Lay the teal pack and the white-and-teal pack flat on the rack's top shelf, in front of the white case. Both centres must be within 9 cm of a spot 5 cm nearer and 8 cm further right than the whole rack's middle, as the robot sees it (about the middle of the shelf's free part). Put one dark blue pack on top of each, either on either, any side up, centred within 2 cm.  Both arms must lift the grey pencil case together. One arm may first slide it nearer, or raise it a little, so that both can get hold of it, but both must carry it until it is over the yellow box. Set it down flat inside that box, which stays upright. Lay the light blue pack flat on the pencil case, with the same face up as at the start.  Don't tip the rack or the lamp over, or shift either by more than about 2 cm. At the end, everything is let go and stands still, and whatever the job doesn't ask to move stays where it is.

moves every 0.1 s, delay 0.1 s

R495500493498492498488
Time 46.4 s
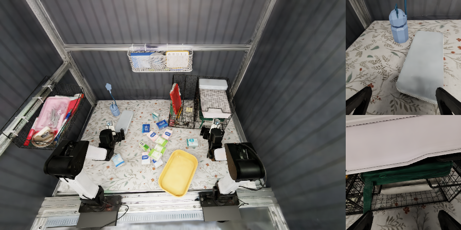C551 R565693380515535592598507482088 L401700379480542588598509518088

R491501487497484496488
R487501481496477494493
R484500481495474493500
R479502482494471493500
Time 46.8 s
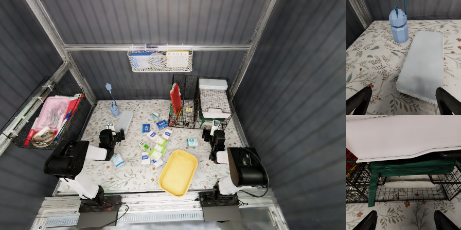C551 R564693376504537593600504494076 L401700379480542588598509518088

R476504483493469493500
R476508482492468493500
R475509482492468493500
R475506484493468493500
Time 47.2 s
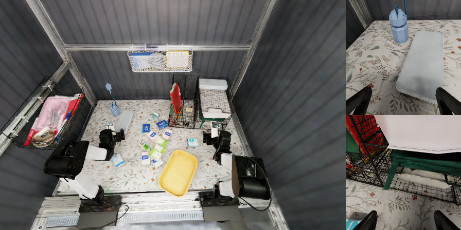C551 R560693372483543589598498520076 L401700379480542588598509518088

R475501488494468493500
R477499489495468493500
R477500488495468493500
R478502487494469494500
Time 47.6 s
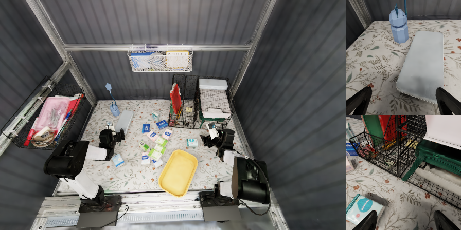C551 R555693369463550578588493546076 L401700379480542588598509518088

R478505486493469494500
R479507486492469495500
R479507485492469495500
R479506484492469495500
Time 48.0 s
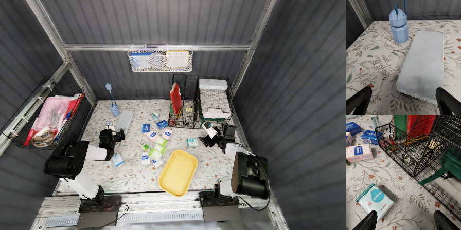C551 R550693368447556563571489569076 L401700379480542588598509518088

R479505484492470496500
R478505483492469496500
R478506482491470496500
R476505481491469496500
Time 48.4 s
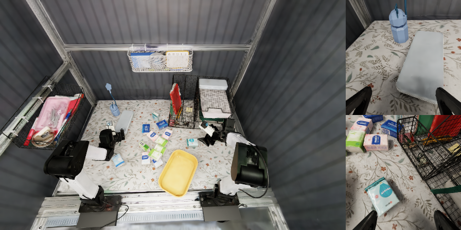C551 R547694368438564545550489586076 L401700379480542588598509518088

R476504481490469497500
R478503481490469497500
R479503480489470497500
R480503478489471497500
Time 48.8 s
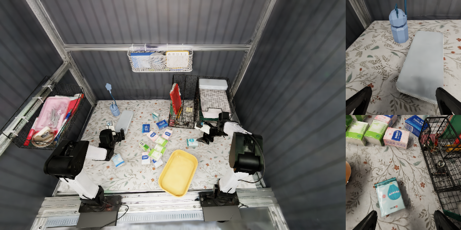C551 R541695369433570523523490597076 L401700379480542588598509518088

R483503477488474497500
R487503477489479497500
R492505478490486498500
R495508480491492499500
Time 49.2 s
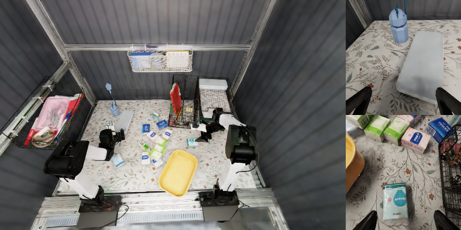C551 R537695367433574504500494600076 L401700379480542588598509518088

R497509484492495500500
R497510488493497501500
R496508488493498501500
R496506489494498501500
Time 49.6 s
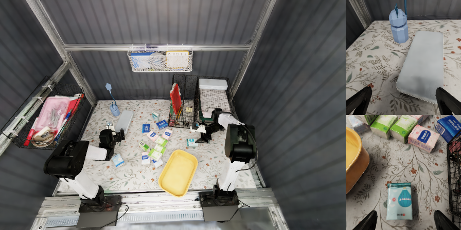C551 R536697366433575501496495600076 L401700379480542588598509518088

R496505489494498501500
R496505489494498501500
R496505489494498501500
R496505489493498501500
R497505489494499501500
R498503491495499501500
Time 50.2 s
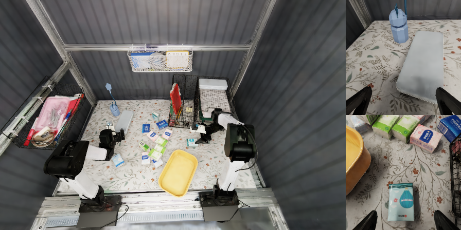C551 R536698365433575498495497600076 L401700379480542588598509518088

R499500495
R499499497
R499499499
hold
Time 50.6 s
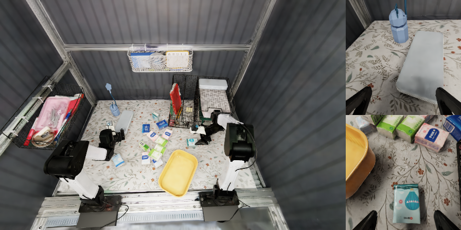C551 R536699363433574495494501600076 L401700379480542588598509518088

hold
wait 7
R496512502502501500500
R492522503503502500500
R491527503503502500500
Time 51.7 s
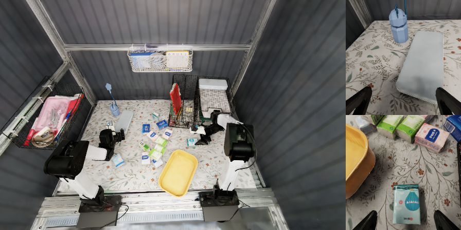C551 R535700363433574495493500600076 L401700379480542588598509518088

R491526505502503500500
R493521508503503500500
R493517507503503500500
R494515505502503500500
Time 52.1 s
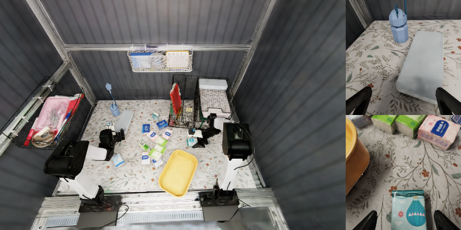C551 R532707362433575496494500600076 L401700379480542588598509518088

R496510505
R497509504
R497509503
R496511501
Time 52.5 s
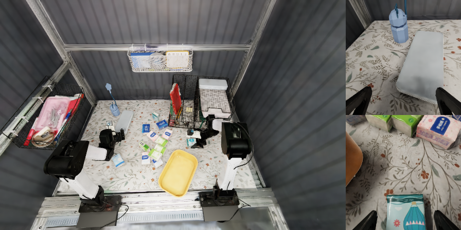C551 R531710363433575498494498600076 L401700379480542588598509518088

R496511501
R497509501
R497508502
R498505501500501500495
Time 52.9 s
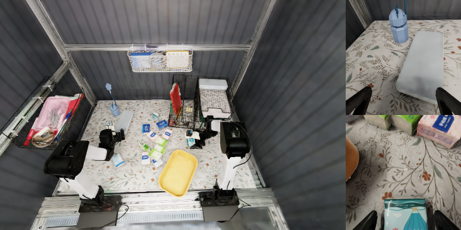C551 R529712363433575498494498600076 L401700379480542588598509518088

R499504501500501500495
R500503500500502500492
R501503501500502500492
R501503500500502500492
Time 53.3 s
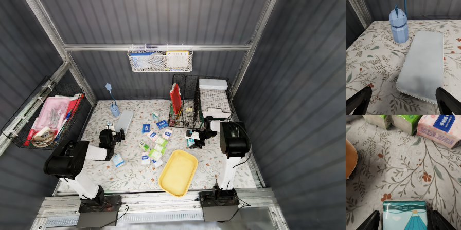C551 R529713363433575498494498600067 L401700379480542588598509518088

R501502500500501500492
R501502500500501500492
R501501501500501500492
R501501500500501500492
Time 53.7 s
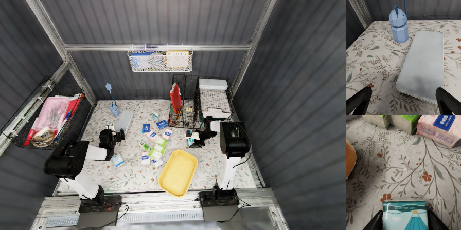C551 R529714363433575498495498600056 L401700379480542588598509518088

R501500500500501500492
R501500500500500500492
R501500500500500500492
R501500501500500500492
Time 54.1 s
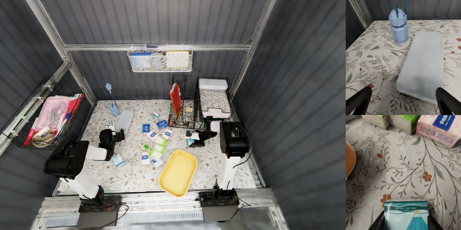C551 R529714363433574498496498600045 L401700379480542588598509518088

R501500500500500499492
R501500500500500499492
R500500500500500499495
R501500500500500499495
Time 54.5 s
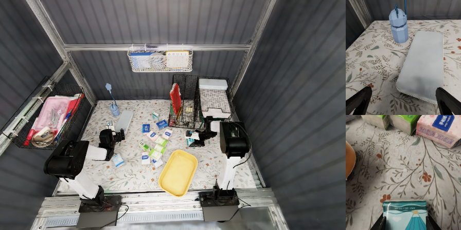C551 R529714363433574499496498600043 L401700379480542588598509518088

R501500500500500499506
hold
hold
hold
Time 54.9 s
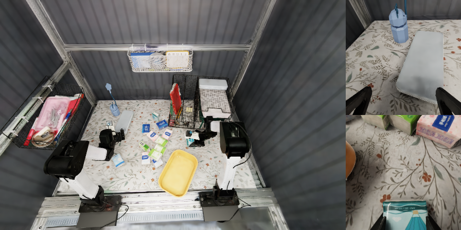C551 R529714363433574499496498600043 L401700379480542588598509518088

R501477500
R501453499
R507436502501507500500
R512428506503513501500
R517439503500520501500
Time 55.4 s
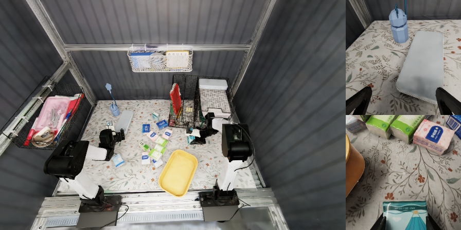C551 R529702364434575501498497600043 L401700379480542588598509518088

R522452503498524502500
R523459505497527502500
R523461506498527502500
R523461505498528502500
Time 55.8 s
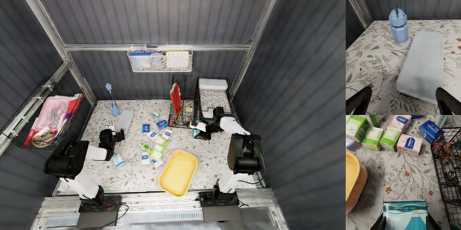C551 R536687365436575517520496598043 L401700379480542588598509518088

R523462505498528502500
R523462506499528502500
R524462507499529502500
R525461510500529502500
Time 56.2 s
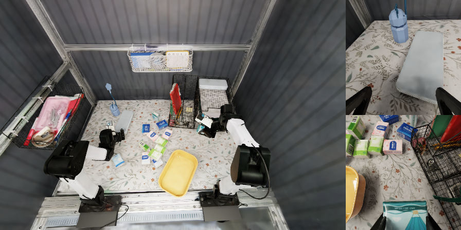C551 R543676366442575531546499589043 L401700379480542588598509518088

R526458513502529501500
R526456517503529501500
R527456519504529501500
R528457521503529501500
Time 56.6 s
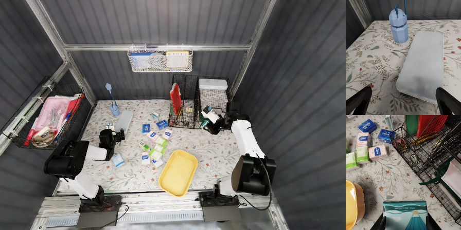C551 R550667368452576545569500573043 L401700379480542588598509518088

R529458523503530500500
R529459526504530500500
R530462529504530500500
R530467534503530501500
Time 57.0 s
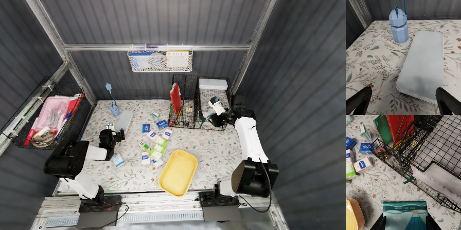C551 R558656373467576556586500551043 L401700379480542588598509518088

R530470538503530501500
R522478530503522500500
R521479531504521500500
R519479535504520499500
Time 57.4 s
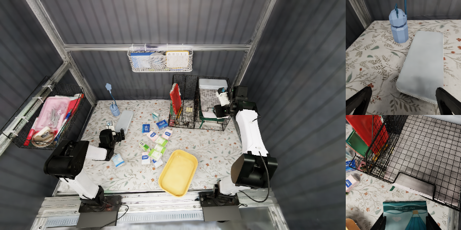C551 R566651382482577562596501527043 L401700379480542588598509518088

R517478536505518499500
R518479539505519499500
R520479539505521499500
R518479537506519499500
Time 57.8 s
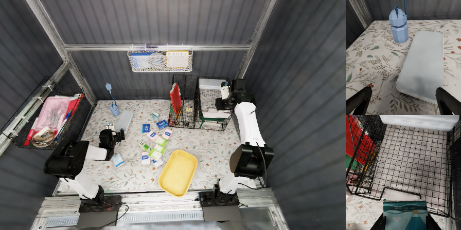C551 R571648392494577563600500509043 L401700379480542588598509518088

R518489538506517499500
R519498538505515499500
R516499535505512499500
R514506533506508499500
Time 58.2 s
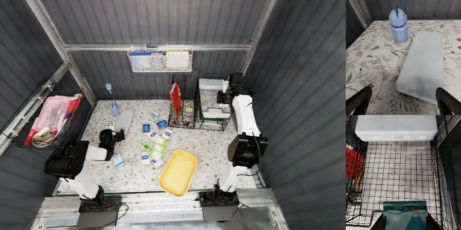C551 R575649402504578563600500494043 L401700379480542588598509518088

R511507528507505499500
R510504528508503498500
R508507525508502498500
R505509522507502498500
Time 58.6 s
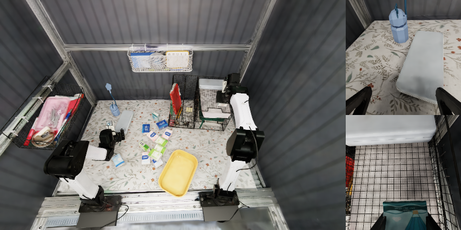C551 R577654407506578562599500489043 L401700379480542588598509518088

R504507519507501498500
R504499518508501498500
R505497518508501498500
R504498517508501498500
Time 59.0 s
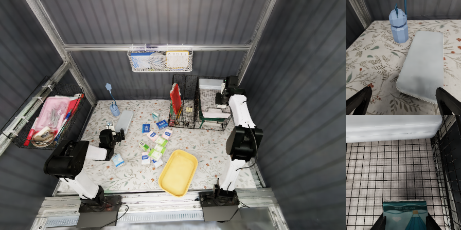C551 R578659409507579562599500489043 L401700379480542588598509518088

R504501516507501498500
R503502516507501498500
R504500516507501498500
R504503514506501499500
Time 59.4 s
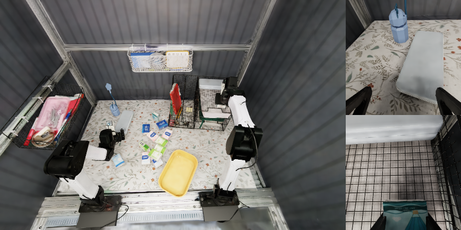C551 R578660410507577563599500489043 L401700379480542588598509518088

R503502512505501499500
R502502510504501499500
R502502509503501499500
R503502508
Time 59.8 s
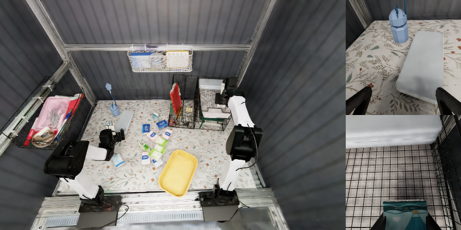C551 R578660411508576565599500488043 L401700379480542588598509518088

R503502508
R503502508
R502502507
R501502505
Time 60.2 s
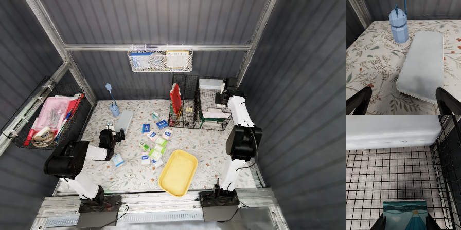C551 R579660412508575566599500488043 L401700379480542588598509518088

R501502503
R500502501
hold
hold
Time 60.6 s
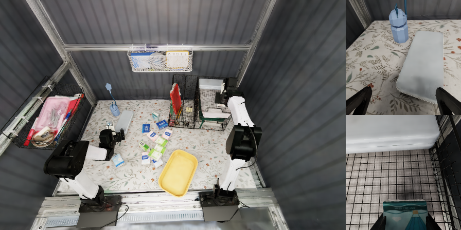C551 R579661414509574567599499487043 L401700379480542588598509518088

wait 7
R500501499499499500517
R500501499499499500517
R497483485499499501511
R494464470
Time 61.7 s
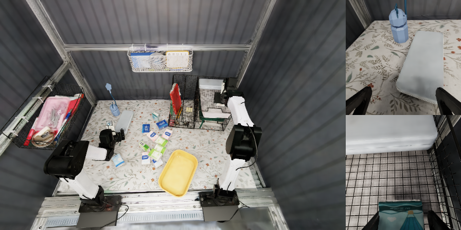C551 R580661414510573567599499487059 L401700379480542588598509518088

R489449454
R485434443500500501500
R488437457505500500518
R478447467507502501518
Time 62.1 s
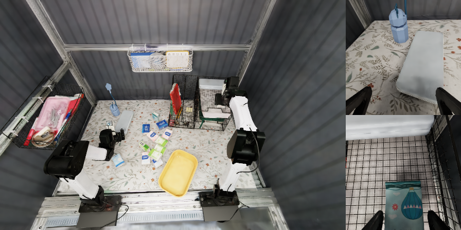C551 R577655403509578562599499487063 L401700379480542588598509518088

R470462475506505502510
R462473475504507504500
R473476480504507503500
R477477480505510503500
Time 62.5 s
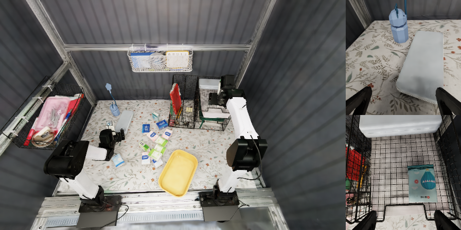C551 R566649396508578562599501487077 L401700379480542588598509518088

R475477481506511504500
R468478478507512504500
R474476482507509504500
R476480485507511504500
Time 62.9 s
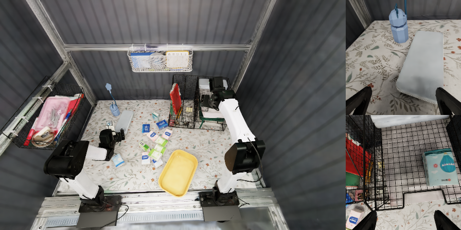C551 R555649391510579560598503481077 L401700379480542588598509518088

R477484488507512504500
R471489487507513505500
R475488489507510504500
R478491492507511504500
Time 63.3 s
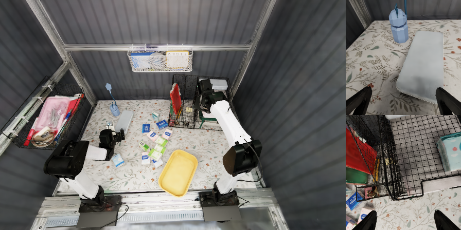C551 R544651388512579560596505474077 L401700379480542588598509518088

R478494495507512505500
R473500496506513505500
R477500498505510504500
R478503500505510504500
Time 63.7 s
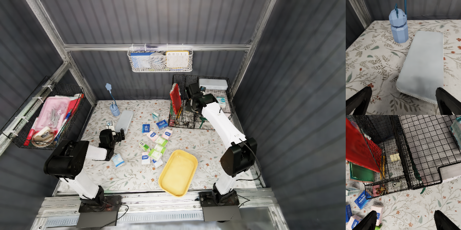C551 R534654386513579559594509468077 L401700379480542588598509518088

R478504501505511504500
R472507501506511505500
R476503502506509504500
R477502504506510505500
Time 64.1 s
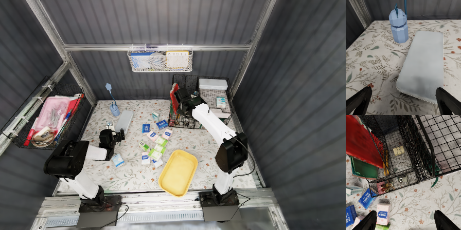C551 R524661384515581557592510462077 L401700379480542588598509518088

R477502506507511505500
R470505507507510506500
R476498507508508505500
R476495509509509506500
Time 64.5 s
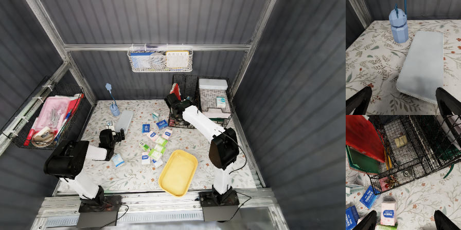C551 R515670384518582554589510456077 L401700379480542588598509518088

R474494511509510507500
R468499511509510507500
R474498509508508506500
R475499508507508505500
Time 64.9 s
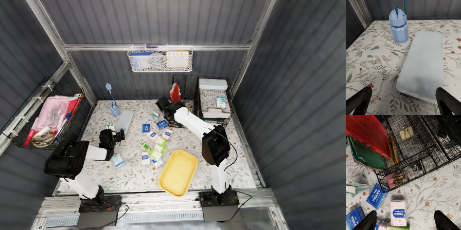C551 R506677384519582554586513451077 L401700379480542588598509518088

R474498510507509506500
R468501511508510506500
R476499506506508504500
R477501504505508504500
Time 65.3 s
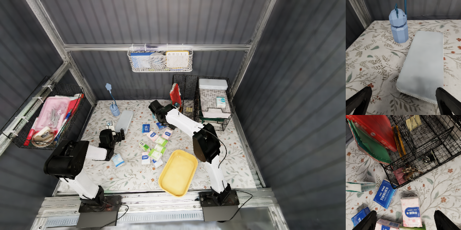C551 R496683386519582554582517446077 L401700379480542588598509518088

R476500505505509504500
R471503508505509505500
R477501505505507503500
R481502502504507503500
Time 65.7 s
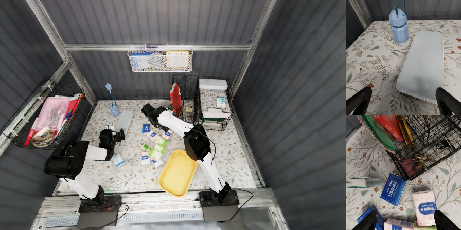C551 R486690387519582553578520441077 L401700379480542588598509518088

R485497503504507502500
R483494506505507503500
R485495505504506502500
R489495502503505501500
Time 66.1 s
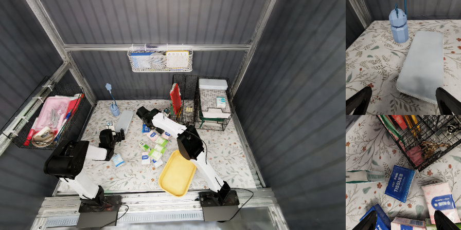C551 R479695387520583553575522438077 L401700379480542588598509518088

R493493502503505501500
R495490502504504501500
R497487502504503501500
R499488502504502500500
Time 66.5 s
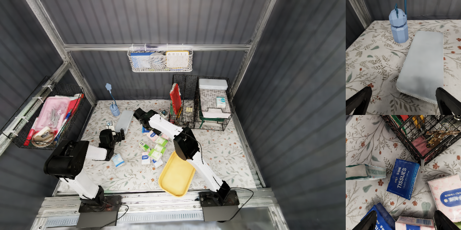C551 R476699387520583552573523435077 L401700379480542588598509518088

R500490503504502500500
R501492504504502500500
R501493504504501500500
R502493503504501499500
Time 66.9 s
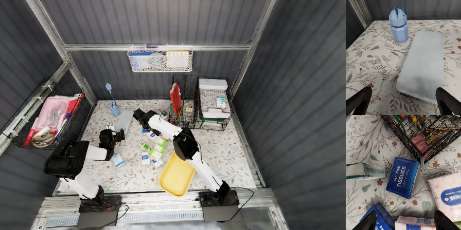C551 R475700387520583552572523434077 L401700379480542588598509518088

R502491503504501499500
R501487504504501500500
R501486504504501500500
R501486504504501500500
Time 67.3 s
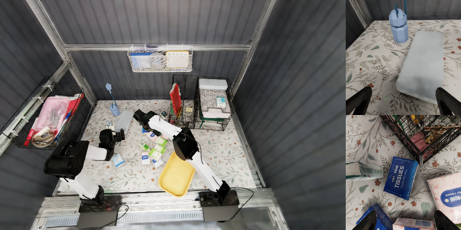C551 R476701386521583551572522434077 L401700379480542588598509518088

R501486504504501500500
R500487504504501500500
R500488503503500501500
R499489502
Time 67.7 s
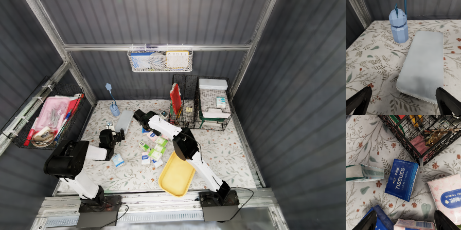C551 R476700387522582553572523434077 L401700379480542588598509518088

R500492500
R500492500
R499493500
R499493500
R499493500
R499493500
R500496500
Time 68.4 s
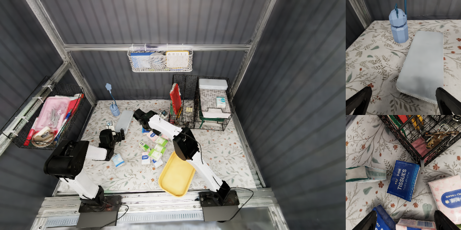C551 R476699388522581554572524434077 L401700379480542588598509518088

hold
R500503500
R500504500
R500504500
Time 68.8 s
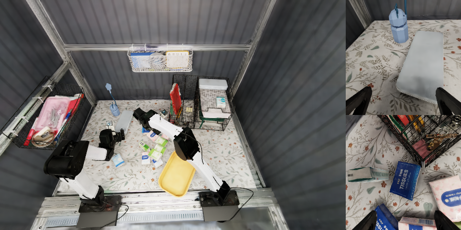C551 R476697388521581555571526435077 L401700379480542588598509518088

R500504499
R500504499
R500504500
R500504500
R500503500
R500512506499500499500
R501520512498500498500
R501528517
R502534518498500497500
R505530514497500497500
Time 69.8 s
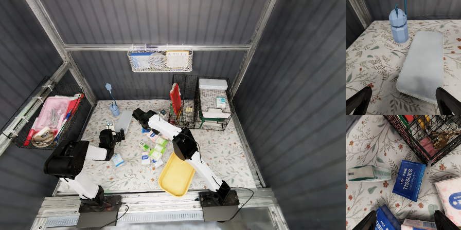C551 R474700390520581555573525436077 L401700379480542588598509518088

R506525515
R505519514
R503518512
R502518510
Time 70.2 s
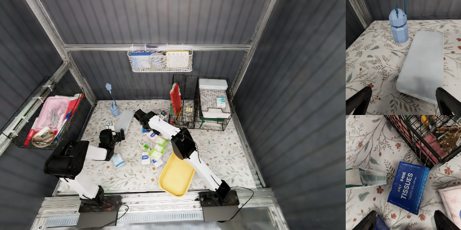C551 R475706392522581554573523436077 L401700379480542588598509518088

R503519509
R503518509
R504519509
R505518507
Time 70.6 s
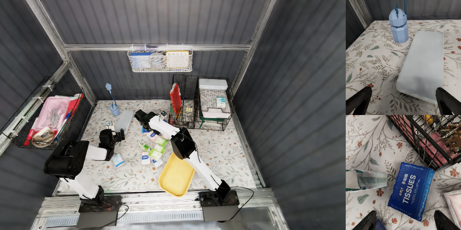C551 R475708394522581555574523436077 L401700379480542588598509518088

R505518506
R505518505
R505519504498501499495
R506519503497501499495
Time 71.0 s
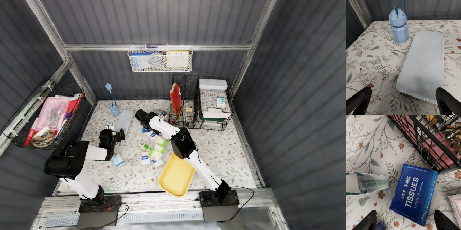C551 R475708395521581556573525437076 L401700379480542588598509518088

R506519502497501499492
R507518502497501499492
R506518502497501499492
R506516502497501499492
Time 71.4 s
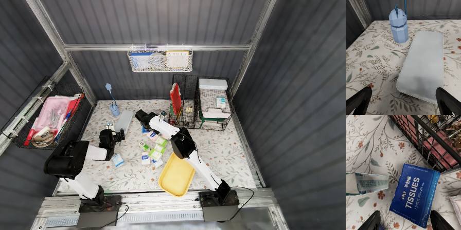C551 R475709395521581555573525437065 L401700379480542588598509518088

R505513502498501499492
R503509501498501499492
R500503500499500500492
R499501499499500500492
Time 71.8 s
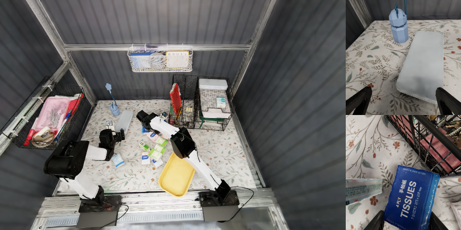C551 R476713396522581554573523435054 L401700379480542588598509518088

R500500499499500500492
R500500499500500500492
R500500499500500500495
R500500499500500500495
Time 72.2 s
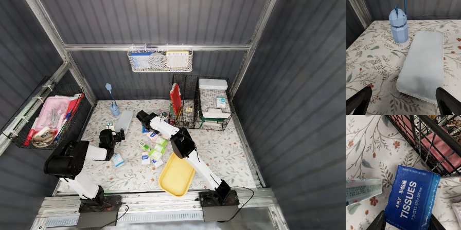C551 R476713396522581554573522435051 L401700379480542588598509518088

R500500499500500500506
hold
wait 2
R499494497
R498487494
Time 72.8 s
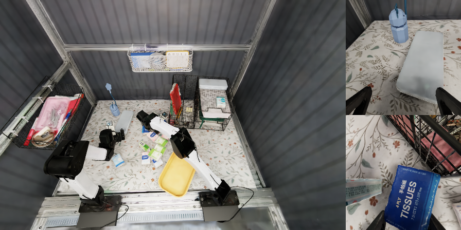C551 R476713396522581554573522435051 L401700379480542588598509518088

R498475488
R499463483
R498448472
R494434465
R493441473503501503500
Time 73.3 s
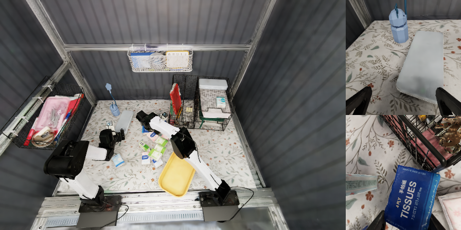C551 R477709391524583551574519435051 L401700379480542588598509518088

R495456485504501503500
R500474495503502502500
R502483499503502501500
R501483500503502501500
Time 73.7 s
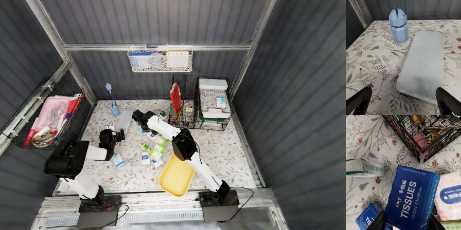C551 R475700386523583551574520436051 L401700379480542588598509518088

R500483501504502502500
R500483502504501502500
R500484504504501502500
R500486503504501501500
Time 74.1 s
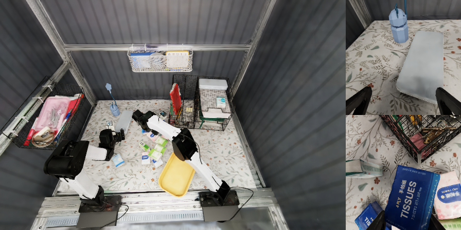C551 R475699385523583551573520435051 L401700379480542588598509518088

R500491503
R500496502
hold
hold
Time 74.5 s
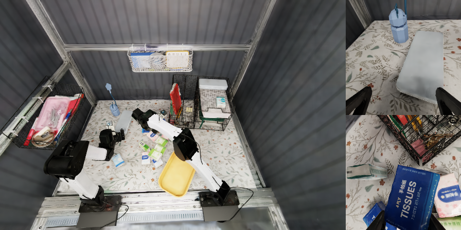C551 R476696386523581553572523435051 L401700379480542588598509518088

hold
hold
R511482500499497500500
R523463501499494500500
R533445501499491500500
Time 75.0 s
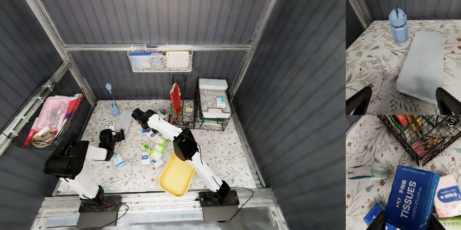C551 R477694386523581554573522435049 L401700379480542588598509518088

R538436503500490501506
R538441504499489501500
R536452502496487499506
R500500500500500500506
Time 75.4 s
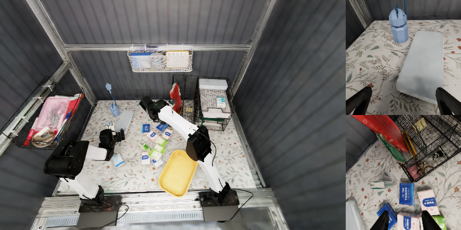C551 R489670387518579559576528441043 L401700379480542588598509518088

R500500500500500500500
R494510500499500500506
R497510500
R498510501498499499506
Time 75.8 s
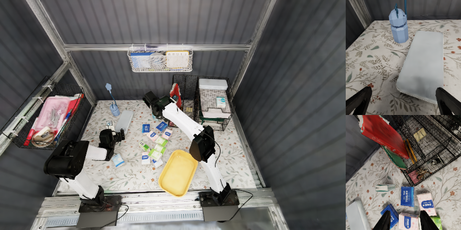C551 R492664388517578561576529441038 L401700379480542588598509518088

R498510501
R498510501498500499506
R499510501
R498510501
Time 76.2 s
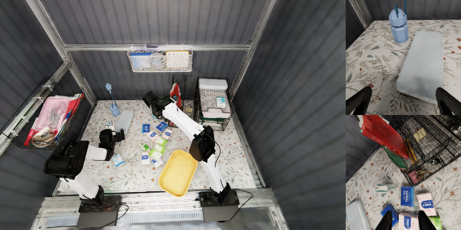C551 R492665388517578561576529441034 L401700379480542588598509518088

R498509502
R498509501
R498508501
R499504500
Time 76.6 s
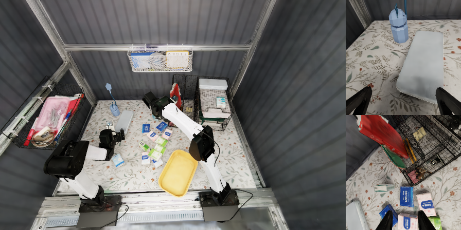C551 R492666388518578560576528441033 L401700379480542588598509518088

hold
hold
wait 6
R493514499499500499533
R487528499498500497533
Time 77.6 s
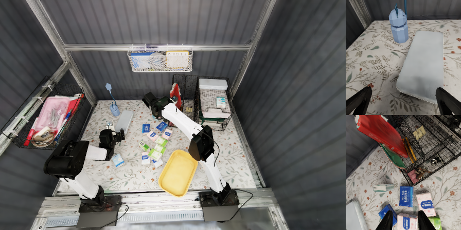C551 R491667388518578560576528441040 L401700379480542588598509518088

R484538499497500496518
R480544497497500495500
R480543497497500495500
R482538498498501495500
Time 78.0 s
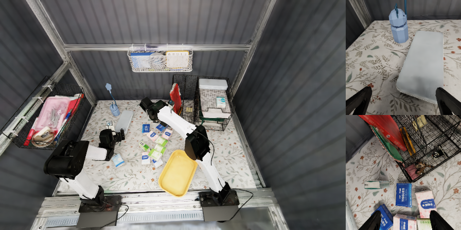C551 R487678387521581556577521440065 L401700379480542588598509518088

R483535499499501495500
R485529499500502495500
R488524498501501495500
R491519498501501495500
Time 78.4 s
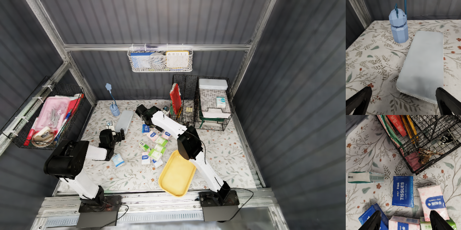C551 R481691387524582552578516440065 L401700379480542588598509518088

R495512498501501496500
R496508502502502497500
R498507503502501497500
R499507503502501497500
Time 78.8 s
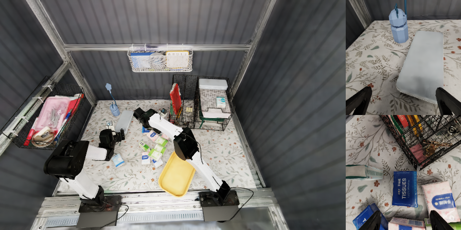C551 R478697387525582552578514439065 L401700379480542588598509518088

R500508502502501497500
R499507503502501497500
R499506503503501498500
R499506503503501498500
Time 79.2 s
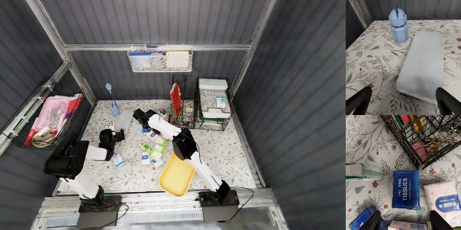C551 R477700387526582551578513439065 L401700379480542588598509518088

R501506502502500498500
R502506501502500497500
R503506500502500497500
R503503500502500497500
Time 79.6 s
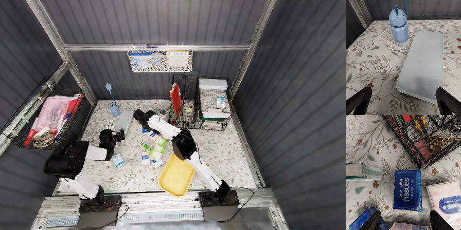C551 R477701388525582551578514439065 L401700379480542588598509518088

R502501500502500497500
R502497501502500498500
R502497501502500498500
R501498501
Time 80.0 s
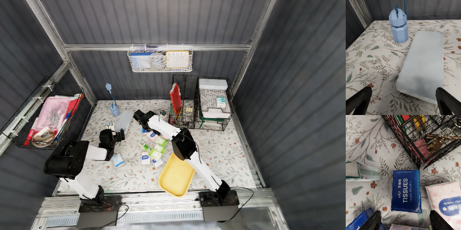C551 R477702388526582551578513439065 L401700379480542588598509518088

R501498500
hold
hold
hold
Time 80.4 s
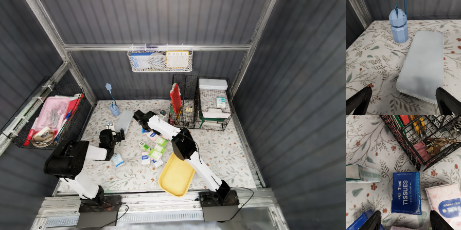C551 R478702388527581553578513439065 L401700379480542588598509518088

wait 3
R500505504
R500513508500499500500
R500516509
R502520508
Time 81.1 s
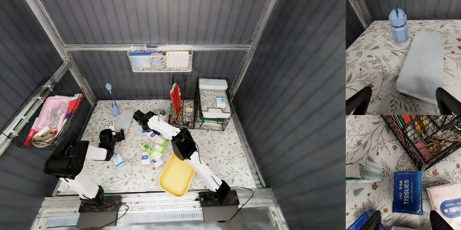C551 R477702389527580553578514440065 L401700379480542588598509518088

R504523508
R505526508
R504522507
R505521508
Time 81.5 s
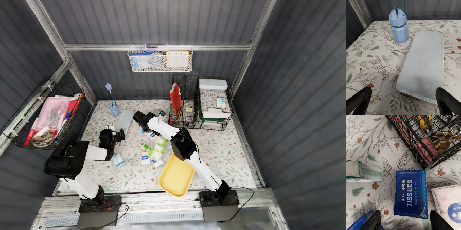C551 R476705390526580554579515441065 L401700379480542588598509518088

R506520508
R506520508
R506518507
R506519507
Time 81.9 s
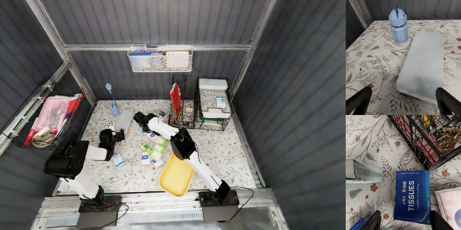C551 R476708391525580555579515441065 L401700379480542588598509518088

R506520507
R505518508
R505515507499501499495
R505512506499501499495
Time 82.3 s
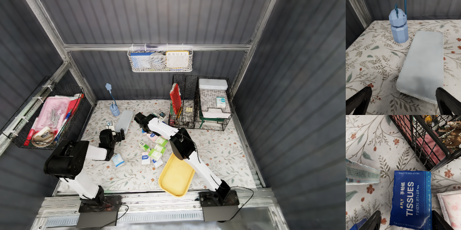C551 R476711391526580554579514441064 L401700379480542588598509518088

R504509506499501499492
R504507506499501500492
R504507506499501500492
R505507504499500499492
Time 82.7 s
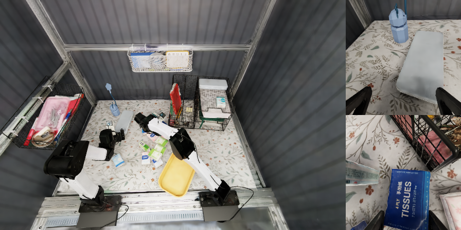C551 R476712392526580554579514441054 L401700379480542588598509518088

R504505503499500499492
R502505501499500499492
R501505500499500499492
R501504499499500499495
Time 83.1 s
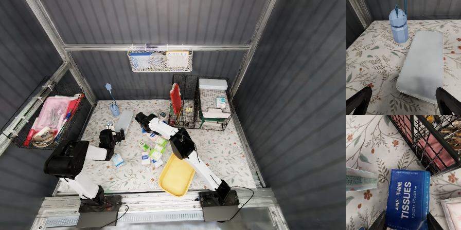C551 R477712393527580554579514440047 L401700379480542588598509518088

R501503498499500500495
R501502498499500500506
R501502498
R501502498
R501502498
R501502498
R501502498
R500501498
R500501498
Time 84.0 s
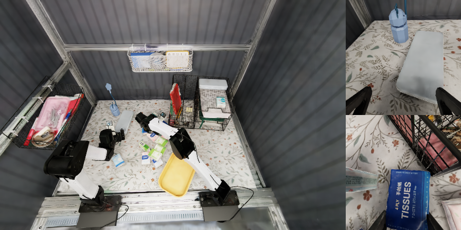C551 R477713393527580554579514440047 L401700379480542588598509518088

hold
R500501498
R500501498
hold
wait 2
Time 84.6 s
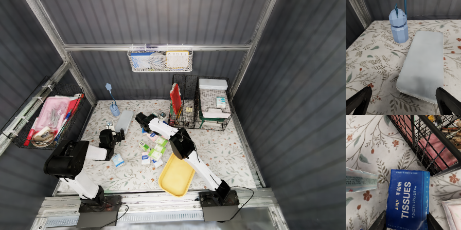C551 R477713394527579554579514440047 L401700379480542588598509518088

hold
R500501499499500500518
R500501499499500500518
R502500503499500500512
R503497509
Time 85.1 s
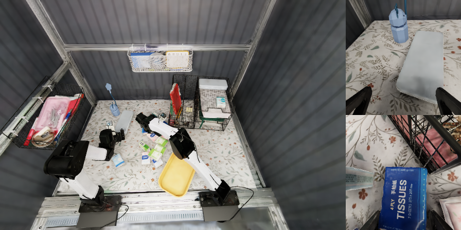C551 R478714392527581552579512440064 L401700379480542588598509518088

R505496512
R505497514503500500500
R506497514503500500500
R505497515504500500500
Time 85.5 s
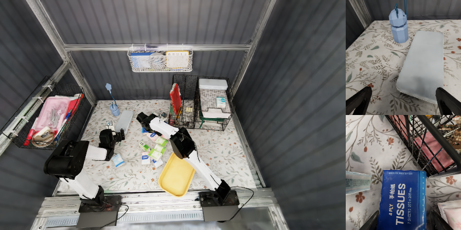C551 R479714393527582551579511440064 L401700379480542588598509518088

R505497514504500500500
R503497512504500501495
R502497511504500501495
R501497510504501501494
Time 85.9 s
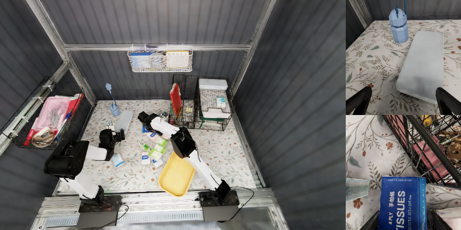C551 R481714394528582551580510440061 L401700379480542588598509518088

R499497511504501502494
R499497511504501502494
R498497510504501502494
R497496509504501502494
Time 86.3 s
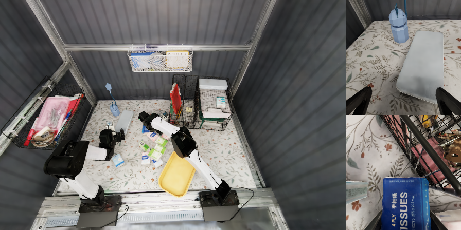C551 R481715395528582551579510440053 L401700379480542588598509518088

R497497507503500501494
R497497505503500501494
R498497503502500500494
R498497501502500500494
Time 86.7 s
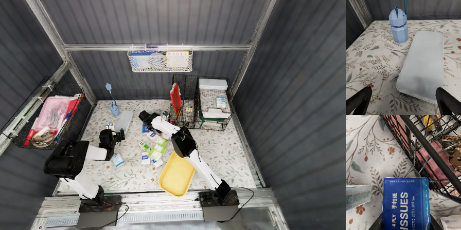C551 R481714397527581552579512440046 L401700379480542588598509518088

R500497500501500499494
R500497500501500499495
R500498499500500499507
R500498499
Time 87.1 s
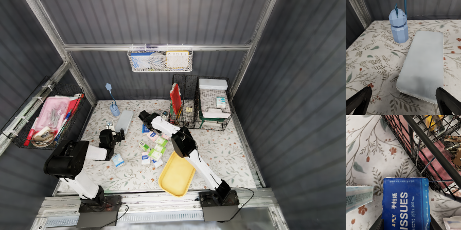C551 R481714397527581553579513440045 L401700379480542588598509518088

R501498499
R502498499
R501498499
R501498499
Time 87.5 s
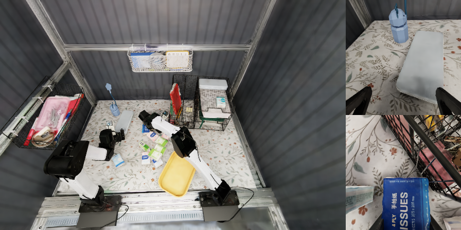C551 R481714397527581553579513440045 L401700379480542588598509518088

R500498500
hold
hold
hold
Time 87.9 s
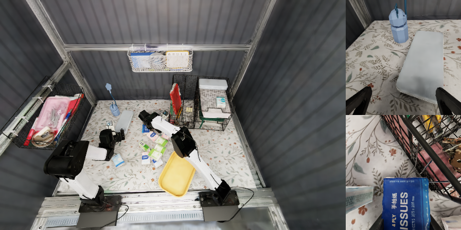C551 R481714397527581553579513440045 L401700379480542588598509518088

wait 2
R497497496
R494493493
R491478488502500502500
R488465483504500505500
R487450475505500506500
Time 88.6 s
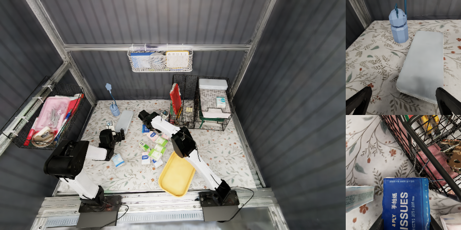C551 R481713396528580552579512440045 L401700379480542588598509518088

R486432471506500507500
R502419476507499508500
R522420479505497505500
R539426481503496503500
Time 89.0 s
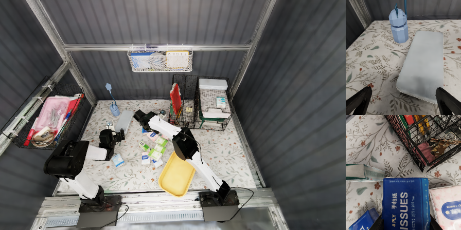C551 R478699387524580555580516442045 L401700379480542588598509518088

R542429486502495502500
R543433488502494502500
R542436486501493502500
R543440482499492501500
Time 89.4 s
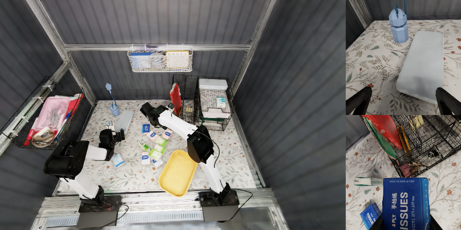C551 R492678383522578558581518445045 L401700379480542588598509518088

R543441481498491501500
R546444482497489500500
R550448483497488500500
R554454486496487499500
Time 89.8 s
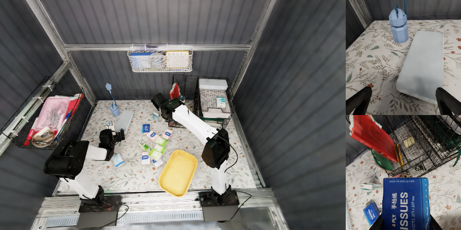C551 R506659380519578560584519449045 L401700379480542588598509518088

R556458488496486499500
R550469493496485499500
R542478495497485500500
R535483497497484500500
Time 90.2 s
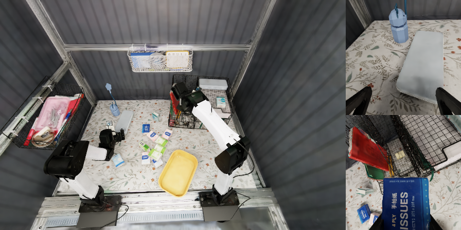C551 R526646380517578560587516454045 L401700379480542588598509518088

R519489497498486501500
R519489501499486502500
R523489503500486503500
R531488506501485503500
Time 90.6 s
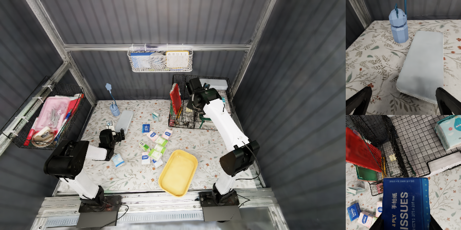C551 R537644381514581557591512461045 L401700379480542588598509518088

R522487505503488503500
R518488507504486503500
R518490511504484504500
R525491515504484504500
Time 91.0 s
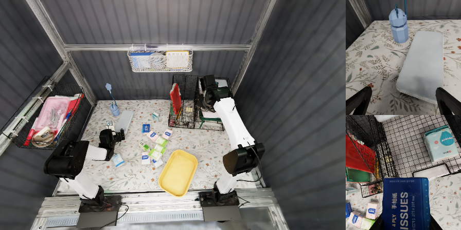C551 R549644383511582556594510467045 L401700379480542588598509518088

R520490512505488504500
R515491515505486503500
R516491519505484503500
R523492523505483503500
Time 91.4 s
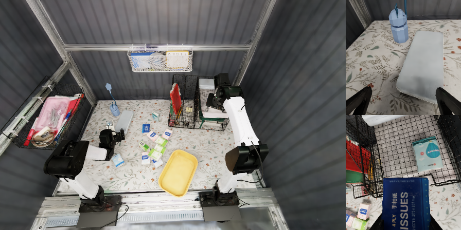C551 R560644386507583555596510473045 L401700379480542588598509518088

R519491519506487503500
R515493520506486503500
R515492522506485503500
R520492527507485503500
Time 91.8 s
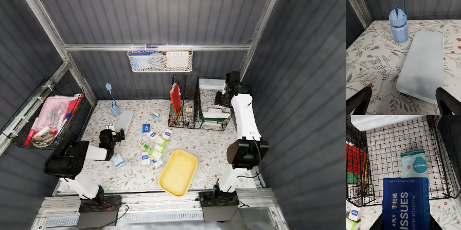C551 R570645391503584555597510480045 L401700379480542588598509518088

R521498530505488503500
R512502529504489503500
R501501526504490503500
R495504518504492503500
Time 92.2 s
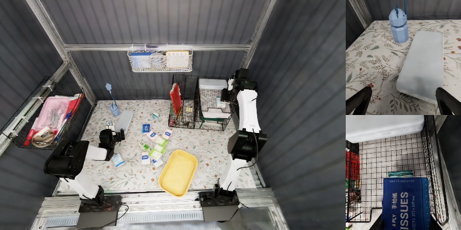C551 R580647400500583555598510486045 L401700379480542588598509518088

R491504511505493503500
R492503509506495503500
R492500508506495503500
R492493509508495503500
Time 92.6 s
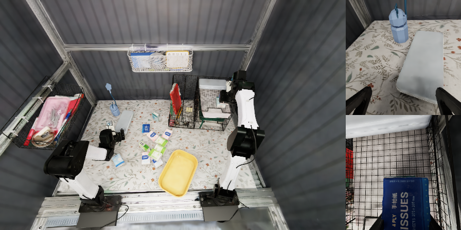C551 R580653403498585553599510488045 L401700379480542588598509518088

R492492509508495503500
R491495508508496503500
R491496507507496503500
R491497505506496503500
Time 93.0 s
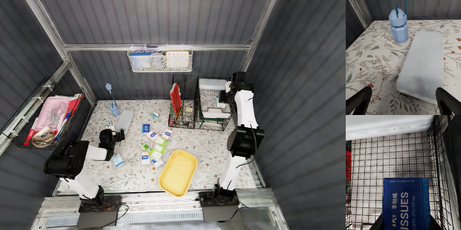C551 R580655405498584555599510489045 L401700379480542588598509518088

R491498504505496504500
R491498502504496504500
R490497501503496504500
R490497499503496504500
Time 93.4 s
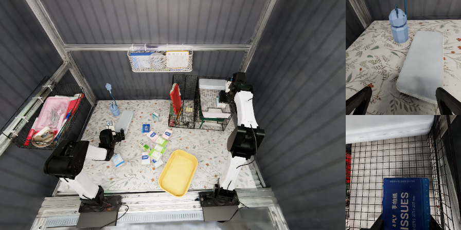C551 R580655406498582557599509489045 L401700379480542588598509518088

R490497499503496504500
R490497499503496504500
R490497498502496504500
R490497498502496504500
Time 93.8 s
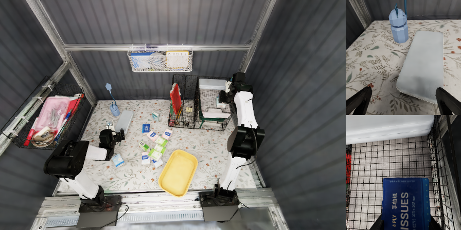C551 R580655406498582558599510490045 L401700379480542588598509518088

R491497498501497503500
R493497498501497502500
R497498499
R499498499
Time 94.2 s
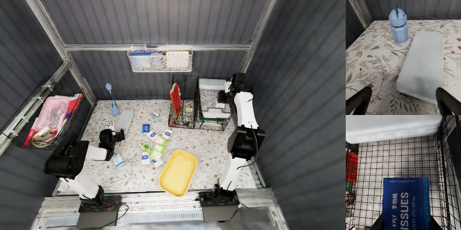C551 R578655406494581559599513493045 L401700379480542588598509518088

R500498499
R501498499
R502498499
R502498500
R501498500
R501498500
R501498500
R502498500
R501498500
R501494500
R501489500
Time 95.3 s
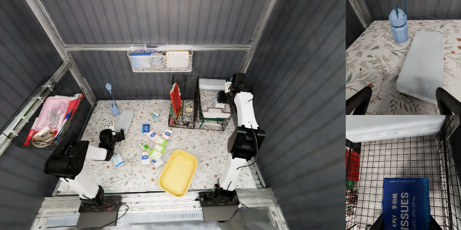C551 R577655406493581558599513494045 L401700379480542588598509518088

R498489498
R496492498
R495497497
R494496496
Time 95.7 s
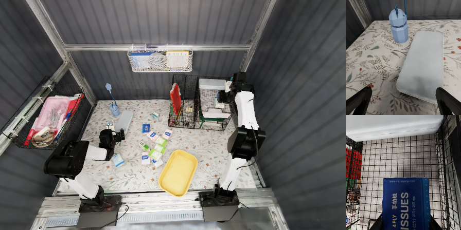C551 R577653404493582557599513493045 L401700379480542588598509518088

R494495499
R496498502
R498502504
R499504505
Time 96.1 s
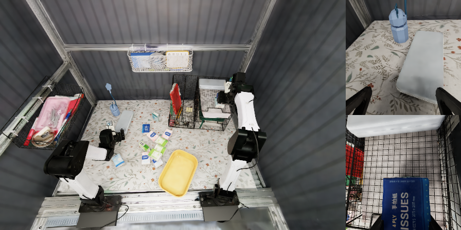C551 R576653402493582557599513494045 L401700379480542588598509518088

R499502507503502500500
R500498508504502500500
R500498508504502500500
R500498508504502500500
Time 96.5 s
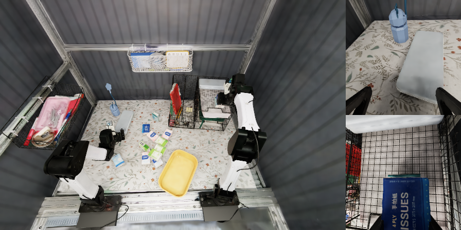C551 R576655401493583556599513493045 L401700379480542588598509518088

R500498508503502500500
R500498508503501500500
R500498508503501500500
R499498507503501500500
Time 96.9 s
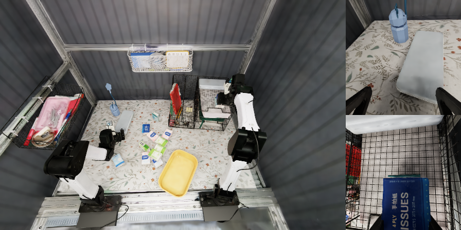C551 R576654402493582556599513493045 L401700379480542588598509518088

R499499506
R500500504
R500501502
R501502500
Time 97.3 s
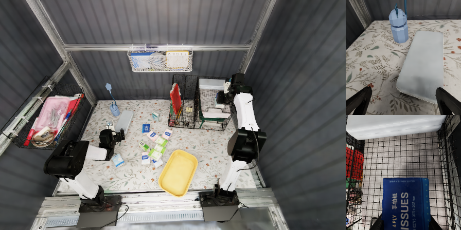C551 R576653403494581559599513493045 L401700379480542588598509518088

R501503500
R500503500
R500502500
R500502500
R501502500
R500502500
R500502500
R500502500
R500503500
R500505500
R500505500499500500519
R500504500500500500519
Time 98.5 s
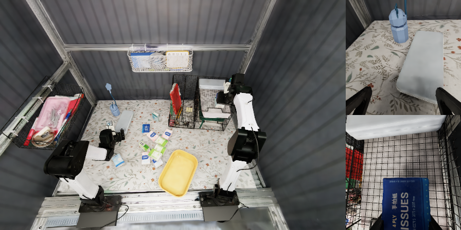C551 R576654403494581559599513493048 L401700379480542588598509518088

R500501500500500500511
hold
hold
hold
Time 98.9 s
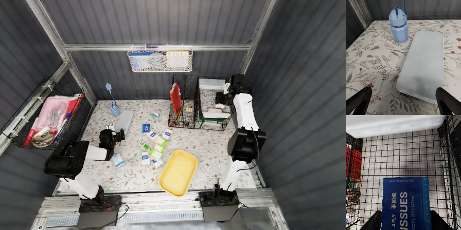C551 R576655403494581558599513492063 L401700379480542588598509518088

R499480487
R498461474
R493458461501498498525
R489458452503496497525
R488468451502495496513
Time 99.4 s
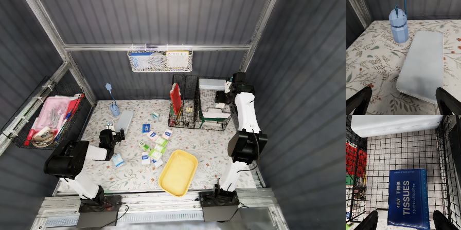C551 R575649398494581558599513493081 L401700379480542588598509518088

R481484462500489492500
R474498476499484488500
R467508485499480485500
R468506488500479483500
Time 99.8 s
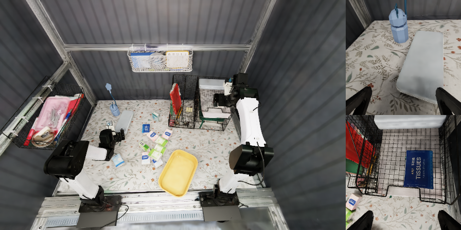C551 R568643387493580559600506503087 L401700379480542588598509518088

R471498491504479482500
R473493493506479481500
R473493494506478481500
R473494494506478481500
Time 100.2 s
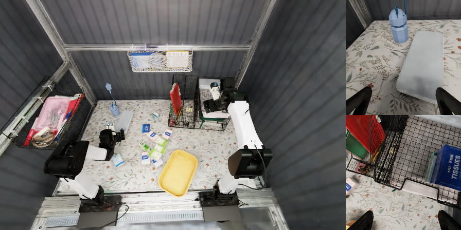C551 R557646385493582557597491525087 L401700379480542588598509518088

R473497495505479482500
R473498495505479482500
R472498497505479482500
R472498498506479482500
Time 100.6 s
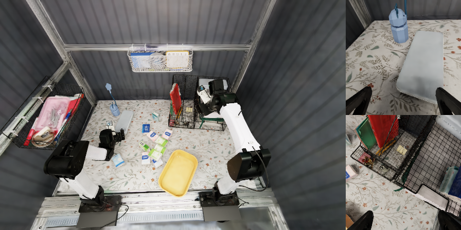C551 R546648383493582557586476545087 L401700379480542588598509518088

R472500499506479482500
R471502501506479482500
R471503503505479482500
R470506506505479482500
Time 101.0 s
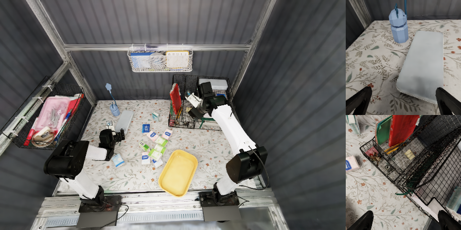C551 R535649383493580559569461561087 L401700379480542588598509518088

R469512509504479481500
R467517511503479481500
R466520513503478481500
R466520514503478481500
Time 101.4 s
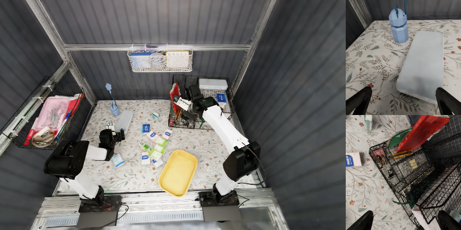C551 R524653384493580560546449573087 L401700379480542588598509518088

R466519516504479482500
R465518517504479482500
R476509514505485487500
R476506516505485488500
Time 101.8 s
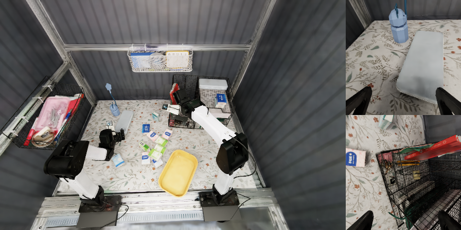C551 R512662387494581559520444580087 L401700379480542588598509518088

R474506518506484488500
R476505517505486490500
R472512517504485489500
R471513518504484488500
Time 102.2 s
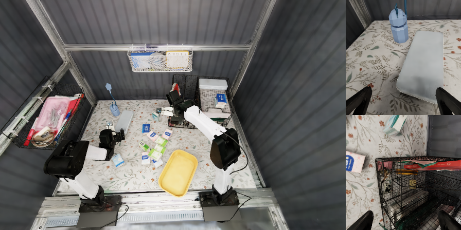C551 R504667391493580560503440580087 L401700379480542588598509518088

R473508518504486489500
R471511518504484488500
R470513518504484487500
R474511517504485489500
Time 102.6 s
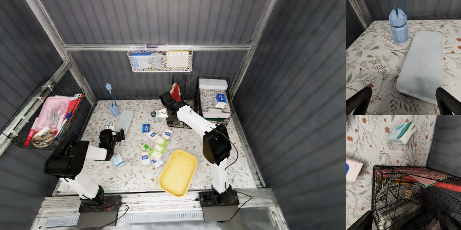C551 R496672396493579561485439578087 L401700379480542588598509518088

R471515517503484488500
R470516517503483487500
R473512517503485488500
R472516515503485487500
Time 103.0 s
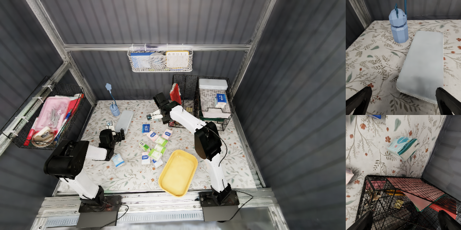C551 R486678401492579561467440573087 L401700379480542588598509518088

R472517515502484487500
R475516513502485487500
R478517510501486487500
R484516506500488488500
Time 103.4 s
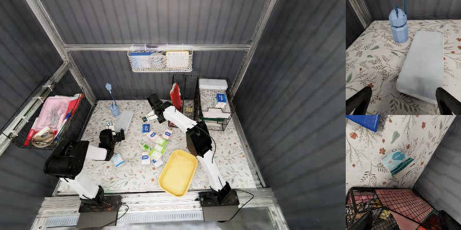C551 R476683407490577563452441565087 L401700379480542588598509518088

R486513506500489489500
R489512505499491490500
R491512503499492491500
R493511501499494492500
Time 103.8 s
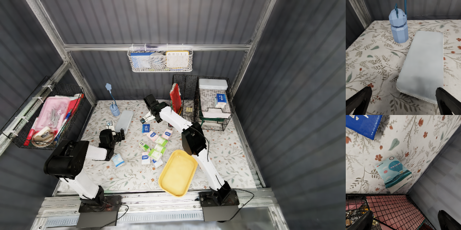C551 R471686410490577564442443559087 L401700379480542588598509518088

R496511498498495492500
R498510498498496494500
R500512497498497495500
R502514496498498496500
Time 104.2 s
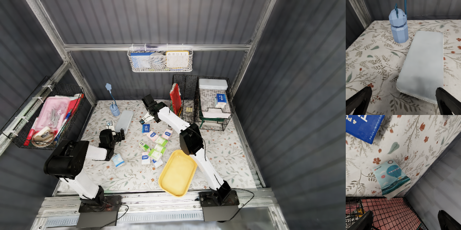C551 R469688411490577563438445556087 L401700379480542588598509518088

R502516496498499496500
R502513497498499497500
R500505499
R500504499
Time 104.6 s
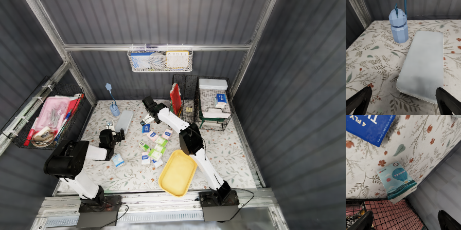C551 R469691410491578562437447557087 L401700379480542588598509518088

R500504499
R500504499
R501504498
R500504498
R501504498
R501504499
R501504499
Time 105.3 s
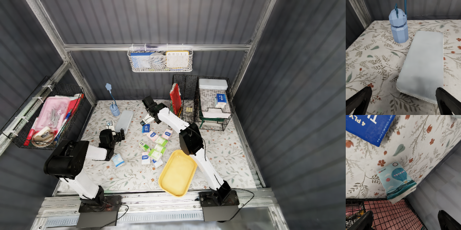C551 R469691410491578562436448556087 L401700379480542588598509518088

R501504499
R501504499
R500504499
R501507499497494500500
R502510500496487502500
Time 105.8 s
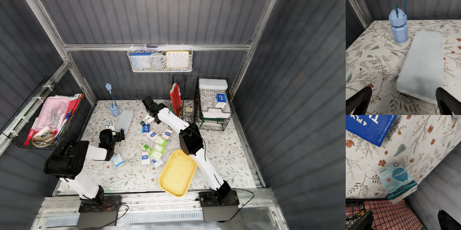C551 R469691410491578562435448556087 L401700379480542588598509518088

R501516505495486503500
R498511511497486505500
R497492517502491508500
R495498517502495506500
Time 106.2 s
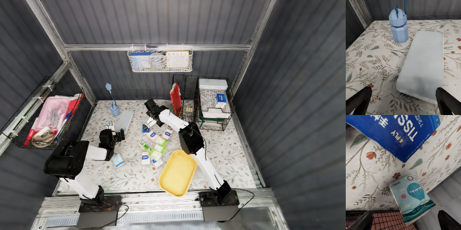C551 R470700409486583555428454551087 L401700379480542588598509518088

R494504515502497505500
R493509513501498504500
R496504511501499504500
R497498512502499504500
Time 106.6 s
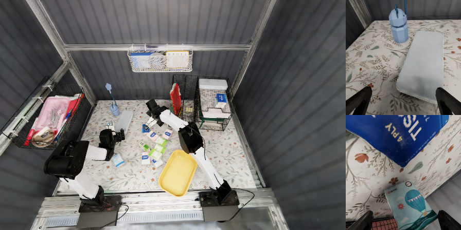C551 R469705411483582554427453549087 L401700379480542588598509518088

R497494512502500504500
R497495513502500504500
R498497513502500504500
R500497510501500503500
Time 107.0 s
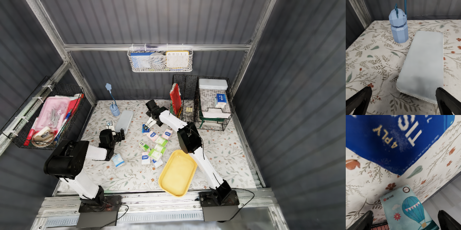C551 R467706413483582555427452548087 L401700379480542588598509518088

R501497510501500504500
R500495512502500504500
R501493512502500504495
R501493511502500504495
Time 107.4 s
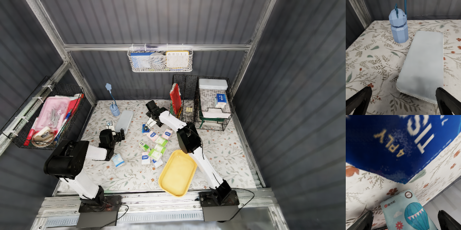C551 R467709413483582554427452548086 L401700379480542588598509518088

R501491510502500504493
R501490509501500504493
R501490509501501504493
R501491508501501503493
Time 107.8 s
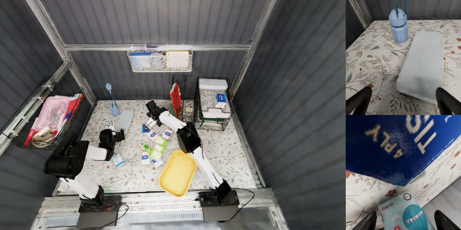C551 R467709414482582555427452548077 L401700379480542588598509518088

R503493506501501502493
R502497502500500501493
R500499500500500501493
R499498499500500501493
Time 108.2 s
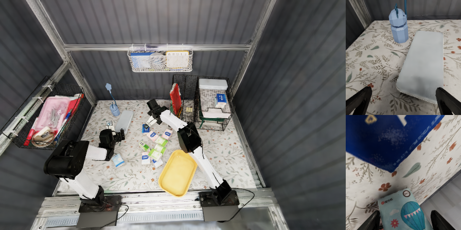C551 R468707416481581556428450548067 L401700379480542588598509518088

R499499499500500500493
R499499499500500500493
R499499499500500500493
R499498499500500500493
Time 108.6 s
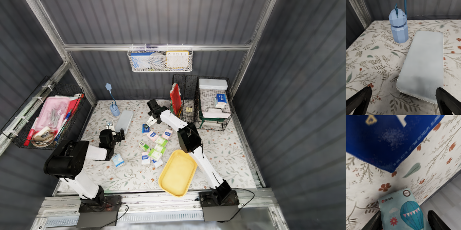C551 R467707416480581555428450548059 L401700379480542588598509518088

R499499499500500500493
R499499499500500500495
R500499499500500500506
hold
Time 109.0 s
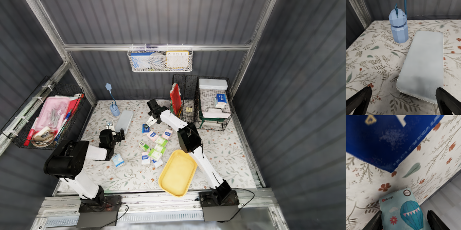C551 R467707416480581555428450548058 L401700379480542588598509518088

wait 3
R502497495499501500500
R503495491498503499500
R508495478495507496500
R512497471492511494500
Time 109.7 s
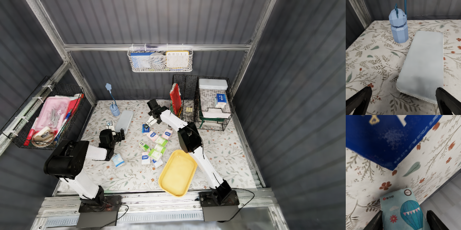C551 R468706415481581555429449549056 L401700379480542588598509518088

R511498469491511493506
R510500468491511493500
R511500471492510493506
R512498474493510494500
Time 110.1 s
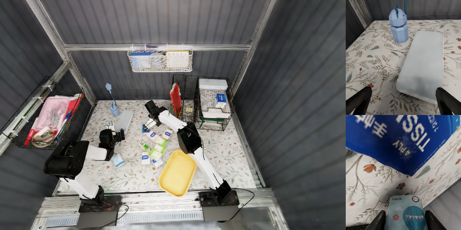C551 R470707408489585551431457558052 L401700379480542588598509518088

R512495478495509494506
R510494481496508495500
R508493484497507496506
R507493485498505497500
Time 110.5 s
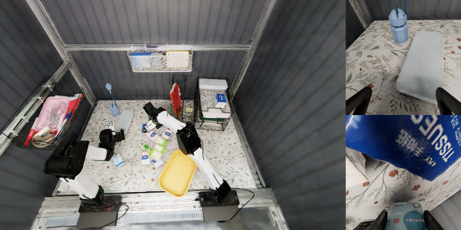C551 R472708403497589546434463565047 L401700379480542588598509518088

R506492486498505497506
R505491488499504498500
R503492492500503499506
R502493493
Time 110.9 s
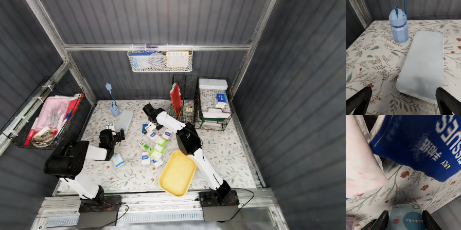C551 R474709400500590544436466569044 L401700379480542588598509518088

R500492495500501499540
R499492497501501500540
R498492498501500500524
R497491499
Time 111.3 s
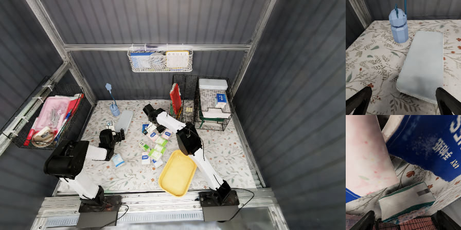C551 R475709399502590543436468570083 L401700379480542588598509518088

R497491499
R498491499
R498491499
R500491501
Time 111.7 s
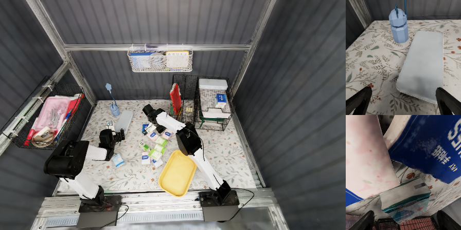C551 R474709398501590543436468570084 L401700379480542588598509518088

R500493501
R501496501
hold
hold
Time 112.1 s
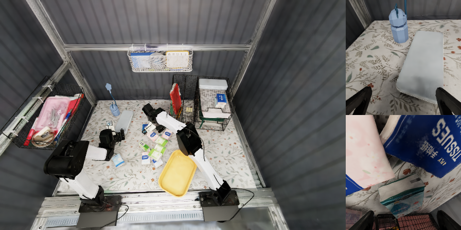C551 R474707398501590544436466569084 L401700379480542588598509518088

hold
hold
hold
hold
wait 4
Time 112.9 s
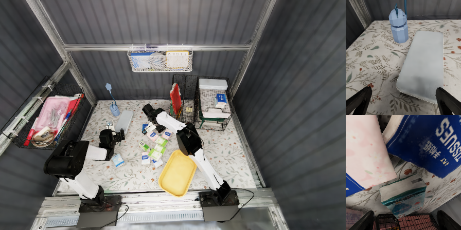C551 R474707398501590544436467569084 L401700379480542588598509518088

hold
R501482498501503502500
R502465494501506503500
R503464494503512508495
R500469495504517511495
R499481496505521514493
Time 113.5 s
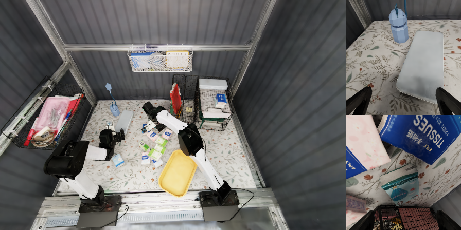C551 R475700397501589546442463573081 L401700379480542588598509518088

R497494498504522515500
R497502498504523515500
R496501500505524516500
R494496502507524517500
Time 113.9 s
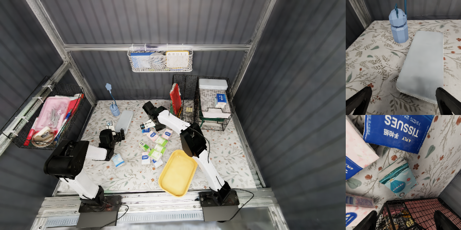C551 R476698395500588548464455582076 L401700379480542588598509518088

R493492504508525518500
R492491504508525519500
R493492505508525519500
R495494504508525518500
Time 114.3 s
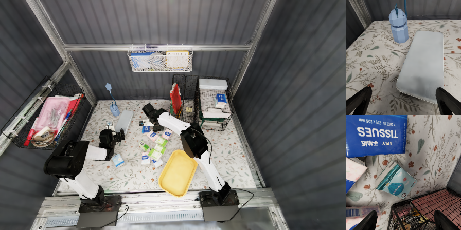C551 R476697395499585553491448585076 L401700379480542588598509518088

R495495504508525518500
R494494504508525518500
R494493504508525518500
R494493504508525518500
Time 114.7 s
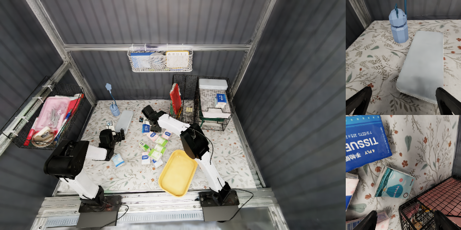C551 R476698395500582557518444581076 L401700379480542588598509518088

R495493503508525518500
R496493503508525518500
R497493503508526518500
R497493504508526518500
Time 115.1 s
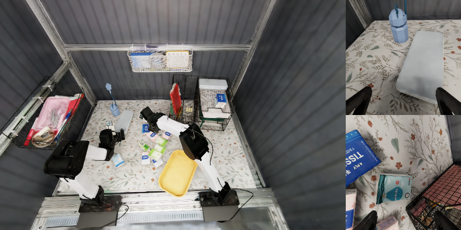C551 R476697394502579561545445570076 L401700379480542588598509518088

R497493504509526518500
R497494503509526518500
R497496503508525518500
R498497503508525518500
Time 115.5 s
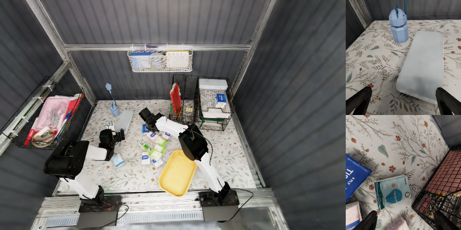C551 R475696394505576565568450554076 L401700379480542588598509518088

R498499503508526517500
R498499503508526517500
R497500503507526517500
R498503503507526516500
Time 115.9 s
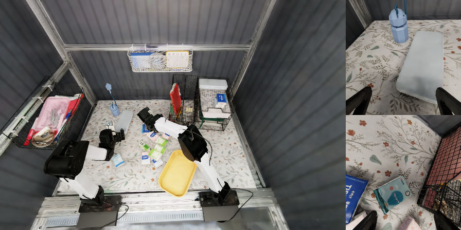C551 R475694394508573568586461533076 L401700379480542588598509518088

R499508502506526515500
R501514501505526513500
R501516500504525513500
R501515500504525513500
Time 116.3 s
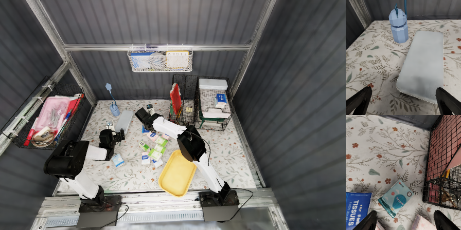C551 R474692394512571570597476509076 L401700379480542588598509518088

R502514499504525513500
R502513500505526513500
R502514499504526512500
R502515498504526512500
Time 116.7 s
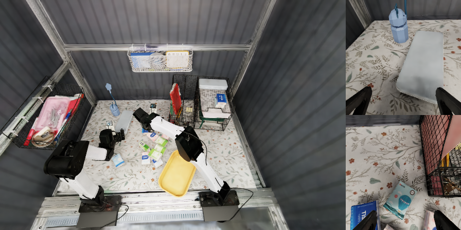C551 R474692394516570570599492485076 L401700379480542588598509518088

R504516497504525511500
R505517496503525510500
R506516496503525510500
R505519497502519506500
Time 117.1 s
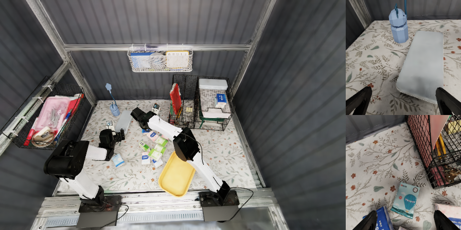C551 R473691394521570568592510462076 L401700379480542588598509518088

R507523495500512501500
R507526496499507497500
R505526497499503495500
R504525497499502494500
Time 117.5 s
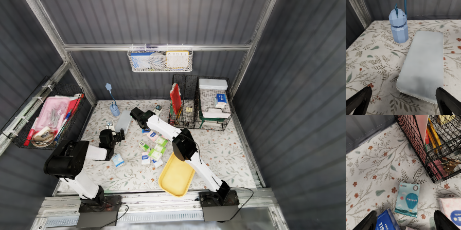C551 R473692394523571566586518451076 L401700379480542588598509518088

R504523498499501494500
R502518500500501495500
R502517500500501495500
R502516500500501495500
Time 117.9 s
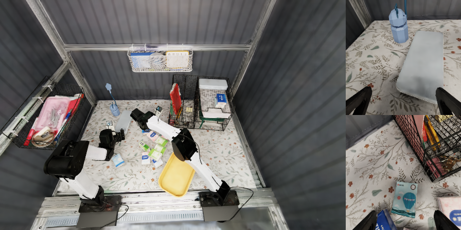C551 R474694393524571566585516450076 L401700379480542588598509518088

R502516500500501495500
R501515500500500495500
R500510500500500497500
R500502500
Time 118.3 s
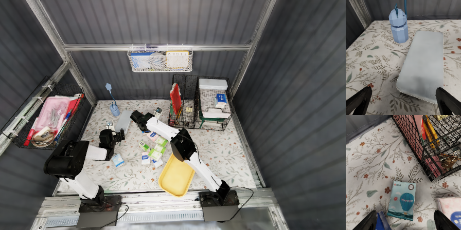C551 R474698393528571565586513450076 L401700379480542588598509518088

R500497501
R500497501
R500497501
R500498501
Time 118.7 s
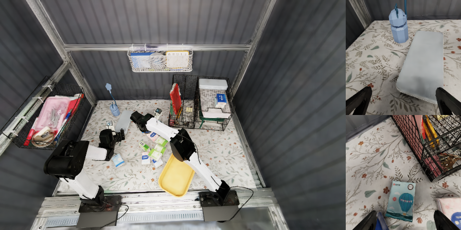C551 R474699393528570565586512450076 L401700379480542588598509518088

R500498501
R500498500
R500498500
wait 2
R500505507496497503500
R500512514492495505500
R499520517491495505500
R500525517492496505500
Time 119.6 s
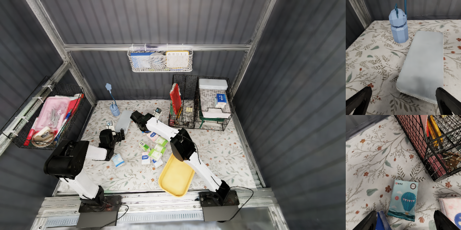C551 R473699394525572565587513452076 L401700379480542588598509518088

R501527511493496503500
R500529505494496501500
R499528503495497500500
R499526503496498500500
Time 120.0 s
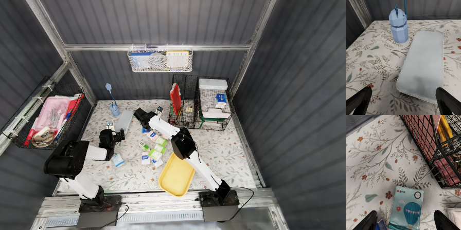C551 R474703398522575563587514453076 L401700379480542588598509518088

R500524503496498500500
R501523503496499500500
R502522503497499500500
R503524503497499500500
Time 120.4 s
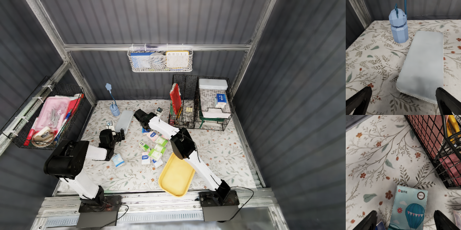C551 R473706399521575563587514453076 L401700379480542588598509518088

R503523503496499500500
R503521503496499500500
R503519503497499500500
R502516503497499501495
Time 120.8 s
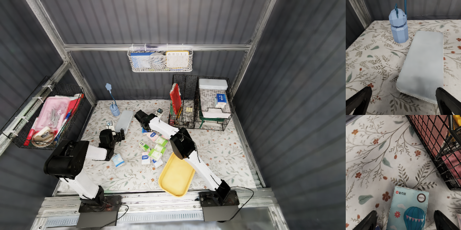C551 R474709399521575562587514453076 L401700379480542588598509518088

R502515502497499500495
R502514501497499500493
R503514500497499500493
R503514500497499500493
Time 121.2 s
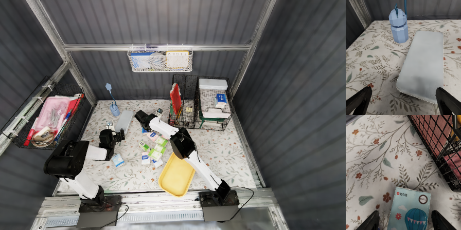C551 R473709400520575563587515454068 L401700379480542588598509518088

R503513500496499500493
R502508501497500500493
R501506501498500500493
R500504500499500500493
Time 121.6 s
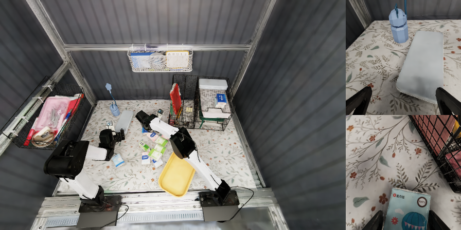C551 R474712400520576561588514454058 L401700379480542588598509518088

R500502498499499500493
R500501498499500500493
R500501498499500499493
R500501499499500499493
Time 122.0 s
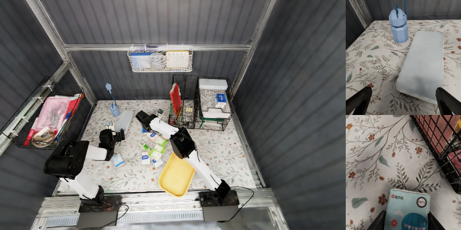C551 R474713400520577561588514454049 L401700379480542588598509518088

R500501499499500500495
R500501499500500500495
R500501499500500500507
hold
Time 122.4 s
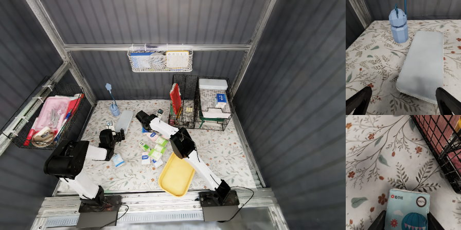C551 R474713400520577560588513454049 L401700379480542588598509518088

hold
hold
R500492496
R499484493
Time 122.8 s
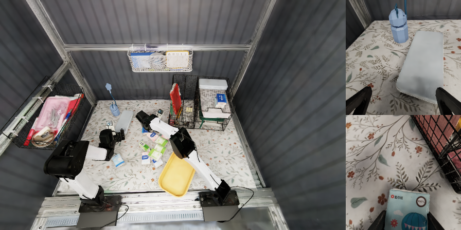C551 R474713400520577560588513454049 L401700379480542588598509518088

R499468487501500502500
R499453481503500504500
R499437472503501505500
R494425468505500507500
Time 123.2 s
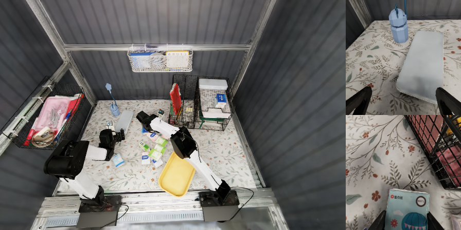C551 R476710396522578558588510453048 L401700379480542588598509518088

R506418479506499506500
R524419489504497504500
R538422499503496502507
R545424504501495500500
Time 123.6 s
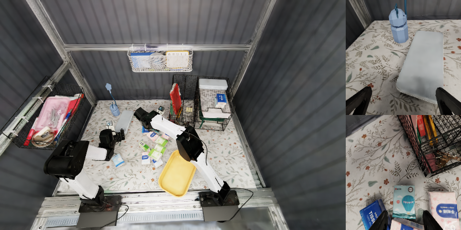C551 R478690389517578561589515456045 L401700379480542588598509518088

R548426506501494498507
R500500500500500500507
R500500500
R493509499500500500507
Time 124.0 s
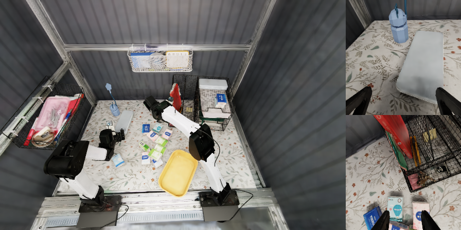C551 R490677392517577561589515457041 L401700379480542588598509518088

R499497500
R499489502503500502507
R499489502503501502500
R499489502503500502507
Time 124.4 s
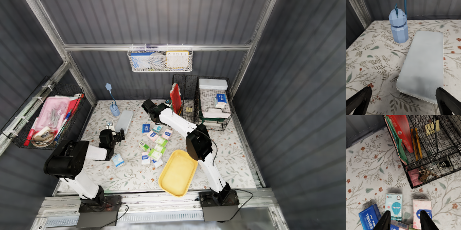C551 R488681390517579559590512457038 L401700379480542588598509518088

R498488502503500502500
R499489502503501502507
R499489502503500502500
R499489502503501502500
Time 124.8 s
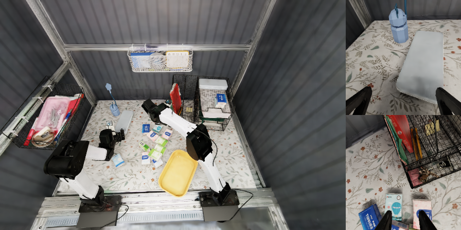C551 R488681390517579559590512457035 L401700379480542588598509518088

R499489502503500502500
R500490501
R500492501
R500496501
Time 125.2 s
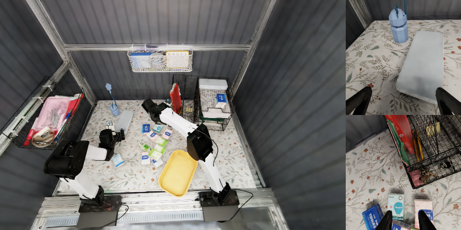C551 R488678391516578561589515458034 L401700379480542588598509518088

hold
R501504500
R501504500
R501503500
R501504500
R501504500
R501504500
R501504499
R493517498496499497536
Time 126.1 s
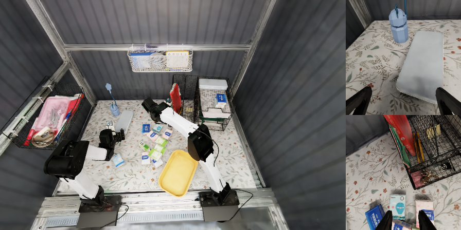C551 R488677391515577562589516458034 L401700379480542588598509518088

R485529497494498495536
R480539497492498494520
R477548494490497493500
R478546491489497493500
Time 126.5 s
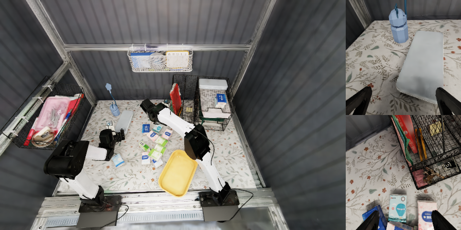C551 R484683392517578560590512458070 L401700379480542588598509518088

R482537491490497494500
R485530492492498496500
R490523491493499497500
R492522493494499498500
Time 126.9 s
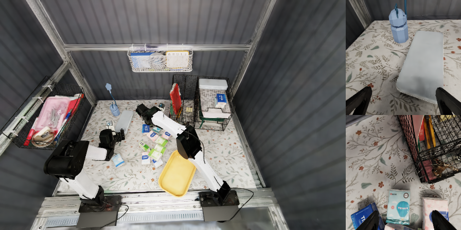C551 R479693392520581555592504460070 L401700379480542588598509518088

R493522494495500499500
R494522496495500499500
R494521496496500500500
R494520497496500500500
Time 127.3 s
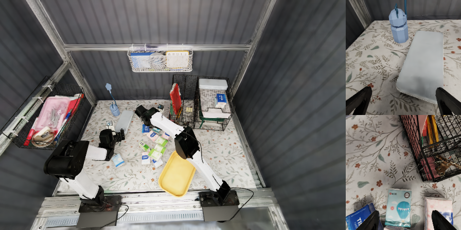C551 R478696392522581554592502460070 L401700379480542588598509518088

R494518496496500500500
R493520497496500500500
R494521496496500500500
R495518495496499500500
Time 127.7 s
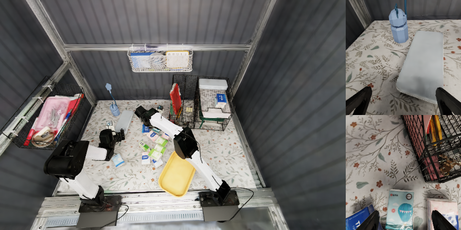C551 R478699392522581554592502460070 L401700379480542588598509518088

R496514494497499501500
R496514494497499501500
R496511494497499501500
R494503497
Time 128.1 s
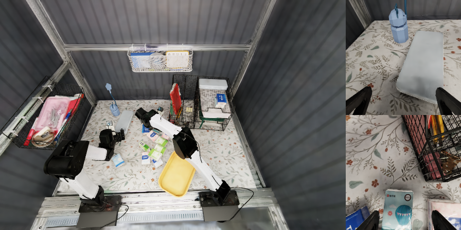C551 R478702392523582553592500460070 L401700379480542588598509518088

R494501497
R495501496
R495500497
R497500498
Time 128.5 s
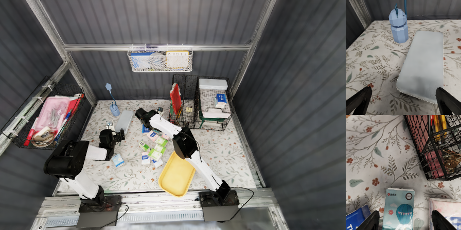C551 R477703391522583552592500461070 L401700379480542588598509518088

R498499499
hold
hold
hold
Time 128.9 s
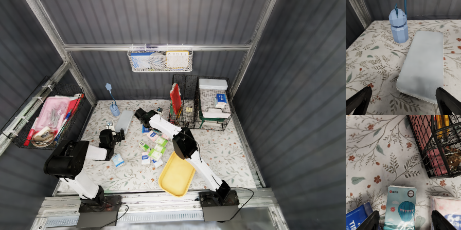C551 R476703391521583552592501461070 L401700379480542588598509518088

hold
R502501500
hold
R499512502500503499500
R498520504500504499500
R498524504499505499500
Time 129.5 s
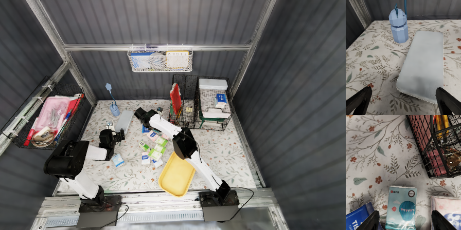C551 R475702392520583552592503460070 L401700379480542588598509518088

R503531501498503497500
R505529500498502497500
R505524501499501497500
R504518503
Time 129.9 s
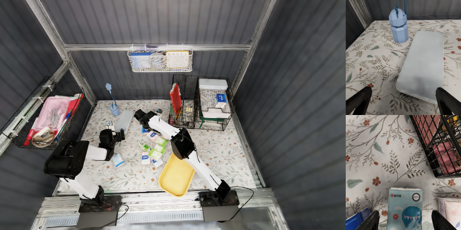C551 R475708392522583551591502458070 L401700379480542588598509518088

R504518503
R505521503
R506523503
R506520503
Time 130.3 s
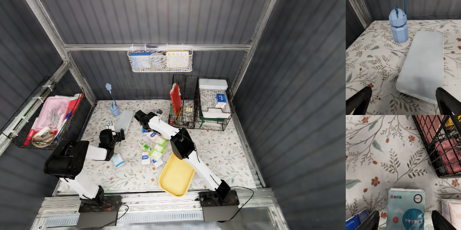C551 R475710392521583551591503458070 L401700379480542588598509518088

R506521503
R507522502499501497500
R506519503
R506518502499500497500
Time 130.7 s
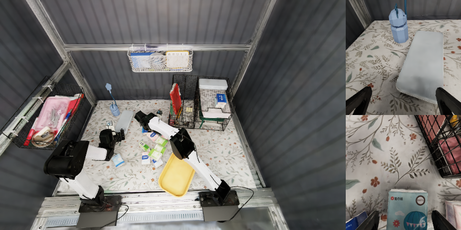C551 R474711393521583552590504458070 L401700379480542588598509518088

R507518501499500497495
R507517501498500497495
R507515501498500497493
R505512501499500497493
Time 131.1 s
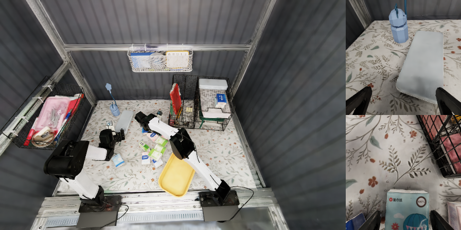C551 R474713393521583551591503458065 L401700379480542588598509518088

R505511501499500498493
R504508501499500498493
R504504501500500498493
R503503502500500499493
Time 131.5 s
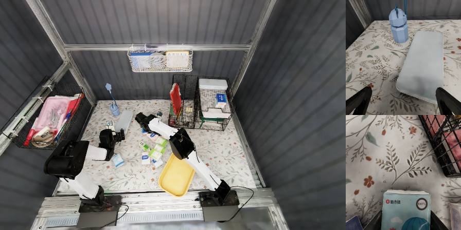C551 R475715392522583551591502458055 L401700379480542588598509518088

R503503501500500499493
R503502501500500499493
R502502500500500499493
R501502499499500500493
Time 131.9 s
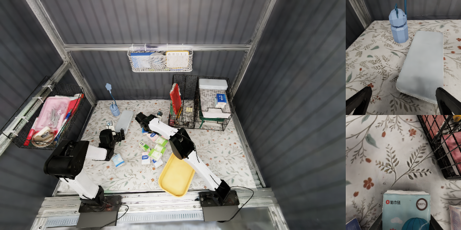C551 R475715393523583551591501458046 L401700379480542588598509518088

R501502499499500500493
R501502499499500500495
R501502499499500500495
R501502499499500500506
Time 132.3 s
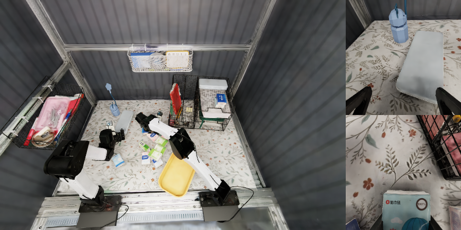C551 R475715393523583552591501458045 L401700379480542588598509518088

R501502499
R501502499
R501502499
R500502499
R500502499
R500502499
R501502499
R500502499
R500502499
R500502499
R500502499
R500502499
R500498499
R500494499
R499485498500500502500
R499476497501500503500
R499462491502500504500
R499449485503500505500
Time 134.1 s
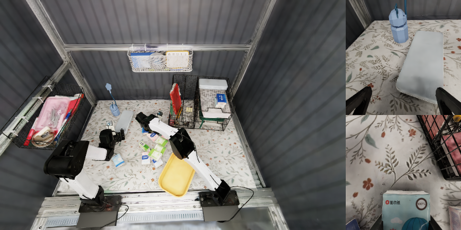C551 R476715393522583550591501458044 L401700379480542588598509518088

R497432478504500505500
R494417475507500506500
R492424483509501506500
R501420490509499505500
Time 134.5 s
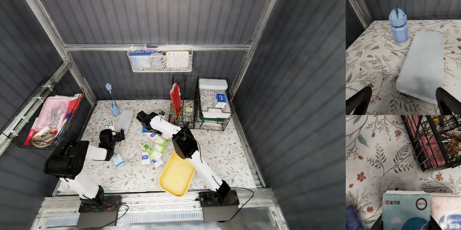C551 R479706387523586547590500457044 L401700379480542588598509518088

R514420497507497503500
R527414501506496502500
R522425502507496502500
R527421504507495501500
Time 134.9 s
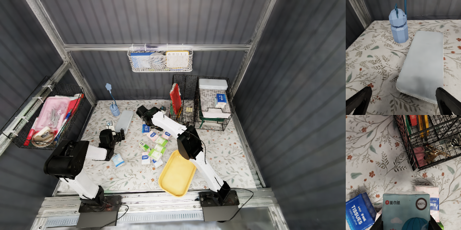C551 R483691385520586547591502458044 L401700379480542588598509518088

R530423503506494500500
R535419502506492499500
R525427502507494501500
R530422502509493502500
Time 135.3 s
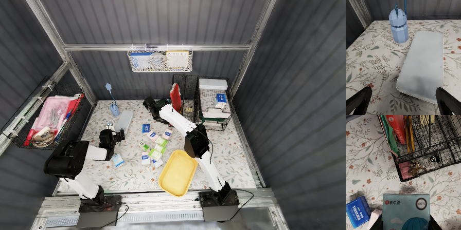C551 R493679387520586546592500461044 L401700379480542588598509518088

R534421502508492502500
R527434500508493501500
R535432502508492501500
R541432501508491500500
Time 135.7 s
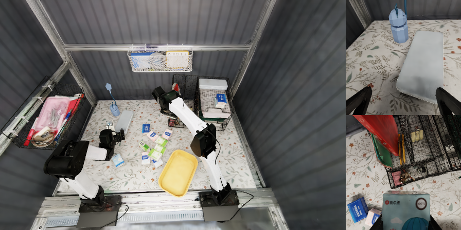C551 R503666390518586547593500464044 L401700379480542588598509518088

R544435501508490500500
R546437502509491501500
R542441501509490501500
R525454498508491500500
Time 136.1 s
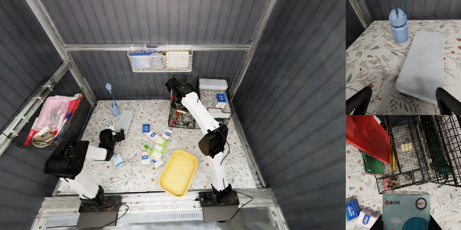C551 R518656392516586548595500469044 L401700379480542588598509518088

R524462499508491499500
R527466499508491499500
R535463501508490500500
R528458504511493501500
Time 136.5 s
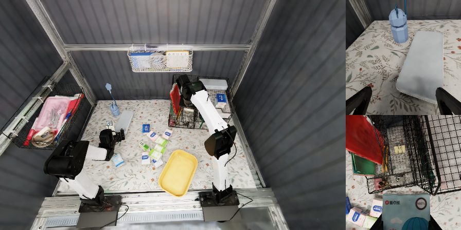C551 R529654392514588545597498475044 L401700379480542588598509518088

R527456506513492501500
R528459505512491500500
R534461506511490500500
R527461505512493500500
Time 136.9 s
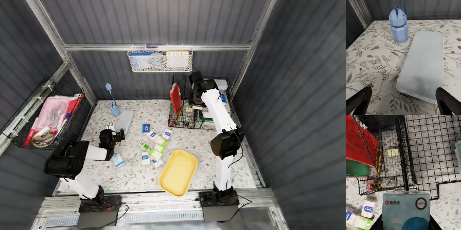C551 R540651394511588545598499479044 L401700379480542588598509518088

R524463510512492499500
R520465513512491499500
R520466517512491499500
R516467517512494499500
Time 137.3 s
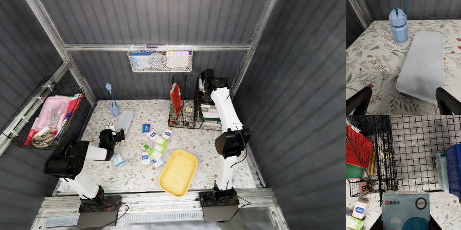C551 R551649396508588546599499483044 L401700379480542588598509518088

R508475520511495498500
R500481520510495498500
R498482520509496498500
R497480520510497499500
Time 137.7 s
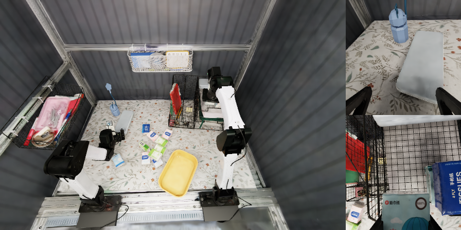C551 R556649401507588547599500486044 L401700379480542588598509518088

R499477518511498499500
R500477513510498498500
R500476513510499498500
R499475513510499498500
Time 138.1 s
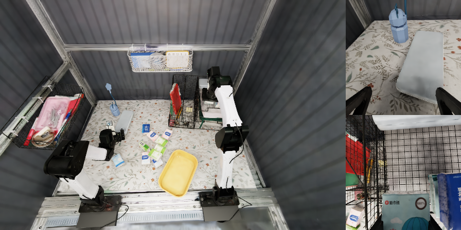C551 R556651405506588548599500487044 L401700379480542588598509518088

R499478509509499498500
R499481505508499498500
R499480503508499498500
R498478503509499499500
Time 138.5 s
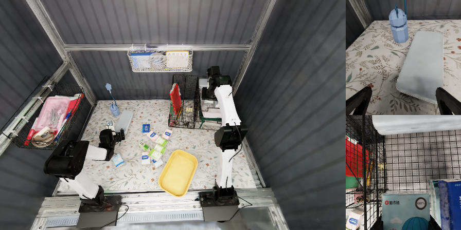C551 R556652407506588548599500487044 L401700379480542588598509518088

R498472504511499499500
R498470505511499499500
R497466504512499498500
R497465504512499498500
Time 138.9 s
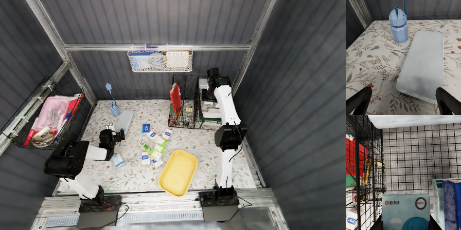C551 R556655407506589546599500487044 L401700379480542588598509518088

R498467503512499498500
R499470502510499498500
R500479501507500499500
R499494501
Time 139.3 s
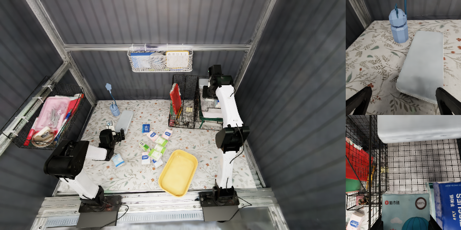C551 R557646407506583555599501488044 L401700379480542588598509518088

R499506501
R498509501
R498509501
R498509500
R498509500
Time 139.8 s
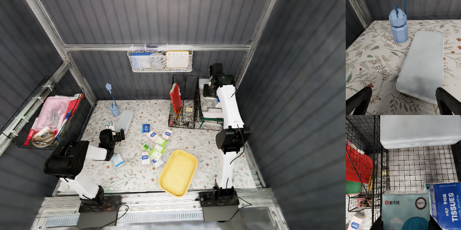C551 R557644407507582557599500487044 L401700379480542588598509518088

R499508500
R499505501
R500503501
R500503501
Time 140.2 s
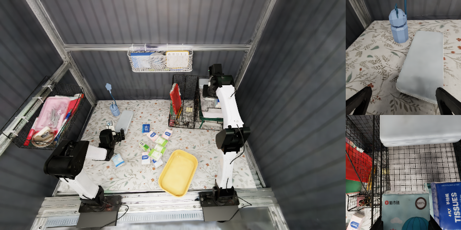C551 R557645407507583556599500488044 L401700379480542588598509518088

R500503501
R500502501
hold
hold
R500498499
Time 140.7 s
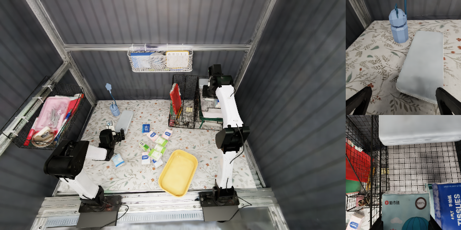C551 R557647408507583555599500488044 L401700379480542588598509518088

R500497499
R500497499
R500497499
R500498499
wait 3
R500510503
R500519507
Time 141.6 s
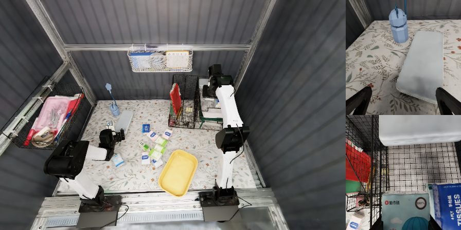C551 R557647408507583555599500488044 L401700379480542588598509518088

R500519507
R500513509
R501506510505500500500
R501507508505500500500
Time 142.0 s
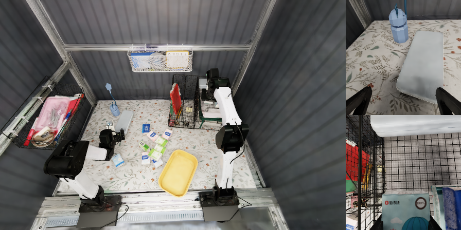C551 R557656409507585551599499488044 L401700379480542588598509518088

R501501506505500500500
R501497504506500500500
R501494504506500500500
R502496502505500500500
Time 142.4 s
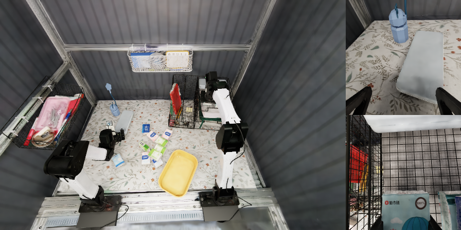C551 R556661410507585552599499488044 L401700379480542588598509518088

R502498503505500500500
R502497502504500500500
R502497501504500500500
R502499501503500500500
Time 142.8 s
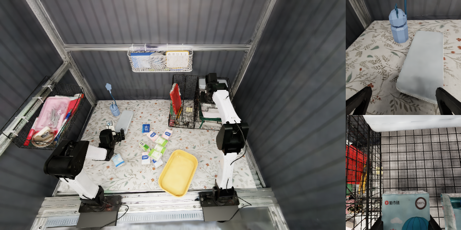C551 R556662411507585553599499488044 L401700379480542588598509518088

R502499499
R501499499
R501498498
R502499498
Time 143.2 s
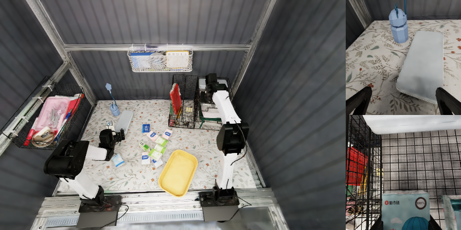C551 R556662412507584554599500488044 L401700379480542588598509518088

R502499498
R502498498
R501499498
R501499498
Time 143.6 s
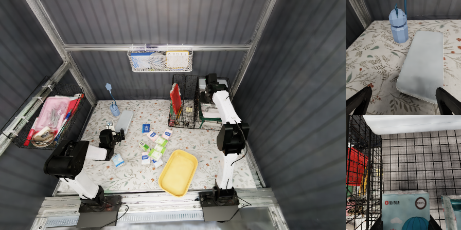C551 R556662412507583555599500488044 L401700379480542588598509518088

R501499498
hold
hold
hold
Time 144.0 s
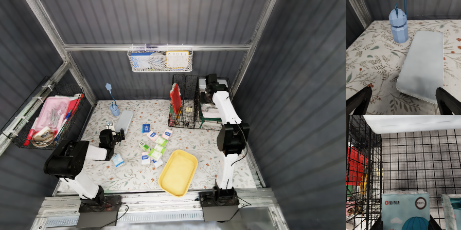C551 R556662411507583555599500488044 L401700379480542588598509518088

R499499500500500500515
R500499500500500500515
R499491496500500500509
R499483493
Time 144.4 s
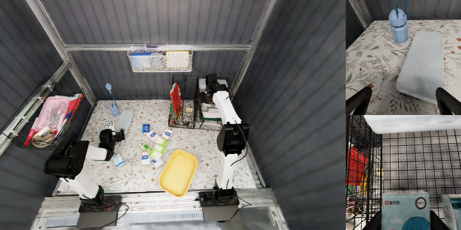C551 R556662411507583555599500488058 L401700379480542588598509518088

R497467478
R496452465
R488446453502500500514
R479447449503500500514
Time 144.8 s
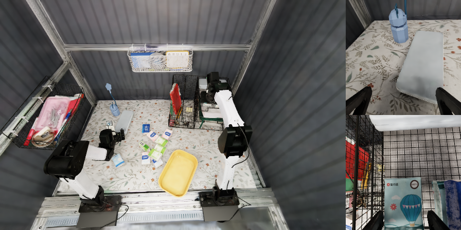C551 R556654405507584554599499489061 L401700379480542588598509518088

R469470457501500500508
R465495467499501500500
R465515475497502499500
R465525485497502499500
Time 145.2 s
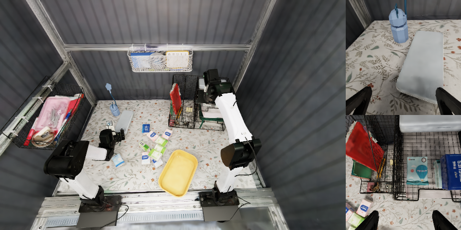C551 R545641390503581559600501494072 L401700379480542588598509518088

R465522494500503499500
R464516500504503500500
R476508504505504500500
R476509506506504500500
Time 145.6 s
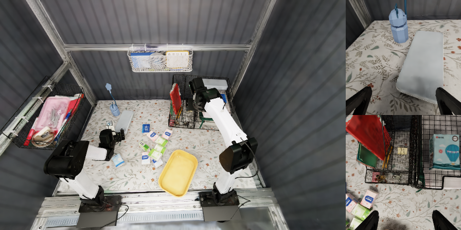C551 R533650385503584555600499497072 L401700379480542588598509518088

R474511507506505501500
R466517507505504500500
R473513506504503501500
R474517510504504500500
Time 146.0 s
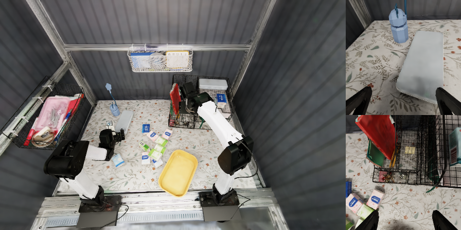C551 R523653384502582558600499498072 L401700379480542588598509518088

R473525511503504499500
R466531512502503499500
R471527510501503499500
R473526511502503499500
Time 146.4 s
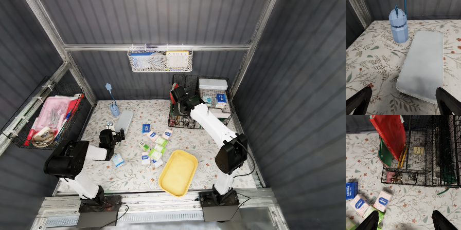C551 R514657384501581559600500500072 L401700379480542588598509518088

R472526511503504499500
R465531511503503499500
R472528510502503499500
R472529510502503499500
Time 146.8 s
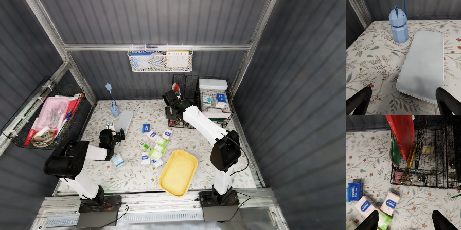C551 R505663385500580560600500501072 L401700379480542588598509518088

R472528510503503499500
R464531510503503499500
R471527509502503499500
R471525510502503499500
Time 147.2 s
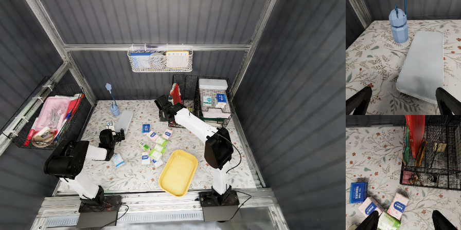C551 R496671385500580561600499502072 L401700379480542588598509518088

R470520513504503500500
R462521514505503500500
R470519510504502500500
R470523508504502500500
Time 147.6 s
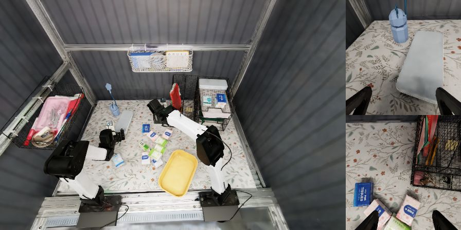C551 R486677387499579561600498503072 L401700379480542588598509518088

R470524509504503500500
R463526511504503500500
R470523509503502499500
R471525507503502499500
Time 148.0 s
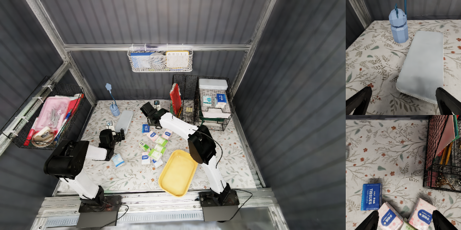C551 R477683388498578562600499505072 L401700379480542588598509518088

R471525508504503499500
R464527510504503499500
R471525507503502499500
R476526504502502498500
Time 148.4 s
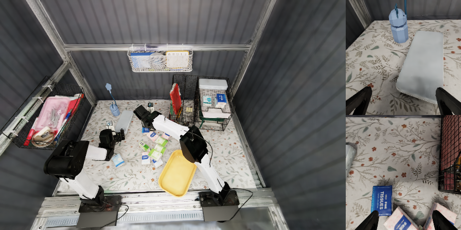C551 R467688389497577564600499506072 L401700379480542588598509518088

R481523504502503498500
R480521507503503498500
R482524503502503497500
R486525500501503496500
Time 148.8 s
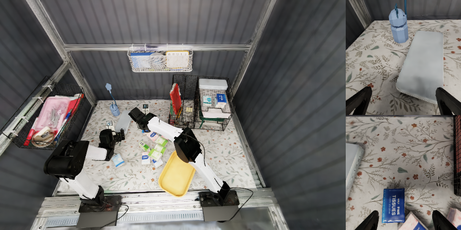C551 R459692390495575566600500507072 L401700379480542588598509518088

R490523500500503497500
R493520501500503497500
R497518501500503497500
R499520500500503497500
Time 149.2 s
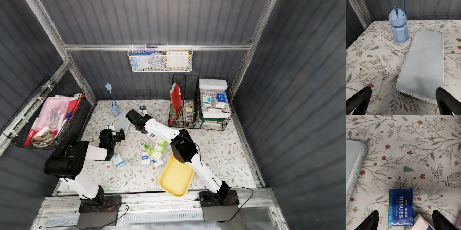C551 R455694390495575566600500508072 L401700379480542588598509518088

R500523499500503497500
R500525499500503497500
R500527499500503496500
R500527499500503496500
R501525500500503497500
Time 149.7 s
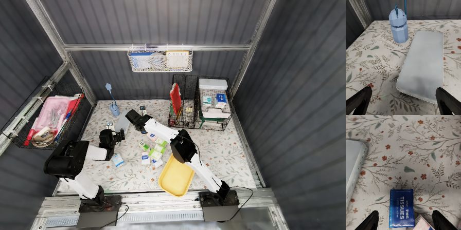C551 R455695391495575566600500507072 L401700379480542588598509518088

R501522500501503497500
R501520500501503497500
R500518500501503497500
R500516500501503498500
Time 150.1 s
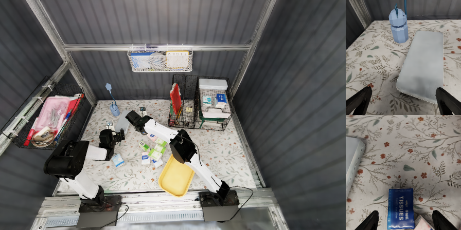C551 R455697390496575565600499507072 L401700379480542588598509518088

R500515500
R500510500
R500504501
hold
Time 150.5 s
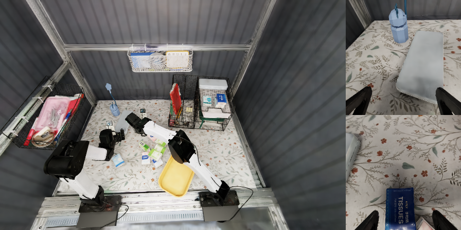C551 R455701390499575566600497505072 L401700379480542588598509518088

hold
hold
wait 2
R495509508500498500500
R492516514
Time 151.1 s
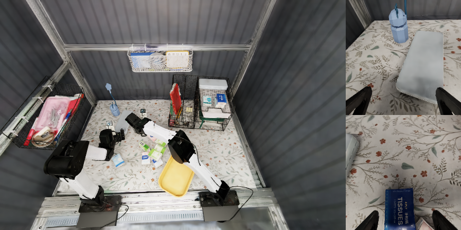C551 R455702391499575566600497504072 L401700379480542588598509518088

R491521517499497500500
R496516513498497499500
R499512508498497499500
R502509506498497500500
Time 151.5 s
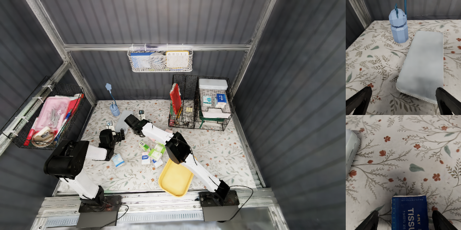C551 R451708394498574567600498506072 L401700379480542588598509518088

R503509507
R504511507
R505513506
R505515505498499499500
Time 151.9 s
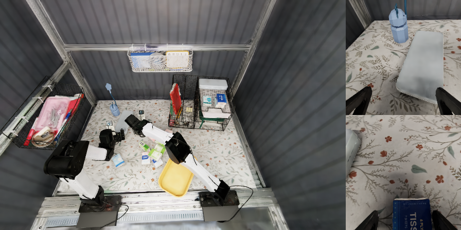C551 R451709395497574567600498506072 L401700379480542588598509518088

R504516505498499499500
R504515504497499499500
R504512505
R504507506
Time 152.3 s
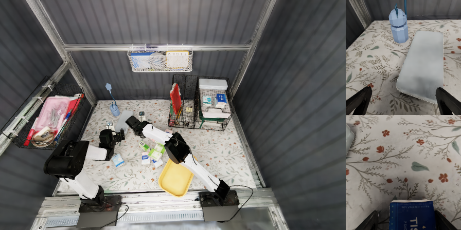C551 R451714395498575567600497506072 L401700379480542588598509518088

R503503506499498500495
R503501505499498500495
R503501505499498500493
R504502504498499500493
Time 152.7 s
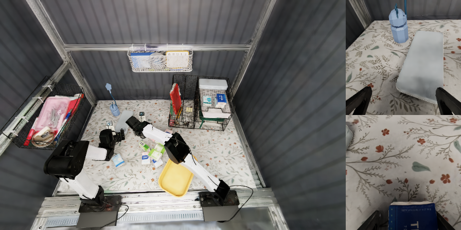C551 R451714395498574567600497506067 L401700379480542588598509518088

R504503503498499500493
R504503503498499500493
R503502501498499500493
R501502500499499500493
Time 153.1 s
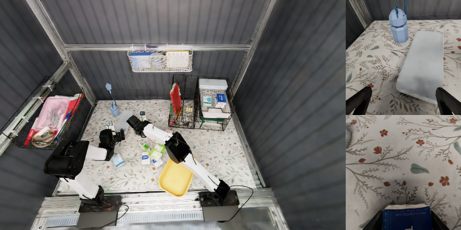C551 R452715397497575566600498507056 L401700379480542588598509518088

R500501498499499500493
R500500498500500499493
R501500497499500499493
R501500497499500499493
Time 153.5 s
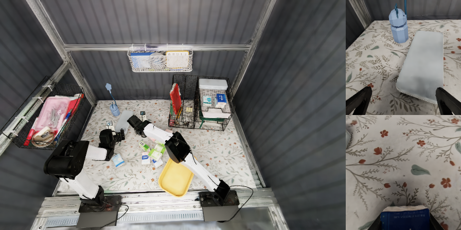C551 R451715397496575566600499507047 L401700379480542588598509518088

R501500497499500499493
R502500497499500499493
R502500498499500499495
R502500498499500499495
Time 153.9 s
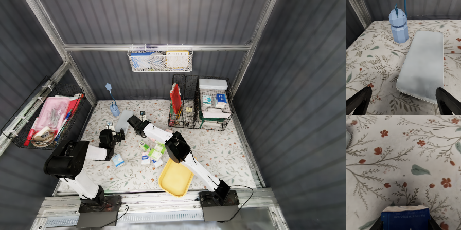C551 R451715397496575566600499507044 L401700379480542588598509518088

R502500498499500499506
R502500498
R502500498
R502500498
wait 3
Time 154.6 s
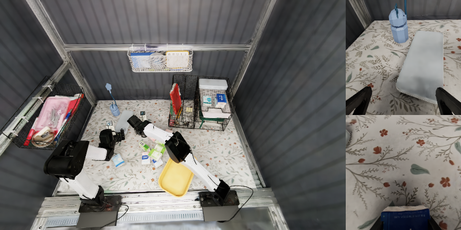C551 R452715397496575566600498507044 L401700379480542588598509518088

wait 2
R499496501
R499492501
R498482501502500500500
R497474502504500501500
R497460501508500502500
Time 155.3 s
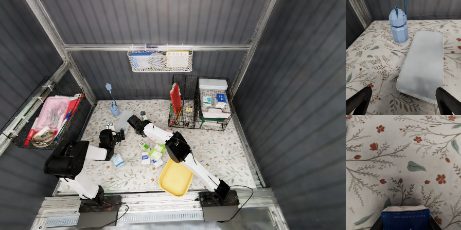C551 R453715396499577564600495508044 L401700379480542588598509518088

R499447501510500503500
R501435498511500504500
R499426498512500507500
R497431498512501507500
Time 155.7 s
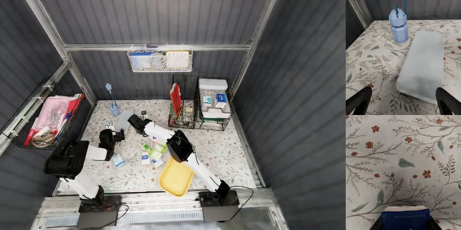C551 R457708392501577563599492508044 L401700379480542588598509518088

R505438503510501507500
R514446508509502505500
R523451510507503504500
R516456512507502505500
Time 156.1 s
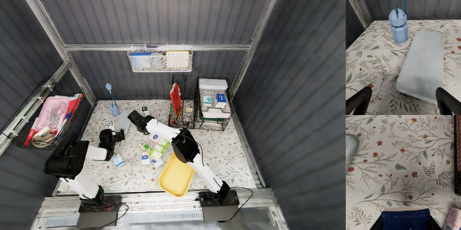C551 R461695389500576565599493508044 L401700379480542588598509518088

R520453516507503506500
R522452516507503505500
R525450513506502505500
R518455512506501505500
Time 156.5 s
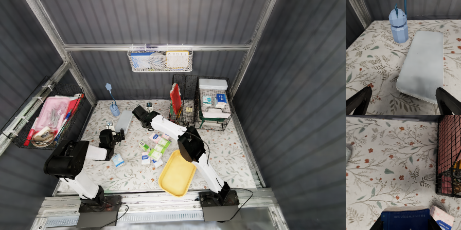C551 R470687391502575566600493505044 L401700379480542588598509518088

R519455511506501506500
R520455511506501505500
R525455511505501505500
R519458511506501505500
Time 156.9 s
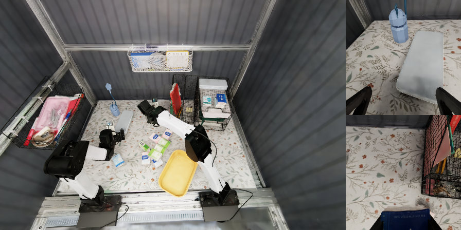C551 R478678392503576565600493503044 L401700379480542588598509518088

R521457511506501505500
R522458510506501505500
R527457510505501504500
R522461511506501504500
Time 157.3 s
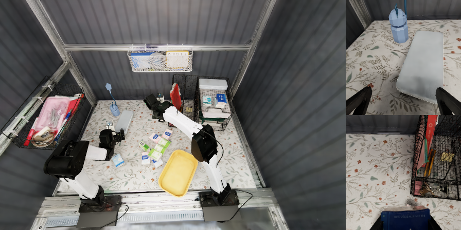C551 R487670393504576565600493501044 L401700379480542588598509518088

R523460511506501504500
R524459511506501505500
R529456511506501505500
R523458511507501505500
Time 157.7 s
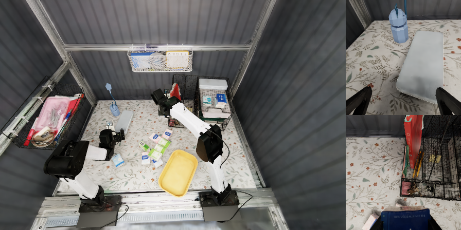C551 R497664394507577564600493499044 L401700379480542588598509518088

R524457511507501505500 L501499503496502499500
R524457511507500505500 L503497507492503499500
R529455513507501505500 L504495510489505498500
R524457513509501505500 L504493508491504498500
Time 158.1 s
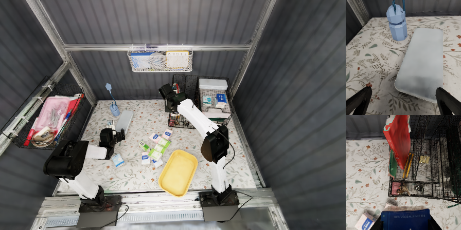C551 R507659395508578562600492496044 L402700380481546587598510516088

R526457513509501505500 L503497505488505498500
R527459511509500505500 L503502503485505499500
R533459512508500504500 L504500505484506498500
R527462513509500504500 L503498503487505499500
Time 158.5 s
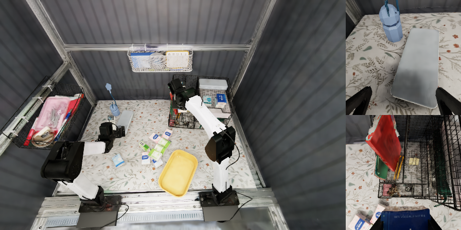C551 R517653396510579561600493494044 L403698384486554583599509512088

R528463513509500504500 L503499501487505499500
R528465512509500504500 L503501500485506499500
R534464513509500504500 L503498504485506498500
R528465513510501504500 L502498503487505498500
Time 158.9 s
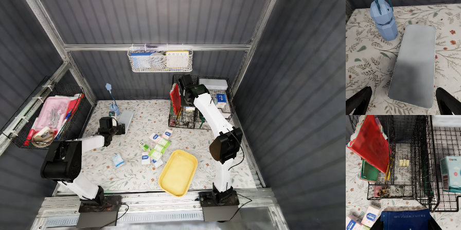C551 R529650397511580559599493491044 L404696387490563577599508506088

R528465513510500503500 L503504500485505498500
R529465513510500503500 L504511498482506498500
R535464514510500503500 L504511500481506498500
R529465514510500503500 L503510498484505498500
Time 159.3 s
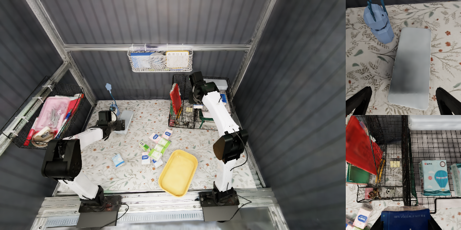C551 R540648399512581558599493488044 L405693390495571571600506501088

R528468520511499502500 L504509498483506498500
R526473526511498502500 L504509498481507498500
R524478529510498502500 L504507501481507498500
R520490539509499501500 L504505501480507497500
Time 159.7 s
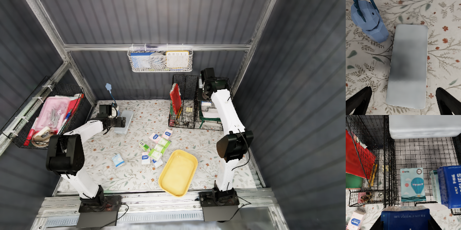C551 R551643401512580559599495486044 L406692394499579562600505496088

R513502546507498501500 L505507498478508497500
R505506543506497500500 L504509495479507497500
R501507535507498501500 L503520491483505498500
R500502526508498501500 L502529488487503498500
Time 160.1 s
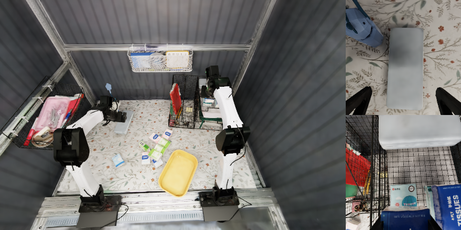C551 R556648409512581558599495486044 L408690399504586551599502489088

R499497523510499501500 L501532490490502499500
R500496523511499501500 L501529494493502499500
R501494523512499501500 L500525494495501499500
R501489523513499501500 L500522495496501499500
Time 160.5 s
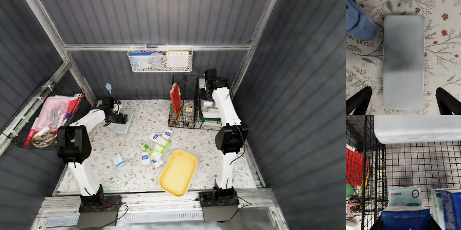C551 R556655410512582555599495487044 L408696397505589545599500488088

R501482521514500501500 L500518497497501499500
R501483520513500501500 L500517498
R501486519512500500500 L500517497
R501486518511500500500 L500517496497501499500
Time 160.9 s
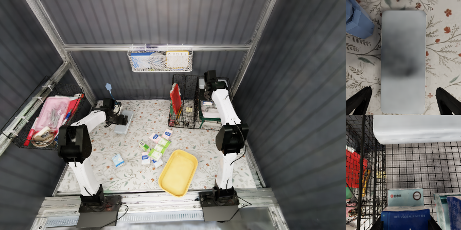C551 R556656412511581557599495487044 L408699397505589544599500488088

R501488517510500500500 L500517496497501499500
R501489516509500500500 L500515496497501499500
R501489515509500500500 L500514496497501499500
R502489514508500500500 L500512496497501499500
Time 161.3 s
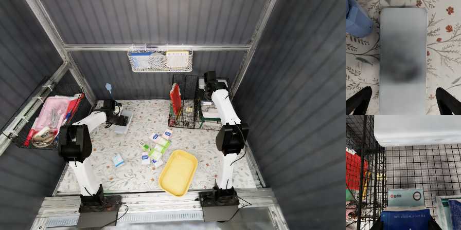C551 R556657413511580559599496487044 L408701397505589545599500488088

R502489514508500500500 L500512496497501499500
R501489513508500500500 L500512495497501499500
R502489513508500500500 L500512495497501499500
R502489513508500500500 L499510495497501499500
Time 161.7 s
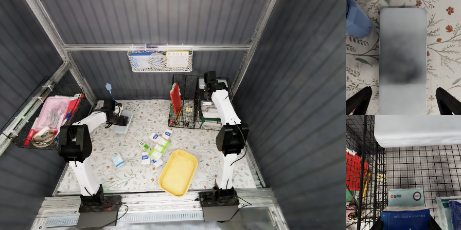C551 R556657413511579560599496487044 L408702397505589544599500488088

R502489512507500500500 L499506498
R501490510506500500500 L499502499
R501492507504500500500
R500493505503500500500
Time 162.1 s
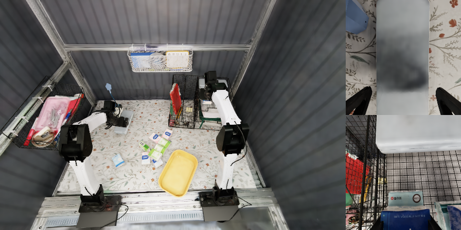C551 R556655415511577563599496487044 L408704396506590543599499487088

R500495504
R500495503
R500496502
R500497502
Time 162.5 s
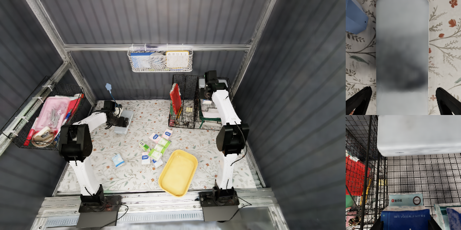C551 R556654416511576564599497487044 L408704396507590543599499487088

hold
hold
R500502500
R500504500
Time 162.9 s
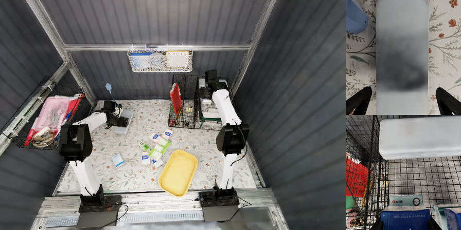C551 R556653416511575565599497487044 L408704396507590543599499487088

R500504500
R500504500
R500503500
R500502499
hold
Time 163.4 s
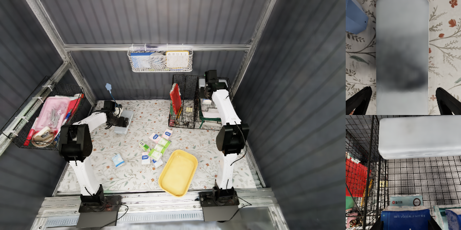C551 R556654417511575565599497487044 L408704396507590543599499487088

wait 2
R500498499
R500496499
R500494501
R500494502
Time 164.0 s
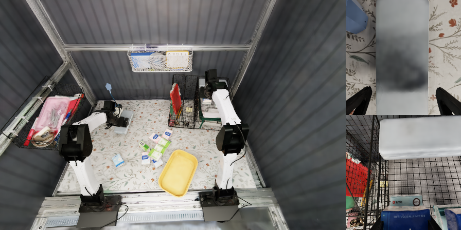C551 R556653417511575565599497487044 L408704396507590542599499487088

R501498504
R501502505
R502505505
R501506503
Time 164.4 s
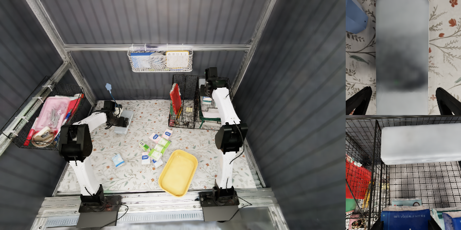C551 R556651419511575566599497487044 L408704396507590542599499487088

R501506501
R500506500
R500506500
R500507500
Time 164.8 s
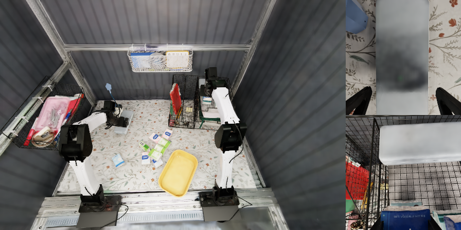C551 R556652419511575565599497487044 L408704396507590542599499487088

R500508500
R500506501
R500502501
hold
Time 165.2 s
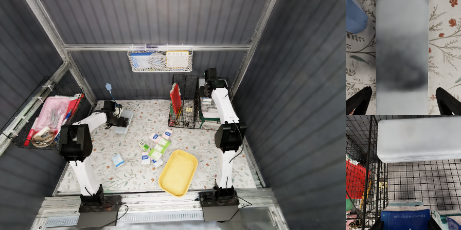C551 R556654419511576564599496487044 L408704396507590542599499487088

hold
L498504500
L497507501
L496507501
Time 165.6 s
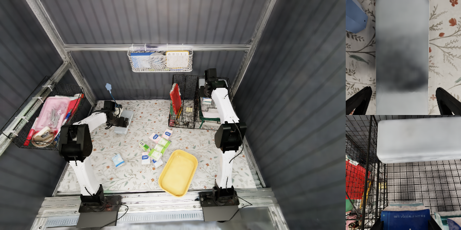C551 R557654419511576564599496487044 L408704396507591542599499487088

R499497500 L497508503
R499496499 L497510504
R500497499 L497509504
R500497499 L497509505
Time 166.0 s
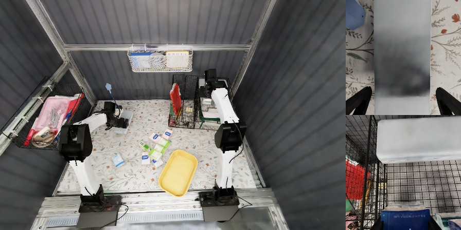C551 R557655420511576564599496487044 L408706395507591541599499487088

R500496499 L497507505
R500496499 L497507505
R499496499 L498507504
R500496499 L498506505
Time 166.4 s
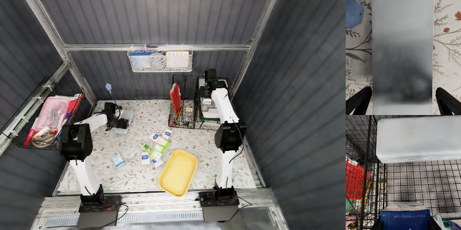C551 R557655420511576564599496487044 L408708395506591541599499487088

R500496499 L498505505
R500497499 L498504505
L498503504
L498503504
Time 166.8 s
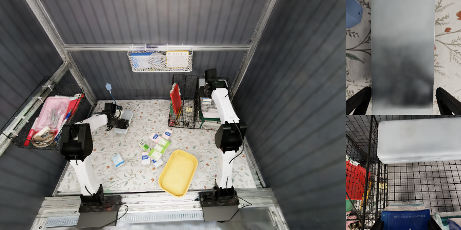C551 R557654420511576564599497487044 L408708395506591542599499487088

L498503504
L498503503
L499501502
hold
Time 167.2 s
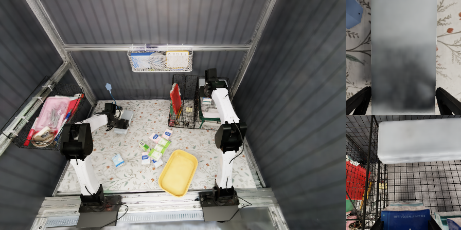C551 R557654420511576564599497487044 L407709396506591542599499487088

hold
hold
R500500500500500500517 L500500500500500500478
R500500499500500500517 L500500500500500500478
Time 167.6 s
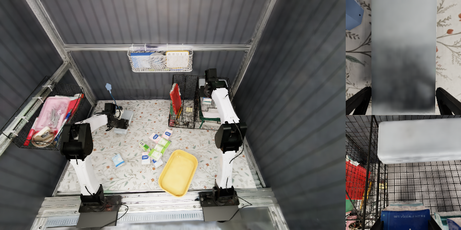C551 R557654420511576564599497487046 L407709396506590542599499487087

R500500499500500500511 L500500500500500500481
L500501500500500500481
L500500500500500500481
hold
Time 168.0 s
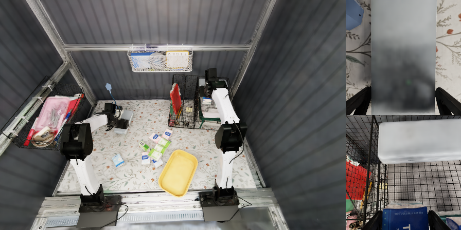C551 R557653419511576565599497487060 L407709396506590542599499487087

R500502500
hold
hold
hold
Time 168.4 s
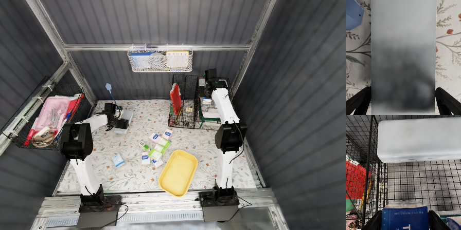C551 R557654419511576564599497487060 L407709396506590542599499487087

R499488492 L500498500
R497476483 L500496500
R496465474 L500494500
R493465464 L502493501500503500490
R491471457499499500500 L504493501500505500490
R490483453 L505492501500508500490
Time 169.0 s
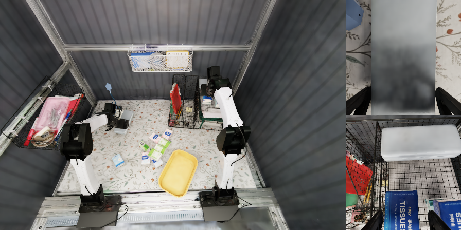C551 R557644412511574566599497487060 L407709396507590542599499486087

R485495454494496500500 L508492502500511500490
R483503456492493500500 L511492503500515500490
R481506456491491500500 L513493504501517500490
R476512457489488499465 L514493505501519500490
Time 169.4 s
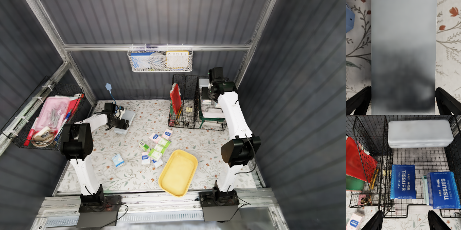C551 R554639398508575565600497491060 L409709396511591541597499476087

R471515458489485498465 L514493505501520500490
R472518464488485498480 L513493505501519500490
R471525468487483497500 L512493504501520500490
R470530471487482496500 L511493503500521499490
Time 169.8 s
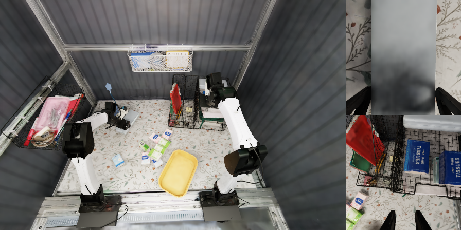C551 R548641386501580560600496504025 L412709398517591539592500460087

R472530476488484496500 L509493503500518499490
R471531478488484495500 L507493501500519499490
R471531480488483495500 L505493499500520499490
R474529482489485495500 L505493499500519499490
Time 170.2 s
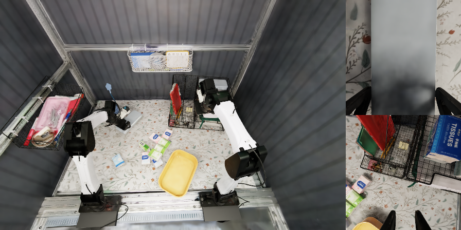C551 R540649379496586552598493520025 L413709399523591535583500445087

R473531481489484495500 L504493497500519499490
R471533481489483494500 L504494494500521499490
R473532482489485494500 L504494494500519499490
R472532483489484495500 L503494491500520499490
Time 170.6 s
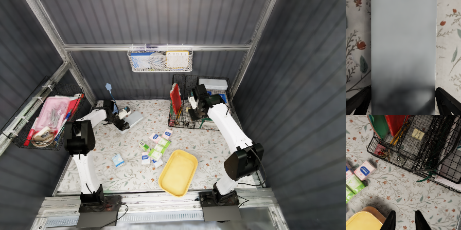C551 R532657374493590543593490535025 L413709398528591531573501431087

R472535484488484494500 L503494489500521498490
R474536485488485494500 L504494489499519498490
R472540484487484494500 L504494487499520498490
R471541482487483493500 L505494485499521498490
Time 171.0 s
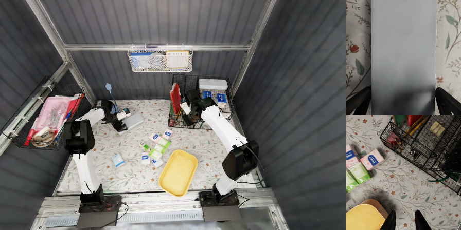C551 R525663370491593535586489549025 L412709397533591526560502420087

R474537484488485494500 L505494485499519498490
R472539483487484494500 L505495485499520498490
R472540482487484493500 L505495484498520498490
R475538483488485494500 L505495485498519498490
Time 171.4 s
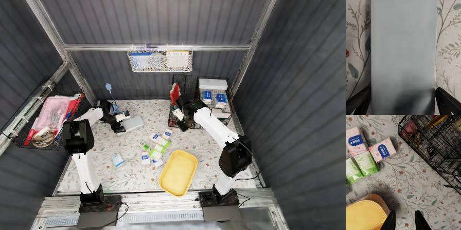C551 R517672366491596526578490562025 L411709394536591521545503411087

R473540480487484493500 L505495483498519498490
R473540479487484493500 L506495481497520498490
R475537481487485493500 L506495483497519497490
R474539479487484493500 L507495482497519497490
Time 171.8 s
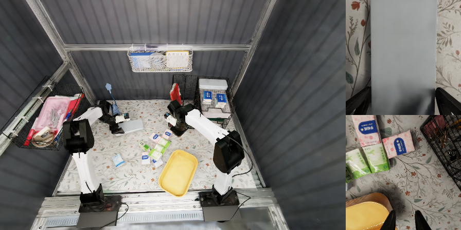C551 R509681361493598517567492574025 L411709391538591515528503404087

R476537479487484493500 L507495481497519497490
R477533480488485494500 L507495480496518498490
R483532485490489495500 L509495480496519498490
R489529491493494497500 L510495480496518498490
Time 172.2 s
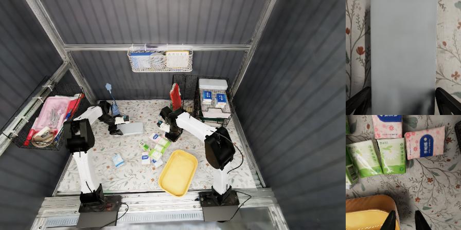C551 R502690357497600507555496583025 L412709388540591508512503401087

R494526495495496498500 L511495480496517498490
R497524494495497497500 L511495483496514498490
R498525492494498497500 L511495485496512498490
R499525491494498496500 L511495486496510498490
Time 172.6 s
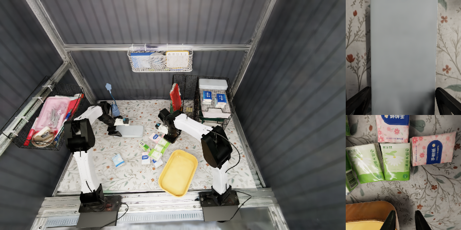C551 R500694357496600507553496585025 L412709385541591502498503400087

R500525490494498496500 L512495486495509498490
R500523490494498496500 L512495486495508498490
R500520490494498496500 L511498488495506498490
R500517490494498496500 L509501489495504499490
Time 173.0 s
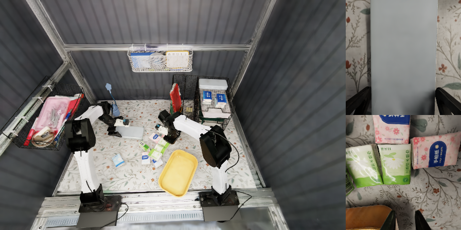C551 R500697358495600508553496585025 L413709384542591499491504400087

R500516489494498496500 L508502490495503499490
R501516489493498496500 L508502490495503499490
R501513489494499496500 L508502490495503499490
R502508491495499497500 L508502490495502499490
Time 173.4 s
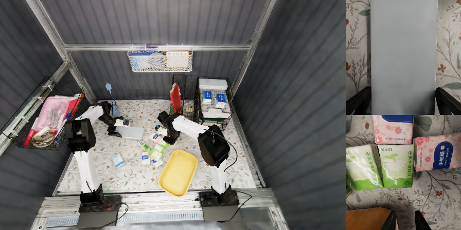C551 R499700357497600506552497585025 L414709384542591499490504401087

R502502494 L508502490495502499490
R502499497 L508502490495502499490
L508502490495502499490
L507502491495502499490
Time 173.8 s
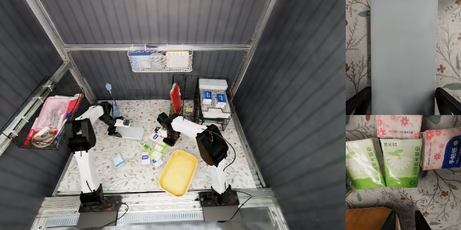C551 R499702355499600502551499586025 L414709383542591498489503401087

L504501493496501499490
R499499502 L501501496
R499499502 L499500498
R499499502 L499500498
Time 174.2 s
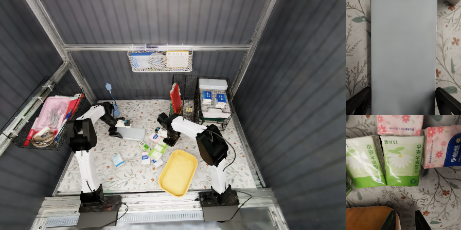C551 R500702355499600502551499586025 L416709382542591495487500401087

R499499502 L499500498
R499499502
R499499502
R499499502
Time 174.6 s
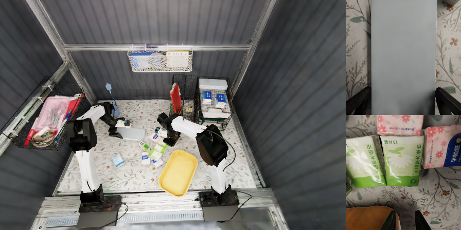C551 R500702355499600502551499586025 L416709381542590494487499401086

R499499502
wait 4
R498512499
R497523497
R498523496
R498525495
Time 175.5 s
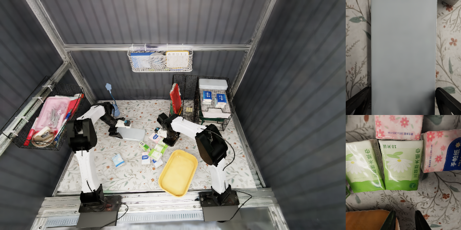C551 R499704356499600502551499586025 L416709381542590494487499401086

R496522497
R496517498
R496515498
R496512498
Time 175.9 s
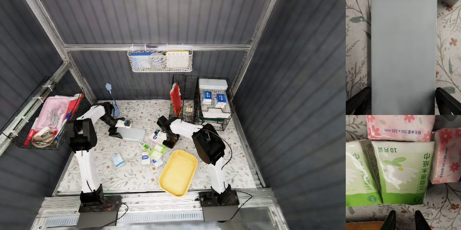C551 R498710356499600502551499586025 L416709381542590494487499401086

R494510499
R493508500
R493505500
R491501502
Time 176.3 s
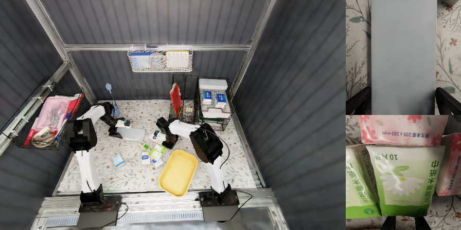C551 R497713356499600501550499586025 L416709381542590494487499401086

R491499502
R491499502
R491500501
R492501500
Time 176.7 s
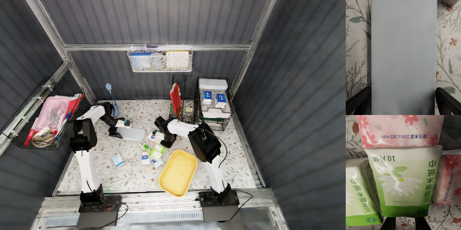C551 R494712358498600503550499587025 L416709381542590493487499401086

R495501499
R498501497
R500500496
R500500496
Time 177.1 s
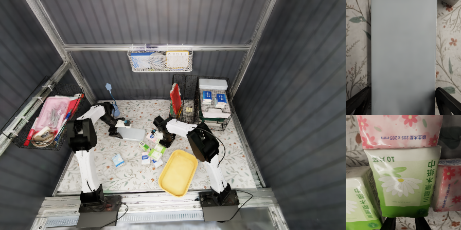C551 R493713359498600503550499587025 L416709381542590493487499401086

R500500496
R500500496
R500500497
R500500498
hold
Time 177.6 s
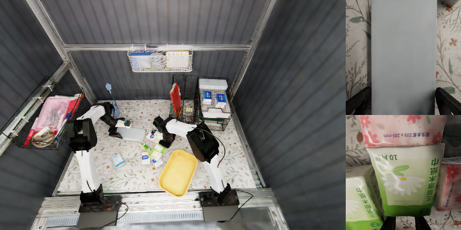C551 R493713358498600502551499586025 L416709381542590493487499401086

hold
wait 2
R502497499
R505493498
R502471499500499502500
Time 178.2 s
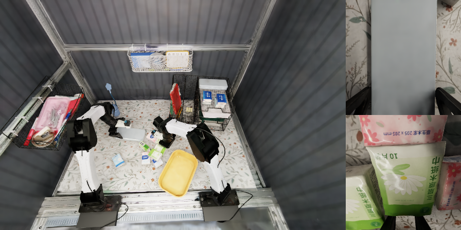C551 R493713358499600502551499586025 L416709381542590493487499401086

R499448500501498503500
R483437509504494510540
R470436514507491516540
R463454514507488519540
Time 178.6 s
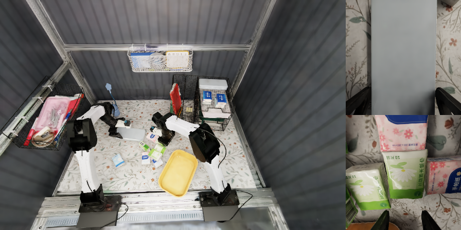C551 R490702360495600503550500586053 L416709381543590494487499401086

R460473513506486520524
R469486508505488516515
R464490513506488517500
R458493518508487519500
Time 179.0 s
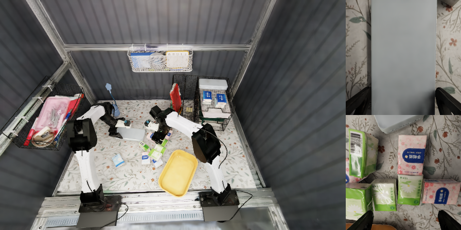C551 R481694363479598506542503591087 L416709381543590494487499401086

R463494517507489517500
R460497518508488519500
R456497520509487520500
R462496518508488518500
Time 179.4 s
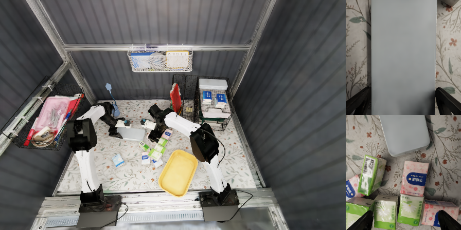C551 R471694367465593508534505594087 L416709381543590494487499401086

R459496520509488519500
R455495521510487521500
R461492519509489519500
R459493521510488520500
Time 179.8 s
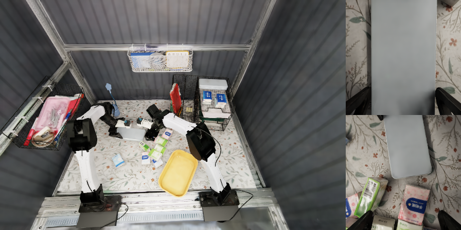C551 R461696371451587508524505597087 L416709381543590494487499401086

R459492520510488520500
R462491520510489519500
R471499514508492514500
R479503510506494510500
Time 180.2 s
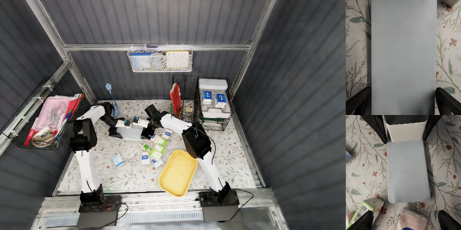C551 R452698375439579508516503599087 L416709381543590494487499401086

R484506508505496508500
R487504506505496506500
R489503504505497506500
R491503503504497505500
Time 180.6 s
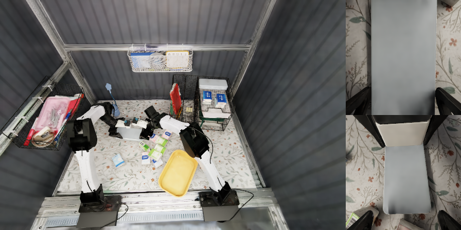C551 R449701377436576508514502599087 L416709381543590494487499401086

R493506502504497504500
R495508501503497503500
R496511500502497503500
R497512500502497503500
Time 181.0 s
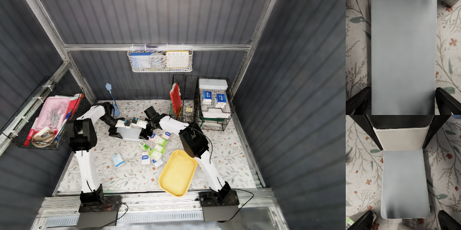C551 R448702377434575509514500599087 L416709381543590494487499401086

R497510500502497503500
R497508500502497503500
R497506501502497503500
R497504500502497503500
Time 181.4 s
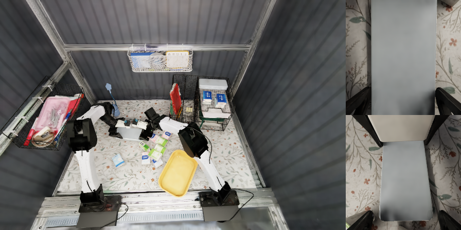C551 R448704377434575509514501599087 L416709381543590494487499401086

R497504500502498502500
R498504500502498502500
R498503500502498502500
R498503500502498502500
R498502500502498502500
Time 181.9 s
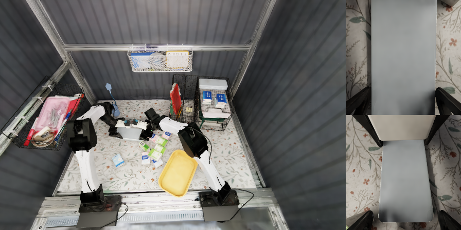C551 R448705377434574509513501599087 L416709381543590494487499401086

R498501501502498502500
R498500501
hold
hold
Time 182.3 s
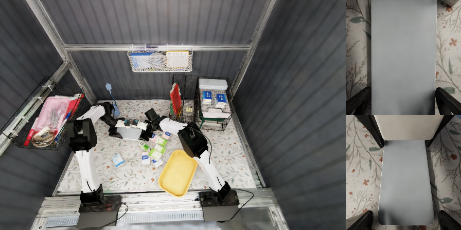C551 R447705377432573509512499599087 L416709381543590494487499401086

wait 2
R501504500
R501507500
R501508500
R501509500
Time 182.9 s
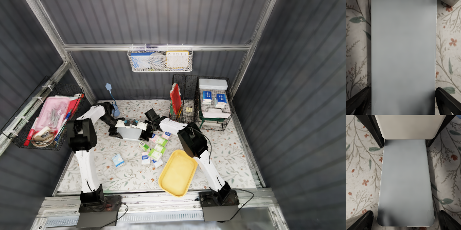C551 R447706377432573509511499599087 L416709381543590494487499401086

R501508500
R501507501
R500506501
R500506501
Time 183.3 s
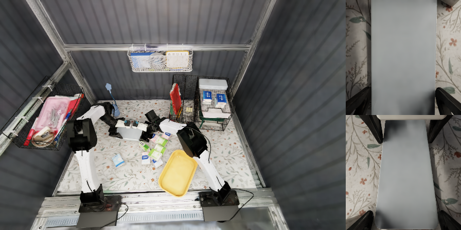C551 R447709377432573509511499599087 L416709381543590494487499401086

R501506500
R502505500
R502505499
R502505500
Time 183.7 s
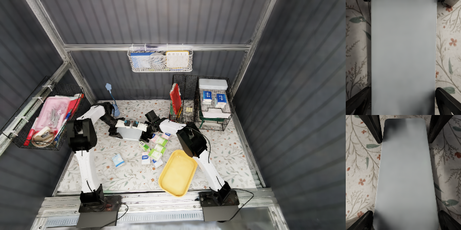C551 R446709377431572509511498599087 L416709381543590494487499401086

R502505500
R502505500
R502505499
R502505500
R502505500
R502504500
R502504499
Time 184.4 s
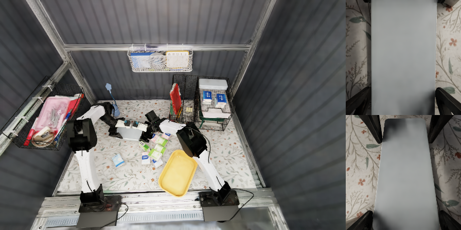C551 R446710377431572509511498599088 L416709381543590494487499401086

R502503499
R503503499
R503503500
R502503499
R502503499
R502503499
R502503499
R502503499
R502503499
R502502499
R502502499499500499479
R502503500499500499479
R502502500499500499480
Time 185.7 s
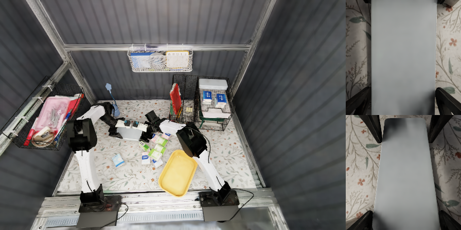C551 R446710377431572509511498599087 L416709381543590494487499401086

R502502499499500499480
R501502499499500499480
R501502499
R501502499
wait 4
R501498500 L500495500
R501494500 L500490500
R500484500 L500480500
R500474499 L500470500
R500460500 L500455501
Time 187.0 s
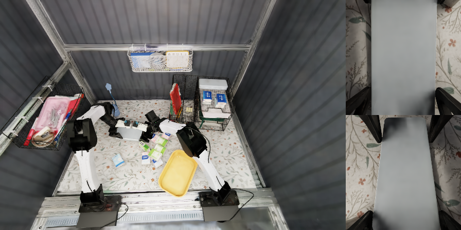C551 R446709377432573508511499599087 L416709381543590493487498401086

R501448500 L501444500
R509440494500499500490 L508436493
R516435487 L516433486501499498490
R524442480500497500490 L523440479502497498490
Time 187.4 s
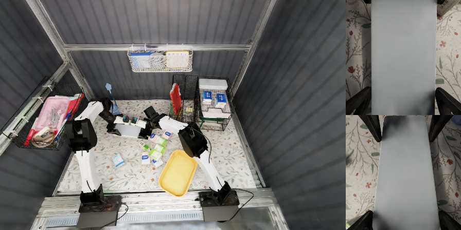C551 R446700377432573507511500599087 L416699381541591492487497401086

R527450477501496501490 L527447476503496498490
R529463477502496502490 L529461476503496498490
R529474478502496502490 L529473478503496498490
R529482481502496502490 L529480481504496497490
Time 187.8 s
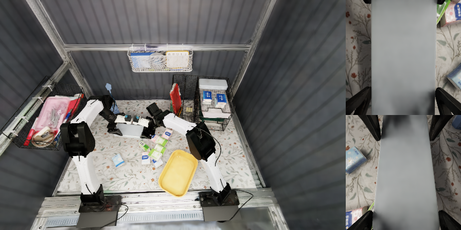C551 R454690370433574504508501600087 L424689374541591492490496401086

R528483482503495503490 L529481483505496497490
R529481483505495504490 L530479483506496497490
R530479483505495504490 L531478483507496497490
R532479481505495504490 L533478481508496497490
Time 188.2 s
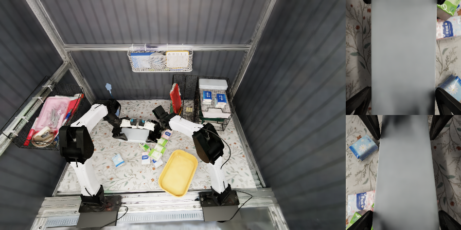C551 R463690363434575500505504600087 L433689365540591491493493400086

R533480480505495504490 L534479481508495496490
R535481479505495504490 L536480480507496496490
R535481479505496504490 L537481480507496496490
R526482487505497504490 L527481488507497497490
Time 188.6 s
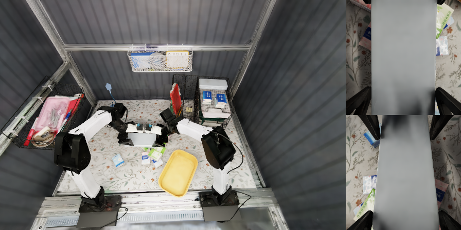C551 R474689356434575497500503600087 L443688356541591494498494400086

R525482486505496504490 L527481486507497497490
R527482485505496505490 L529482484507497497490
R526483484504497504490 L528483484506497497490
R529482482504497504490 L530482482506497497490
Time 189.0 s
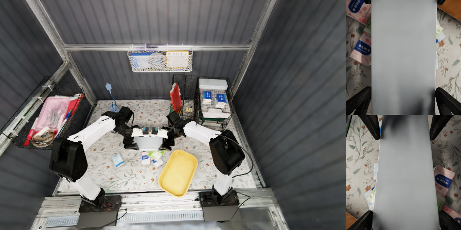C551 R482689350434575495496503600087 L452688349541591496502494400086

R529483482505496504490 L531483482506497497490
R526485483504497504490 L528484483506497497490
R528484483504497504490 L530484482506497497490
R529484482504497505490 L531484481506497497490
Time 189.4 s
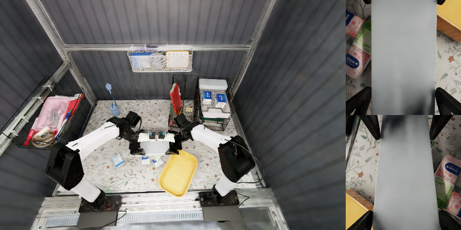C551 R491688343434575493492503600087 L461687342541591497506494400086

R525485484504497505490 L527485484506498497490
R526485483504497504490 L528485482505498497490
R527485482504497504490 L529485481505497497490
R524486484504497505490 L526486483505498497490
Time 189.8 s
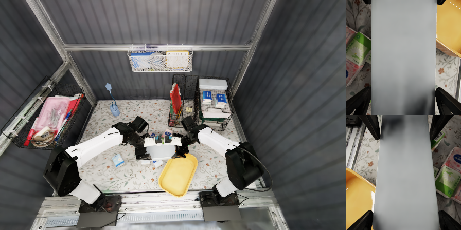C551 R500688338435575490488503599087 L470687335541591499510495401086

R526486482504497505490 L528486481505498497490
R527486481504497505490 L529486479505498497490
R523486483504498505490 L525487482505498498490
R524486482504497504490 L526487480505498498490
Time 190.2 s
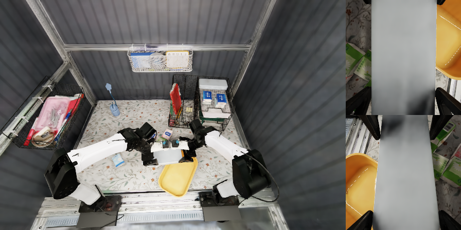C551 R509688331435575488485502599087 L479687327541591501513495401086

R525487481504497505490 L527488479505497498490
R518488485503498505490 L520489484505498498490
R519491484503498505490 L521491484504499498490
R519493485502499504490 L520493485504499499490
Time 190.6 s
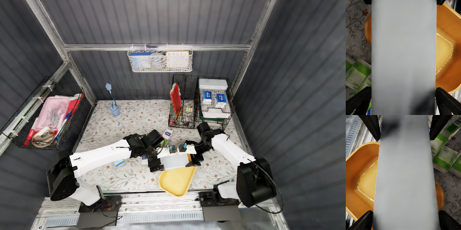C551 R517687326435575486481502598087 L487686321542591503517495402086

R518494485502499504490 L519494486504500499490
R517495486502499503490 L518497487504500500490
R515496488502500502490 L515498490504500500490
R513496490503500502490 L514498491504501500490
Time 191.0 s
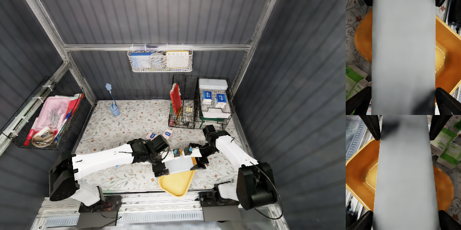C551 R523688321435574483478502598087 L493686316543590504520495402086

R510495492503501502490 L511497494504502501490
R508495494503501502490 L509497496504502501490
R507495495503501502490 L508497497504502501490
R507495495503501502490 L508497497505501501490
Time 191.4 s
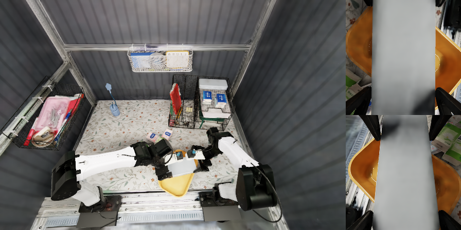C551 R526688319434573482477503597087 L496687313544590504521494402086

R506495495504501502490 L507497497505502501490
R506495495504501501490 L507497498505502502490
R506495496503501501490 L506498498504502502490
R504495498503501501490 L505497500504502502490
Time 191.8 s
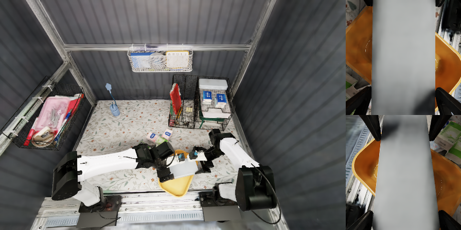C551 R528689317434573482476503597087 L498687311544590505522495403086

R502495499503501501490 L503497501504502502490
R500495499503501501490 L501497502504502502490
R500495500503502501490 L501497502504502502490
R500495500503502501490 L500497502504502502490
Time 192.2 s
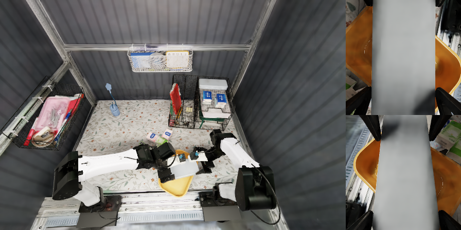C551 R529689317434573482476503597087 L499687310544590505522495403086

R500495500503501501490 L500497503504502502490
R499496500 L500498503503502501490
R499498500
hold
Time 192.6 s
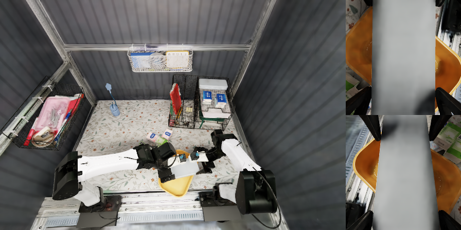C551 R529688317434573484477500597087 L499686311543590507521497402086

hold
hold
hold
R499499499500500501514
hold
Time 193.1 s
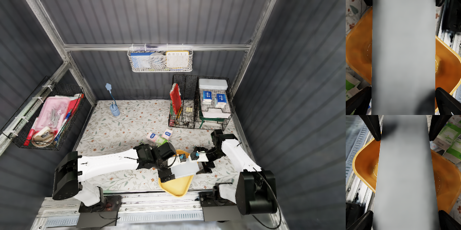C551 R529688317434573485477500597087 L499686311543590507521498402086

R499496499
R499492501
R501486504 L504496498497496497490
R503480507503500501500 L504496498497496496490
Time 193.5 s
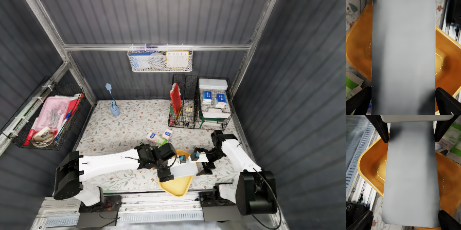C551 R529687315434573482477503597088 L498688312540591509517502401086

R515471513504505499500 L504496498497497497490
R528466517505511497500 L504496498498498497490
R528473515505511496500 L504496498498499497490
R521482509504508496500 L504496499499499497490
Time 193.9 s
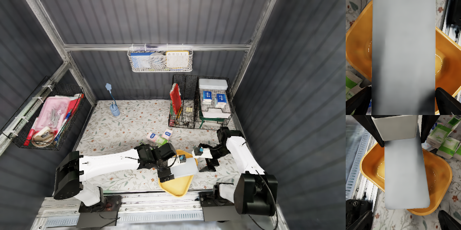C551 R534679319433573489487503599088 L498688311540591509520501402086

R513491504503504497500 L503496499
R511493506503504497500 L502497499
R511493509505504497500 L501498499
R510492511506504496500 L500498499
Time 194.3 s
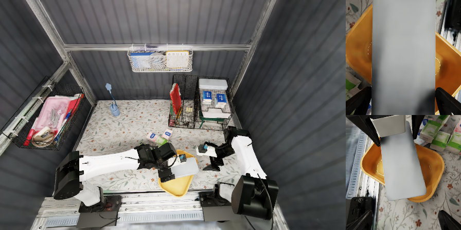C551 R538676318434575493495505600088 L499687311542590508521499402086

R511492511506504496500 L499498499
R509493511505504497500 L499498499
R507495510504503497500
R505497509504501498500
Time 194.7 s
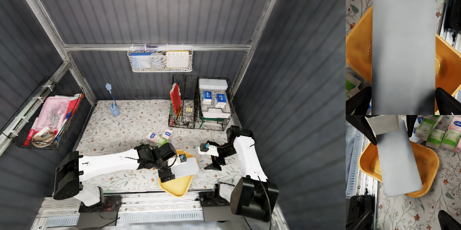C551 R540675319435576496499504600088 L499687311542590508521499402086

R504497509505501498500
R504497509505500498500
R504497509505500498500
R504498508505500498500
R503499507504500499500
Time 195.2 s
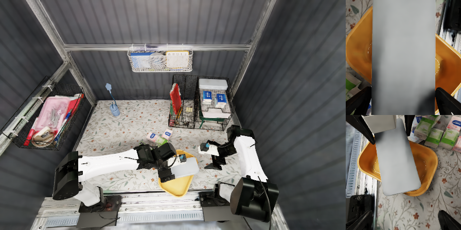C551 R541674320436577498500503600088 L499687311542590508521499402086

R502500505
R501500504
R500500502
hold
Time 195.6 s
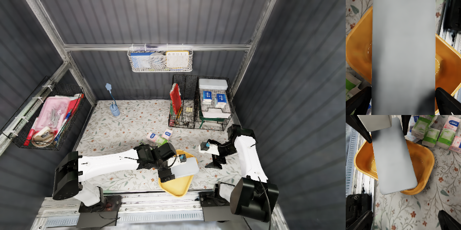C551 R541674321436577500501501600088 L499687311542590508521499402086

hold
hold
hold
R510494504500507498500 L500501498500493500490
R518490508500513496500 L501501496499488500490
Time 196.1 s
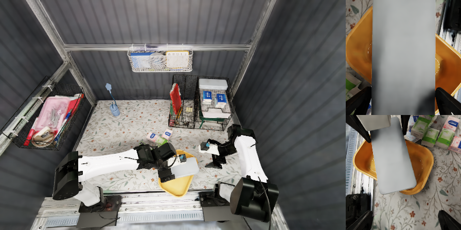C551 R542674322436577500501500600088 L499687311542590508521499402086

R519489508500514496500 L501501497500486500490
R510494501498509498500 L502499499500481500490
R502499496496505499500 L502499501501477500490
R500501495495503500500 L503499500501473499490
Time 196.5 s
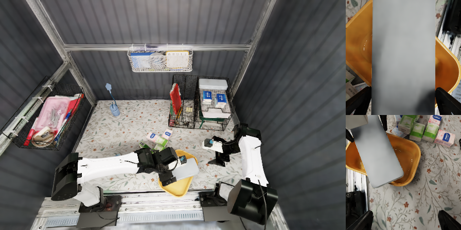C551 R547671325440579510511495599088 L499687308541591511531498405086

R499501496496502500500 L503499500501471499490
R499501496496502501500 L504499502501470499490
R499500496496502501500 L504499504501469500490
R499500496497502501500 L505500505501469500490
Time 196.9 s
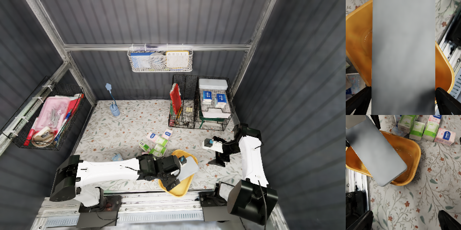C551 R547671325440580510512497599088 L500687304538590520551497414086

R499500497 L506502505501469501490
L504505505501469502490
L503505505501469503490
L503505506501469503490
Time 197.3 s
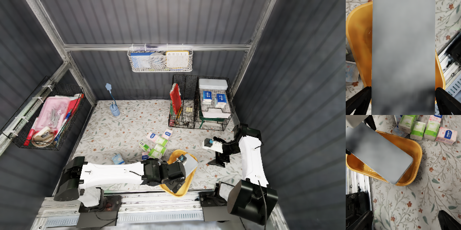C551 R547671324440580509514499599088 L503686302533590527571495430086

L503505506502469503490
L499505507503477503490
L496506508503484504490
L493505510504490504490
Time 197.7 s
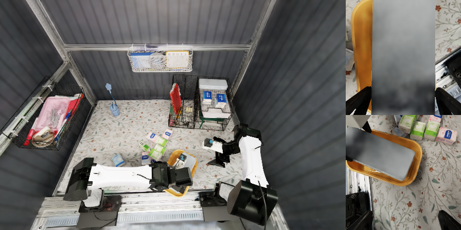C551 R547671324440580509514499599088 L505686301526591533585494448086

L495505510504493504490
L498504510504495504490
L498504509504496504490
L498504508503497504490
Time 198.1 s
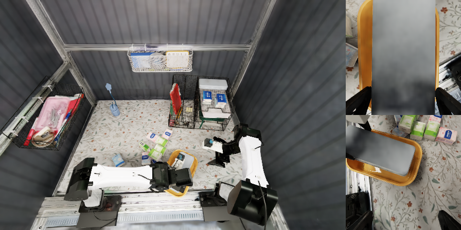C551 R547671324440580509514499599088 L504687302523591535588495453086

L498503505502499503490
L498501503
hold
hold
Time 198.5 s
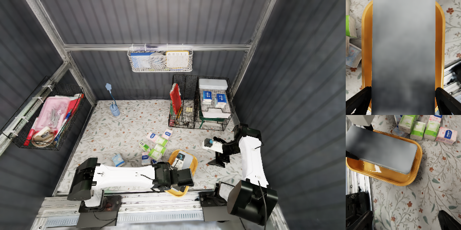C551 R547671324440580509514499599088 L504687303520591537589499454086

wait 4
L498509500
L495519500
L495529500
L496534500
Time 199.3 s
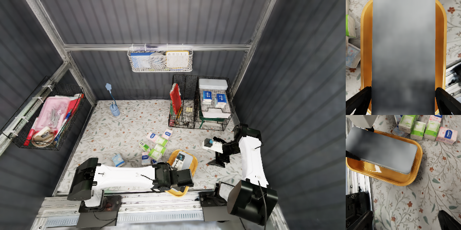C551 R547671324440580509514499599088 L503690303520591537589499454086

L501531501
L504528502
L503526502
L503517502
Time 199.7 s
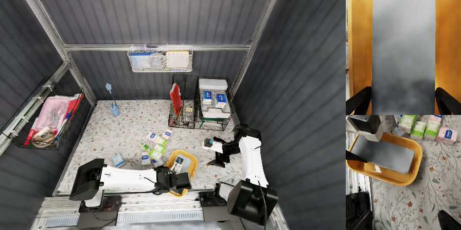C551 R547671324440580509514499599088 L502699302519591537589500454086

L502515502
L501514502
L498516501
L497516501
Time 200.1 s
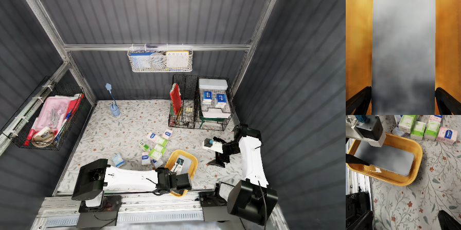C551 R547671324440580509514499599088 L503702302521590537589499454086

L497515501
L498514501
L497513501
L496512501
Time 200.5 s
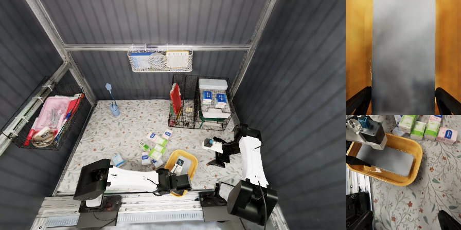C551 R547671324440580509514499599088 L503704302521590537589499454086

L496511501
L496510501
L496509501
L496509501
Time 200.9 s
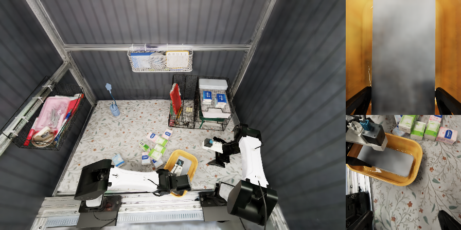C551 R547671324440580509514499599088 L503706302521590537589498454086

L495508501
L495508501
L496507501
L498504500
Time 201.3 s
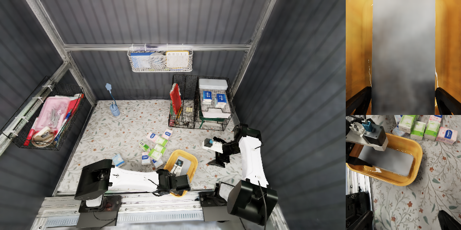C551 R547671324440580509514499599088 L503707303521590537589499454086

L499503499
L498503499
L498502498
L498502498
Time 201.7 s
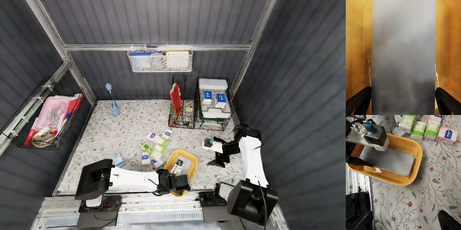C551 R547671324440580509514499599088 L503707303521590538589498454086

L498502498
L498502498
L498502498
L498502499
L498502499
L498502498
L498503499
L498505499
L498505499500501501514
L498504499
L499503499
L502499501
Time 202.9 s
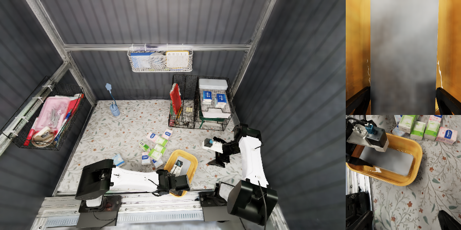C551 R547671324440580509514499599088 L502709302520591536588499453088

L502498501
L502498501
L502495501
L502492501
L502486501
L502481502
L500458499
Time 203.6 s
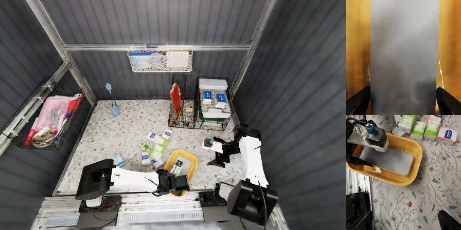C551 R547671324440580509514499599088 L502709302519591536588500453088

L500435497
L487435501501494496487
L473444507500489495487
L461464510500486497493
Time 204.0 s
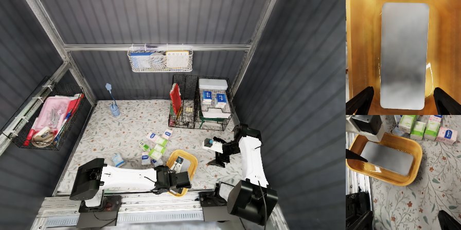C551 R547671324440580509514499599088 L501696302519591536589499454079

L455482514499483499500
L453492517500482499500
L454494518500481498500
L469490514501485497500
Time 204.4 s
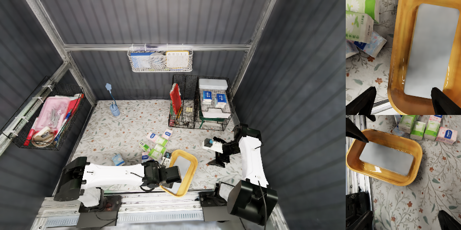C551 R547671324440580509514499599088 L487693306512593536595500468076

L471489514502485495500
L469490515502485495500
L460493518502482496500
L471490515502486495500
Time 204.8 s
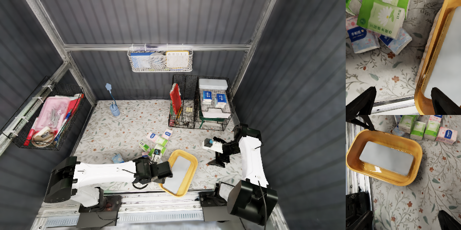C551 R547671324440580509514499599088 L475694309506593536598500482076

L471491515502486496500
L468493515502485496500
L461494517502483497500
L470493513502487496500
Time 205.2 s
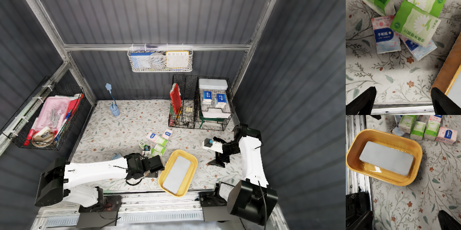C551 R547671324440580509514499599088 L464694314501593536600500497076

L471493513502487496500
L468494514501486497500
L461496516501483497500
L471495512501487497500
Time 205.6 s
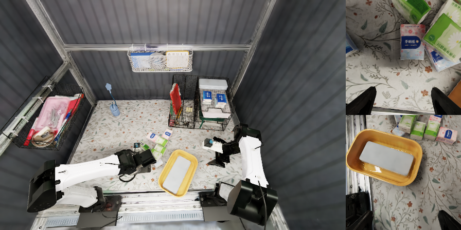C551 R547671324440580509514499599088 L453695318496594535599499512076

L471495511501488497500
L469496512501488497500
L461497515501485498500
L471495511502489498500
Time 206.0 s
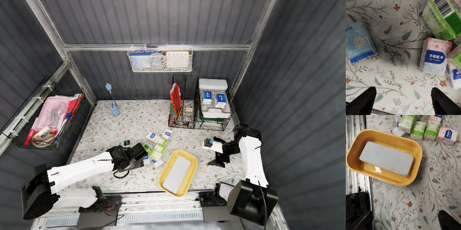C551 R547671324440580509514499599088 L442695322492594533596499528076

L472495511502490498500
L469497512502490498500
L460498516502487498500
L472496513502491498500
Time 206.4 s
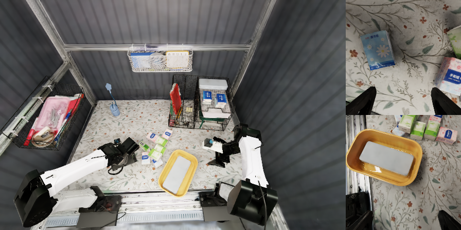C551 R547671324440580509514499599088 L431696325487595529591499542076

L477495513503493498500
L481495513503494498500
L479495514504493498500
L481495512504494499500
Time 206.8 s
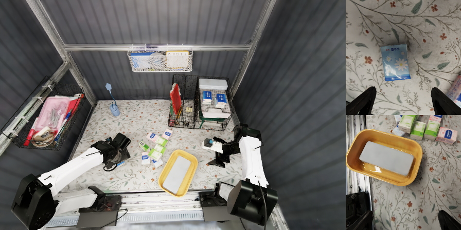C551 R547671324440580509514499599088 L421697328484595526585500553076

L486495511504495499500
L489495510504496499500
L491495509504497499500
L494495508504498499500
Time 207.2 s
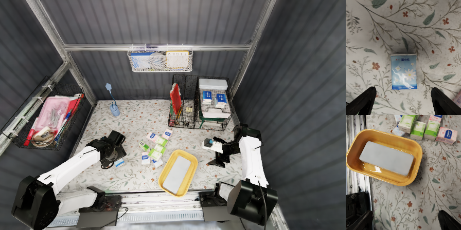C551 R547671324440580509514499599088 L416697330482595525581500558076

L497498507504499499500
L500501506503500500500
L501504505503500500500
L501504506503500500500
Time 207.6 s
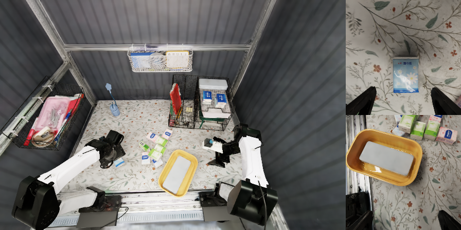C551 R547671324440580509514499599088 L414698330482595524580500560076

L501501506504500499500
L501497507505500499500
L501496506505500499500
L501495506504500500500
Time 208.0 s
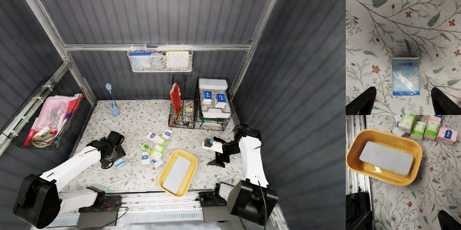C551 R547671324440580509514499599088 L415700330482595524581500559076

L501495505504500500500
L500494506504500500500
L500494505504500500500
L500495504503500500500
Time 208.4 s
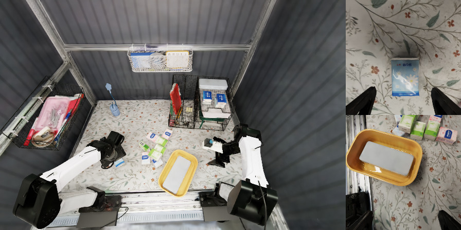C551 R547671324440580509514499599088 L415700330482595525581499559076

L500495503
L500497502
L499497502
L499498502
L499498502
L500498502
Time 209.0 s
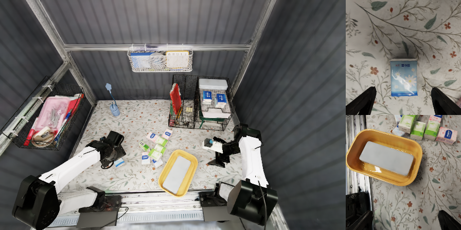C551 R547671324440579509514499599088 L415699331483595527581498559075

L500498502
L500498501
L501499501
hold
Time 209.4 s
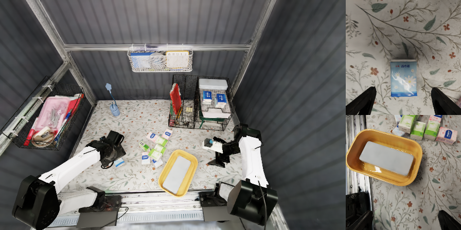C551 R547671324440579509514499599088 L415699331482595527580498559075

hold
L500513499500498500500
L501523498
L500529497499497500500
L499532496498497501500
L499527500
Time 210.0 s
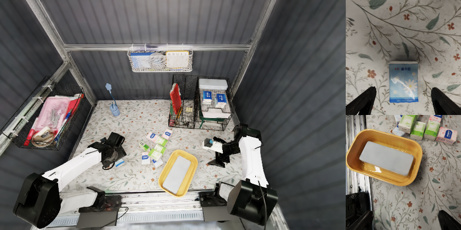C551 R547671324440579509514499599088 L414704331482594527580498560075

L499523501
L499520501
L499515499
L498515498
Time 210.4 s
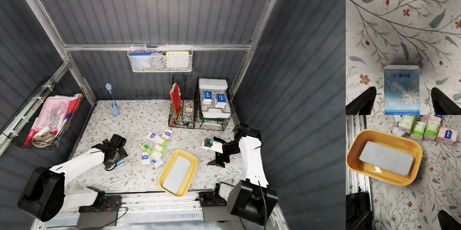C551 R547671324440579509514499599088 L415709333482594528579498561075

L497515497
L497518496
L496517495497499500500
L496515495
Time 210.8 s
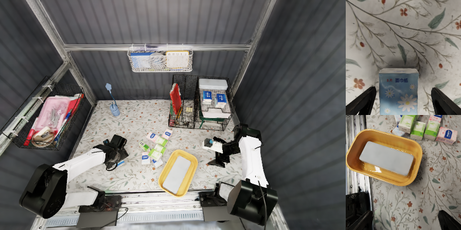C551 R547671324440579509514499599088 L415711334482594529579497561075

L496514495
L497512494497500500495
L497512492497500500495
L498510492497500500493
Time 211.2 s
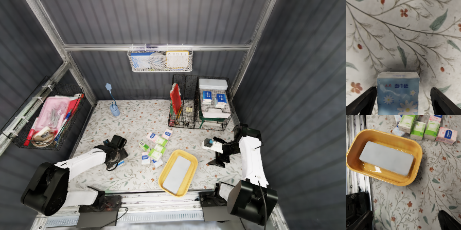C551 R547671324440579509514499599088 L414712334482594530579496561072

L498510491496499500493
L498509492496499500493
L498509492496499500493
L498508492497499500493
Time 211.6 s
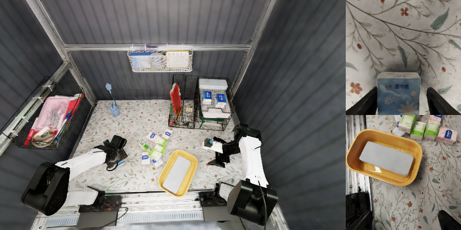C551 R547671324440579509514499599088 L414713334481594529579497561062

L499506494498500500493
L500503498499500500493
L501501500500500499493
L501500500500500499493
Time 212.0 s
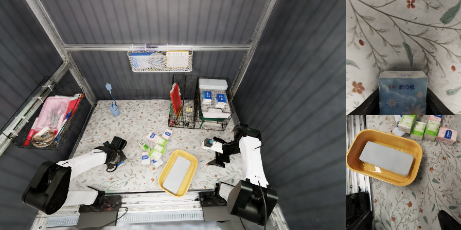C551 R547671324440579509514499599088 L414715332481594527579499561052

L501500500500500499493
L501500500500500500493
L501500500500500500495
L501500500500500500495
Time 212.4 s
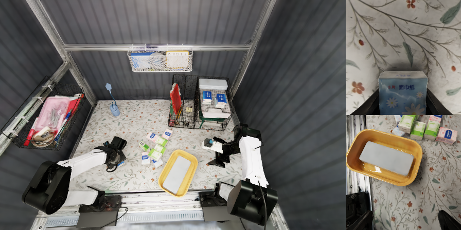C551 R547671324440579509514499599088 L414715332481594527579499561050

L501500500500500500506
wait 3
L500498500
L500496500
L500492500
L500488500
L500489500
L500489502
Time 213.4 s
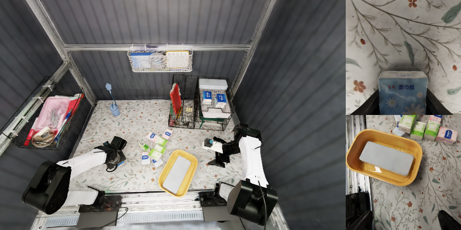C551 R547671324440579509514499599088 L414714332481595526579499562050

L501491503
L501492503
L501492504
L501492504
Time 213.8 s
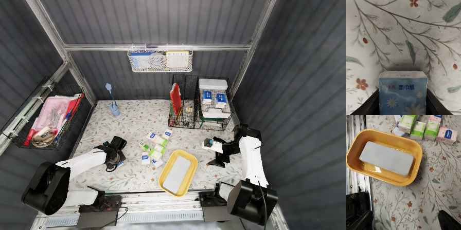C551 R547671324440579509514499599088 L413714331480595525579500562050

L501493504
L501496502
L500498500
hold
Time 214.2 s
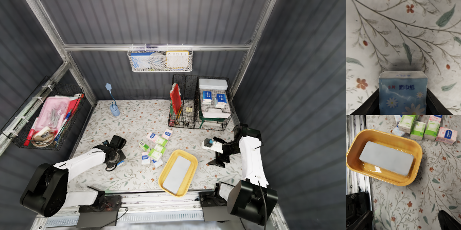C551 R547671324440579509514499599088 L414712332481595527579499562050

hold
hold
hold
L499491501
L499482501
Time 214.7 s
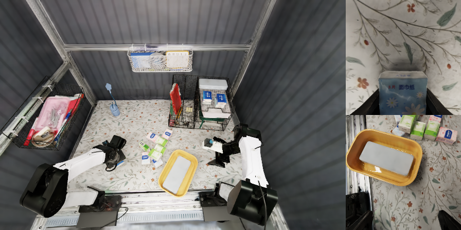C551 R547671324440579509514499599088 L414712332481595526579499562050

L500470501
L499464498
L513463489498506501500
L527466481496511501500
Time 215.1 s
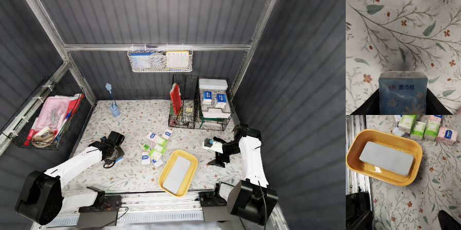C551 R547671324440579509514499599088 L415701334482594530579495561050

L537478475495515502500
L536488475495514503500
L533495476496513503500
L519498485497507503500
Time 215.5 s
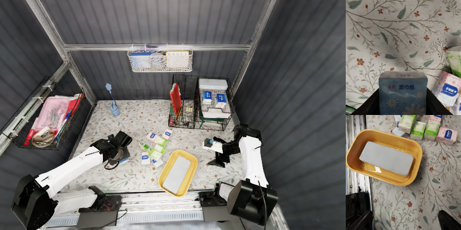C551 R547671324440579509514499599088 L428693329489594532589495546050

L520497489499507503500
L525496489499509503500
L534495486499513503500
L524497491499509503500
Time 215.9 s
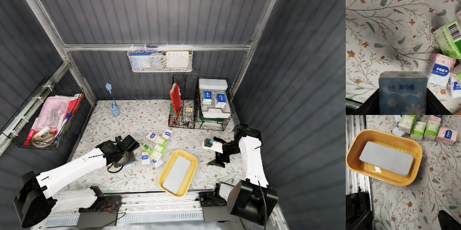C551 R547671324440579509514499599088 L438690325493595532594495534050

L522498492500508503500
L525499490500509504500
L535497487500513504500
L539497486500514503500
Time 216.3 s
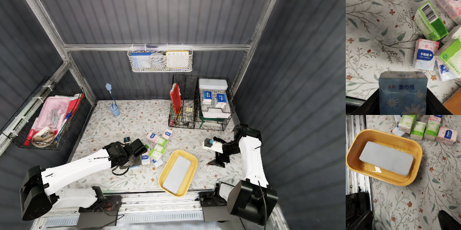C551 R547671324440579509514499599088 L448688321497595532598496522050

L538497488500514503500
L536498488500514503500
L537500488501514503500
L538501487501515503500
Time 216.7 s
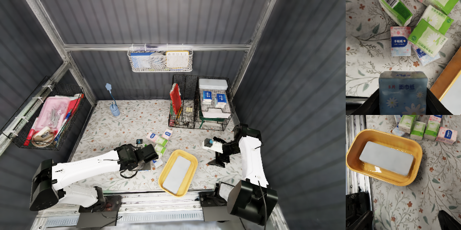C551 R547671324440579509514499599088 L462686317503595532600495505050

L538503487501516503500
L540504488501517503500
L541506488501517503500
L543507488501517502500
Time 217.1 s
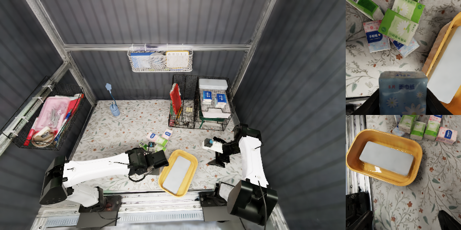C551 R547671324440579509514499599088 L474686312507595532599497489050

L544510487501518502500
L544512487501518501500
L545514486500518501500
L545518490500518501500
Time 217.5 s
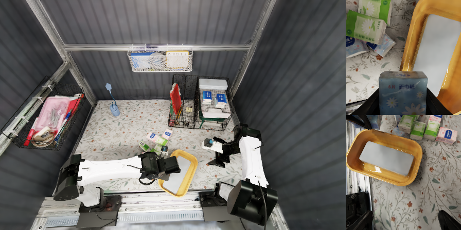C551 R547671324440579509514499599088 L488687308511594531596498472050

L546521493500517501500
L542521496500515501500
L536524504500512500500
L529525510500508500500
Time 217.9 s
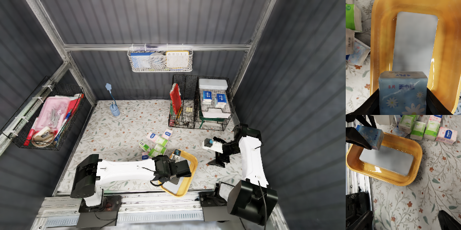C551 R547671324440579509514499599088 L500692307514594530591499459050

L523524512500506500500
L516524511500504500500
L510523510
L506522508
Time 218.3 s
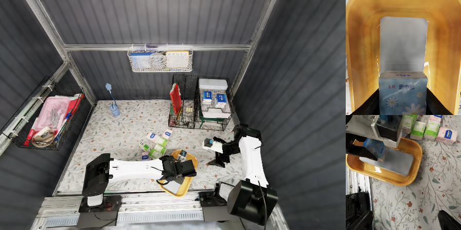C551 R547671324440579509514499599088 L506697309516594529589499454050

L503521506
L500524504
L499524504499501502500
L498525504498501503500
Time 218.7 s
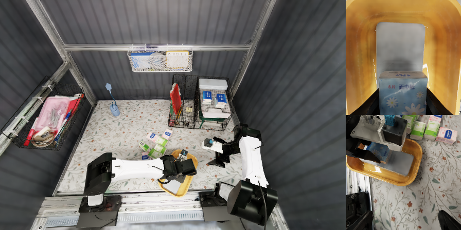C551 R547671324440579509514499599088 L508699311518594530589497454050

L498525504498501503500
L498524504499501503500
L498524503499502502500
L498521502499502502500
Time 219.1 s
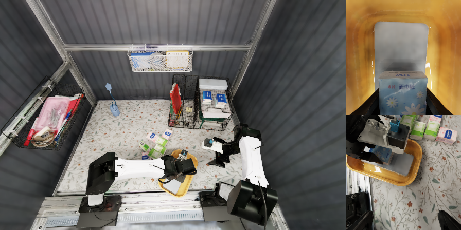C551 R547671324440579509514499599088 L508702312518594529589497454050

L498519502499501502500
L498516502
L497516502499501503500
L497516501499501503500
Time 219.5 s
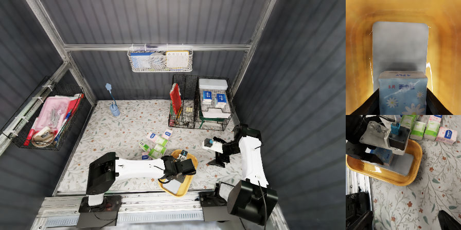C551 R547671324440579509514499599088 L508703312519594529588497454050

L496516501499501503500
L496514501499501503500
L498509500
L501503500
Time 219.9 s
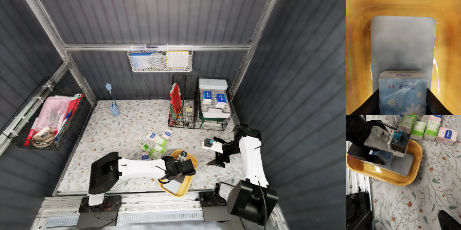C551 R547671324440579509514499599088 L507706312517594529588499453050

L500502500
hold
hold
L500502500499500500514
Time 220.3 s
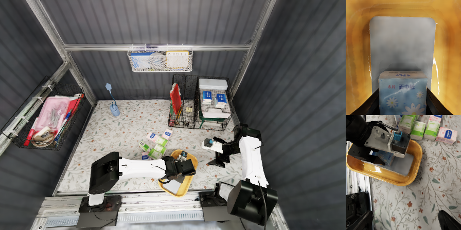C551 R547671324440579509514499599088 L507706312517594529588499453050

L500502500499500500512
L496481494499500500508
L492457488
L484443473
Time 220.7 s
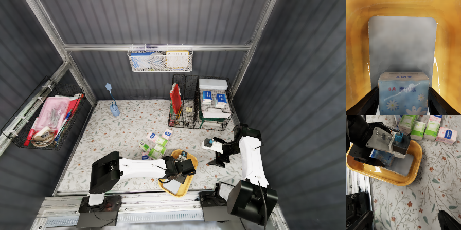C551 R547671324440579509514499599088 L507707312516595528588499453062

L481431462
L477429452501499497500
L473434452501498498500
L477453471502496500500
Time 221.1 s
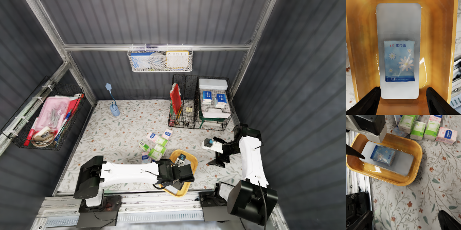C551 R547671324440579509514499599088 L503691300517595526587498450062

L482470489502495500500
L488481500503496500500
L492484504503496499500
L494483504503497498500
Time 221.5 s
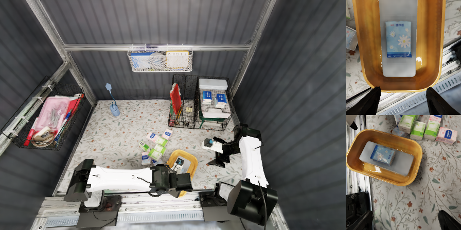C551 R547671324440579509514499599088 L499686293515596525587499450062

L496483504503497497500
L498484504503498497500
L500486503502499497500
L501492501
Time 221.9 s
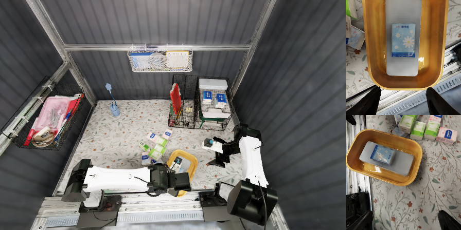C551 R547671324440579509514499599088 L498683294516595527588499453062

hold
hold
hold
hold
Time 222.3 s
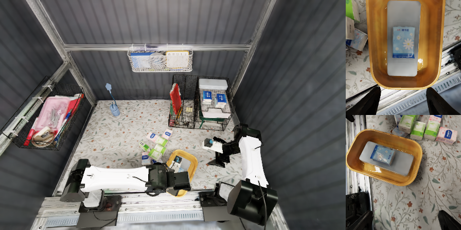C551 R547671324440579509514499599088 L498681295517594528588499453062

hold
hold
hold
hold
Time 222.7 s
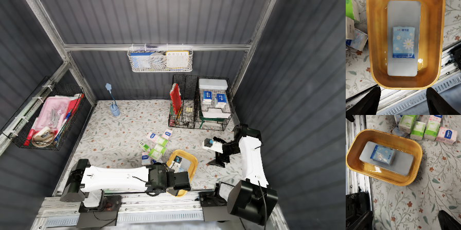C551 R547671324440579509514499599088 L498681295517594528588499453062

hold
hold
hold
hold
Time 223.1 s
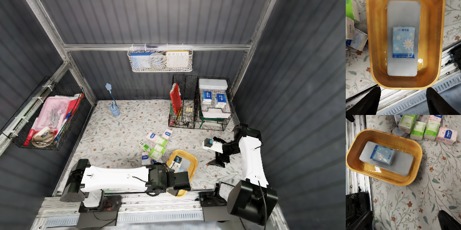C551 R547671324440579509514499599088 L498681295517594528588499453062

hold
hold
hold
hold
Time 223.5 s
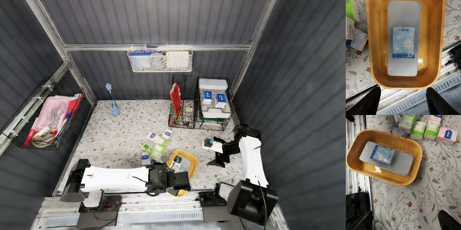C551 R547671324440579509514499599088 L498681295517594528588499453062

done
